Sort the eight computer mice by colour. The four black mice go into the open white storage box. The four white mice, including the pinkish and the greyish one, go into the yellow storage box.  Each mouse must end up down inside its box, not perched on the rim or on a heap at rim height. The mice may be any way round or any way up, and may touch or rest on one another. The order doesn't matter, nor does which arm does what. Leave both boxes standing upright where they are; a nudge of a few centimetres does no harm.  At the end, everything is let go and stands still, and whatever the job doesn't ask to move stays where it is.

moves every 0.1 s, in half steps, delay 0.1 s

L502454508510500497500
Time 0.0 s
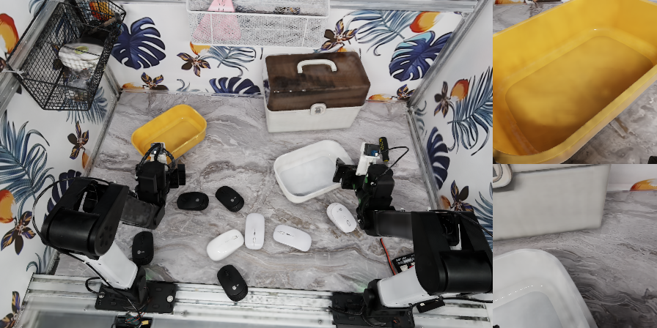C558 R580697373504538592600505494093 L434705378491541591599508506093

L503406516520500495500
L524388503514504501500
L546392492504510508500
L561442471483514519500
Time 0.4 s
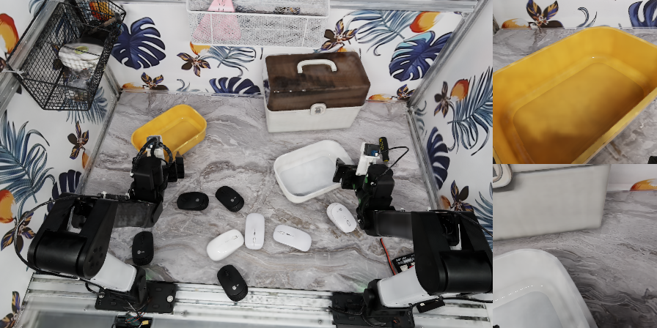C558 R580697373504538592600505494093 L436692379493533594600506505093

L562492457466518530500
L555526449454518537500
L549532447452518539500
L549526447456520538500
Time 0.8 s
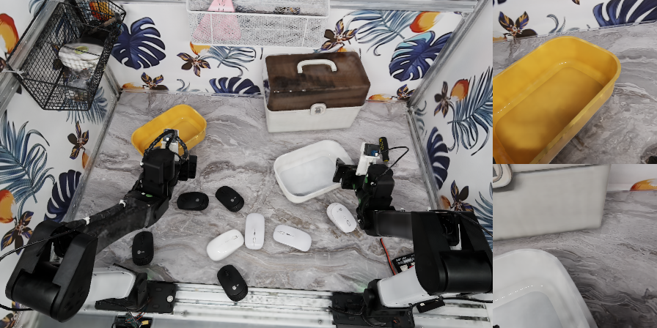C558 R580697373504538592600505494093 L448686375501543590598516492093

L549520447460522538500
L547516447462526538494
L547514447464526536494
L545518449464528536494
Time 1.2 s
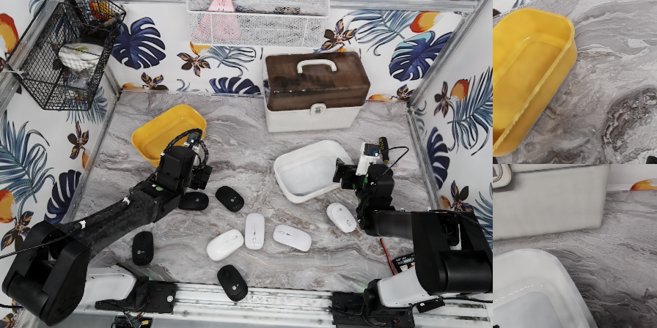C558 R580697373504538592600505494093 L460688367506561579592529472088

L547526449464530536500
L547528447464532536500
L549524447466534534500
L553514447468538530500
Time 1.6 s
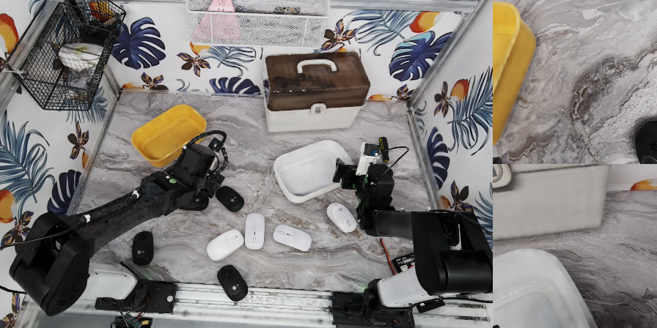C558 R580697373504538592600505494093 L469691362507572569582535455085

L557508445467540526500
L559506443469542524500
L561506441469544522500
L561508441469546522500
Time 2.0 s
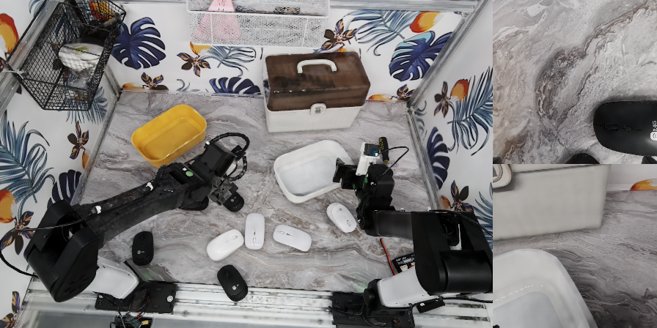C558 R580697373504538592600505494093 L480691356512582557567535435085

L561510441469548520500
L561508441471550518500
L561508439471550516500
L561508439473552513500
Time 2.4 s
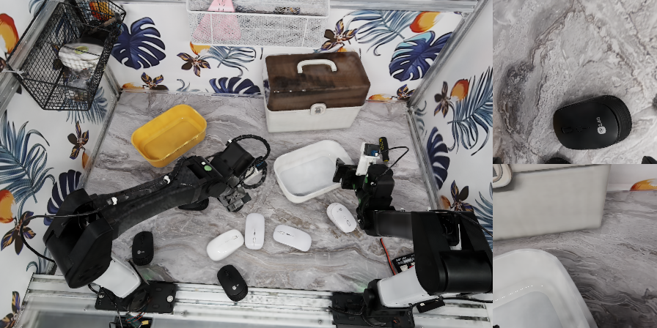C558 R580697373504538592600505494093 L492692349517590541545530416085

L563508439473552512500
L563508437474554509500
L563508437474554507500
L563508437474554503500
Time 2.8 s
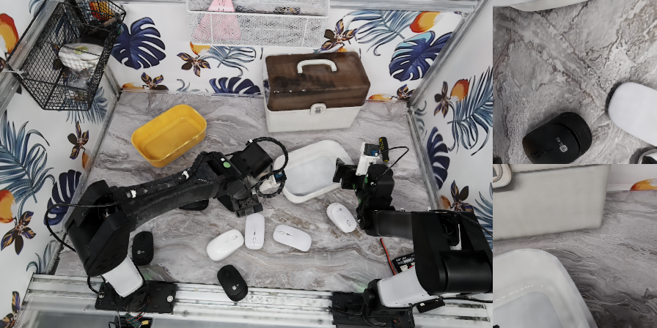C558 R580697373504538592600505494093 L502693343522593528525522406085

L563508437474554503500
L563508437476556499500
L565508434476556499500
L563512435478556495500
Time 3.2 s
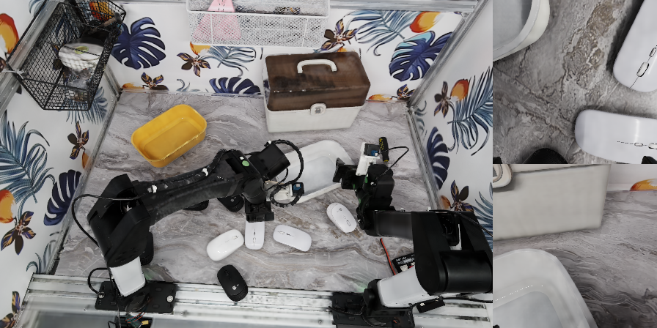C558 R580697373504538592600505494093 L513694336528595513501513401085

L559514439480552495500
L541512448482542497500
L532514456484534497500
L524516463488528497500
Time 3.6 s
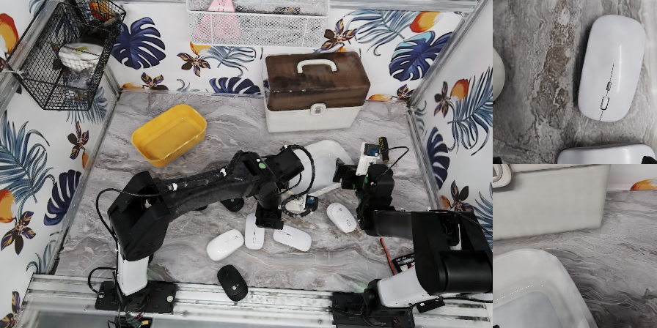C558 R580697373504538592600505494093 L522697330532595499479506402085

L520518465488524497500
L520516467490520497500
L520514471492518496500
L519512475492516496500
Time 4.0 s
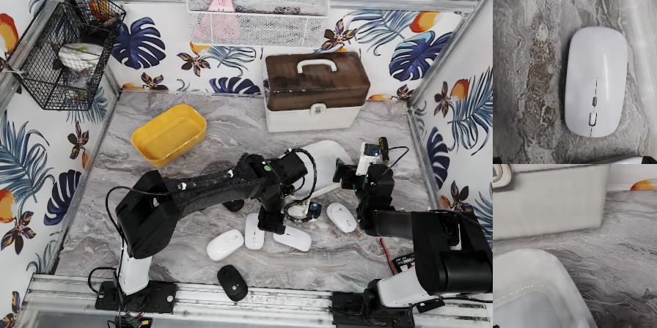C558 R580697373504538592600505494093 L525700328532594493470503405085

L511510475492512498500
L503512478492510502500
L497512478492508502500
L497510478492506502500
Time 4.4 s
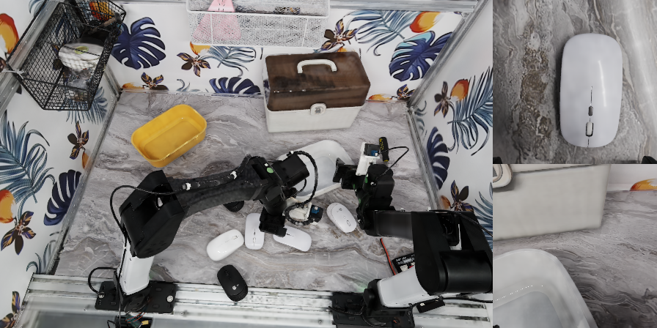C558 R580697373504538592600505494093 L526701327533594491467503406085

L497508478492506502500
L495510478492506504500
L495510478492506504500
L495510478492506504500
L495510478492506504500
L495508480492504504500
L493506486494502502500
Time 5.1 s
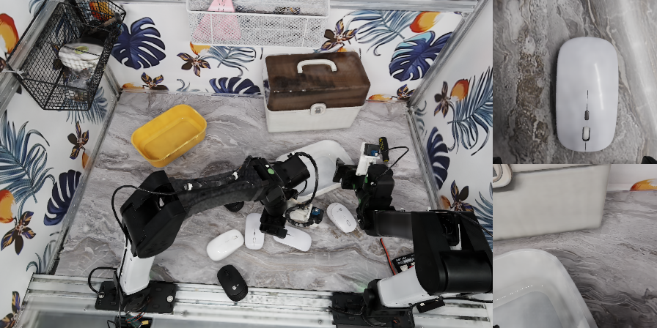C558 R580697373504538592600505494093 L526702325533594489465502406085

L494504492
L494502496
L496500498
hold
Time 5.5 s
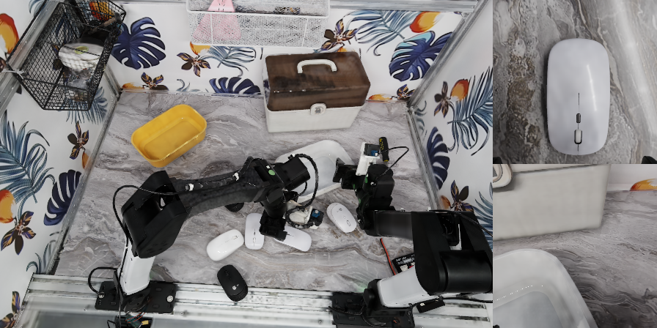C558 R580697373504538592600505494093 L526703324532594487465499406085

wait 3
L512524493500500502500
L525548485
L533572480500502504500
L537582482
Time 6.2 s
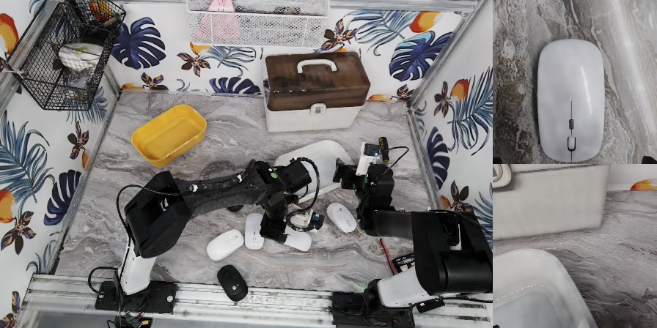C558 R580697373504538592600505494093 L527708321529594485462497407085

L534570494
L532554504506494496500
L529536510506494496500
L525524511506494496500
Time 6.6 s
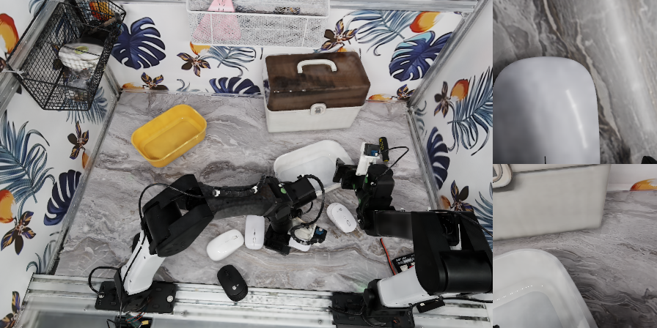C558 R580697373504538592600505494093 L530719318528595483461495408085

L519514511506494496460
L515510511506494498460
L509510510506496500460
L506510508504496500460
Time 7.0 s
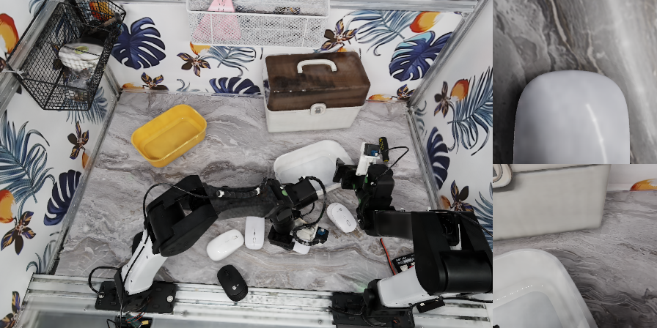C558 R580697373504538592600505494093 L532719319529594484462496408054

L506508508504496500460
L506508508504496500460
L513480513506496496490
L517450517507496490490
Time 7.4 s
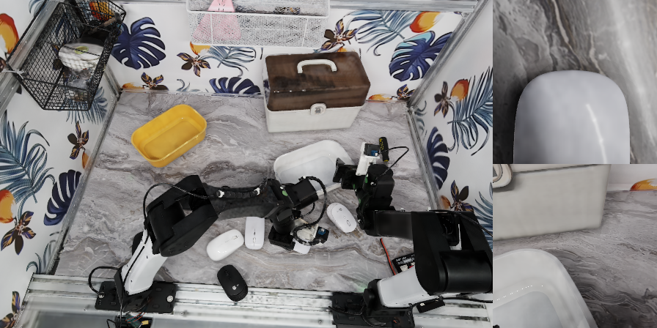C558 R580697373504538592600505494093 L532719319529594485463497407054

L521422521509496485490
L521422521509496485490
L515396527509494483490
L502378532509494485490
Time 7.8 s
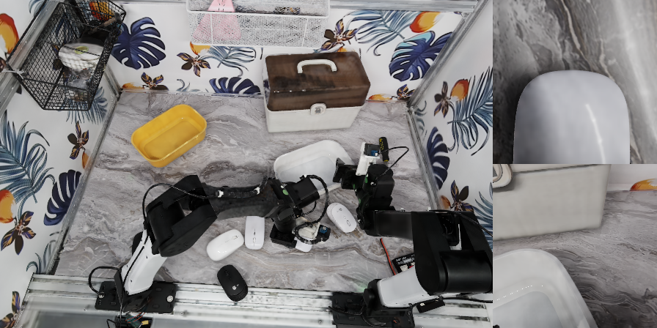C558 R580697373504538592600505494093 L533717320531594487463499407054

L494368536509492487490
R488472501504498498500 L475382551510486491490
R476444503506498496500 L451404563508482496490
R466418504510496493500 L434422570508478502490
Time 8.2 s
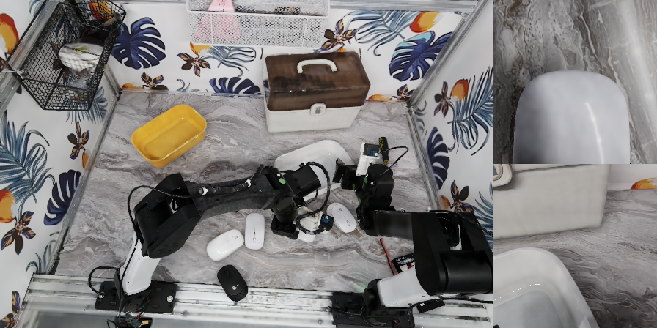C558 R579696373503539592600505495093 L532704325535593491468503405054

R454426502501496490500 L426440570506476504490
R448454497489496487500 L423450566506478506490
R441490487475496483500 L421458562506478506490
R467506486475500485500 L440464541504486504490
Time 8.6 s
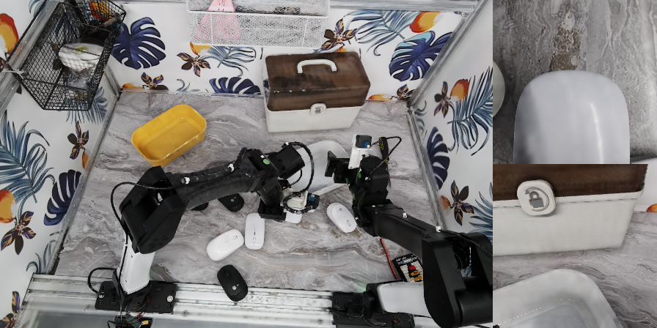C558 R568686373498538592600501502093 L521701336532595497480504402054

R471506484475500485495 L442462543506486502490
R467502484475498483495 L441456551508486500490
R451492483475496483500 L433452562510482499490
R463488488483498487500 L447454551510486499490
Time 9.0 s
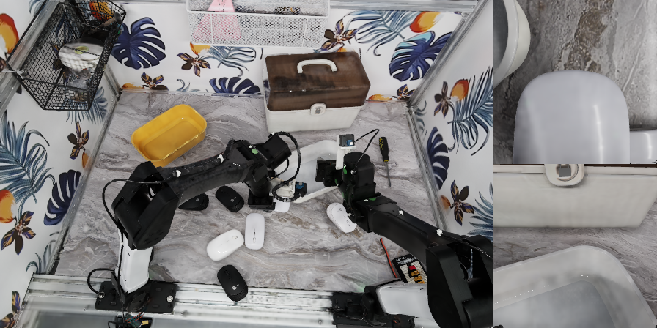C558 R560688370497551586600495507089 L513700344529596500490504401054

R471496486481498485500 L449452551510488499490
R471506484477498485500 L447450555512488497490
R459506486473496483500 L441442565514484497490
R468504492479498489500 L453442557514488495490
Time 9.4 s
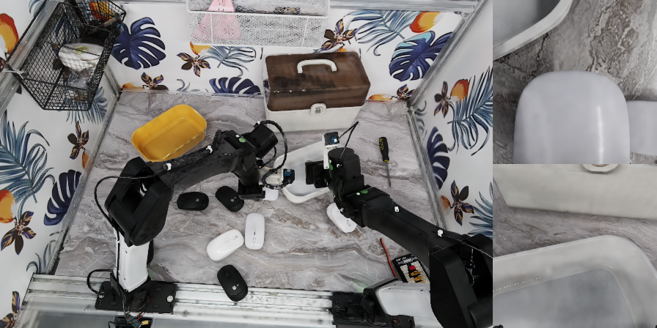C558 R552688368495559580599490513089 L505700352526596504498505400054

R469512488477498487500 L453442557514488495490
R465514482475498485500 L451440561514488495490
R449510481473494483500 L444440569516484497490
R461502486481496489500 L453442559516488497490
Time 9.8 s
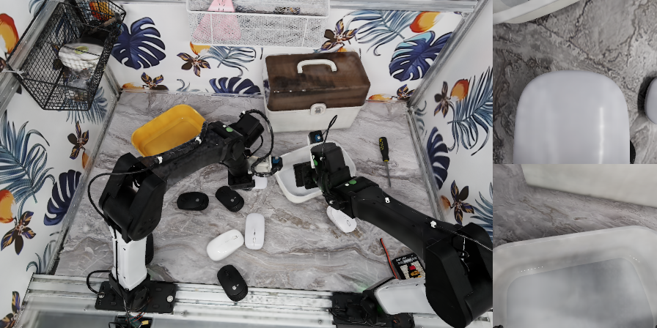C558 R546690366495568573597487519089 L499699358525596508505507400054

R467504484481496487500 L451452557514488499490
R461506480479494487500 L447460559512486499490
R445502481475490485500 L440464567510484499490
R457498484481492489500 L451468557510488499490
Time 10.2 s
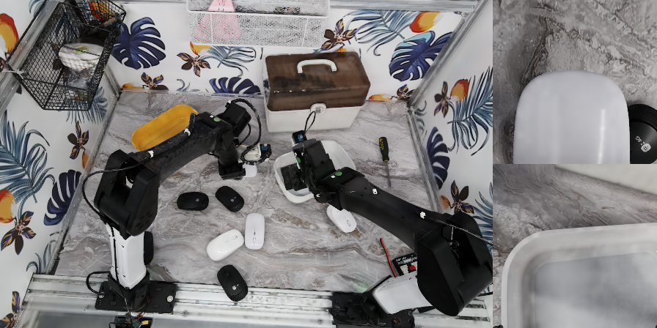C558 R537691364494575566595484527089 L491697367523596513514510402055

R461502482481492489500 L449476557508488502490
R459510478477490487500 L447484557506486502490
R441512475473486487500 L440486567506484502490
R428512472471482490500 L428482576510480501490
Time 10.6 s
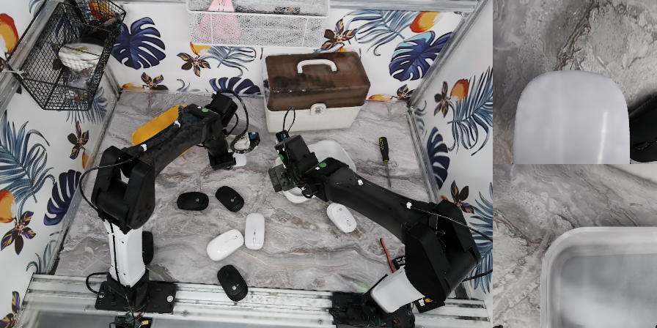C558 R528691362494581558592482535089 L484696375521596517523512403055

R430514470471482490500 L426474578512480501490
R434516468469480490500 L430472576512482501490
R459514474477486491500 L455470557512490499490
R462516472478488493500 L453472555512488499490
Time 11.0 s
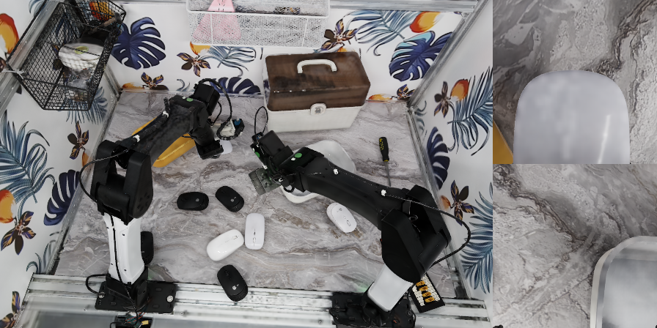C558 R516693359491588548587484546089 L473697385518596521534514407055

R460516472478486493500 L447474559512488499490
R444516473476482493500 L438474573514484499490
R459512478482486493500 L447474561512486499490
R463514476480484493500 L445472561512486499490
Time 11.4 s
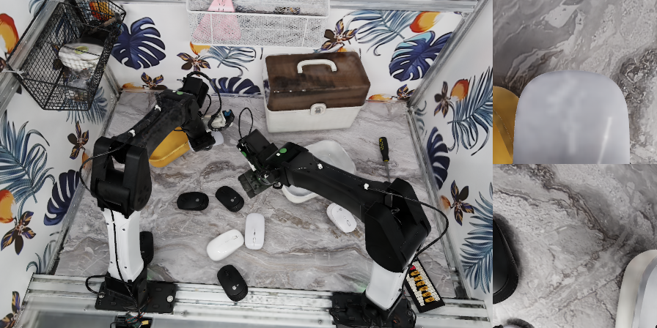C558 R508695357490592539584487553089 L465697393516595525541517410055

R463516474480484493500 L445470565514486499490
R451518475478480493500 L438470575516482497490
R463516476482484493500 L447474555512486499490
R467520474482482493500 L445474557512486499490
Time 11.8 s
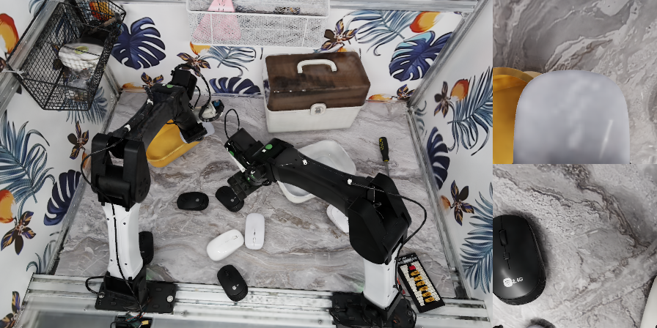C558 R501697355488594531580491560089 L458696401514594529548519414055

R467522474480482495500 L443472563514484497490
R455526474480478495500 L438470573516480497490
R465522476484482495500 L447474555512484497490
R473524475486484495500 L447474551512484497490
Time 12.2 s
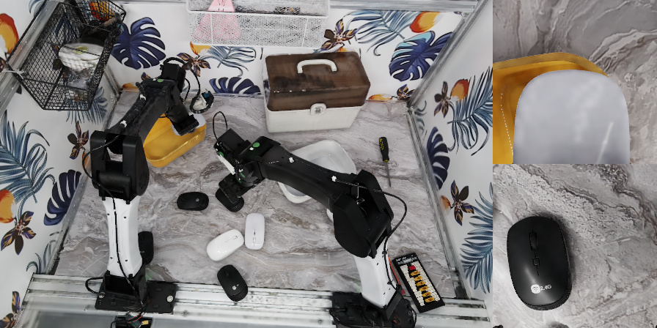C558 R495700353487596523575495566089 L450696410512593534554522419055

R483524477486486495500 L454474547510486497490
R481524483488488495500 L456472546512486497490
R483524485490488495500 L456474540510486497490
R485522483490490495500 L460474532508488498490
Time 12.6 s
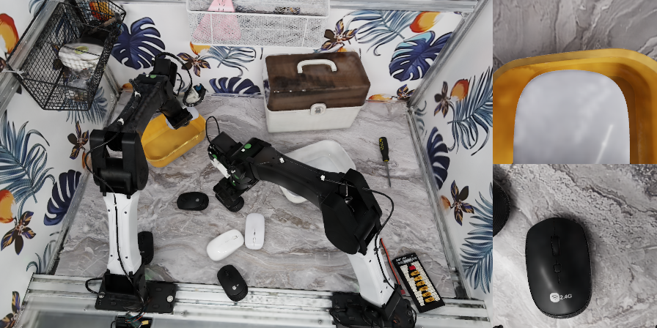C558 R491703352486598518572498569089 L445696416511592538559524423055

R487516485492490496500 L466474530508490498490
R489512487492492496500 L471474526508490498490
R493510488494492496500 L475476517506492498490
R497512488494494496500 L479480511504494498490
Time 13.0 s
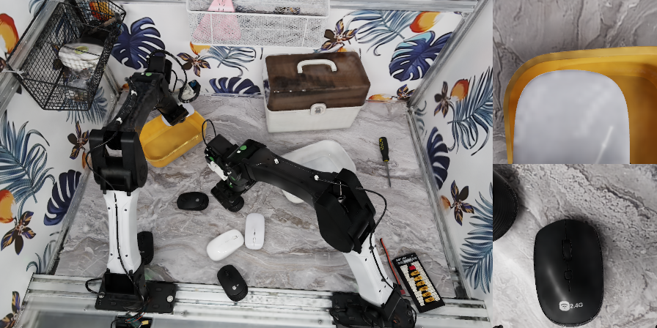C558 R489706351486598515571499571089 L441696420510591540562525426055

R503514486494494494500 L482486505
R507518484494494492500 L484490499500496498490
R507520484494494492500 L486490499
R507520484494494492500 L486490499
R507518484494496492500 L486490499
R507520484494496492500 L486490499
R507520484494496492500 L486490499
R509518485494496492500 L488490499
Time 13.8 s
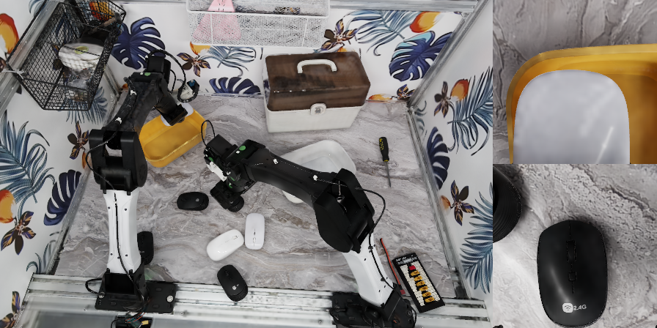C558 R489706350486598514570499572089 L440697420510591539563525427055

R509512489494496494500 L492490500
R508506494 L498490500
R504500498 L504490500
L504490502
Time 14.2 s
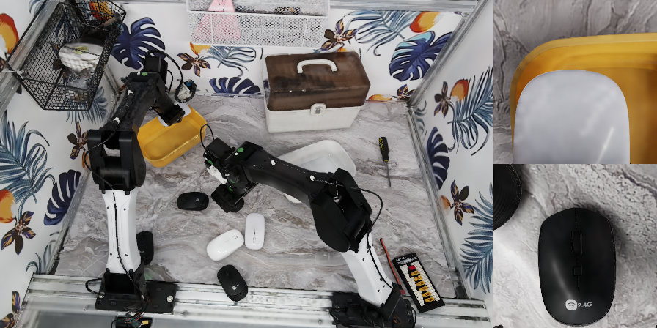C558 R490708348489599511568499573089 L438697420509592539564524427055

L504490502
L502490502
L502490502
L502490502
L502490502
L502490502
L502490502
R492506508 L500512504
R487514517500496502500 L498534506500498502490
R481522525 L496556506
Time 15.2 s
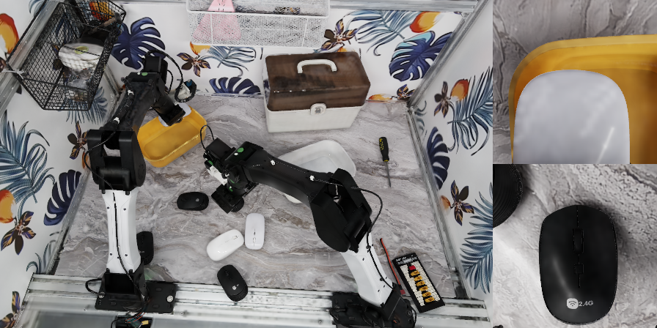C558 R490710348490599510568500574089 L439698419510592539564524427055

R474522531502494504500 L496570508500496502490
R476522531504496504500 L497582514
R478524529506498506500 L497586520
R481524523506498506500 L497584522
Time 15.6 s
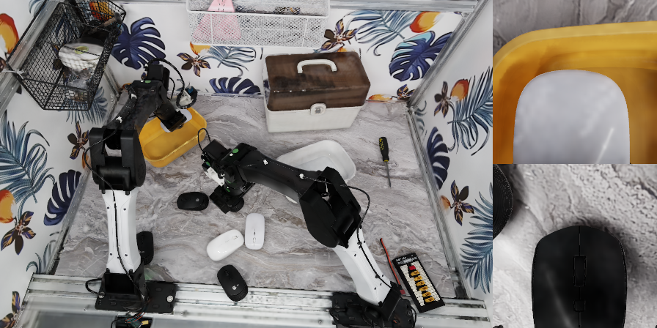C558 R488715350491599508566500575089 L438704419510592538565523428055

R483522521504500506500 L497588518
R487518519504500506500 L497582512496496502490
R491516515 L496570508496496502490
R493508512504500504460 L496554504496498502514
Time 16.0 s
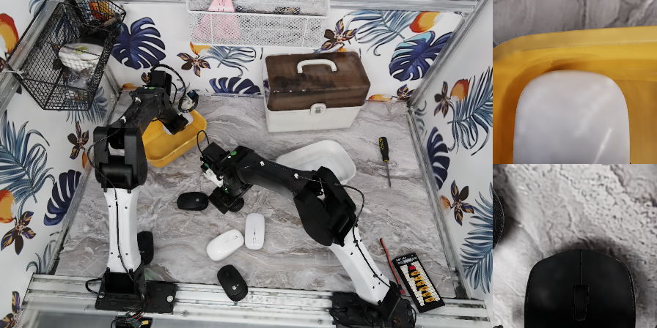C558 R486719352489599509565500576089 L439711422510591540566524429055

R495506510502500504460 L494546502496498504509
R496506508502500502460 L496546500494498504507
R498506506502500502460 L496548496492498504500
R498506506502502502460 L496548496492498504500
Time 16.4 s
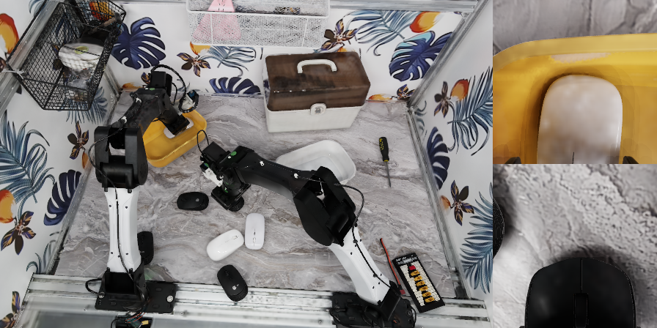C558 R486719352488599510565500576060 L439711423510590542566525429063

R498506506502502502460 L494548496492498504500
R498506506 L496540496494500504500
R496472506504500504490 L496478502504500502500
R492440506508500506490 L499414510514500499500
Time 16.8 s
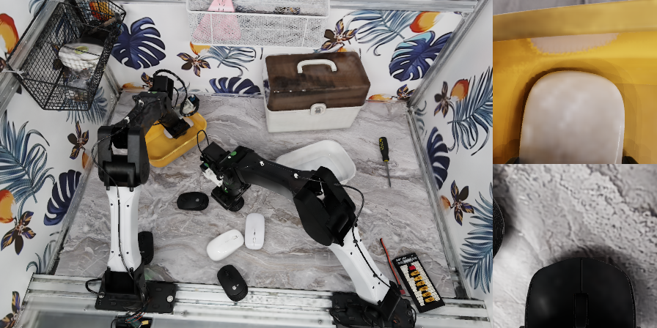C558 R486719352488599510565500576060 L438717422509592539566524429063

R492408508511500509490 L500370502518500499500
R493378512513500513490 L500330496522500499500
R491380513513500513490 L500344498522500499500
R503374516515494513490 L505368474516502497500
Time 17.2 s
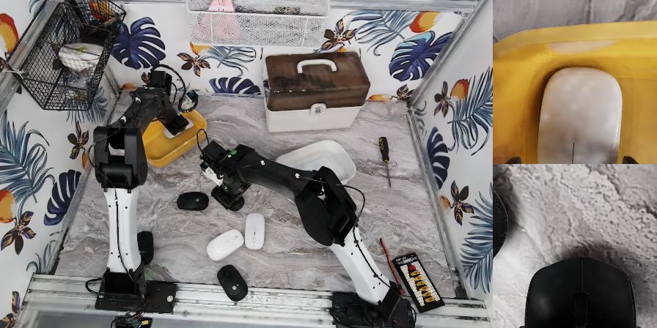C558 R486716353488599510565500576060 L438707422508590542566526430063

R519382515513488509490 L511406443506502496500
R535390514510484505490 L516432417496504496500
R545400514508478504490 L525444407496506494515
R551408511508476502490 L535448406500508492515
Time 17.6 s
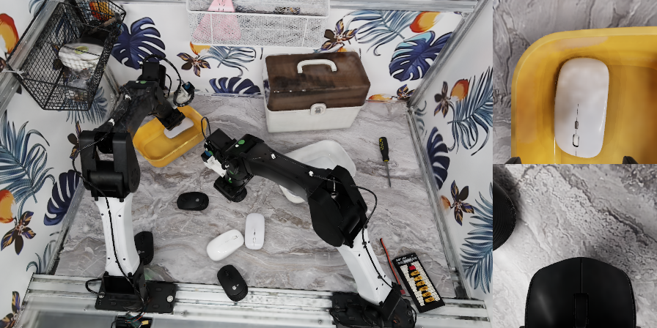C558 R489706356485598513562499578060 L438696415509589545566528431066

R552416507508472502490 L539452406499508490508
R554426505506470500490 L543458414503508488515
R556434501506470500490 L544462420505508486515
R556440501504470498490 L543470416505508486508
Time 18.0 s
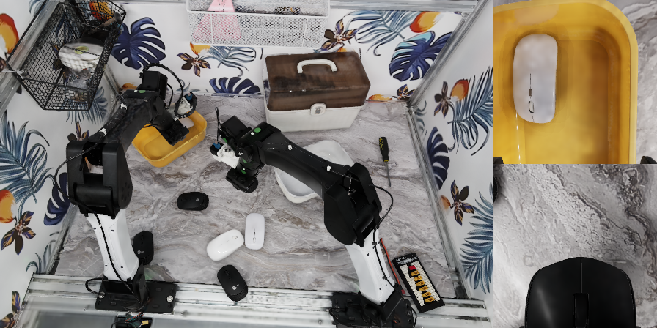C558 R497700359484598514553496585060 L442693400512591540565524428087

R540448496504476500490 L535470446507506488500
R536446498506476502490 L535470446507506488500
R540446500506474502490 L537472442507506488500
R546442504506472504490 L540478420505508488500
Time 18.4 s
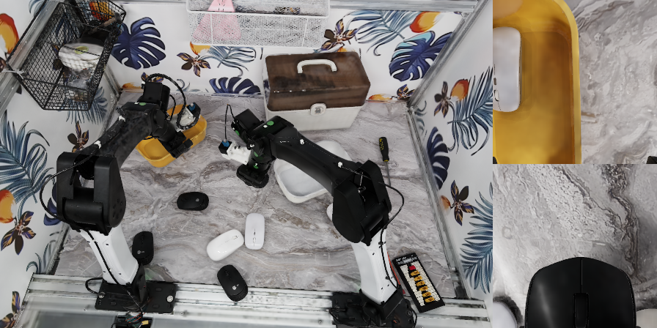C558 R504698361485598512543495590060 L446693390516591539564521426091

R536442502506478504490 L535474442505508488500
R538444500506478504490 L535472444507506488500
R538448498506476502490 L535478440505506488500
R544448500506472502490 L539486416503508486500
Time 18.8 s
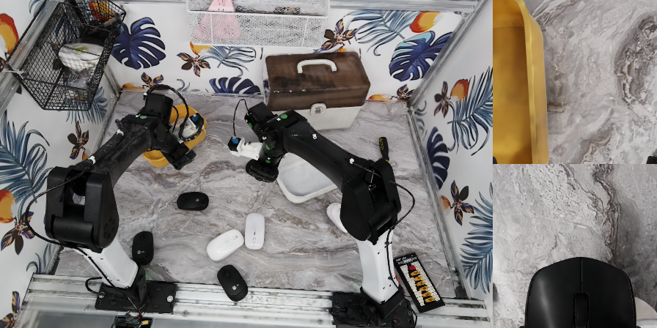C558 R511696364485598512533493594060 L451693378520590538563519424091

R532450496504478504490 L533480440503506488500
R538450500506478504490 L533480442505506488500
R540452498506474504490 L535484436503506486500
R546452500506472502490 L539492414501508486500
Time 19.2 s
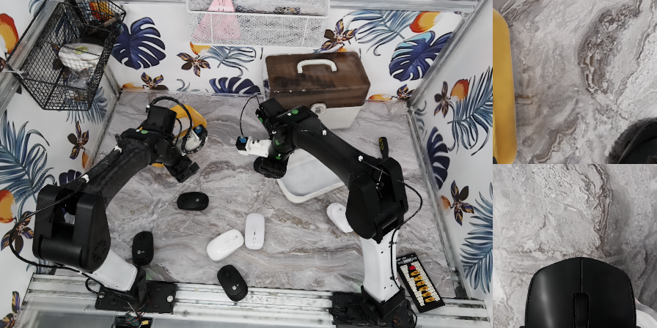C558 R518695367484598512524492597060 L455693368524590538561516423091

R534452498506478504490 L531486436501506488500
R534454498506478504490 L531486440503504488500
R534454496506474504490 L532492434501504486500
R542454500506472504490 L537500412499506486500
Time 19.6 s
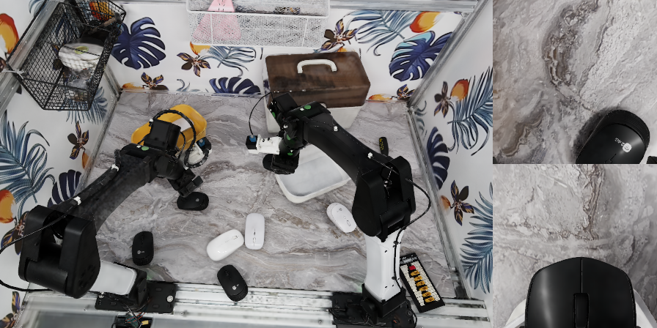C558 R524695369484598512515491599060 L459694357528589536560514421091

R532454496504478504490 L529494438501504488500
R534456496506478504490 L529492440501504488500
R534454498506474504490 L529498436499504488500
R540454502508472504490 L536504416499506486500
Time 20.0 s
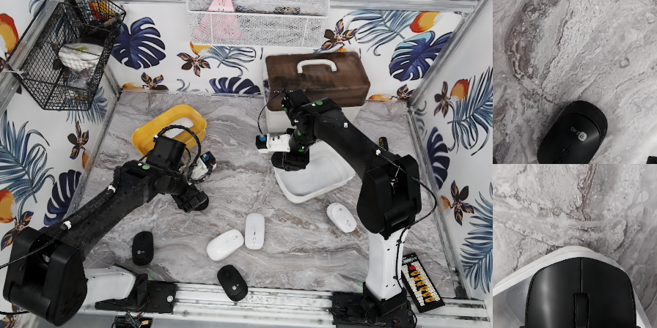C558 R531694372483598511505490599060 L464695346532588535558511419091

R528454498506478504490 L525498439499504488500
R534454504508476504490 L523498441499502488500
R536454508510470503490 L525502437499500488500
R534454508510472503490 L524506433497502490500
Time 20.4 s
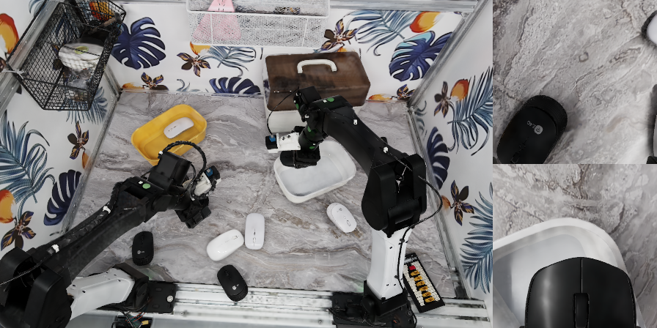C558 R537695374483598511497488599060 L468696337536587533556508418091

R547466515508468504490 L524508431497502490500
R555476519506464502490 L522508433497500490500
R537478514504470504490 L515508445500498494500
R541490512502468502490 L513510449500496492500
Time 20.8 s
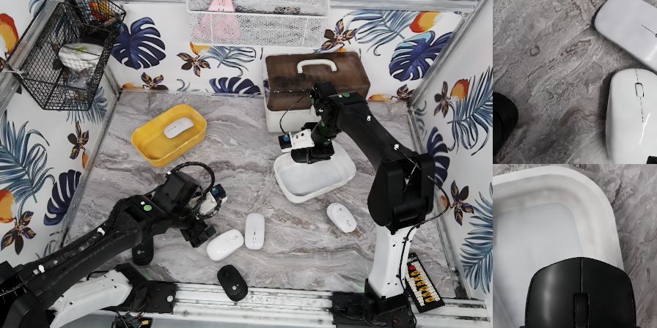C558 R548694379481597513483484597060 L473698324542586529552503415091

R536498506500466502490 L513512453500496494500
R532494506500468502490 L513514453500498494500
R530488506502472502490 L512516463500496494500
R528482506502476504490 L509516475502494494500
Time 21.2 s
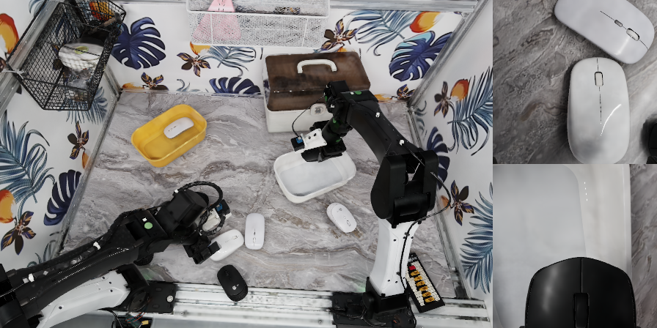C558 R554697381481598510472484595060 L475701317543586527551501414091

R520480503502478504490 L507518482502494494500
R516482501500480504490 L507514486502496494500
R510482497500482504490 L507508490504496492500
R508482496500486504490 L508504492504498494500
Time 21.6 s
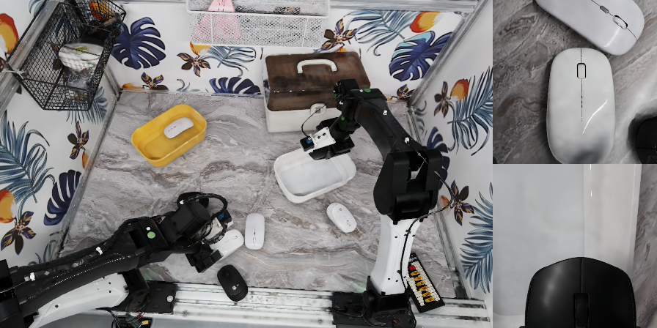C558 R560697384480597511462482591060 L476705312543587526552499415091

R502480494498490504490 L506500496506498494500
R497484488496492504490 L502502500504498498500
R493488484494494504490 L498508500502498500500
R493492480492496504490 L496512498500500504500
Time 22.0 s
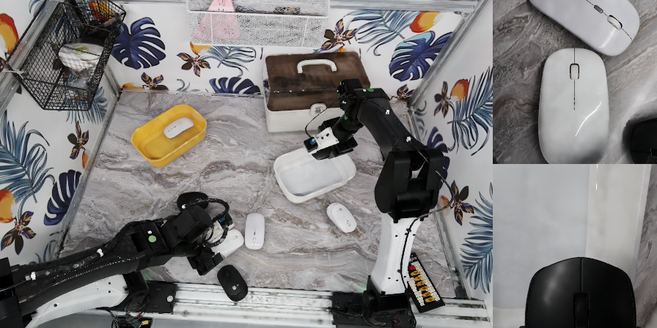C558 R561698384480597511459482589060 L477705312543586526553499415091

R493492480492498502490 L496512498
R493492480492498502490 L498506498
R495492480492500502490
R495492480492500502490
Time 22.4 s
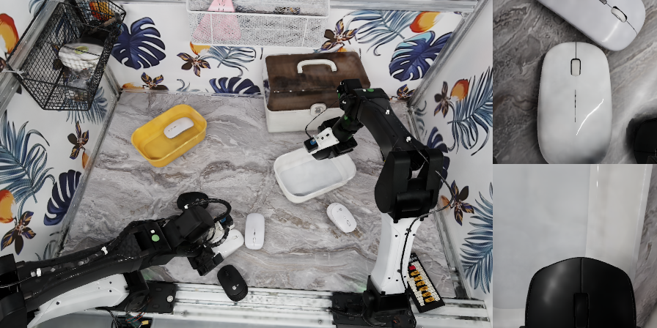C558 R561698384479597511458481589060 L477707312541588525553499415091

R495492480492500502490
R493492480492500502490
R493492482492500502490
R495492488494500502490
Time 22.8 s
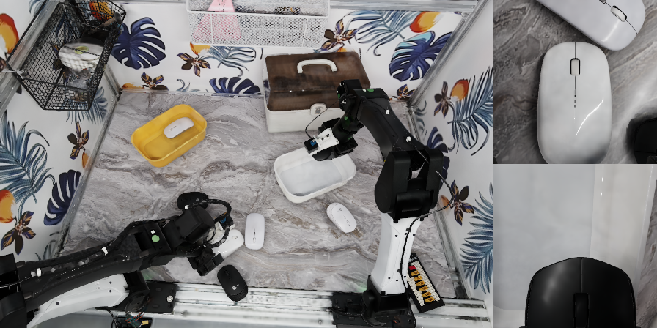C558 R561698383479597509458483589060 L477707311541587525553500415091

R496492494
R496490502
R496490506
R498492508
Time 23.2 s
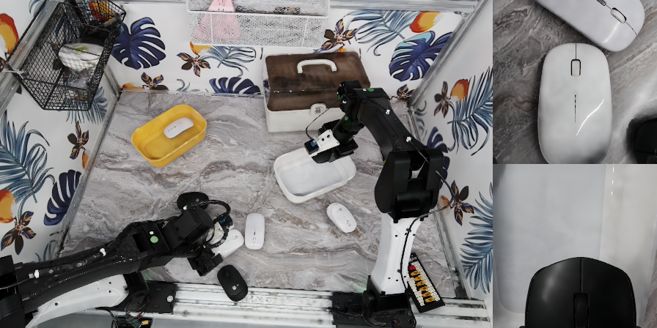C558 R561697381479598506458486590060 L477707312542587526553500415091

R500498504
hold
hold
R502524504 L508512506498502500500
R504548506 L517522511
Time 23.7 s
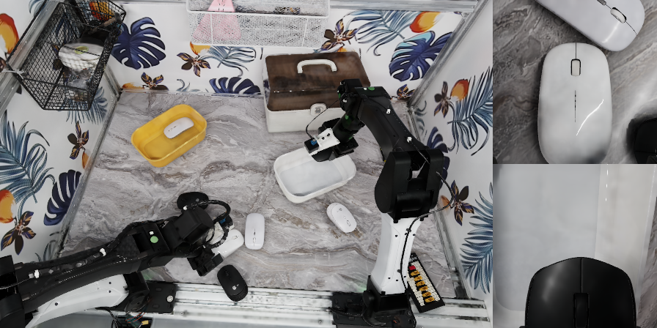C558 R560696382478597507458485590060 L477707312542587526553500415091

R506570506 L523532517496504502500
R506586506496500500490 L527534521
R509586510 L529532518
R511580513 L531526518502502494500
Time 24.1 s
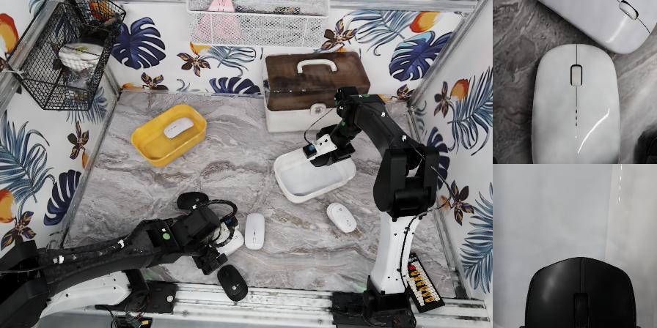C558 R561705382478598505459487590060 L479713313539589524552500415091

R513566513 L527526517500502494500
R511556513 L525524515500502494500
R509542510 L521518511500502494500
R506534504 L517514509
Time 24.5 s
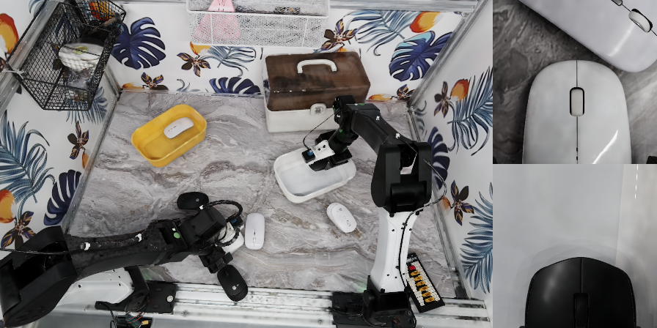C558 R562715384478597506460486590060 L482718315540588525552500415091

R504524500500498500514 L510506507500502496460
R504518496500498500509 L506504504498502498460
R504516494498498500508 L504504502498502498460
R504516494 L500504500498502500460
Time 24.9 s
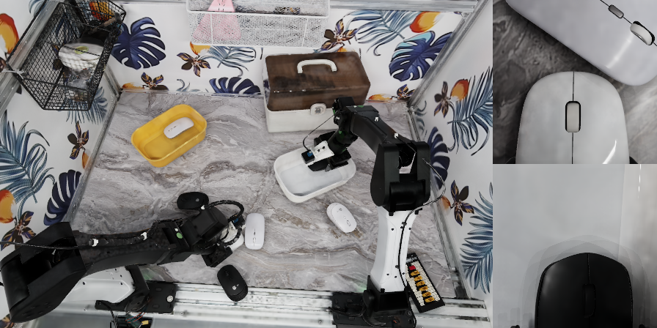C558 R562716385478597506460485590069 L484718316541588525552500415062

R506516492 L502504500498502500460
R506516492 L500504500498502500460
R506516492
R498466502506498500500 L508464506504502492490
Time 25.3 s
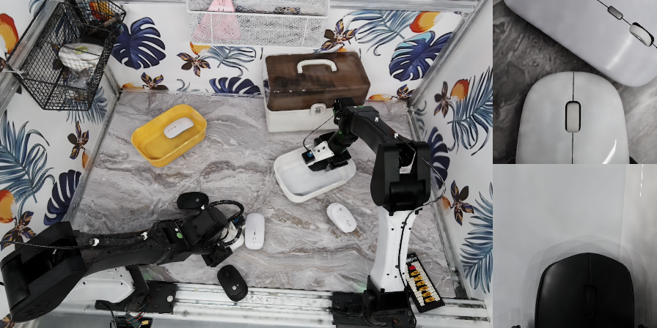C558 R562717385478597506459485590069 L484718316542587525551500414062

R493414512516498501500 L519424511511500483490
R474374501518500501500 L507392524511500483490
R460338492520500503500 L496372534511498485490
R464358494518502503500 L489410527506498494490
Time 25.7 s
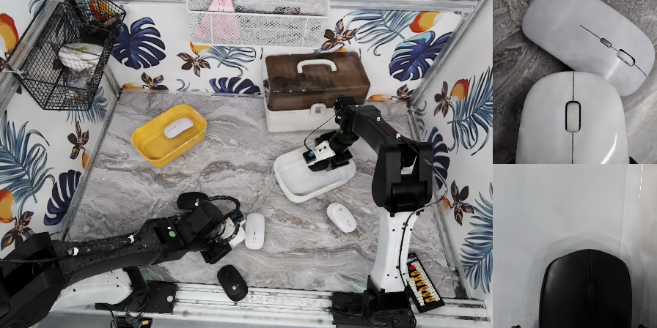C558 R561709384478597509458482589069 L485705320549582530553500415062

R447388483510506505500 L473454525496500504490
R438426471500512508500 L462486532489502511490
R426440462495514510500 L457484552489500511490
R440442471498512508500 L480476537494504504490
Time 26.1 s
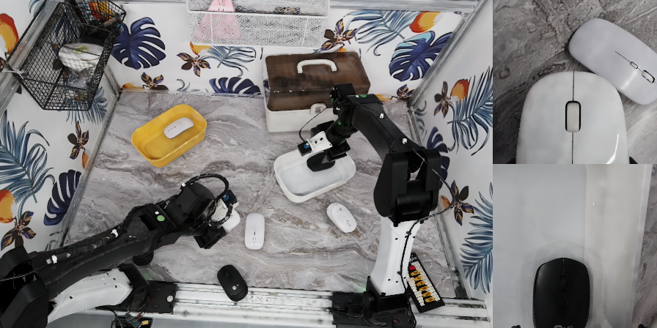C558 R552699381475596510460480589069 L479701327544584530557499418062

R438446469499514510515 L488474537496508500490
R434454468497516510515 L488480543496508498490
R422464460495518510508 L479480561494502498490
R434468466496514508500 L488478545
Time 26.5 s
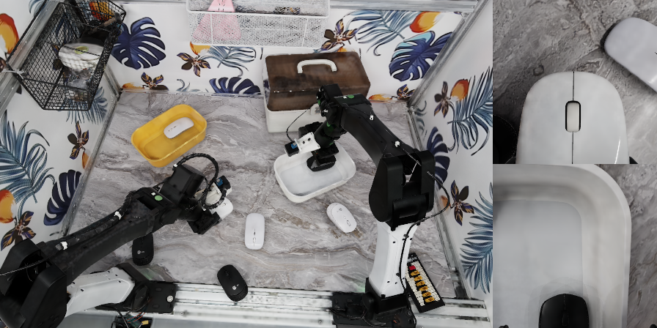C558 R544697378473596509463482591083 L475700334543586528557498418062

R430468468497516510505 L492474544500506496490
R429462476499518512505 L491472549500506496490
R418462474499520514500 L485472565498502496490
R433460482503516512500 L491474549
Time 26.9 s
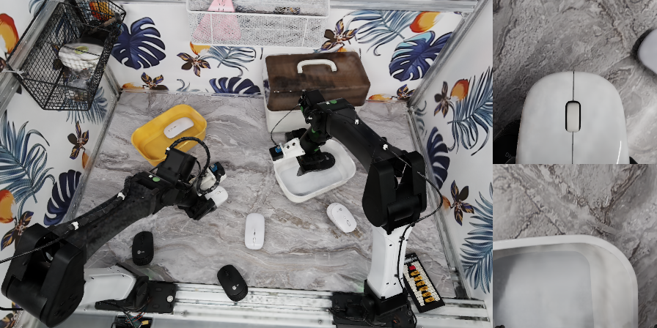C558 R533698372471596504468486594087 L472699343543586527559496419062

R429460482503516514500 L493474546500504494490
R425458484503516514500 L489474547498504494490
R413456483503518516500 L483474563496502494490
R427458488505514514500 L491474549
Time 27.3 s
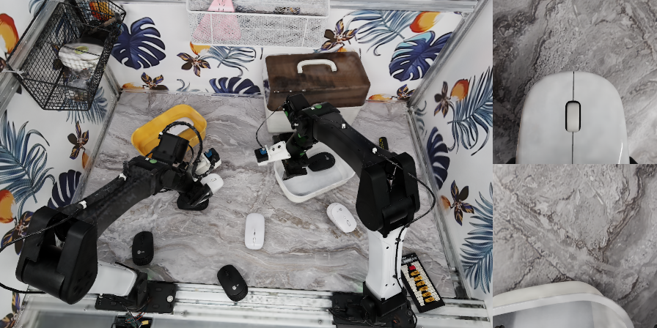C558 R523698369468595503473488595087 L468698353543586527560495420062

R425466488503516514500 L490476545498504494490
R423474490501518514500 L489478547498504494490
R411482487497518514500 L481478561496500494490
R427484492499514512500 L489480547
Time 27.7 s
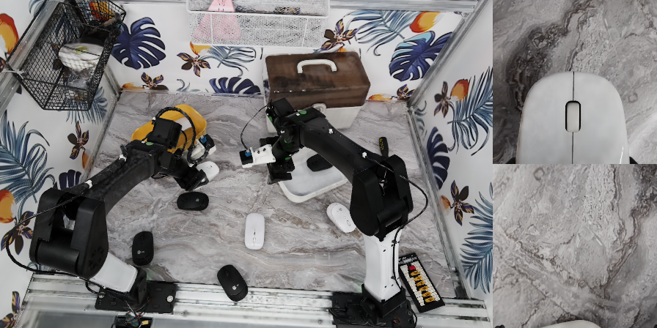C558 R512697365465594503478489597087 L465696362544586527561494421062

R421490490497514512500 L490480545
R419490492497516512500 L490480545496502494490
R407488489497518514500 L483480561496500494490
R421484492499514512500 L488482545496500494490
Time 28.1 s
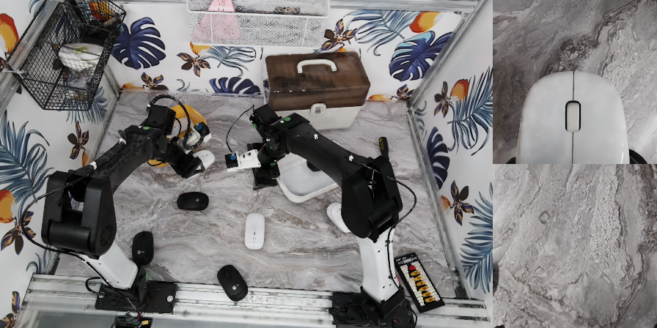C558 R502699361463593501482492598087 L461695372544586527562493422062

R419482490499514514500 L487482547496500494490
R418480494499516514500 L487484551494500494490
R415482493499516514500 L483484563494500494490
R411484491499516514500 L478484567494498494490
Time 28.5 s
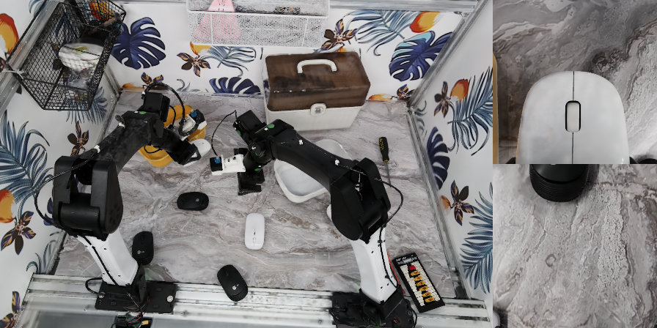C558 R491700358460592499487495599087 L458694382544586527564492424062

R413484487499514514500 L478486565492498492490
R421484492499514514500 L481486559492498492490
R422484494499516516500 L481488559492498492490
R420488494499516516500 L481490557490500493490
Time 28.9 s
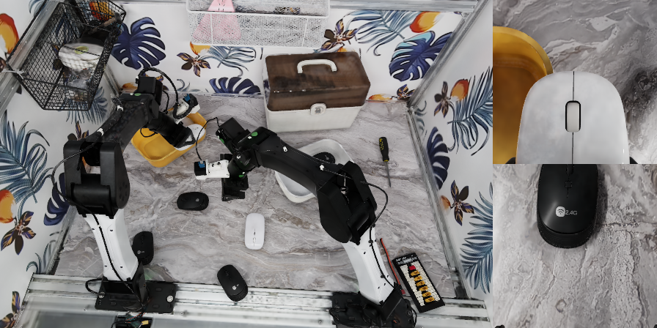C558 R481702354458591498491497600087 L452694396544585528566491426062

R422488494499514516500 L483492555490500493490
R430492496501512514500 L483492547490500493490
R442494499501510512500 L488494531488500493490
R450492503503510512500 L493494522490500493490
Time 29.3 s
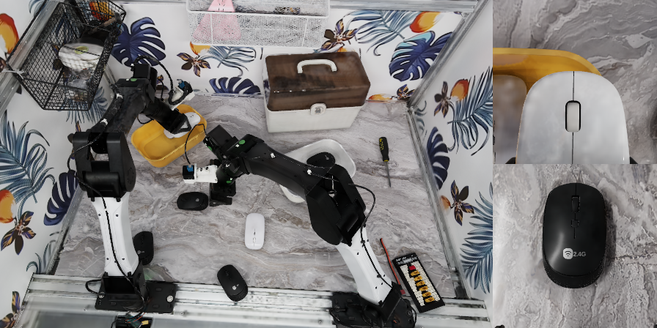C558 R473705351455590498495500600087 L448694408544585528567489427062

R454490506503508512500 L497494514490500493490
R458488506503508512500 L498494508490500495490
R460486506505506512500 L500494506490500495490
R462484506505506512500 L500494504492500494490
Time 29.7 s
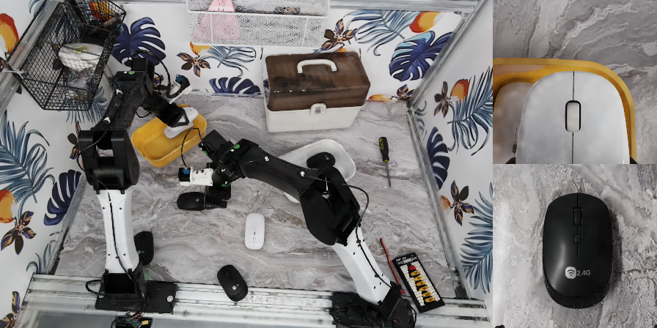C558 R470708350455589497498502600087 L446694414545585528568488428062

R466480506505504512500 L502496498492500494490
R472484504504504508500 L503502488490500495490
R478490501502502506500 L507506484490502495490
R484494499 L507508482490502495490
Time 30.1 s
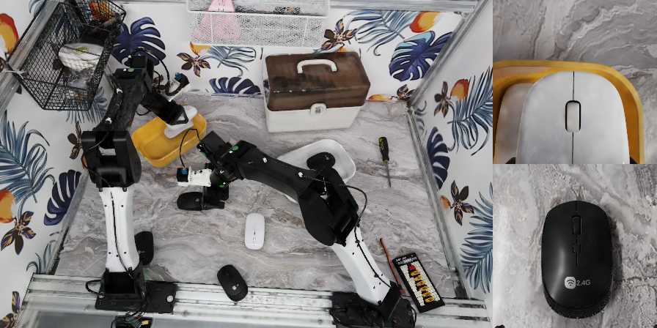C558 R468709350454589498499502600087 L445694415545586526569486429062

R484492499 L507508484490502495490
R482490499502502506500 L507506486492502494490
R484488501502502506500 L507506486492502494490
R482486501502502506500 L507502488492500494490
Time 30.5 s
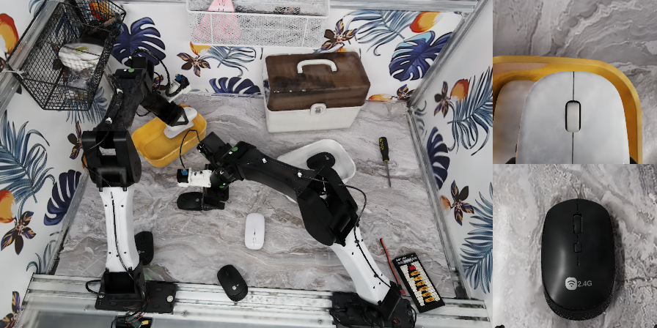C558 R468710350454589498499502600087 L445695414545586525568486428062

R482486501502502506500 L507502488492500494490
R484486501502502506500 L507502488494500494490
R484488501 L508500492496500494490
R486488501 L506498496
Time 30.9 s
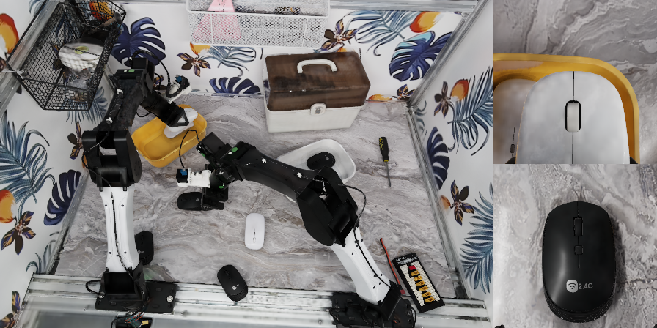C558 R468709350453588498499502600087 L446695413546586524568483428062

R490490503 L504498496
R494490504
R498492504
R498492504
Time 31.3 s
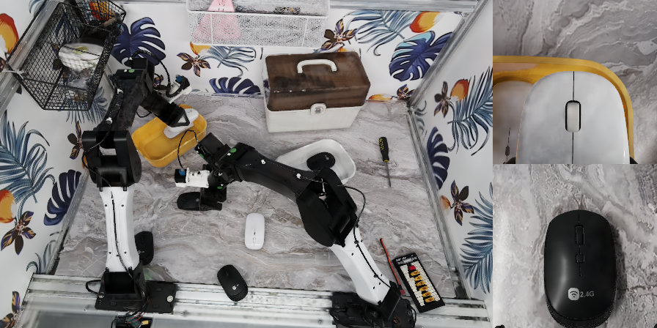C558 R466709350452588498500502600087 L446695413547585523567482428062

R498494504
R500494502
R500496502
hold
hold
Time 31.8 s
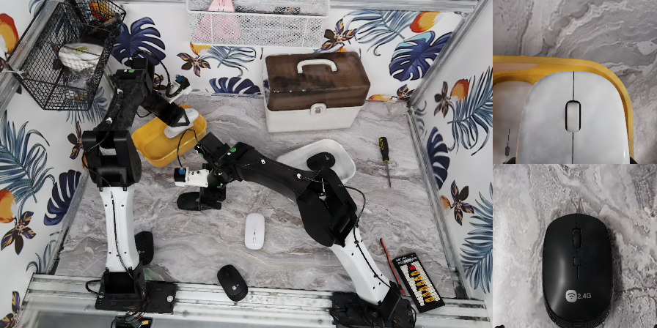C558 R466708350452588499500501600087 L446695413547585523567482428062

R494504500 L498506498500500502490
R486510501500498500500 L498514498502500504490
R478516501500496500500 L500518500506500508490
R474526497 L500510506513500509490
R475538491498494496500 L501494516521498511490
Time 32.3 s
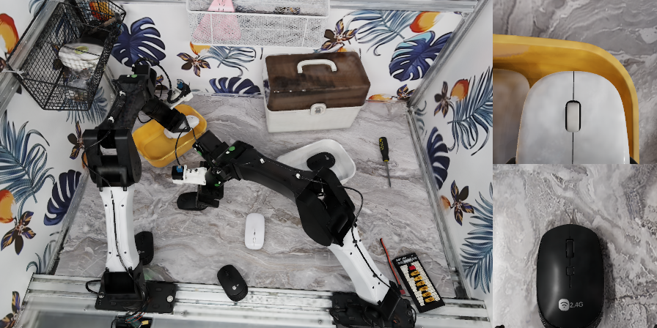C558 R463707351450587500499499600087 L446702410547586518568478430062

R477540489498494494500 L501476524527498513490
R477544489498496494500 L506478528529500512490
R477546491498496494500 L510488530527500513490
R482550493498498494500 L515504527523500511490
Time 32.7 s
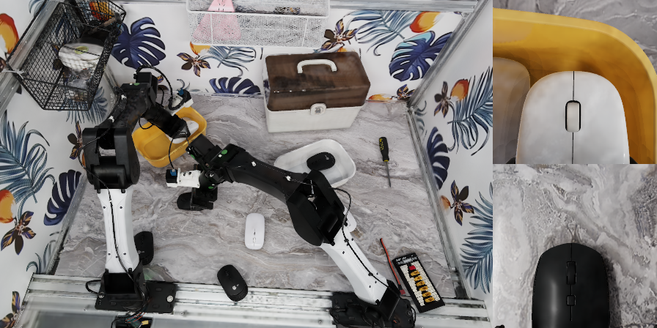C558 R458712351450587499497499600087 L446707410544587522569483430062

R484550493 L517514525519500509490
R490544495 L515504525518500507490
R490534497 L512494527518500507490
R492522500502502498460 L507484526516502505514
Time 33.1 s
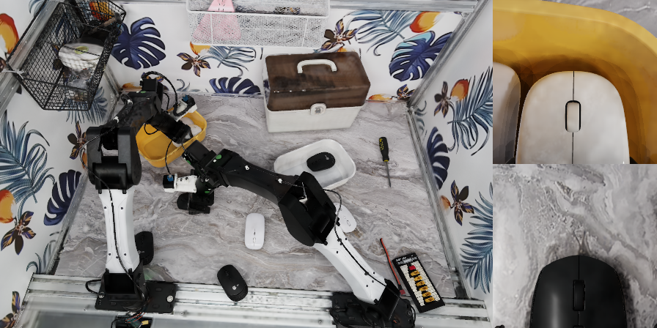C558 R456717350452587497496501600087 L447713410543587524570485430062

R494516502502502498460 L507480522514502505509
R498514502502502498460 L507478518512502505508
R500514502502500498460 L507480516510502505500
R500514502502500498460 L507480514510502505500
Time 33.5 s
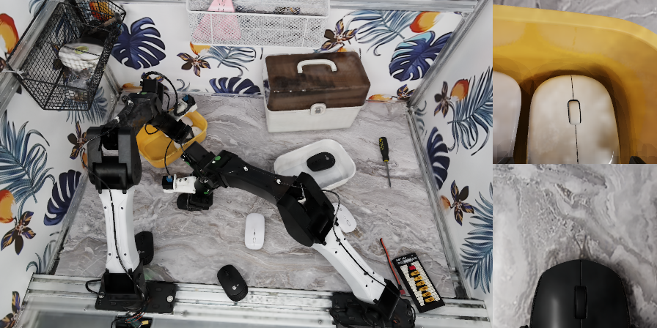C558 R456718350451587497496501600059 L447713411543587526570487429071

R500516502502500498460 L507480514510502505500
R502476506504502502490 L501436520516500505500
R505436512506502506490 L491392525522500503500
R511400513509502510490 L480358505520498501500
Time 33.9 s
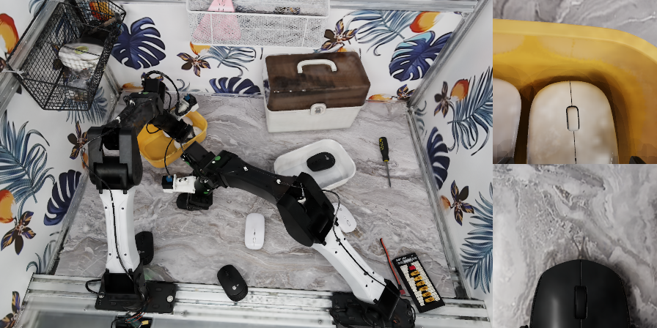C558 R455718350451587497496501600059 L448709413542586529569490429071

R517364515513502511490 L471340486518496501500
R537356516513498511490 L467382446504490502500
R557366517515494509490 L462430422490484503500
R575394518512492505490 L461476406480478505500
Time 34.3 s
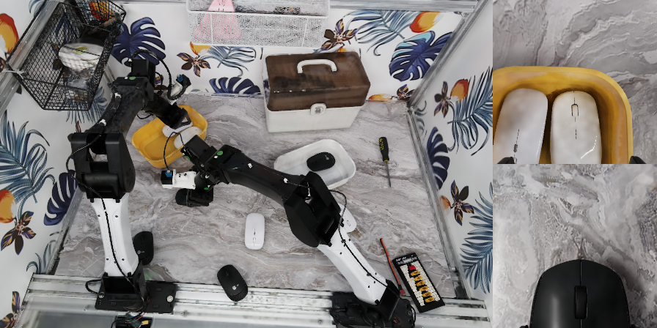C558 R457707350449586500496498600059 L447688411541583538570497429071

R591432515508488500490 L465508400474474505513
R591456509506486498490 L465516402476472505513
R588460505506482500490 L465510406480470505507
R562460497506484502490 L471502439488476503500
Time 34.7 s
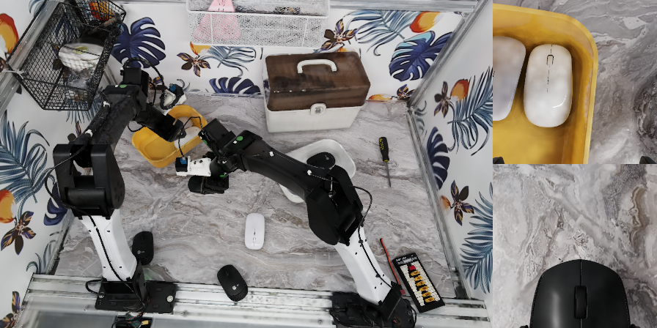C558 R469699355449586503494494600059 L443687395536587533577492437083

R558452499508484506490 L471502443490476505506
R564452501508482508490 L469508438490474505506
R576456504508482506490 L467516416486470505500
R558458505508486508490 L471506441492476504500
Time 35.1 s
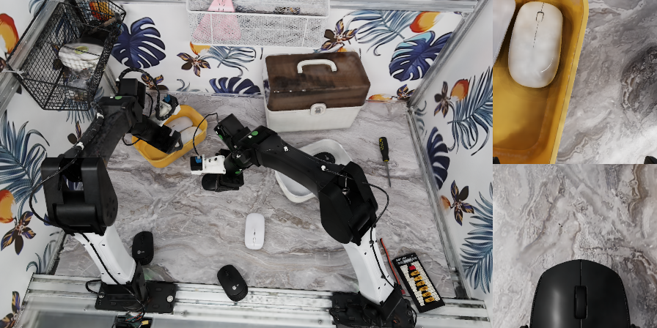C558 R478698357450586502489492599059 L441688383531590530583489446088

R560458507508486506490 L471502445494476504500
R564462501508482506490 L471506441494474506500
R574462500508480506490 L467514418490470507500
R558464493506484506490 L473508441492476504500
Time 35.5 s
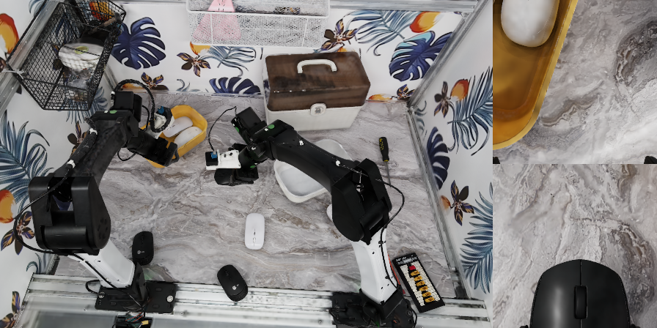C558 R488696360449586503485488598059 L439689372527592530589489455088

R564464499506484506490 L473506443494474504500
R566466496506482506490 L471510438490472507500
R576470496506480504490 L469518414486470507500
R560470491504484504490 L475510437490476505500
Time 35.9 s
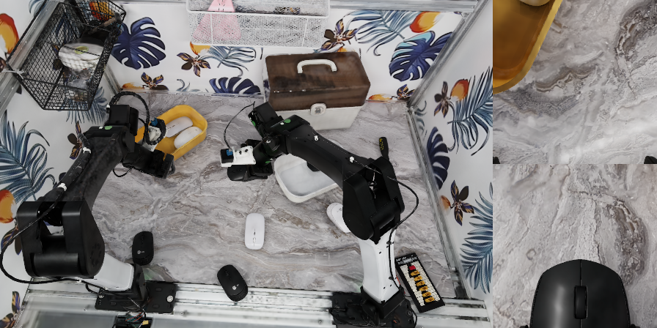C558 R497695364449586503481485597059 L436689362522593531593490465088

R562470493506484504490 L474512433490474505500
R566472490506482506490 L472516425486472507500
R576474492504482506490 L469522406484470507500
R559472489504484506490 L474514429486476507500
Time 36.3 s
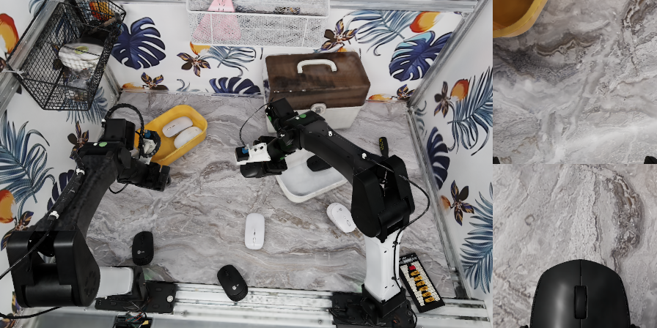C558 R507695366449586503476482595059 L434689351517594531596491475088

R562470493506484506490 L474516427486474507500
R562470491506482506490 L472518421486472507500
R570468492506480506490 L471524403484468507500
R553468489504484506490 L476518425486476505500
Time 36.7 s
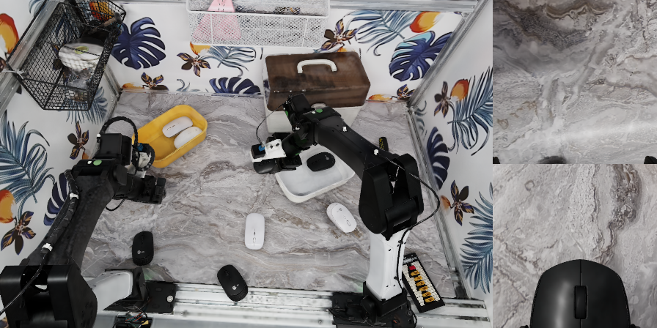C558 R517695370448586504472479594059 L432690341512594531599492486088

R558470493506484506490 L476518425484474505500
R558468495506482506490 L474520419482472507500
R564470499508482506490 L473522401482470507500
R550470495506486506490 L476516421484476507500
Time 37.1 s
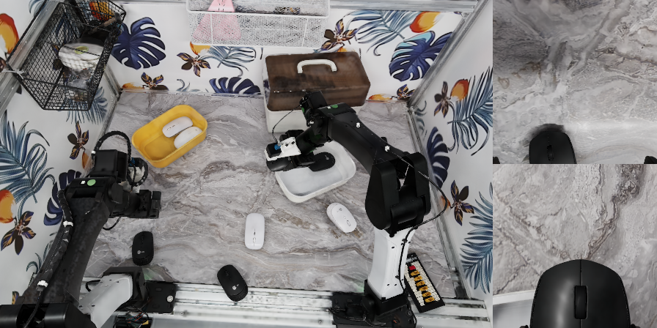C558 R528694373448586504467476591059 L430691328507595530600493498088

R546478496504486506490 L476518427484476507500
R538484490500484506490 L478520431482478507500
R534488490498486506490 L478522429482478507500
R531496488496488506490 L480516435484480507500
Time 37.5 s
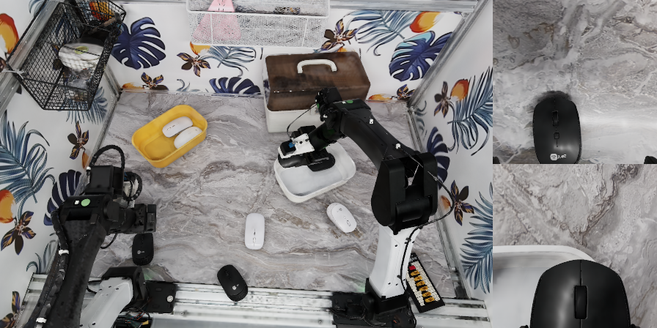C558 R534693375448585505464473589059 L428692321503596528600495506088

R529504486494490504490 L481514445486482505500
R523502485494490504490 L483516451484484505500
R517498485494490504490 L486516457484486505500
R513494485494492506490 L488514463486490505500
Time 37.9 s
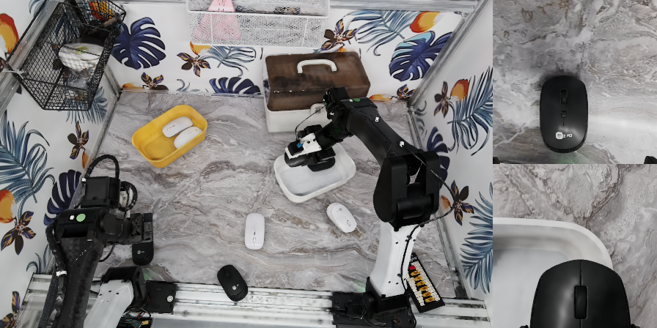C558 R539695376448585504461472588059 L426692315500596528599496513088

R509498479492494506490 L488514471484492505500
R505502474488496505490 L491518476482494503500
R502506470486496505490 L491520480480494503500
R500508468486496505490 L491520482482494503500
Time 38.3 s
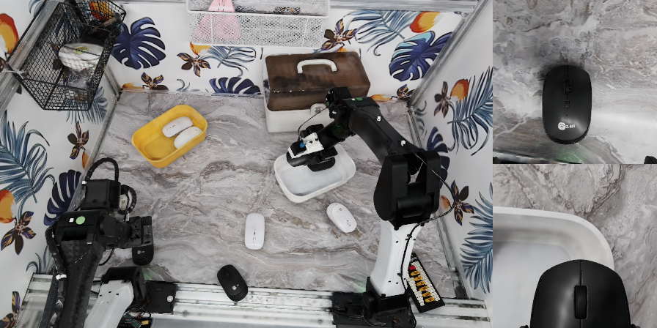C558 R540695377448585504460471587059 L426692313499597525599497515088

R500506470486496505490 L491516482484494503500
R500504472488498505490 L491512484488496505500
R500504472488498505490 L491512484488496505500
R500502472488498505490 L491510484488496505500
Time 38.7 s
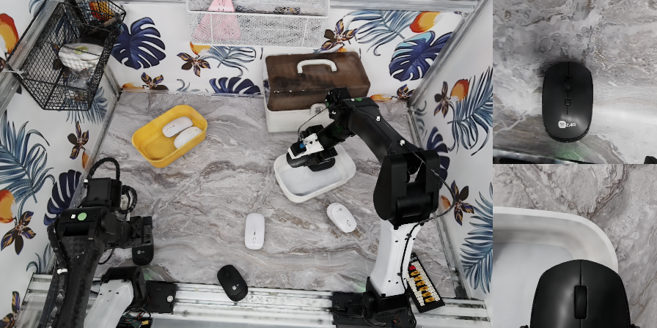C558 R540696376448585503459472587059 L426693313499597523599497516088

R500502472488498505490 L491510484488496503500
R501502476490498505490 L493510486490496503500
R503500482492498502490 L495506490494498502500
R501498490 L498504494
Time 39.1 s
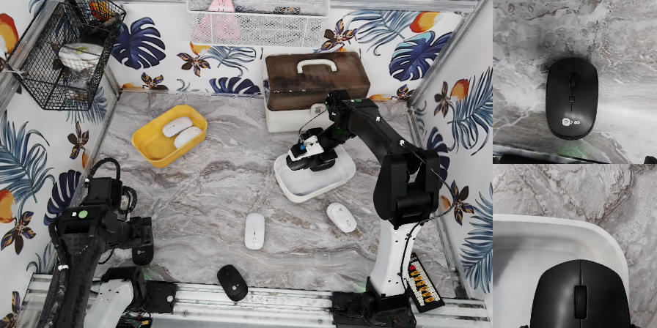C558 R540696373447585499459476588059 L425695311497598519599499517088

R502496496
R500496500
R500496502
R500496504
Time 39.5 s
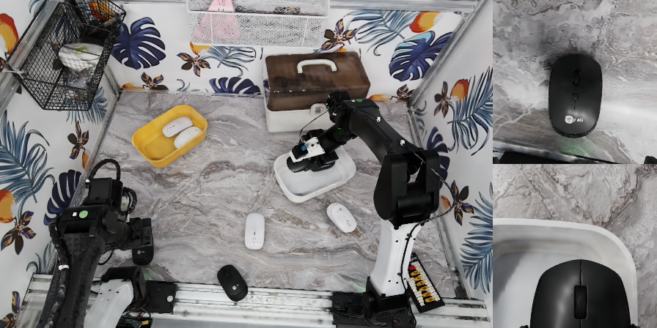C558 R540696372446584497459477588059 L425695311497598518598500517088

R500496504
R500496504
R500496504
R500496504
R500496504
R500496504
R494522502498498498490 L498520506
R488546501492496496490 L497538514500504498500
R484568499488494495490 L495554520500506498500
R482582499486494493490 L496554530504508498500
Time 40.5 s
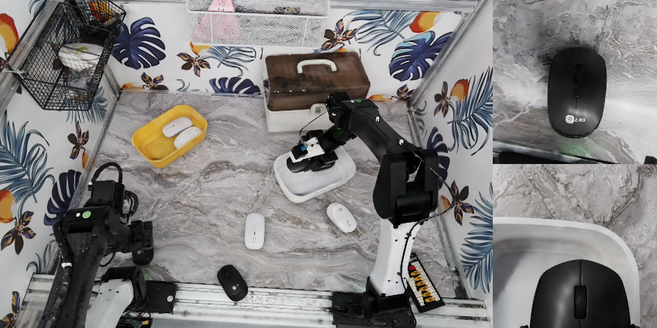C558 R540699373447584495459479588059 L424699310497599514598500518088

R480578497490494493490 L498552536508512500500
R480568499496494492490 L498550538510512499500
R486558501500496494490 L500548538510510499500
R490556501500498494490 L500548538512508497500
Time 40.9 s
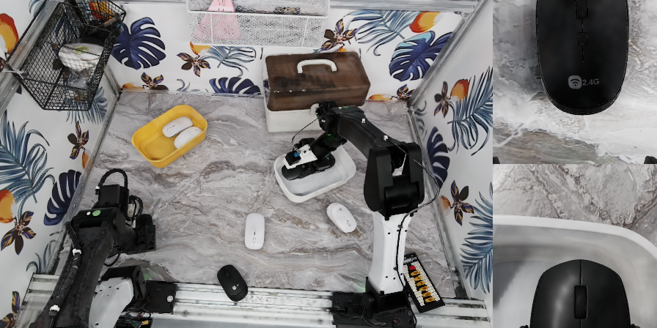C558 R537709373448585489456484588059 L424710311497599511599501515088

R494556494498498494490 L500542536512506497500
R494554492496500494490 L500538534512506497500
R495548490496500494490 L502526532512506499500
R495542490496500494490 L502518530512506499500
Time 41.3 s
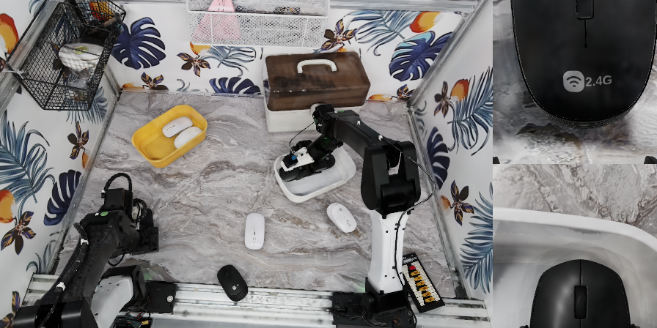C558 R536713373448585490455482588059 L423718313497599511599501515088

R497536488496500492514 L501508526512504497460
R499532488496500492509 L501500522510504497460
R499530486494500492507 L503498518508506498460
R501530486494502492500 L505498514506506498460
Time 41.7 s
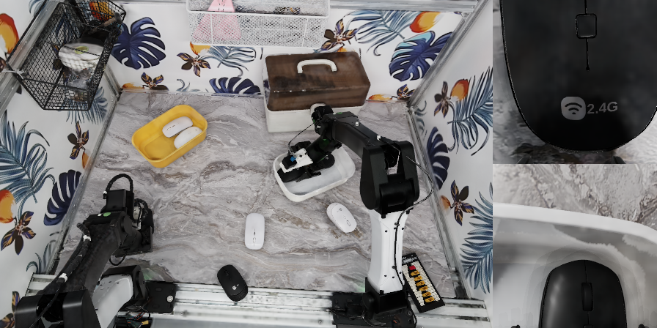C558 R536714374448585491455482587068 L423719314497599513599501515044

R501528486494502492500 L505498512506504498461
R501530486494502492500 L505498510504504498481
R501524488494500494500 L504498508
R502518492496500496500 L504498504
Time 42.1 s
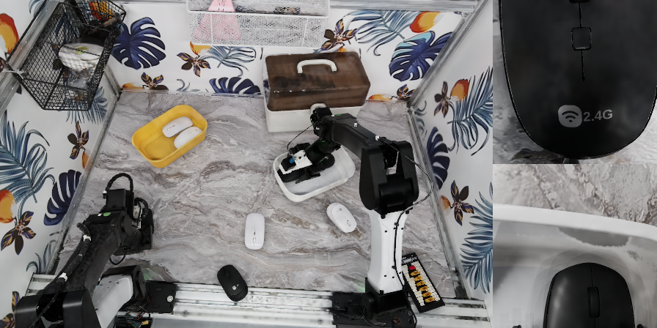C558 R536716373449585490455483587067 L423719315497599514599501514000

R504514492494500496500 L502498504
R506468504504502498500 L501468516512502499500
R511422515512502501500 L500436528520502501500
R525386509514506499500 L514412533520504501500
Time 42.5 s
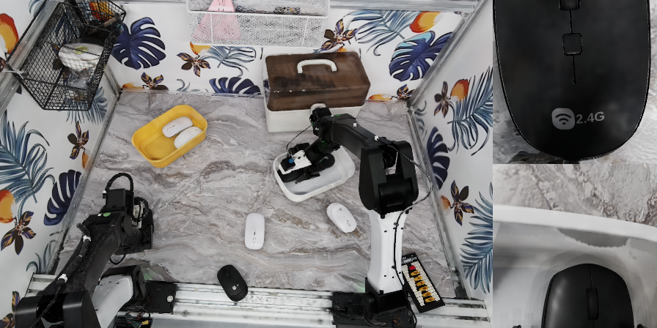C558 R536716373449586490455483588067 L424717317498598519599500512000

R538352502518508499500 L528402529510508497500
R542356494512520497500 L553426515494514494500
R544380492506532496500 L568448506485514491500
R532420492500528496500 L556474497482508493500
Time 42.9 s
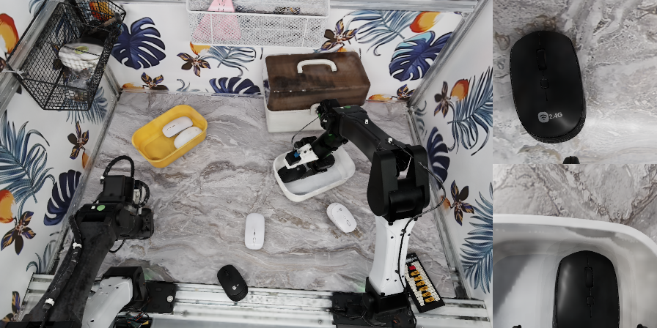C558 R540701372451587496460482590067 L431703324502597525600498501000

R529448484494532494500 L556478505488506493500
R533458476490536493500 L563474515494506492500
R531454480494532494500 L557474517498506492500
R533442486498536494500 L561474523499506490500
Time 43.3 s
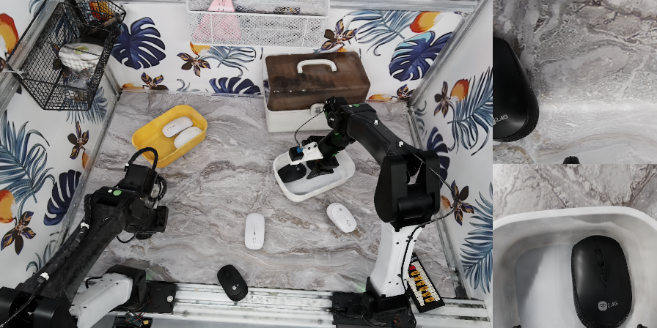C558 R544700368455589495472491596067 L439702325507598518600495493000

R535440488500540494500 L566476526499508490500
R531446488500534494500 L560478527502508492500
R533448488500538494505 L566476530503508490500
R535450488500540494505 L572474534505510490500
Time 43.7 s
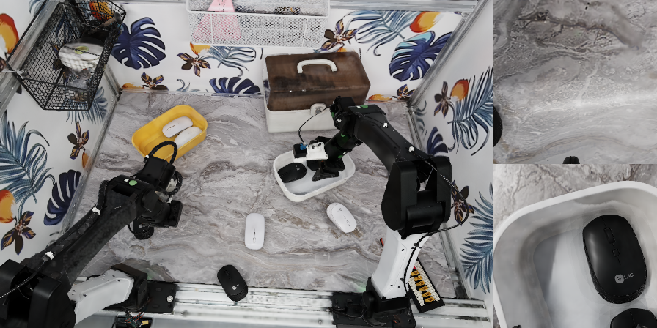C558 R548697365459591498488497599068 L448700327511598515599491485000

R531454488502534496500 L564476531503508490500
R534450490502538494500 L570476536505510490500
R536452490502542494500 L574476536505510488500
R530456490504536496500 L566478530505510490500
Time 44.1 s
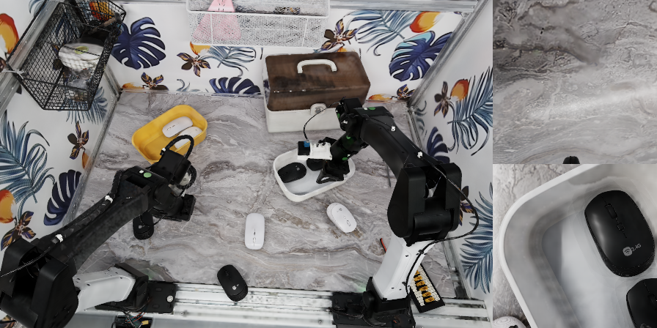C558 R553695362464593500508503600072 L459698331516598514596487476000

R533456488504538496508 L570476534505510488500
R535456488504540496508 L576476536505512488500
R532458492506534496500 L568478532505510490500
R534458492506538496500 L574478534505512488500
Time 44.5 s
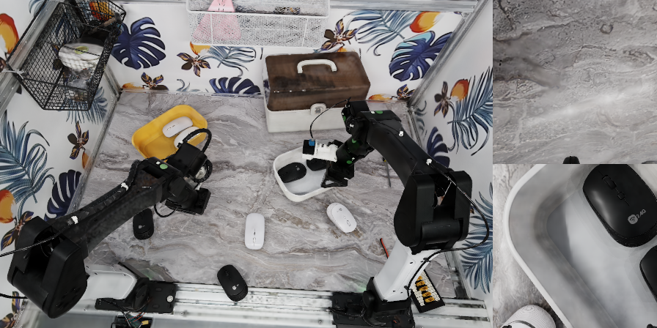C558 R557694359469595502526506596079 L470696336522597514593483468000

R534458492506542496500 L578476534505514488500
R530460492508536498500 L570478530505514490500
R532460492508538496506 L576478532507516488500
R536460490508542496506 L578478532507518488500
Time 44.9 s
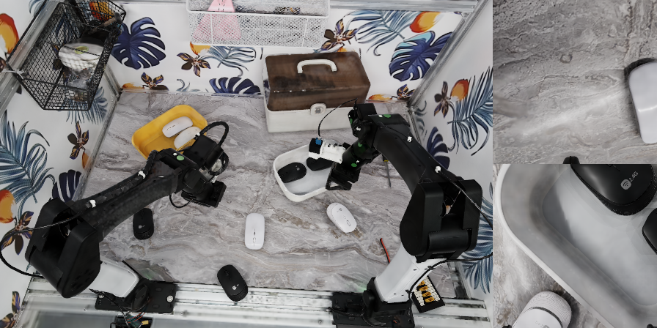C558 R561693356473596504541508591080 L478695339526596513590480462000

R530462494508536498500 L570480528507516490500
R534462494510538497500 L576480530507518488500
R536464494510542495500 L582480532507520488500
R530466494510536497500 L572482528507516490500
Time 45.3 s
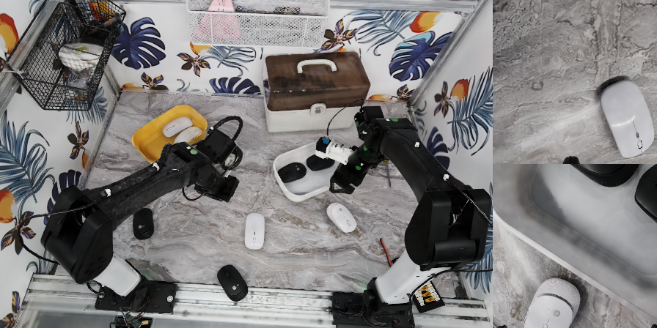C558 R565692353477597506557509581084 L488693343531594512586477455000

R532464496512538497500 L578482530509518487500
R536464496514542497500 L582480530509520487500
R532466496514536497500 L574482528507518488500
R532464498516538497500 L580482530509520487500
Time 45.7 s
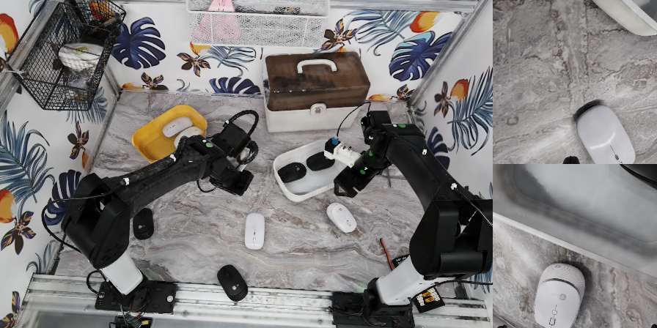C558 R570692349482598508574508567084 L500692348537592512580475445000

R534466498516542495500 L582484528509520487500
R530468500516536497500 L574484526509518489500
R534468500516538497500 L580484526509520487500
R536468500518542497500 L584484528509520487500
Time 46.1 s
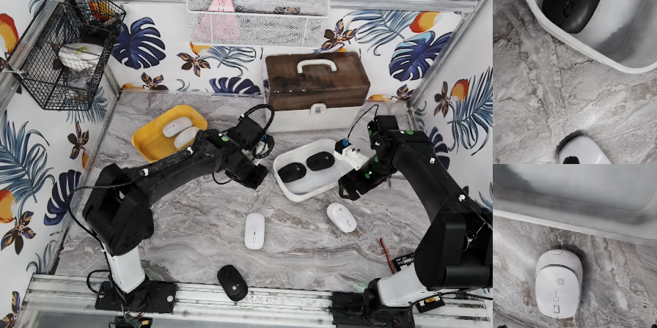C558 R573691347486599510584506555084 L509691352541590511575473439000

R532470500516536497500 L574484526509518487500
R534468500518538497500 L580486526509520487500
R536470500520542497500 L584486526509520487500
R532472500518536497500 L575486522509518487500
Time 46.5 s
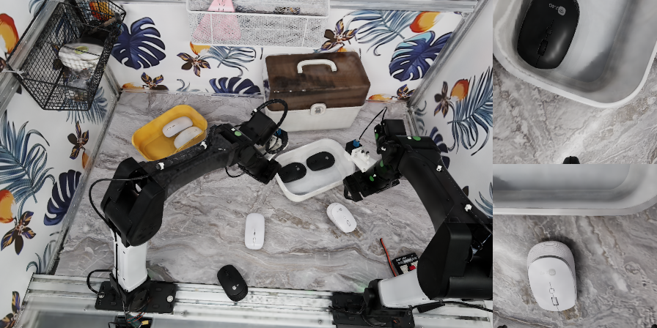C558 R578691344491599513593504536084 L520690357547587511567472431000

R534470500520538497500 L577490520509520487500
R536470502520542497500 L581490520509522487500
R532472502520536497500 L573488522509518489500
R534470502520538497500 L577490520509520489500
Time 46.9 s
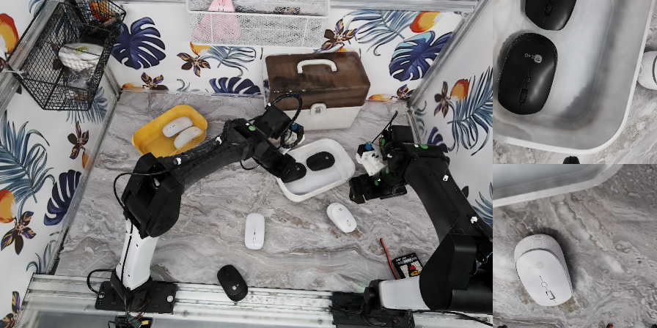C558 R582691341494599515598502520084 L530689361552585511560472425000

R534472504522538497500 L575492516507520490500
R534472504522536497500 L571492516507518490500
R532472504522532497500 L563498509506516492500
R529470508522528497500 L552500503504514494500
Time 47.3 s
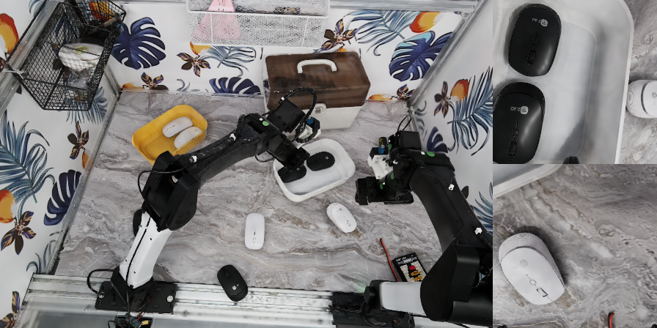C558 R586692339499598517600501501084 L541688366558581510552473419000

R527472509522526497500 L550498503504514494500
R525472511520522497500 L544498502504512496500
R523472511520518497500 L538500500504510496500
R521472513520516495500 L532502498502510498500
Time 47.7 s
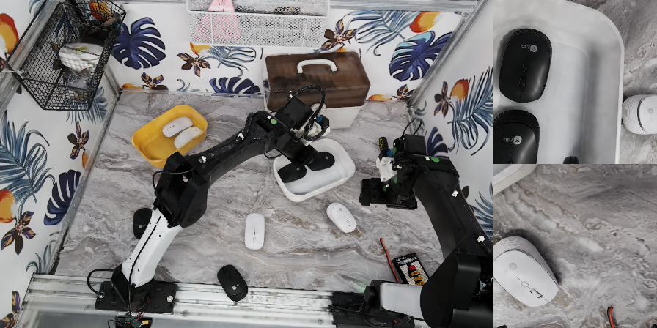C558 R588692337501598519599501489084 L547688368561579510547474416000

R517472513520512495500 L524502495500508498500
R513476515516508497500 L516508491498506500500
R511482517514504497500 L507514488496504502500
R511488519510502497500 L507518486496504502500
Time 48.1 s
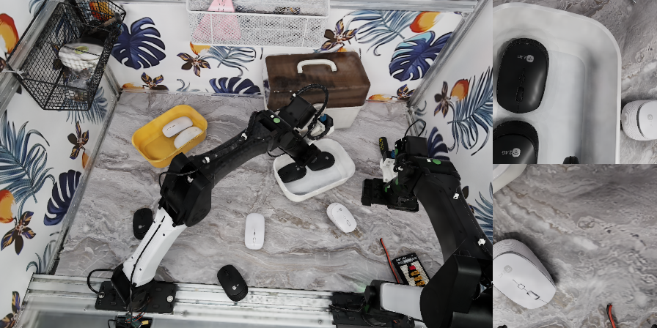C558 R589692337502598519599501485084 L548688369561579509546475415000

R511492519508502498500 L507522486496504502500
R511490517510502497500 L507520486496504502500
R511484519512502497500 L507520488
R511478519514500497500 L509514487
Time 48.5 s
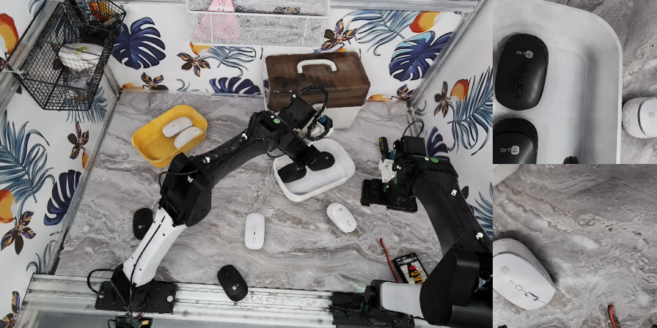C558 R589694337502599517599501485084 L548689368560579509546475415000

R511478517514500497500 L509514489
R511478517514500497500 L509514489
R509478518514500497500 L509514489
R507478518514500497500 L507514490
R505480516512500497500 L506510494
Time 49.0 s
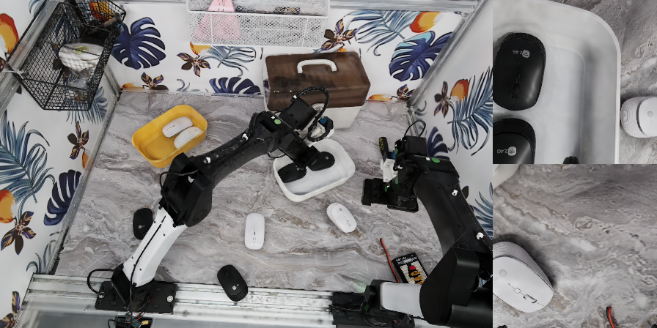C558 R590693337502598518599501484084 L549690367560579508545474415000

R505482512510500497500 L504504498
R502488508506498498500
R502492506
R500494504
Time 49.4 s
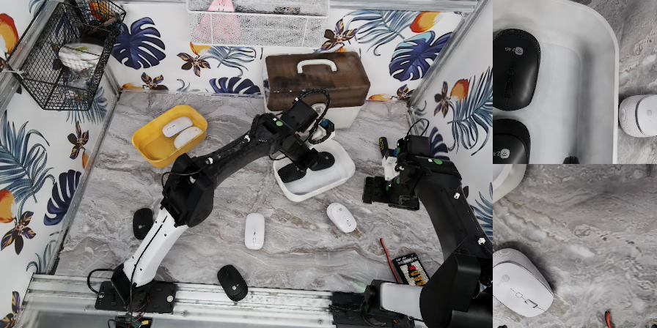C558 R590692338503598522599501484084 L549691367560580506544474414000

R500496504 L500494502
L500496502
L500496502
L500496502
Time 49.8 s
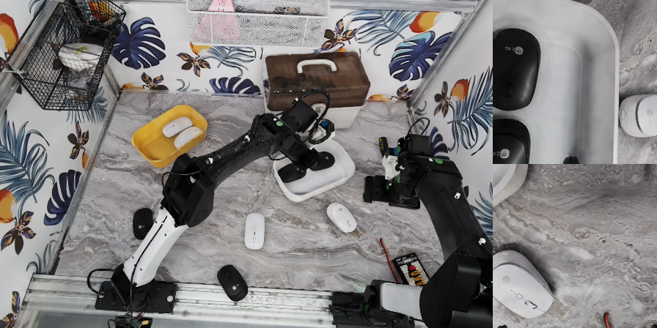C558 R591691339504597523599500484084 L549691367560580506544474414000

L500496502
L500496502
L482452495506496496519
L465410488509492489519
L439418481506486494540
L425424484506478496540
L419450490504474500540
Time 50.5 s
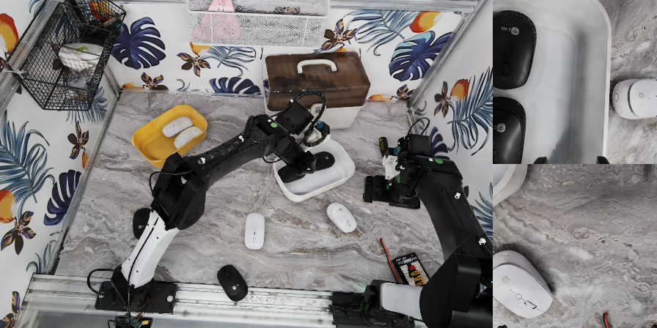C558 R591691339504597523599500484084 L544688362559581506545473415042

L432478500502476502520
L428496504500474506524
L422496502500472506518
L410492495500468508509
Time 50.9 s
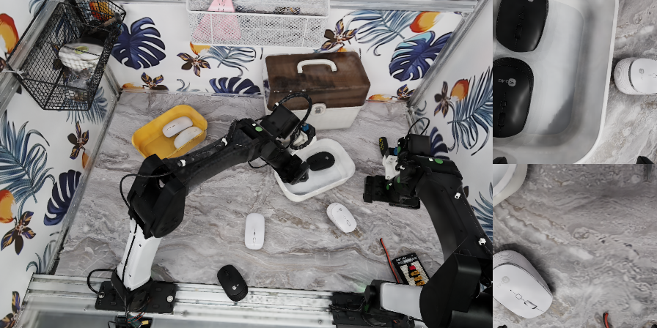C558 R591691339504597523599500484084 L532689357554584508554473420088

L428478500502472504500
L428474502504472502500
L424482498504470504500
L405494491500468508500
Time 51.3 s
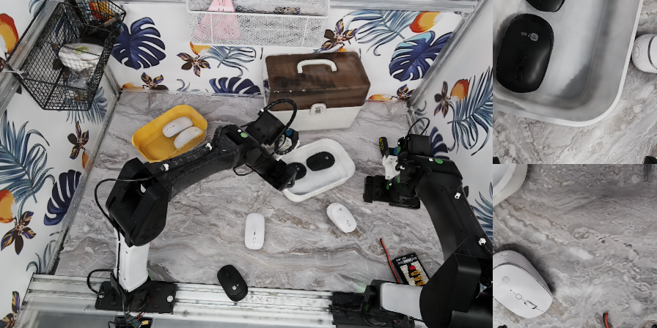C558 R591691339504597523599500484084 L521689354550586512563474427088

L424490498502472506500
L424488498502472504500
L420492494502470506500
L405498487500468508500
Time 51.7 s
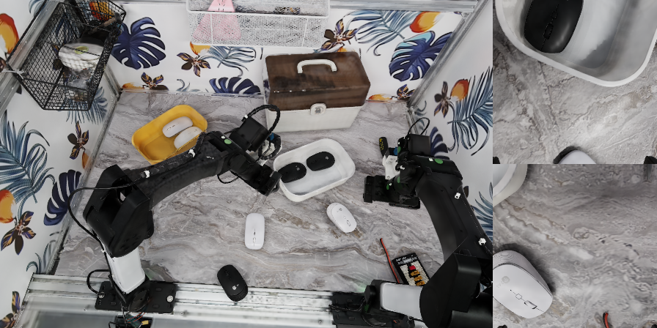C558 R591691339504597523599500484084 L509690351545588515571475434088

L422492494502472506500
L422494494504472506500
L415498491502470508500
L401504483503468510500
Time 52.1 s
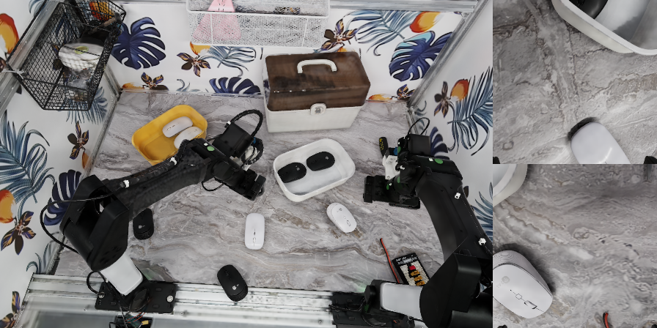C558 R591691339504597523599500484084 L500691348541590518577476441088

L419498490502472508500
L417498488502472508500
L413502485503470510500
L397510476501466512500
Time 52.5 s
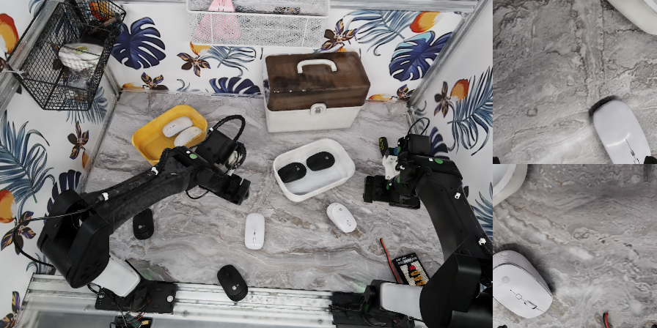C558 R591691339504597523599500484084 L489692345536591522584479450088

L415506483501472510500
L415506483501472510500
L411508481501470512500
L396514472501466514500
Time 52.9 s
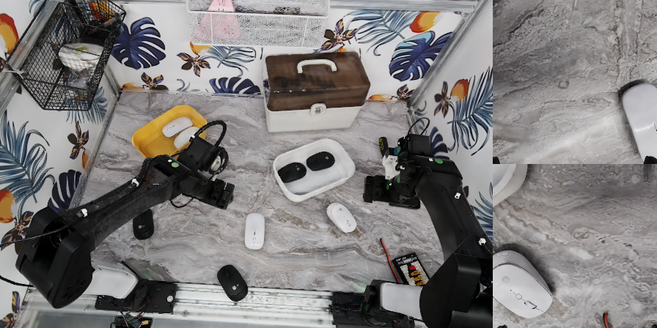C558 R591691339504597523599500484084 L478693342531592526589481459088

L413508477501472512500
L413510477501472512500
L409512475501470512500
L396518468501468514500
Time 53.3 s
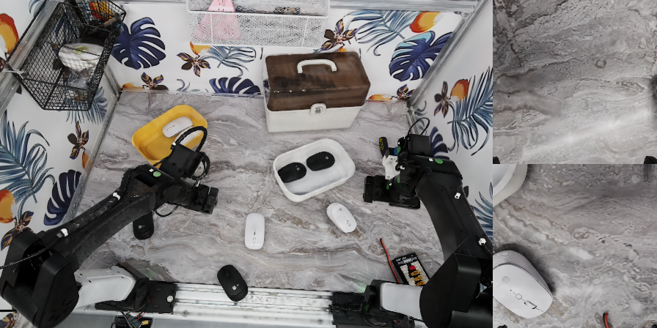C558 R591691339504597523599500484084 L466694339525592529594484470088

L414514473501474512500
L414514473501474514500
L410516473499472514500
L396518466499470516500
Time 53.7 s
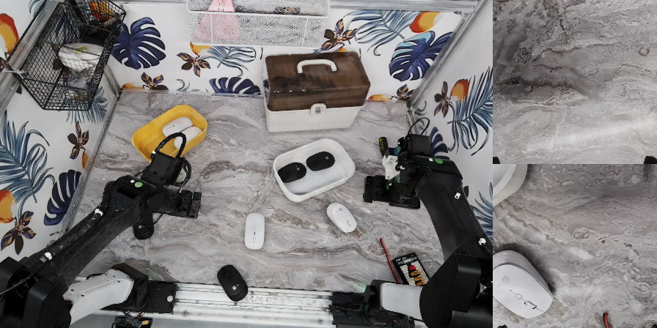C558 R591691339504597523599500484084 L453696336517593533598488483088

L392518462501470516500
L394520460501474516500
L420518466499482514500
L426520468499484514500
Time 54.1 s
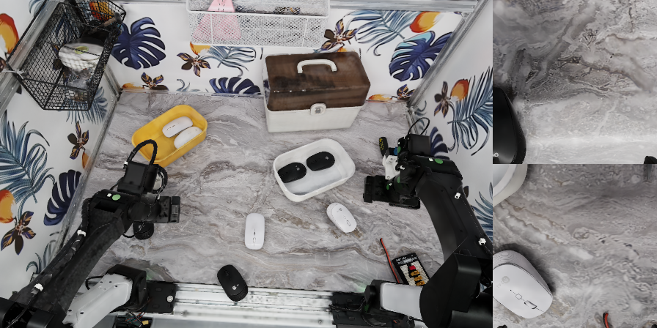C558 R591691339504597523599500484084 L438698332508592537600491499088

L430522470499484514500
L430522468499484512500
L442526471499486512500
L455528474497492510500
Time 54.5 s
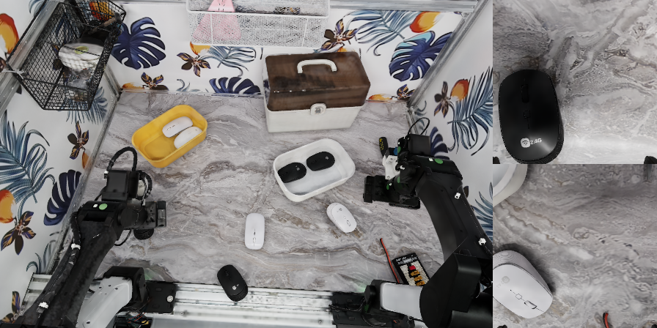C558 R591691339504597523599500484084 L430700330503592538600494507088

L463530478496494508500
L467524486500494508500
L471518492502494508500
L476514493504496506500
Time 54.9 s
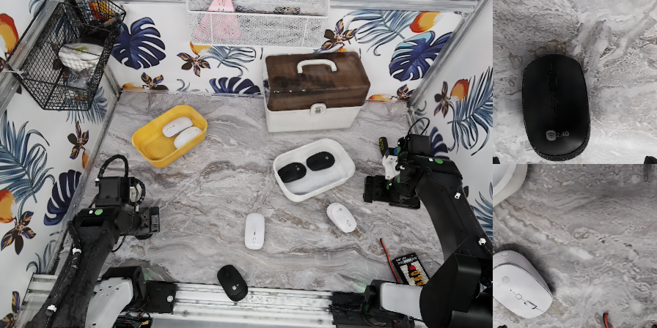C558 R591691339504597523599500484084 L425704326499593536599498510088

L478512495502494506500
L484514493498496504500
L489516491494498502500
L491518490494498502500
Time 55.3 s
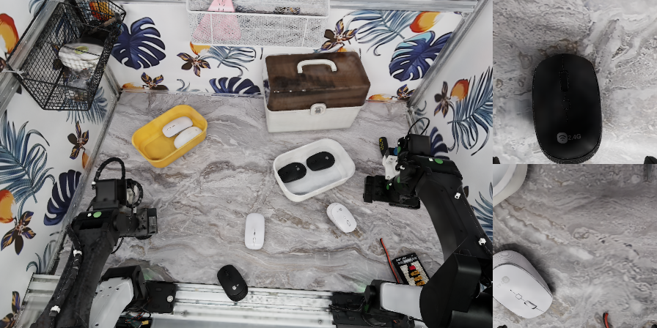C558 R591691339504597523599500484084 L423705326497593537599499511088

L493514490494498502500
L493510490
L494506492
L494506492
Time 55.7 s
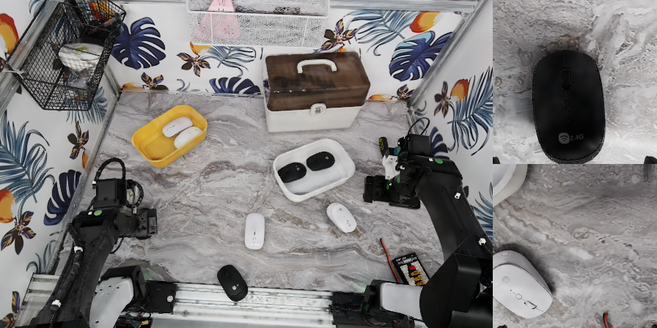C558 R591691339504597523599500484084 L423706326497594535599499511088

L494506492
L494506492
L494504496
L496502498
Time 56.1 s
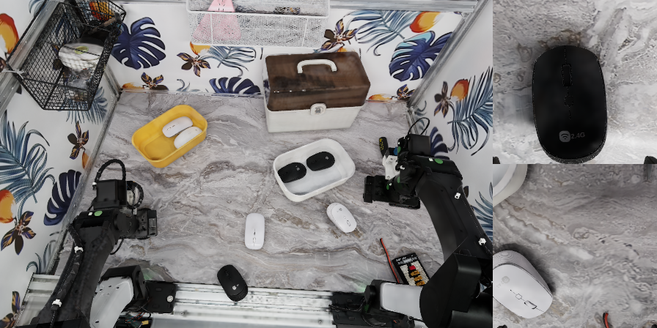C558 R591691339504597523599500484084 L423707325497594533599499512088

hold
hold
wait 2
L495512510500490502500
L491526523498484502500
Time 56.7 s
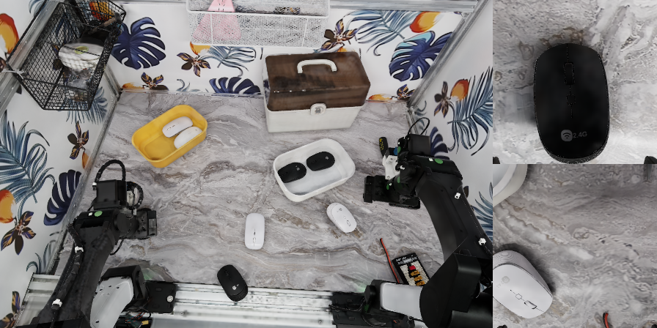C558 R591691339504597523599500484084 L423708325496594533599499512088

L490538531498484502500
L492542536498488500500
L494538534504492500500
L496532536508496500500
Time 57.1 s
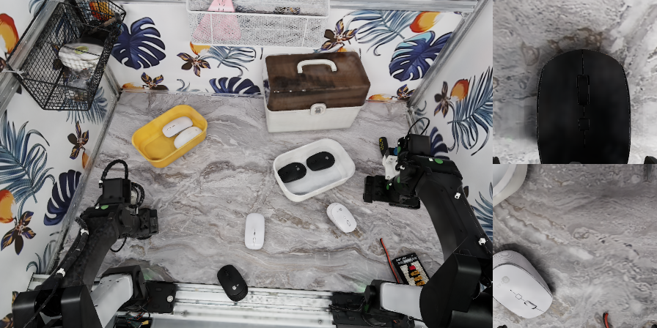C558 R591691339504597523599500484084 L421715328494596528598501518088

L498524528510496501500
L499518522508496500500
L499506518506496500460
L501502514504498500460
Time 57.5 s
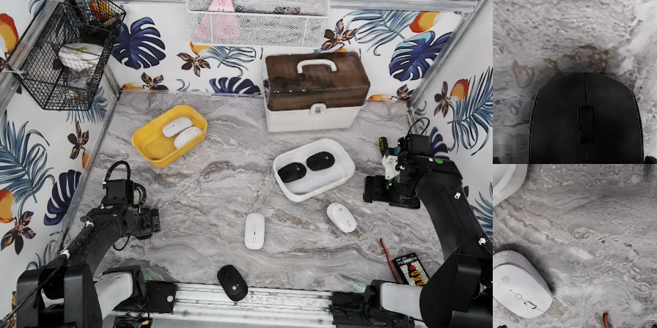C558 R591691339504597523599500484084 L420719330493595530598501519078

L500500508502498500460
L502500506502498500460
L502500504502498500460
L502500504500498498460
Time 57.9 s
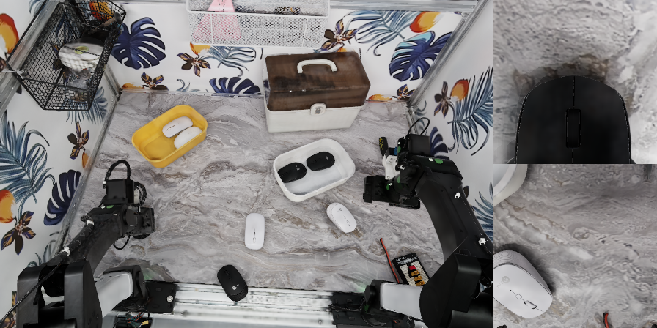C558 R591691339504597523599500484084 L420719331493595531598501519060

L503454520512500499490
L504408536524500499490
L540386540516510497490
L576386536504522494490
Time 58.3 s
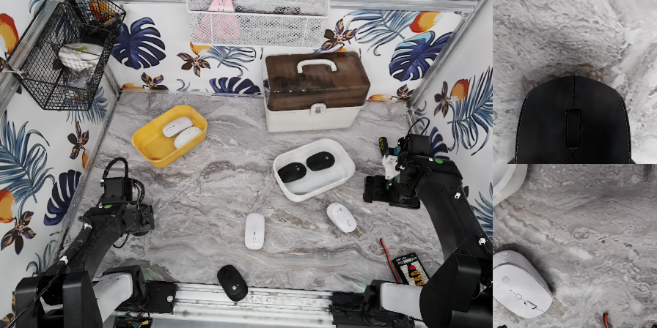C558 R591691339504597523599500484084 L421709336492591540598500519060

L597430515488528493490
L590468497480522495490
L582488494478520497490
L556488497486512499490
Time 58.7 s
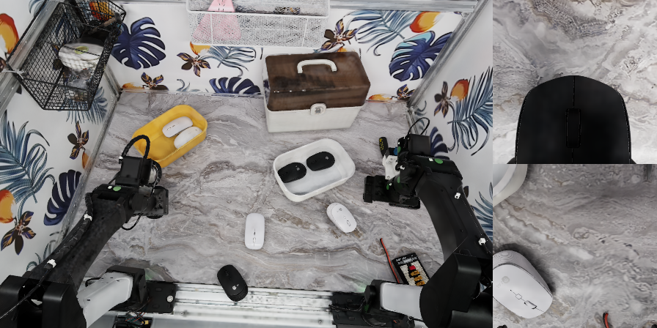C558 R591691339504597523599500484084 L436701339502593537600497502060

L557480511494512498490
L565476517498514498490
L581474522498520496490
L561476521500514496490
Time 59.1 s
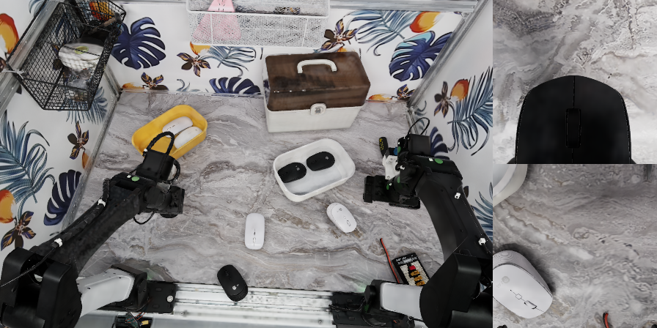C558 R591691339504597523599500484084 L449700341506595531599497490060

L561476521500514496490
L569476520500518496490
L585474523500524494490
L567478520500518494490
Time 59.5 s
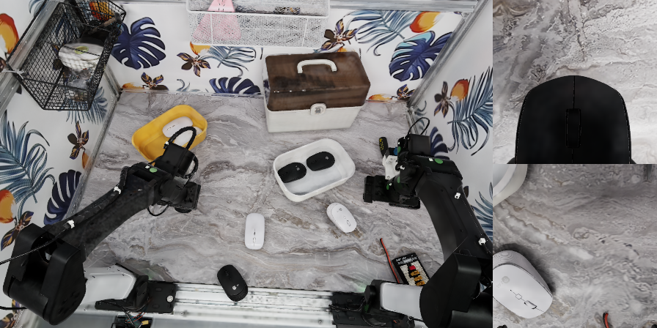C558 R591691339504597523599500484084 L458699343509595530598496481060

L569478520500518492490
L577478520502522492490
L593476523502526492490
L575478520502522492490
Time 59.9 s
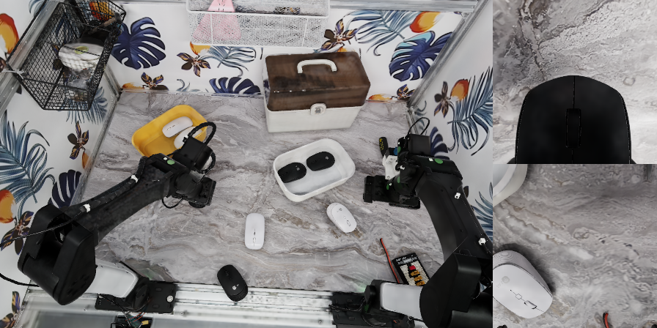C558 R591691339504597523599500484084 L470697347514595528595495470060

L575478522502522492490
L579478522504526492490
L593478525504530492490
L577480520504526492490
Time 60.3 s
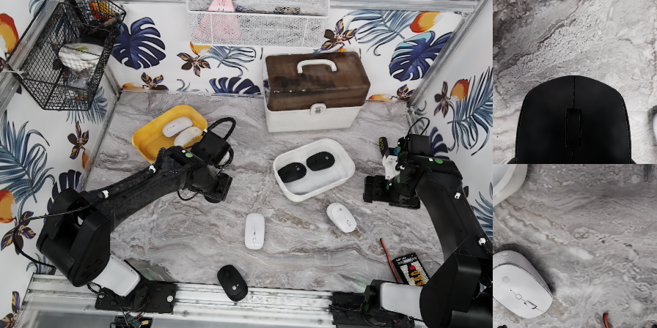C558 R591691339504597523599500484084 L479696350518595527592493462060

L577480520504526492490
L583480522504528492490
L597478523503532490490
L579482516504528492490
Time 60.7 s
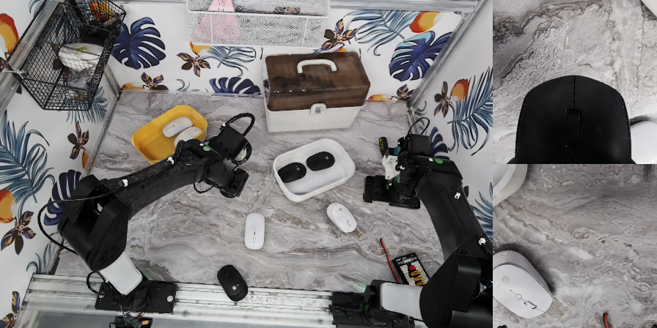C558 R591691339504597523599500484084 L493695354524594525586492450060

L577484514504528492490
L581484518504530492490
L597482523505532490490
L579484514504528492490
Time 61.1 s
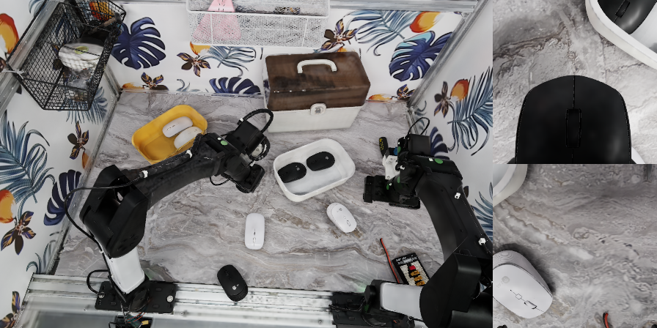C558 R591691339504597523599500484084 L503694357529593524581491442060

L577486510504528492490
L581486514506530492490
L595486519506534492490
L577488510504528492490
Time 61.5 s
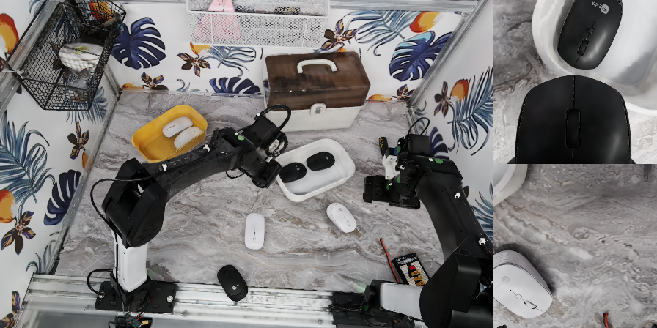C558 R591691339504597523599500484084 L517694361535591524572490431060

L575488508504530492490
L577490508504530494490
L593488515506534492490
L576492506504528494490
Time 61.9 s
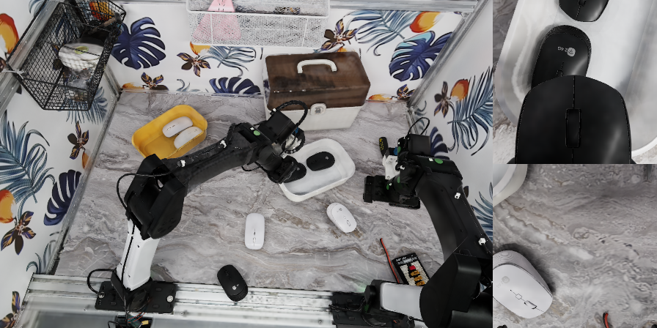C558 R591691339504597523599500484084 L529693365540589522563491423060

L566494500504528494490
L558494499502526496490
L560492503504524494490
L554494501504522494490
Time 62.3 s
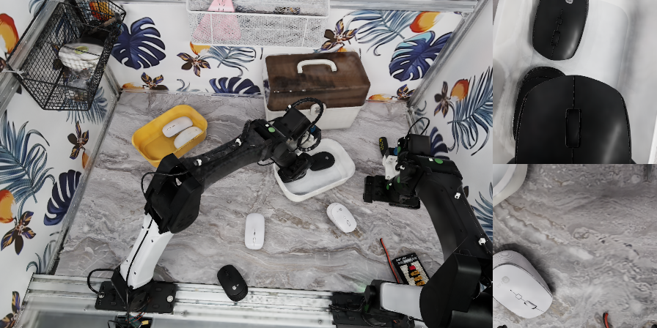C558 R591691339504597523599500484085 L538693367545587521555492417060

L544496494502520496490
L538494494500520496490
L534494494500518496490
L528494492500516496490
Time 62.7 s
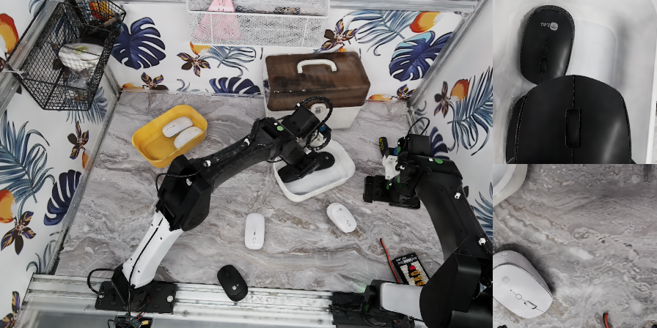C558 R591691339504597523599500484085 L543693368547586520551493414060

L517502489498512500490
L511508485496510500490
L507512484494510502490
L505512486494508500490
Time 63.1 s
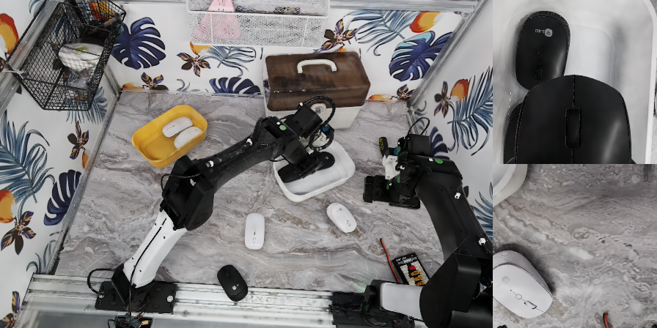C558 R591691339504597523599500484085 L545693368547586519549493413060

L505510486494508500490
L507506488496508500490
L507506488496508500490
L507506490496508500490
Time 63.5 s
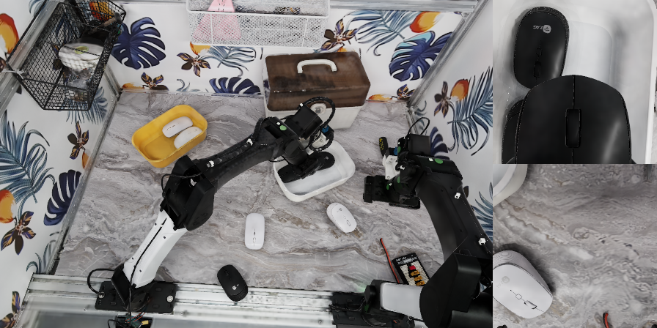C558 R591691339504597523599500484085 L544694368546587518549492413060

L507504490496508498490
L508502492498508498490
L508496494500506498490
L506494498
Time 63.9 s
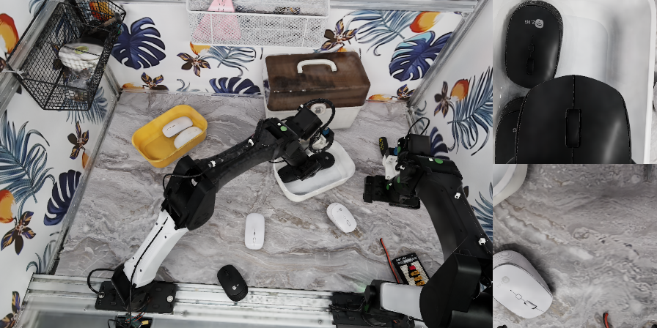C558 R591691339504597523599500484085 L544695366546587516547491412060

L504494500
hold
hold
hold
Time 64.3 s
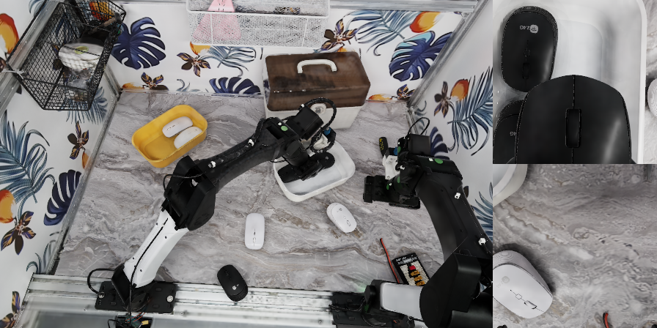C558 R591691339504597523599500484085 L545694366547587515545491411060

L496508496496498498490
L493516490494498494490
L491526486490498493490
L487524485489498489490
L494502494495496484490
L500490498499496480490
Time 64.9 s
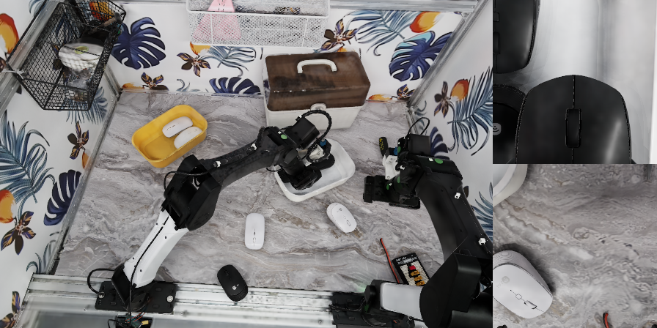C558 R591691339504597523599500484085 L543707361545589506544484411060

L504484506503494482490
L502488508505494482490
L501486510507494486490
L498486506505494488490
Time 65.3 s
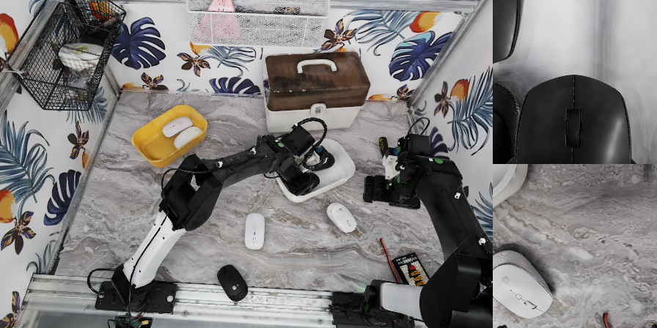C558 R591691339504597523599500484085 L543711360548588506543482411060

L498480506503496490514
L494476504502496492509
L492476502500496494508
L490478501
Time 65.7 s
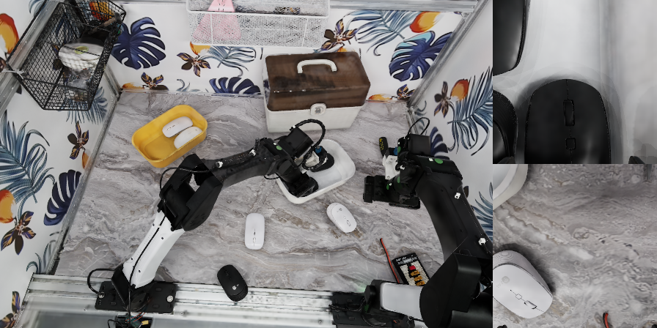C558 R591691339504597523599500484085 L544711361551586508543483411069

L490476501
L490476501
R496498498502496500500 L496448506504496494500
R492498496504490500500 L505422514508496492500
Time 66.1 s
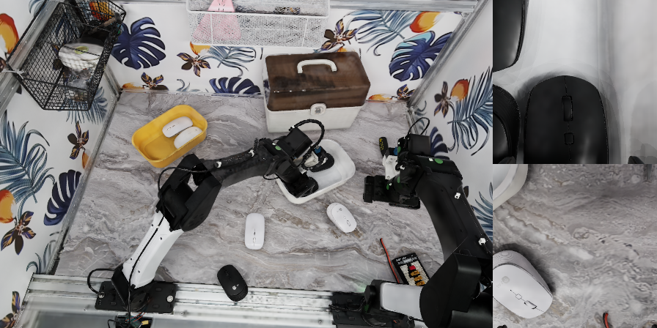C558 R591691339504597523599500484085 L543710360551585508543482411069

R488498495504484500500 L509404520509496489500
R488498493504486500500 L509420520508496492500
R483500491504482500500 L492420506506494496500
R479504491506478500500 L475424491502492500500
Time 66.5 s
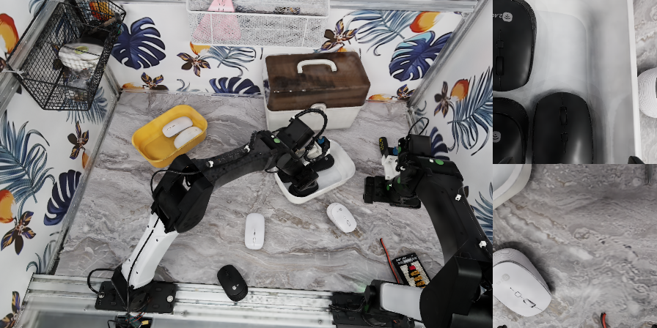C558 R590690339504597524599499489085 L545698361556582511542483411069

R479506491506478500500 L471430488500492502500
R475510491504474500500 L456450472494480508500
R472512494504470500500 L444480457487468517500
R470518492502466502500 L429506446481456523500
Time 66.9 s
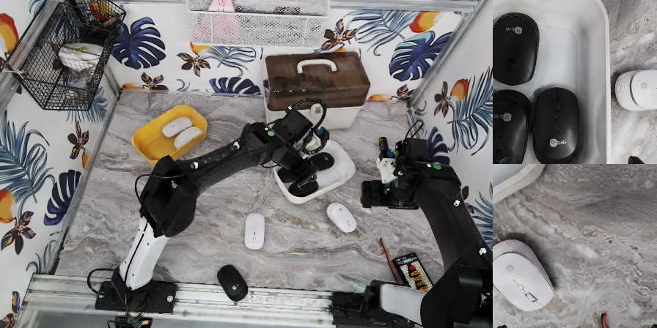C558 R588691337502597525600498498085 L541688359556582513546482413069

R469518490502464502500 L431516438481452527500
R469518490502464502500 L435518437483450525509
R468518492504464502500 L437518441487446525509
R468520492504464502505 L433520446489444523511
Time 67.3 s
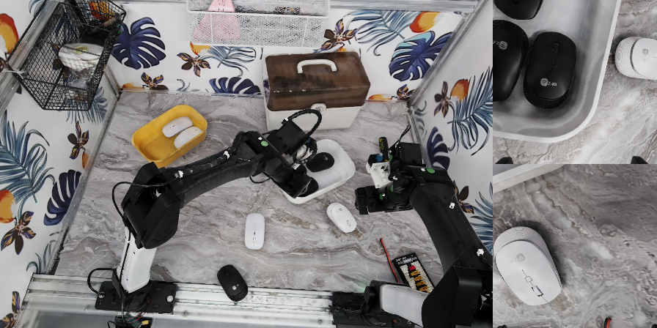C558 R584694336498597524599498515085 L531688346544589514566479428077

R470520492504464502505 L431522448491442523506
R470520492504464502500 L431526450493442522505
R470520494506462502500 L431528450495440522500
R470520494506462504500 L431532450499440522500
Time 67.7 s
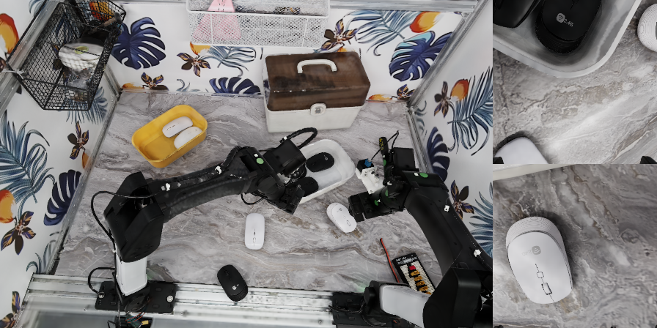C558 R581698334495597523595498530089 L522691336531593517584481448085

R470522494506464504500 L429534450499440524500
R472524494506464504500 L429538452503440522500
R474524493506466504500 L432540460505442522500
R478516497506472504500 L442534473507454518500
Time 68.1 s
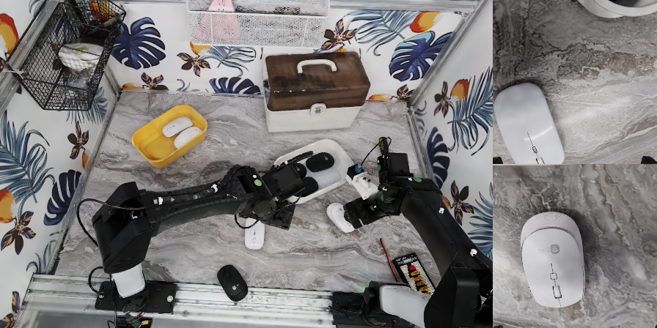C558 R578701333491597523590498543089 L514696327520596520594487469085

R482516499504478504500 L455532484509462516500
R482518499504482504500 L464530492509468514500
R484524495502484504500 L468530492509474512500
R486524493500486504500 L472528494509478510500
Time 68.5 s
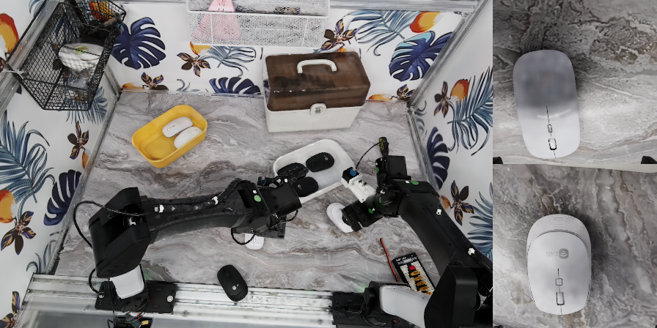C558 R577703333489597524586497551089 L508702322510597522599493487085

R486522495500488504500 L476524497511482509500
R488516497500490504500 L484514503510488507500
R488516495498492504500 L488510507511492509500
R488516493496494504500 L486514509509494512500
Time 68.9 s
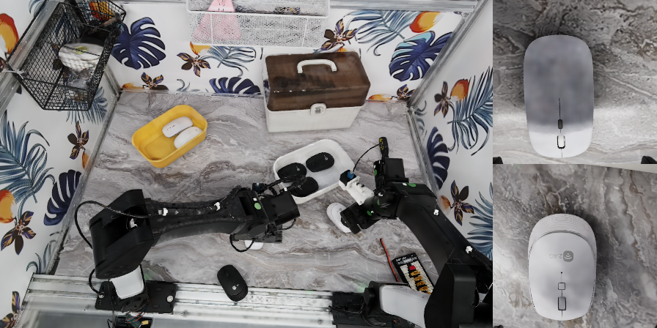C558 R576705333489596524584496554089 L507704320508597523600493493085

R487520491494496504500 L484520507507496514500
R489520489492496504500 L484526507507498516500
R489520489492496504500 L484528507505498516500
R489516489494496504500 L484528507505498516500
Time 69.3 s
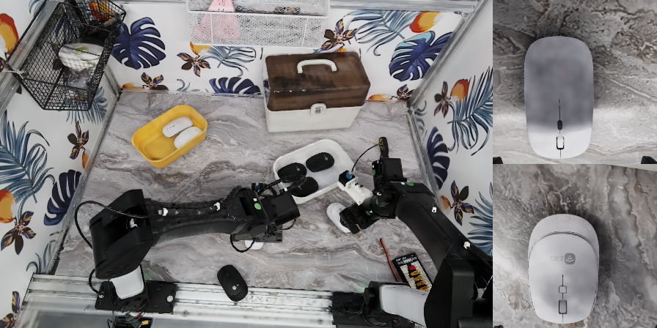C558 R576706333489597522584498554089 L507705320508597523600493494085

R489510491496496504500 L484526507505498516500
R491508490498496504500 L484522507507498516500
R489508491498496504500 L484522507507500514500
R489508491498496504500 L486518505505500512500
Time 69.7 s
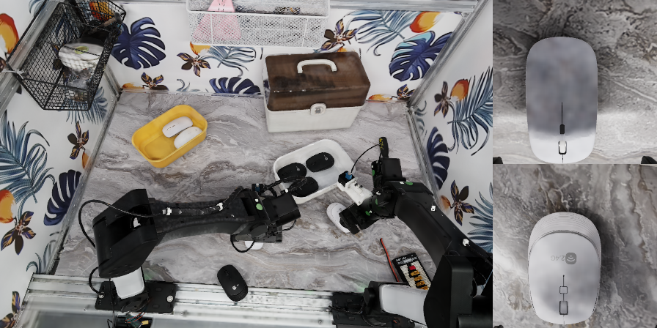C558 R576707333488597521584498554089 L506706321505597524600496494085

R492506492 L488510503504500508500
R494504496 L492504500502500506500
L494504498
L494502498
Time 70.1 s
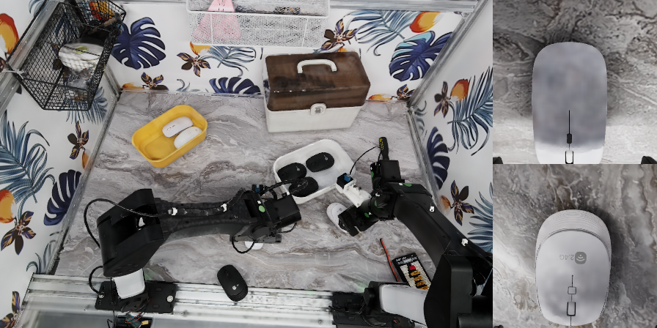C558 R575708332487597520583500555089 L505708321502596526600499494085

L496502498
hold
hold
hold
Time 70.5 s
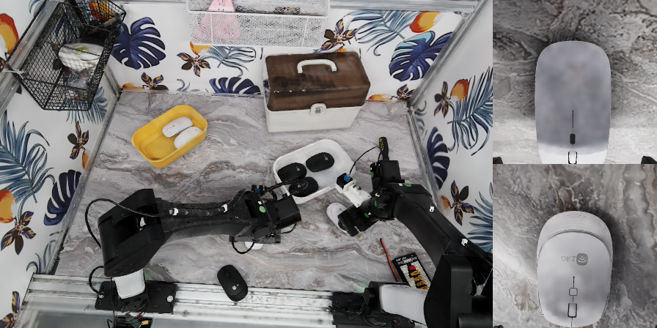C558 R575708332486597520583500556089 L505708321501596526600500494085

hold
hold
R494516506498502500500 L497518510498500502500
R487532513496504498500 L493534520
R483546517496504498500 L494548528
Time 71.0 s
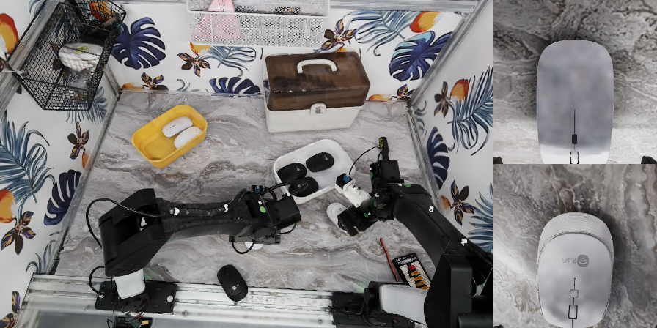C558 R574709333486597520582501557089 L504710321499597526600502494085

R485550521496506498500 L498550532
R495544522500508496500 L506542528
R501538524502508496500 L513536523500502494500
R505530520504508496500 L515526517500504492500
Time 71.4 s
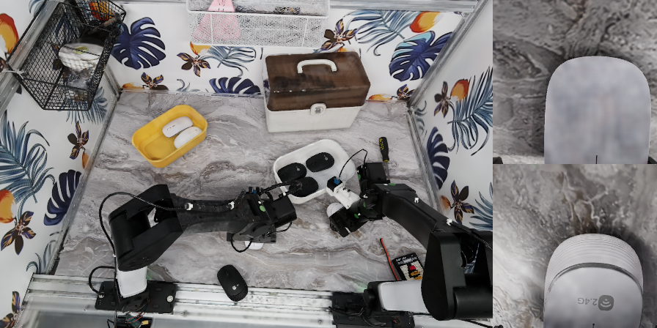C558 R571716334485597517582503558089 L502717324496597525600505496085

R507524514502508496500 L513520515500502492500
R507514512502508496460 L511510509500504492460
R506510508500508496460 L510506507500502494460
R508506504500508496460 L506506506498502496460
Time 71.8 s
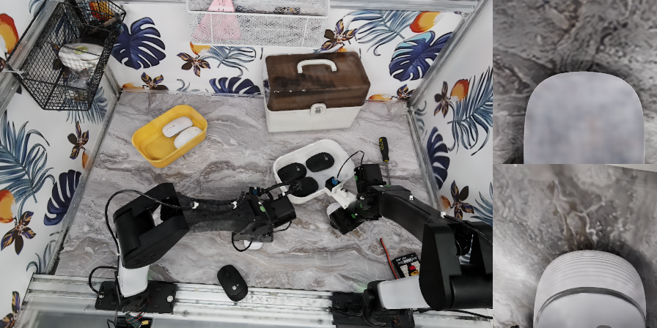C558 R570719335485597518582501557065 L503720326498597525600503496060

R508508502498506496460 L506504506498502496460
R508508502498506496460 L506504506498502496460
R508508502498506496460 L506504506498502496460
R507470516508506500490 L521462509503504488490
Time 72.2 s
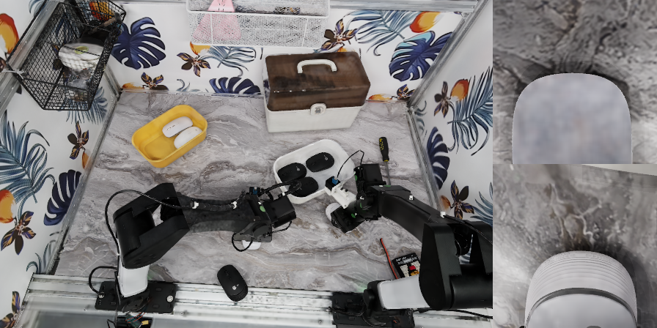C558 R570719336486597519583501556059 L503720326498597525600503495054

R506434528516506501490 L535418512507504480490
R504396528518504501490 L519384525509506479490
R502366528520504501490 L502352538511510481490
R487376521510504501490 L469372550511512489490
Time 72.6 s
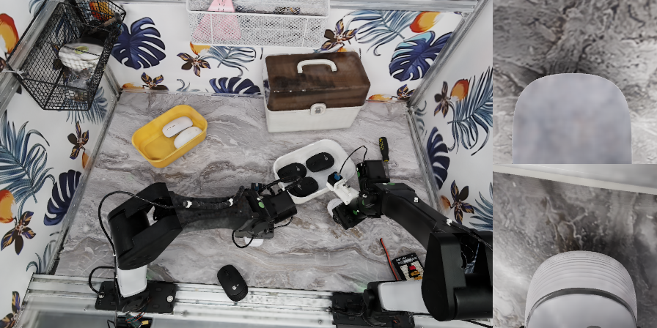C558 R571711338486596524584498555059 L505713328503596527600498493054

R476402505 L443412549508516502490
R468426496490504501490 L428448544505520510490
R454448500488506501490 L426466542503524512490
R447466511488508501490 L426470544503526512490
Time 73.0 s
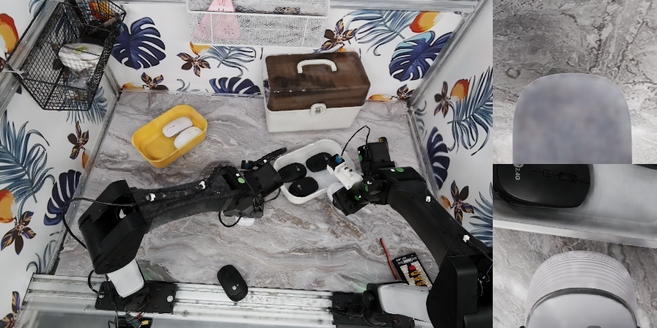C558 R566696342486595528584496555059 L497701338505595530599498489054

R437478517488508501490 L428470546505526510490
R437482523492510500490 L437464552506528506490
R438478529498512500490 L443460555508528504490
R438478535502512500490 L449454559510528501490
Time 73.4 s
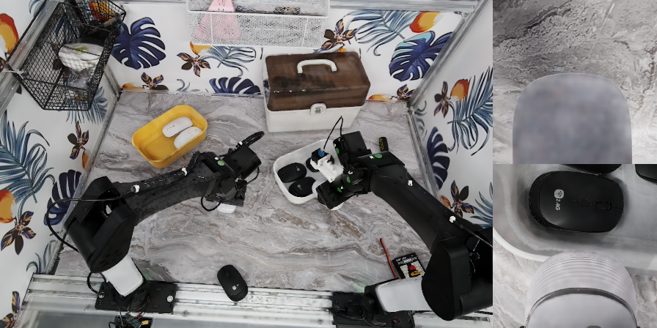C558 R555695344486597521584500555059 L485700347502595530598504481054

R459480526502510500490 L470460538510524499490
R459480528502510502490 L472458540510524499490
R454480531504510502490 L469456548512524499490
R438478539504508502490 L457452562512524499490
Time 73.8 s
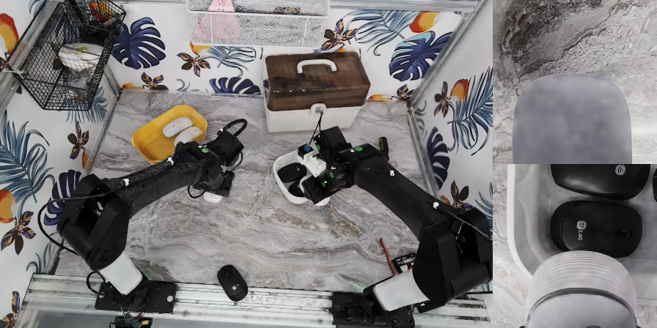C558 R546695348487597520585501552059 L475699354501596529595508471054

R428480540504506502490 L450456573512524501490
R430480542504508502490 L454462575512526501490
R434480540504510502490 L456474572508528504490
R434480538504510500490 L456482570506528506490
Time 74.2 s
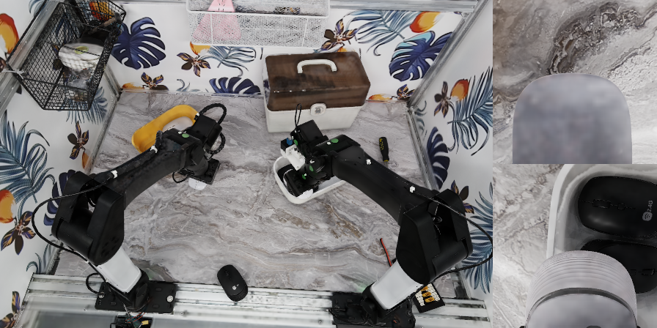C558 R533695353486597521586501552059 L464697365500595530593511464054

R436480536504510500490 L456480572508528504490
R438482535504508500490 L456474574510528503490
R446484531504508500490 L454468577512530501490
R453484529504508500490 L454468579512530503490
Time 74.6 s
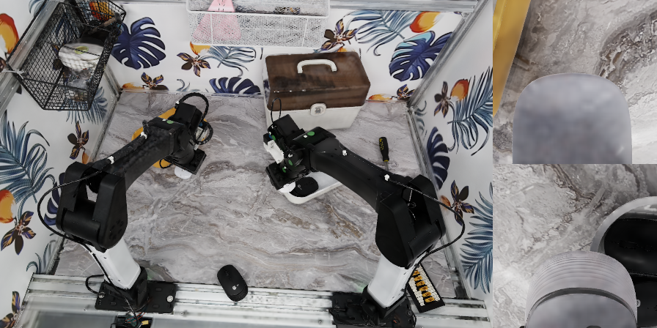C558 R523695358487597521587501550059 L454697373499596529589514457054

R457484526502508500490 L454470579512528503490
R473484521502506500490 L475472557512522501490
R473488521 L475474555512522501490
R471490520 L469472560512524501490
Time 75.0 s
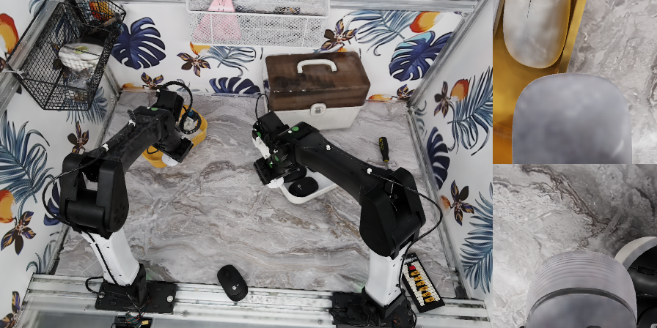C558 R516695361487597522588501548059 L445697382499595531584518449054

R459492524 L458472574512524501490
R469490518 L467472560512518501490
R473496517504504500490 L469474556510520501490
R475502519504506500490 L467474558508522502490
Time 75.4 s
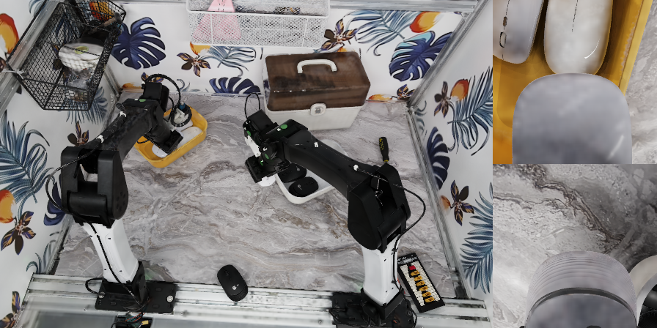C558 R510697363487597521588501548059 L436697390499595532580520444054

R465506526504506500490 L460472570510524501490
R471502522 L467474552508518502490
R481504517 L472478542508518502490
R491504515 L482478537506518502490
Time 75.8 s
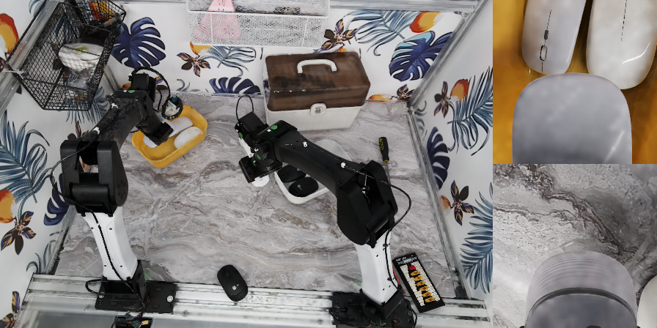C558 R506701364488597520588501547059 L428696399499594534575523438054

R493506516506502500490 L482476543508518500490
R491512515 L480476541508514500490
R493514512 L482476533506512500490
R493512510 L490476529506512500490
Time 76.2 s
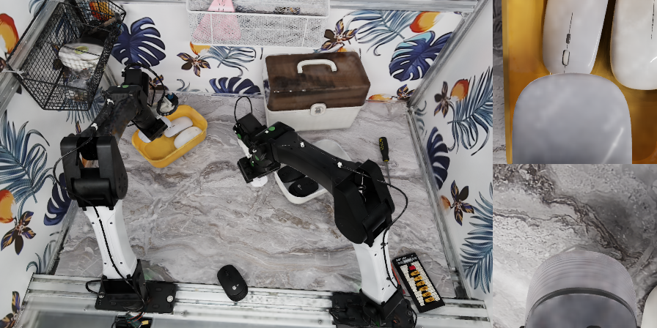C558 R505702365488597521589501546059 L424696404499594535571525434054

R496510508 L497478524506510498490
R498508508 L501478518506508498490
R502508504502502498490 L505484510504506496490
R502508504500502496490 L508488506504504496490
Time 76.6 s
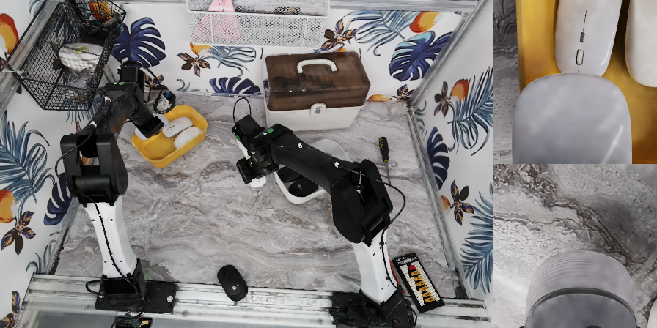C558 R504704366487597522589501546059 L422697406499594534568526431054

R506510500 L510492503502504496490
R506508500 L510492501
R504504500 L510492501
R502500504 L510492501
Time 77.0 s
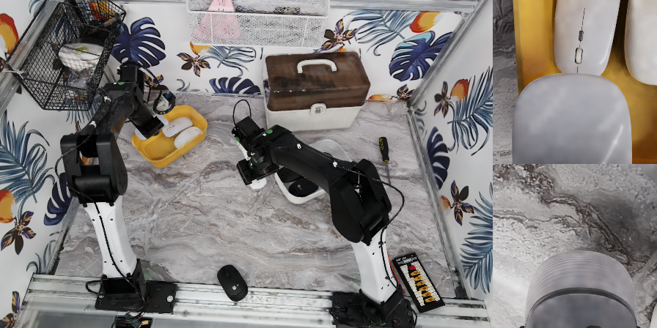C558 R505705365488597521589501546059 L421697406499594534567525431054

R502498504 L510492503
R502498506 L510492503
R502498506 L510492501
R500496504 L508492502
R500496504 L506492502
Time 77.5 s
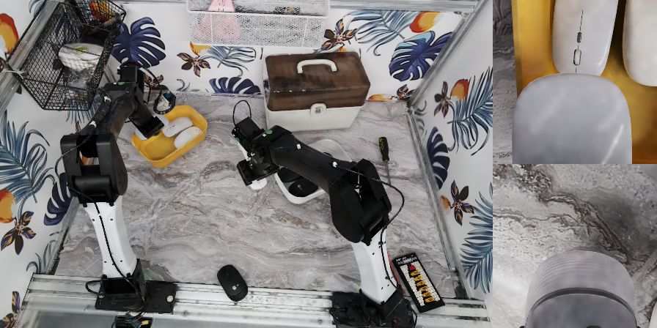C558 R505706365489597521589500546059 L422697406500594534567525430054

R500498502 L504492502
L502494502
L502494502
L502494502
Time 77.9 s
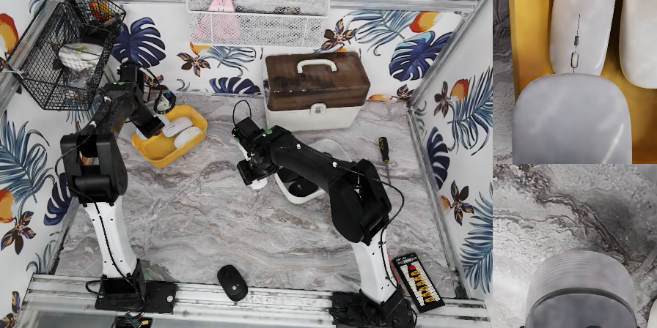C558 R505705365490597522589499546059 L422697406502594534567524430054

L502494502
L500494502
L500494502
L500494502
L500494502
L500494502
L498494502
R500514500 L492514502
R500532500498500498490 L484532501500498500490
R502548498 L482550499
R502558498 L476558501
R502558496 L476562503
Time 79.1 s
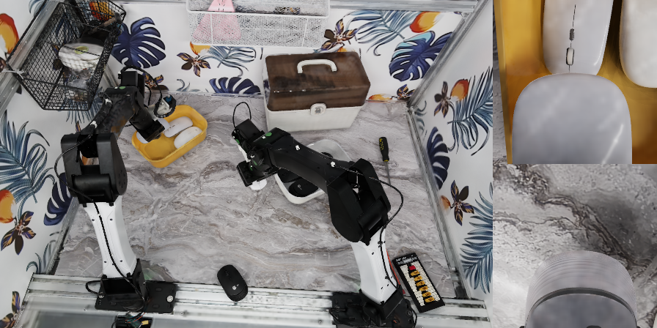C558 R505709365490597522589499546059 L421701405502594533568524430054

R500552500 L478564505502500498490
R498540502 L482564507
R498534504 L484564507
R500530502 L488558507
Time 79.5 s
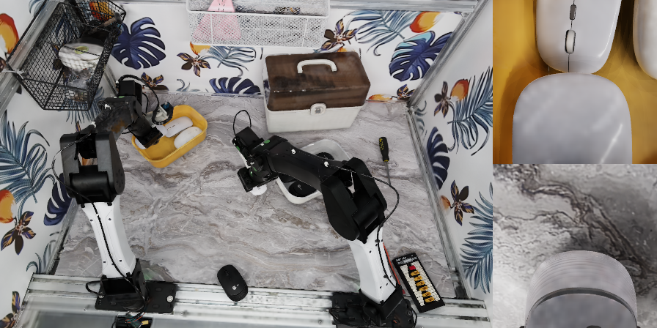C558 R505715365490597521589499546059 L418708404502594535568524431054

R500526500 L492554502
R502522500498500498522 L492542502496500500514
R502516498498500498522 L494534500496500498509
R504514498498500498520 L494532498494500498508
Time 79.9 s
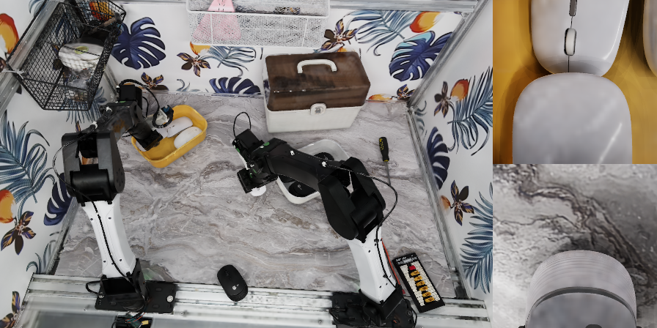C558 R505717365489597522589499546070 L418711405502593536568525431059

R504514496 L494530496494500498500
R506514496 L494532496494500500500
R506514496 L494532496494498500500
R506514496 L494528496494498500500
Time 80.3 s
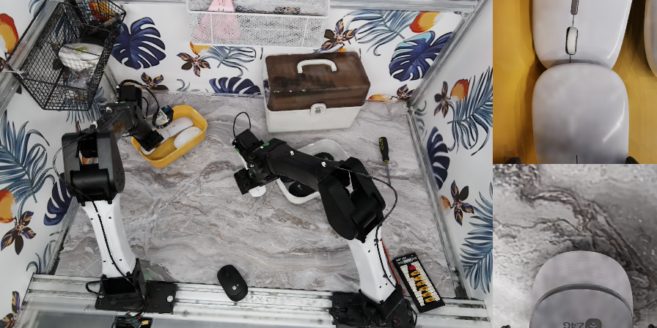C558 R505718366489597522589500546080 L418712405502593536568525431063

R500472502502500502500 L498472506504500502500
R495430510508500508500 L505416518512500503500
R490392507511500509500 L525378511516498501500
R488356503515500513500 L544346506518496501500
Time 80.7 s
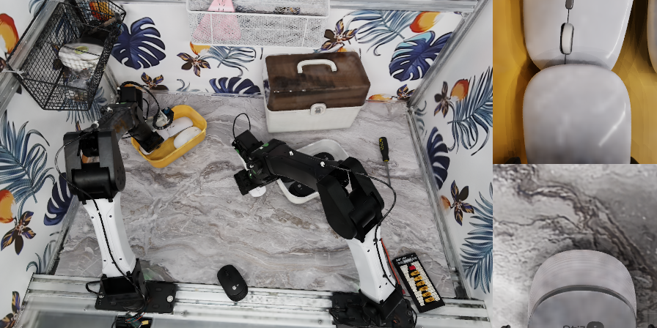C558 R505718365490597521589499546080 L418713406502594535568524430063

R485360483513500513500 L565358484514486497500
R484384457509498510500 L582386469508478494500
R488420433502498504500 L586422453497470490500
R492454420496496498500 L581452444493464488507
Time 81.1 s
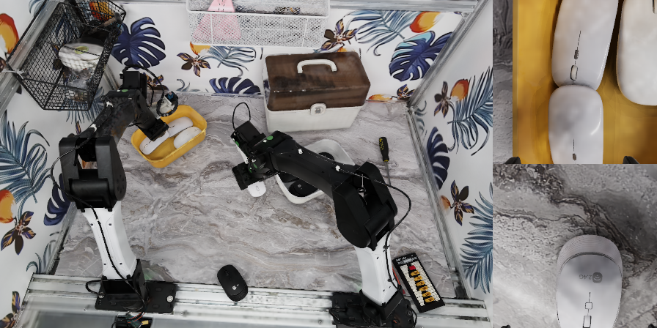C558 R503704362486596525588501547080 L427696405503591541570527434063

R497470414494498496500 L575466438491458488507
R498468420496498498500 L575470436491456488500
R499464448 L550470453496466492500
R497460450502502504506 L550468455498466494505
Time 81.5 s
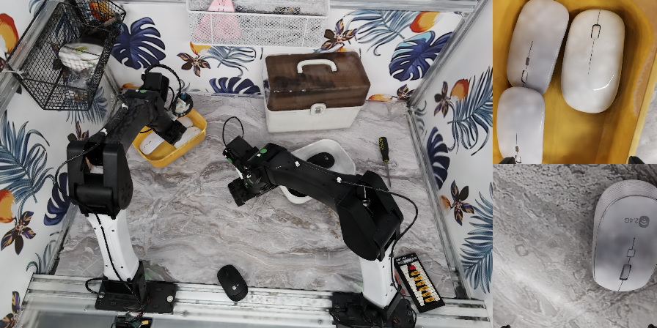C558 R501704349489597519587500550080 L440694398503593536581520444069

R493462444502502504506 L556468453500464494505
R492468430500500502500 L567466446500460492500
R486468421 L581464448501460490500
R488468423500500504500 L579462450501456490500
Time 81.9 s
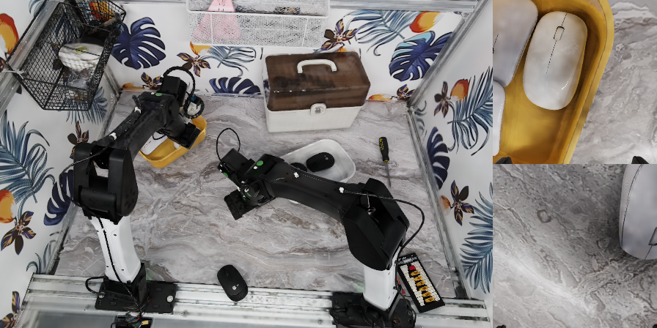C558 R500704339490598517586500551086 L451694393502594534588515455074

R492468426500500504500 L574464452501454490500
R490468428500500504500 L572472452502454492500
R492470426498500502500 L572474454502454492500
R492472424 L572476458502454492500
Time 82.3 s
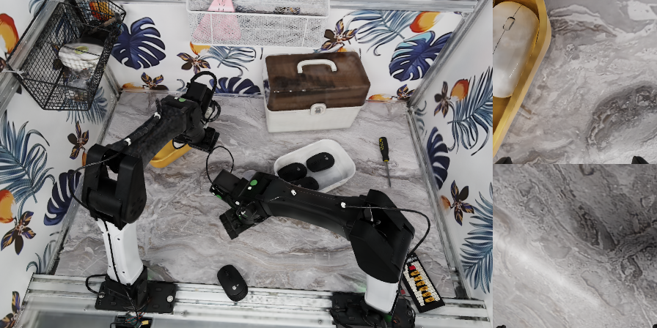C558 R497704326491598515584500554086 L465693386501595532595509470074

R494472426498502502500 L570486458500454494500
R496472430498502502500 L568498460500454496500
R496472432498502502500 L566514458496456498500
R500472454 L540514470496464500500
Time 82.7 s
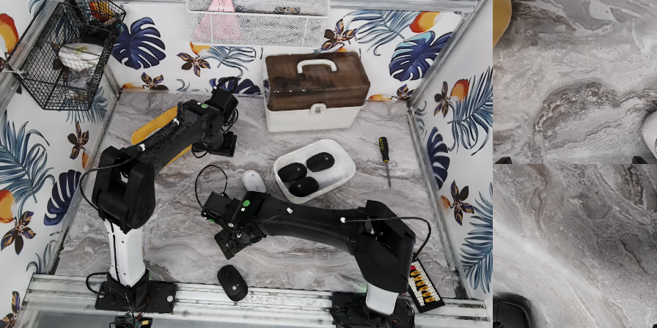C558 R495704312492599512583500556086 L480694379500595530599504489074

R500472454498502502500 L542508470498464500500
R499472452 L548500469502462500500
R500472454 L551496471504466500500
R497474442498500504500 L560504463502466500500
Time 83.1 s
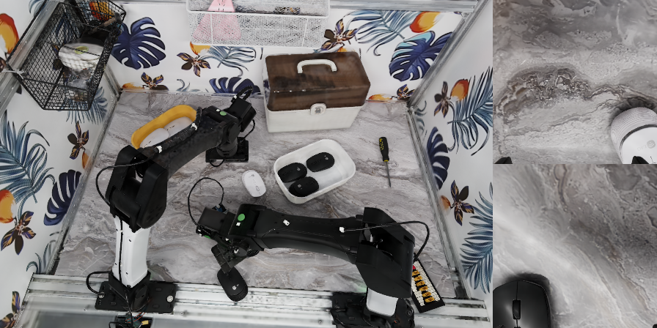C558 R494704306493599511583499556086 L487697375498596528600501501074

R497474438496500502500 L558508461500462500500
R500474454 L537504472502468502500
R499480452 L538508470502468502500
R497486452496502502500 L534508470502468502500
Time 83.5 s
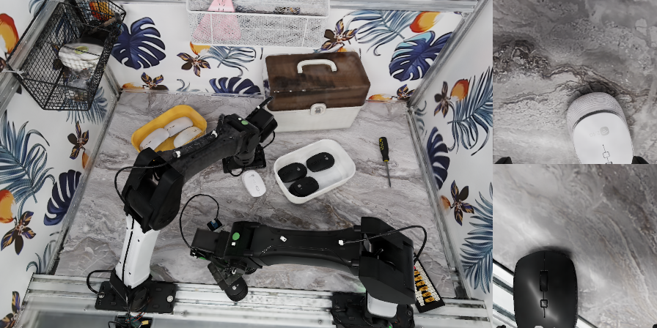C558 R492704296494599510581499558086 L498700369498597526599498515074

R498488454 L535508474502472502500
R498496458496500500500 L531514474502476504500
R502504470 L519514479502480506500
R503510478496502498500 L513512485502482506500
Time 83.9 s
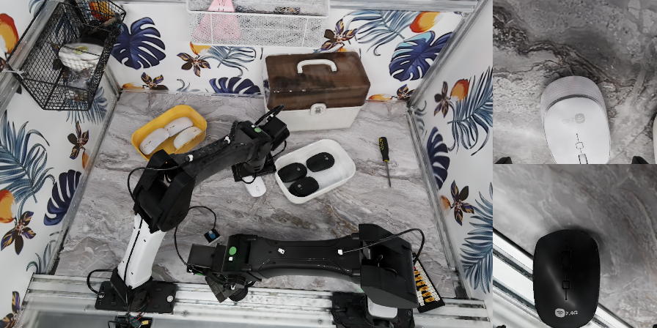C558 R492705290494599509581499559086 L504704366497597525597497524074

R503512480 L509510487504484506500
R499510482 L509504489504488506500
R499508484496502500500 L510502491506490506500
R497504486 L508500494506492506500
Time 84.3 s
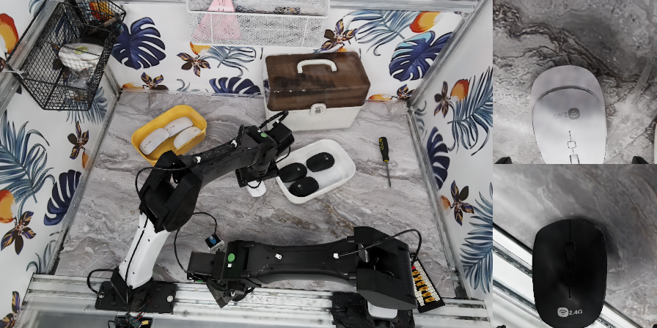C558 R492708288495599509581498558086 L506707364495597523595497531074

R497502490496500500500 L502500494504494506500
R499504490496500498500 L496500494504496508500
R502504492 L492502492505496510500
R502500492 L492502492505498510500
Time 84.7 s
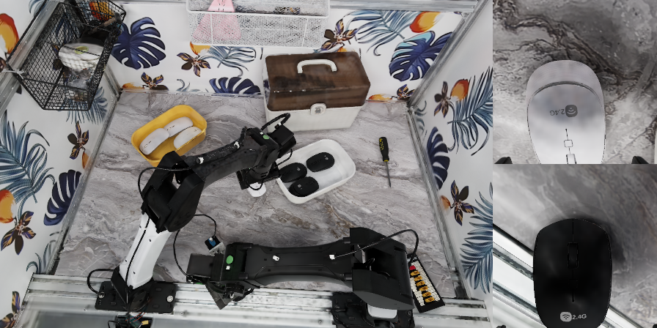C558 R492709288496600509581498558086 L507708364495597523595497532074

R502496492 L492500492503498510500
R502494492 L492502492503498510500
R502494492 L492502492503498510500
R502494492 L492500492502498508500
R502494492 L492498492502498508500
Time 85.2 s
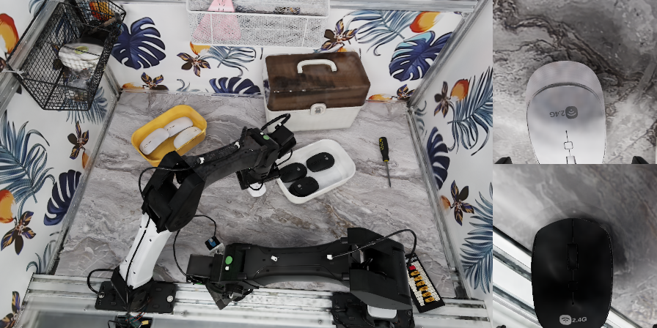C558 R492710287497600508581498558086 L506708364494597523595498532074

R502494494 L492498492502498508500
R502494498 L492498492502498506500
R502494500 L492498494
R502494500 L494500496
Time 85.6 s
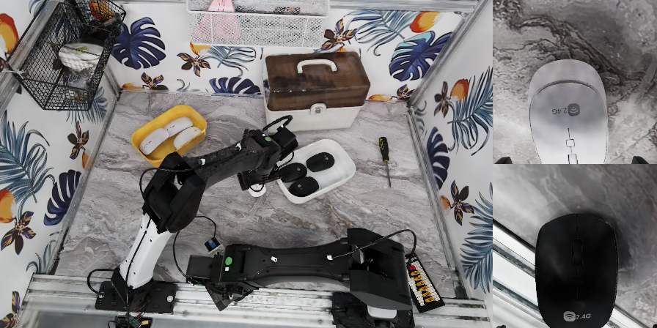C558 R492710286497600507581499558086 L506708363492597525594500533074

R500494502 L494498496
R500494502 L496498498
R498494502
R498494502 L502494500
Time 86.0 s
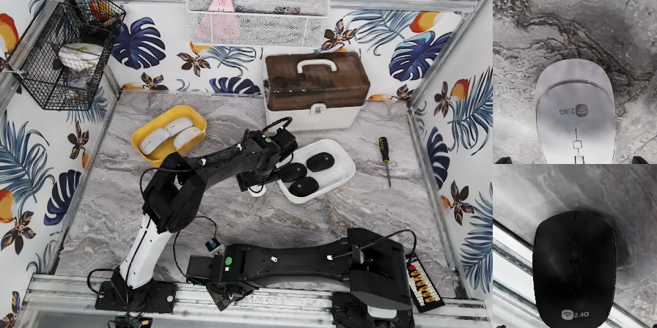C558 R492710286497600507581498558086 L505709363490597524594501533074

R498494502 L502494502
R498494502 L502494502
R498496502 L502494502
L502494500
L502494502
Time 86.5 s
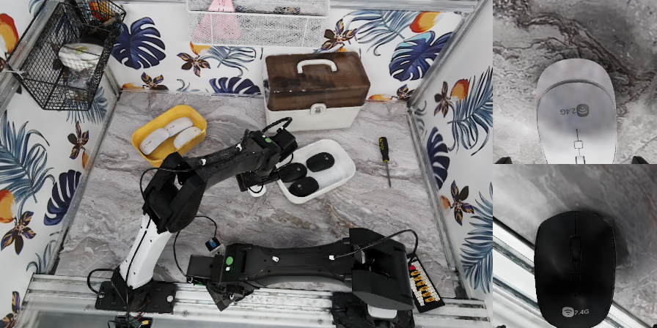C558 R492709286497600507581499558086 L505709363490597524594501533074

L502494502
R497518510500502498500 L493510514498506500507
R493536520498502496500 L485528527496510500507
R491552521 L482544537496510500500
R489566521 L480560543496508500500
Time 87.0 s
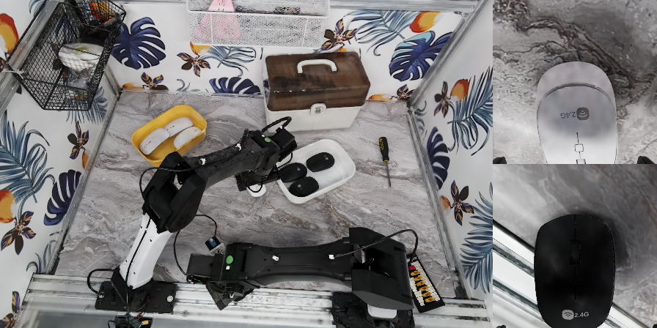C558 R492710287496600507582499557086 L504709364490597524595501532080

R493566512 L488568535496508500500
R496560504 L495574522496508500500
R498548502 L501564510496506500500
R498542502 L505552510496504498500
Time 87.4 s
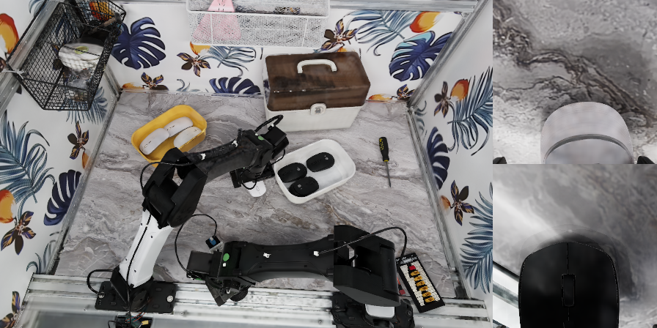C558 R491716289497600507583499556086 L501716368490596524595502530080

R498534502500498496460 L505540510496504498460
R502532502500498496460 L502534508496504498460
R504528502500498494460 L500532506496502500460
R504528502500498494460 L500532504496502500460
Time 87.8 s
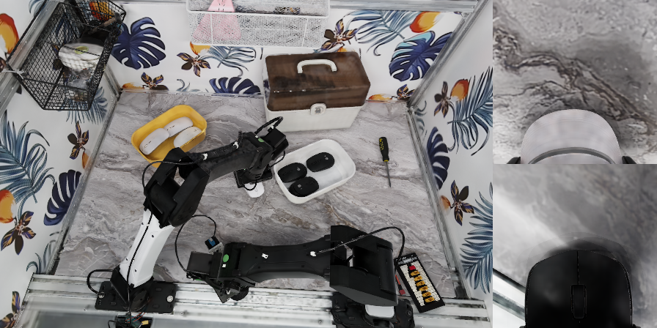C558 R490717289496600507583500556060 L502717369491596525596501529061

R504528502500498494460 L498532504496502500460
R504528502500498494460 L498532504496502500460
R490482503500496504490 L506496508500502496490
R476436501503496514490 L515460511504502494490
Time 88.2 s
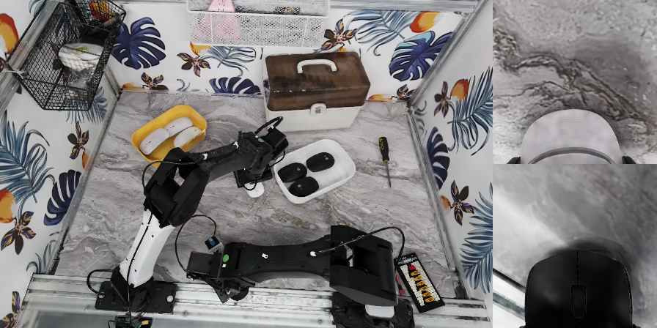C558 R490717289496600507583500556060 L502717369491596525596501529061

R491402519505488514490 L515424515507502490490
R508368536505480514490 L515390521513502485490
R533382552505472510490 L493386520509508489490
R555416559504466502490 L473384519508516492490
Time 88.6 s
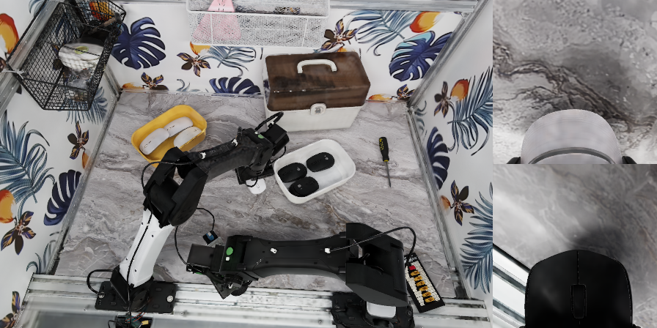C558 R491705294490599508579503561060 L503712371494596526596498527061

R571454554502462492490 L461384520506522494490
R575474550501456488490 L451402521504526496490
R573478550501454490490 L447418517502530496490
R567474552502454494490 L447432513500532498490
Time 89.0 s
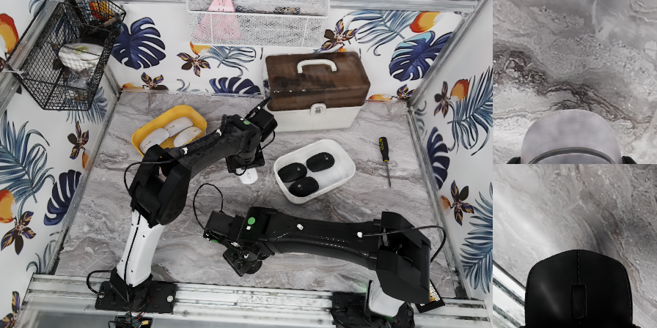C558 R500701304493599508571499570060 L496704375497596527598497520061

R561470555502452498490 L445442511500534498490
R559470557502452498490 L447446511500536498490
R557472555502452498490 L449448513502536498490
R555472557502452498490 L451442519504536496490
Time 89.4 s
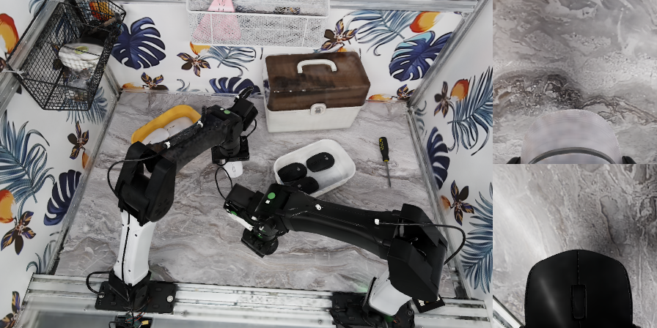C558 R510699315495600508558497582060 L486701379500597524600498507061

R553470557504450500490 L453438521506536494490
R549466559504450500490 L453436523508538494490
R549468559502450500490 L453438525508538494490
R547472562502450500490 L453438525508538494490
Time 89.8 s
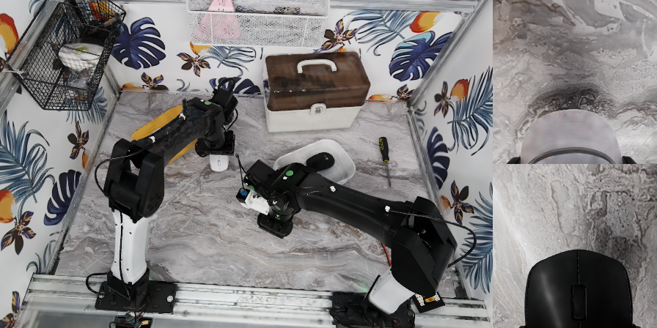C558 R520698326498600507542495591060 L476699383504598522600498493061

R545476560500452500490 L455438524510538493490
R547484560498452498490 L457440526510538493490
R547490560496450496490 L460444530510538493490
R547496558496452496490 L460446530510536493490
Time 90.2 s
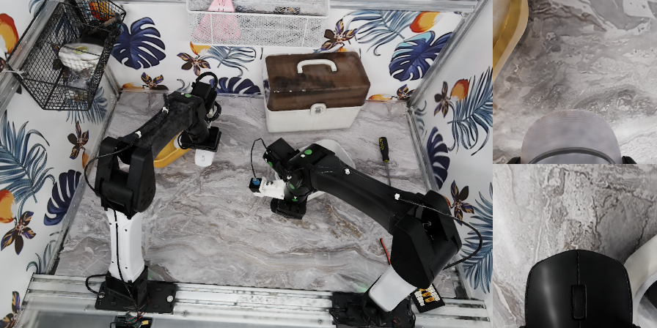C558 R531696338499600506522494597060 L465698387507598519597497477061

R547492558496452498490 L460458530508536494490
R547488558496450500490 L457474526504536494490
R547484560498452500490 L459486524500538494490
R547486560496452500490 L457490524500538494490
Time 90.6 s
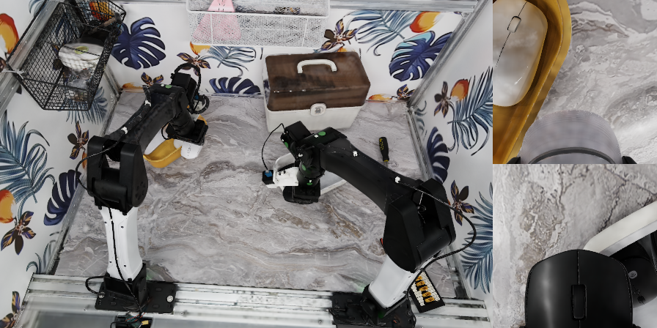C558 R541696349500600505504495600060 L455696392512597519593496463061

R547486560496450500490 L457486524502538494490
R549488557496452500490 L459478524504538492490
R551490555496452500490 L459472526506538492490
R551490555494452500490 L459472526508538492490
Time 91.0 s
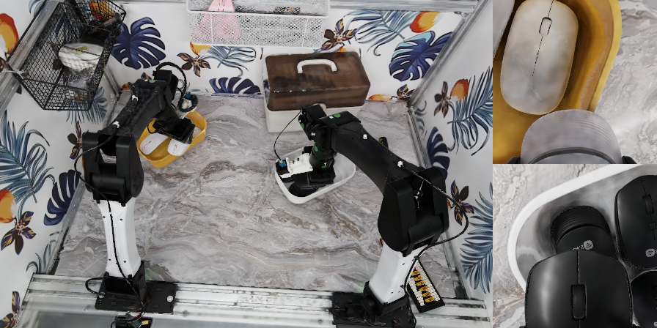C558 R549696359501600505487495599060 L446698396515598516587495452061

R547490554494452500490 L461474522506536492490
R530492532494462502490 L479476511504528492490
R525492523494466502490 L484476509504526492490
R521492519494470502490 L490476507504524492490
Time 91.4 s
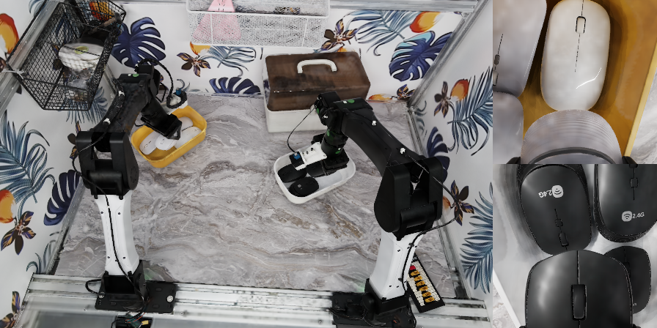C558 R558696369502600504470496595060 L438698400518597515580494441061

R519490525494472502490 L491474511506524492490
R519492523494476502490 L487476511506520492490
R519494515494478502490 L490476509504516492490
R515494509494482502490 L496476506504514492490
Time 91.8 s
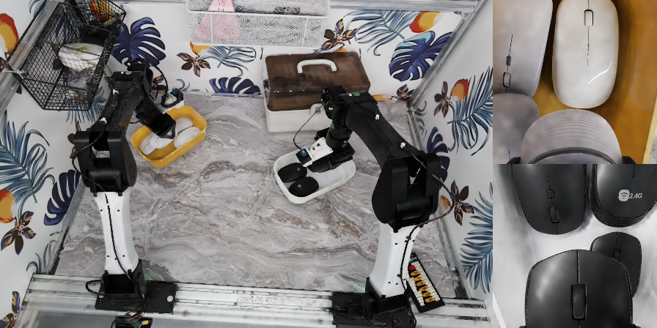C558 R562696374502600504459497591060 L433698402521597514574494433061

R510494505494484502490 L500476504504512494490
R506492504494488502490 L504476502504510494490
R502498496492490502490 L508480498502508494490
R499502486492494502490 L510484495500506492490
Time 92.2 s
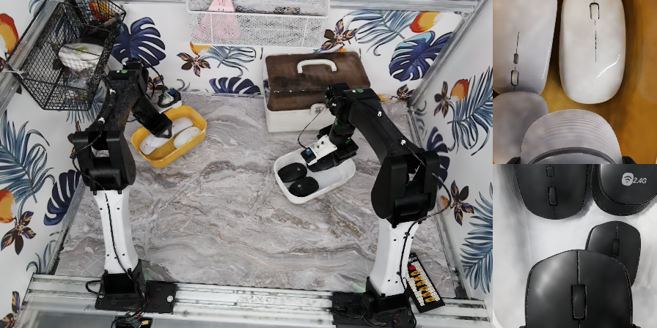C558 R564696376502600503454498589060 L432698403521597513571494430061

R499506482490496503490 L512488491498504492490
R499504482490496503490 L512486493498502492490
R499504482490496503490 L512482495500502494490
R499504482490498503490 L512480497502502494490
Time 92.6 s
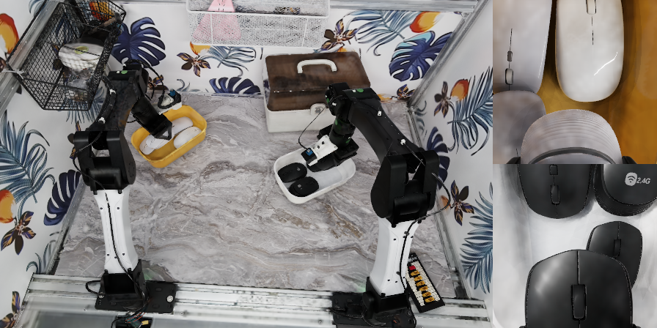C558 R564696376502600503453499588060 L431699402522597511570492429061

R497504484492498502490 L512478499504502494490
R497504484492498502490 L512478499504502494490
R499504484492498502490 L512478499504502494490
R497504486492498502490 L510478499502500494490
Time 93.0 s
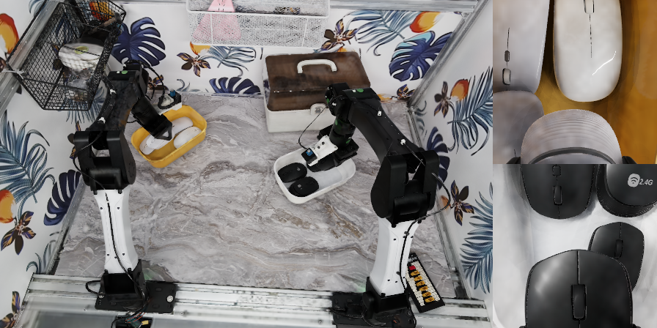C558 R564696376502600502452499588060 L432699402523597510570491429061

R499504488494500502490 L508480500
R500502494 L504480502
L502488502
L502492500
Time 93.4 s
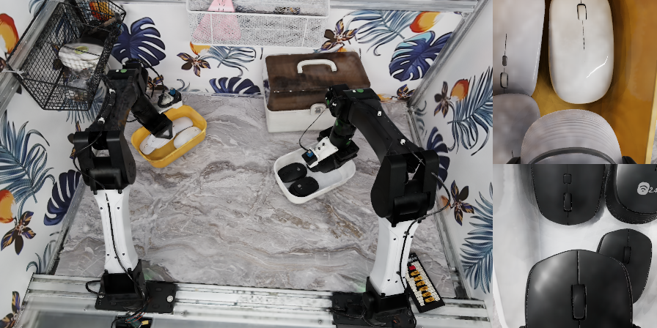C558 R564697374501600499452502588060 L433698401525596511570490429061

L500494500
L500494502
L500494502
L500494502
hold
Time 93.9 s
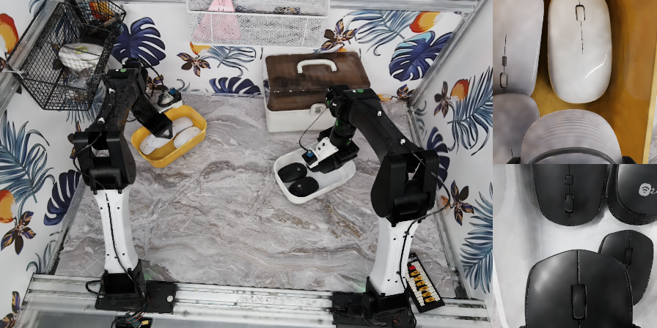C558 R564697374501600499452502588060 L433697401525596511570490429061

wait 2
R506514502 L498506496
R512532503 L496516492504500500490
R516548501 L493528488
R518554503 L491534490506500502490
R514552507 L490536501510498501490
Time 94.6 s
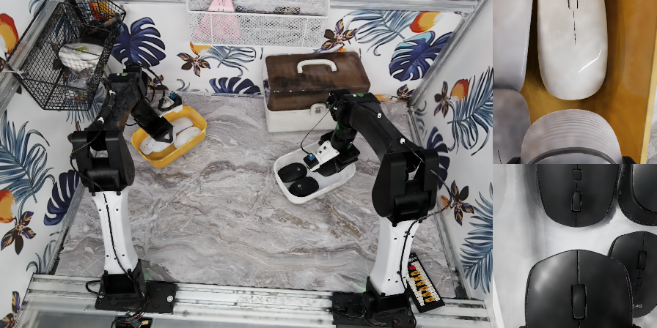C558 R566702373501600497453504588060 L433700399525596509570488429061

R511550511 L490540503510498501490
R507544512 L490542503510498501490
R507540510 L490542505508500502490
R505530510 L490534507508500502490
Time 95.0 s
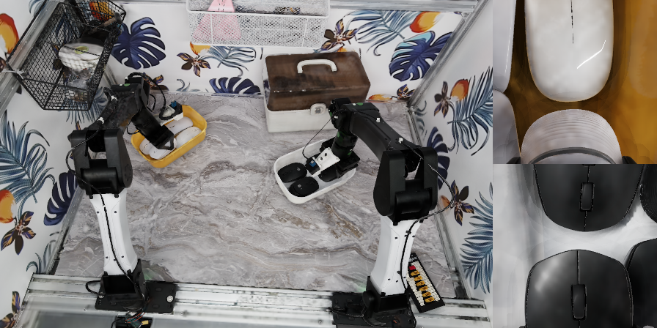C558 R568710372501600497453503588060 L432708396525596509570489429061

R504522508 L490522509508500500490
R502514508502500500514 L492514506508500500514
R500510504502500500509 L494508504506500500509
R498506504502500500508 L496504502504500500508
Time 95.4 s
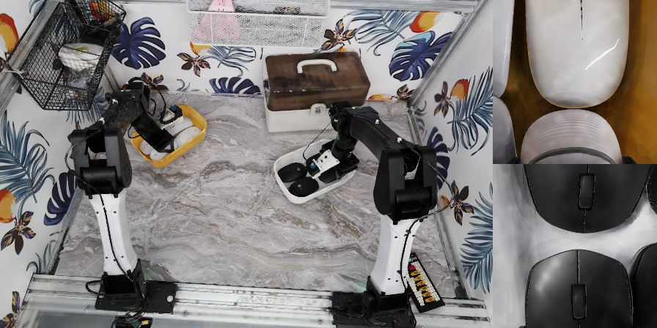C558 R569712373501600498453503588065 L432711397525596511570490430066

R498504504 L496502502
R500504502 L496502498
L496502498
L496502498
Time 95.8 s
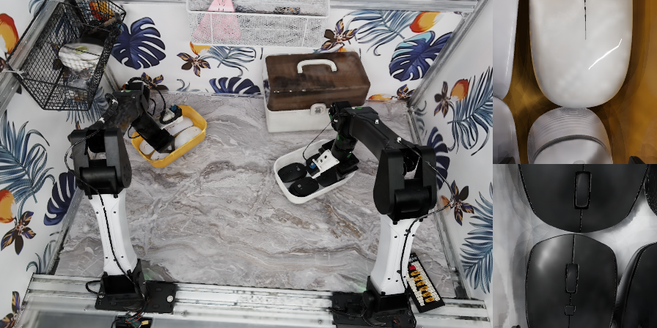C558 R569712374501600499453502588069 L432711397525596513570491430070

R492464508506498502500 L501470510502502502500
R485424517514498501500 L505438522504502502500
R479384513514498501500 L507398520506502502500
R476354505516500503500 L507382510506502502500
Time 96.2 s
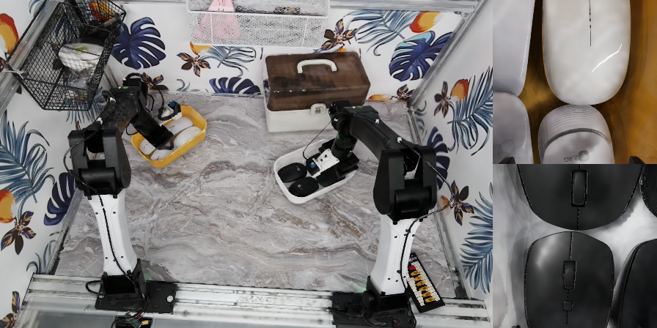C558 R568709375501600500453500588069 L431702402525595518571495429070

R479340477512500501516 L506388472498502500516
R485344451506500502516 L507388448494502500516
R493398448498502500509 L507432450490502501508
R498450460492504500500 L508474464488502501500
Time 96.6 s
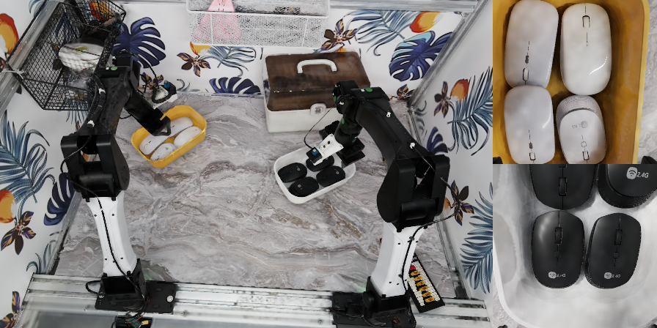C558 R566691374500600506451495587084 L431687400525595521571498429085

R496488472490504499500 L507514476484502501500
R495498482492502498500 L505532484484502501500
R495504490494502500500 L503536490484502501500
R494508492494502500500 L504540492486502501500
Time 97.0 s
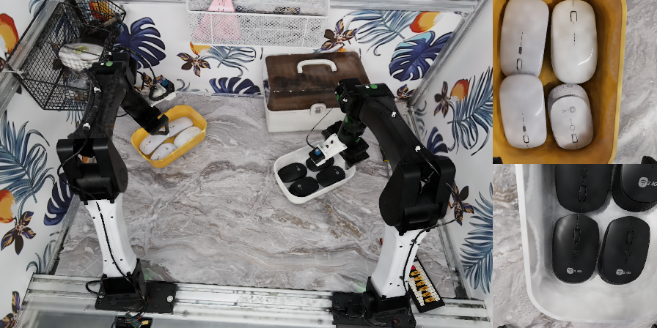C558 R566688371501600502451498587084 L432683397525595519571496429085

R496512492494502498500 L504546492484502501500
R496512492494502498500 L504548494484502501500
R496508492494502500500 L504548494484502501500
R496506492 L504544494486502501500
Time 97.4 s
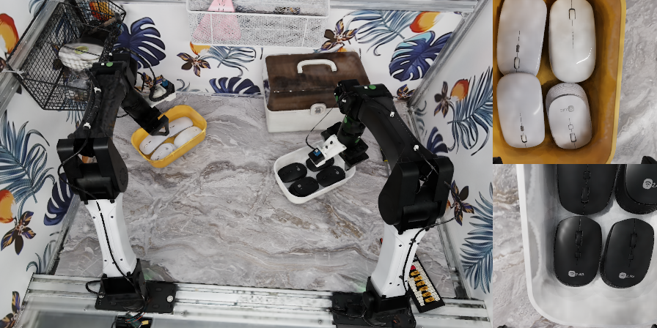C558 R566689370501600501451500587084 L432684397525595518571495429085

R496504492 L504538494486502501500
R496502492 L504536494488502501500
R496502492 L502532494488502501500
R496502492 L502518496494502500500
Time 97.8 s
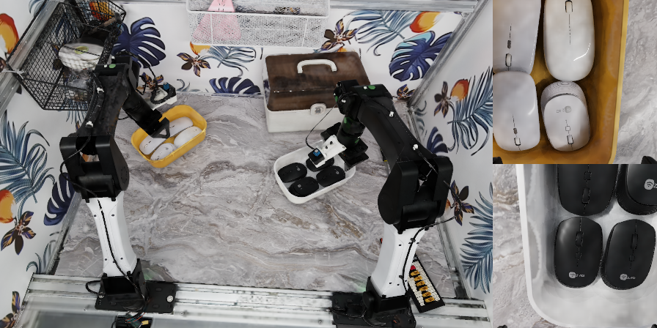C558 R566689370501600500451500587084 L432688396525596514570492429085

R496500492 L500504498
R496500494
R496500496 L500496500
L500496502
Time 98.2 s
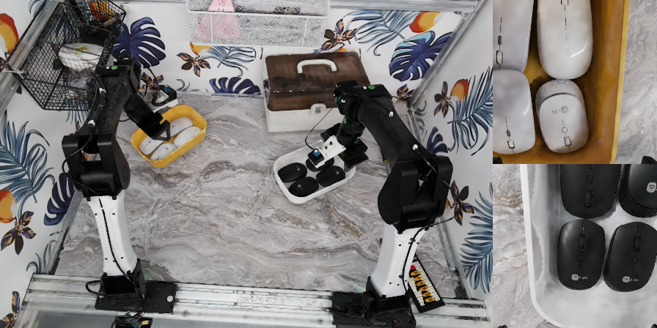C558 R566690369501600499452501588084 L432690396525596511570490429085

L500496502
L500496502
L500496502
L500496502
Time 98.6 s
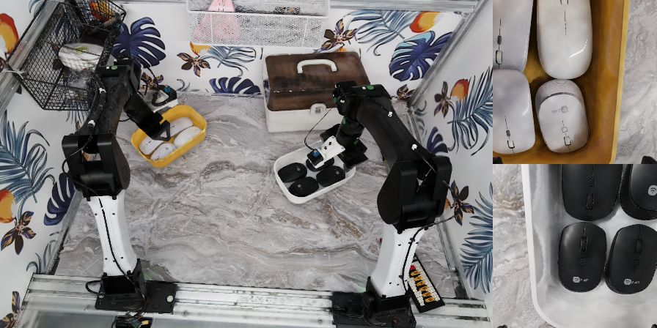C558 R566690369501600498452502588084 L432690395525596511570490429085

L500496502
hold
hold
hold
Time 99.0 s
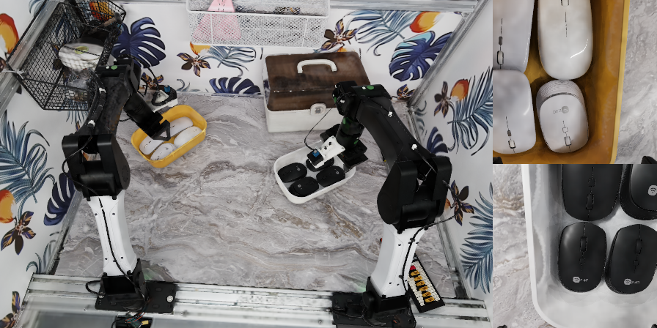C558 R566690369501600498452502588084 L432690396525596511570490429085

hold
hold
hold
hold
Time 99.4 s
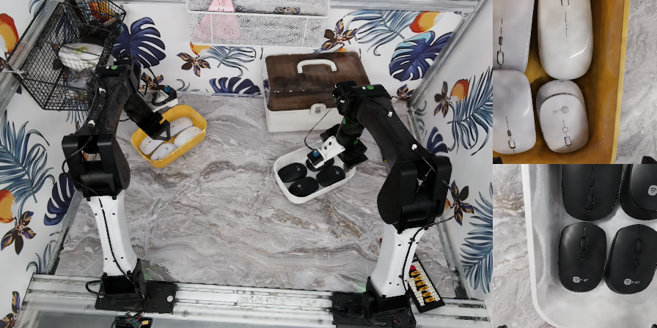C558 R566690369501600498452502588084 L432690396525596511570490429085

hold
hold
hold
hold
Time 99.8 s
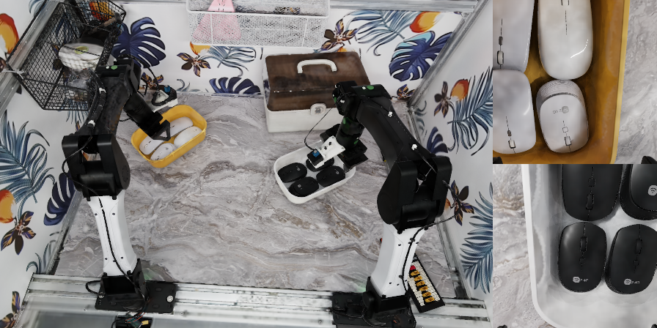C558 R566690369501600498452502588084 L432690396525596511570490429085

done
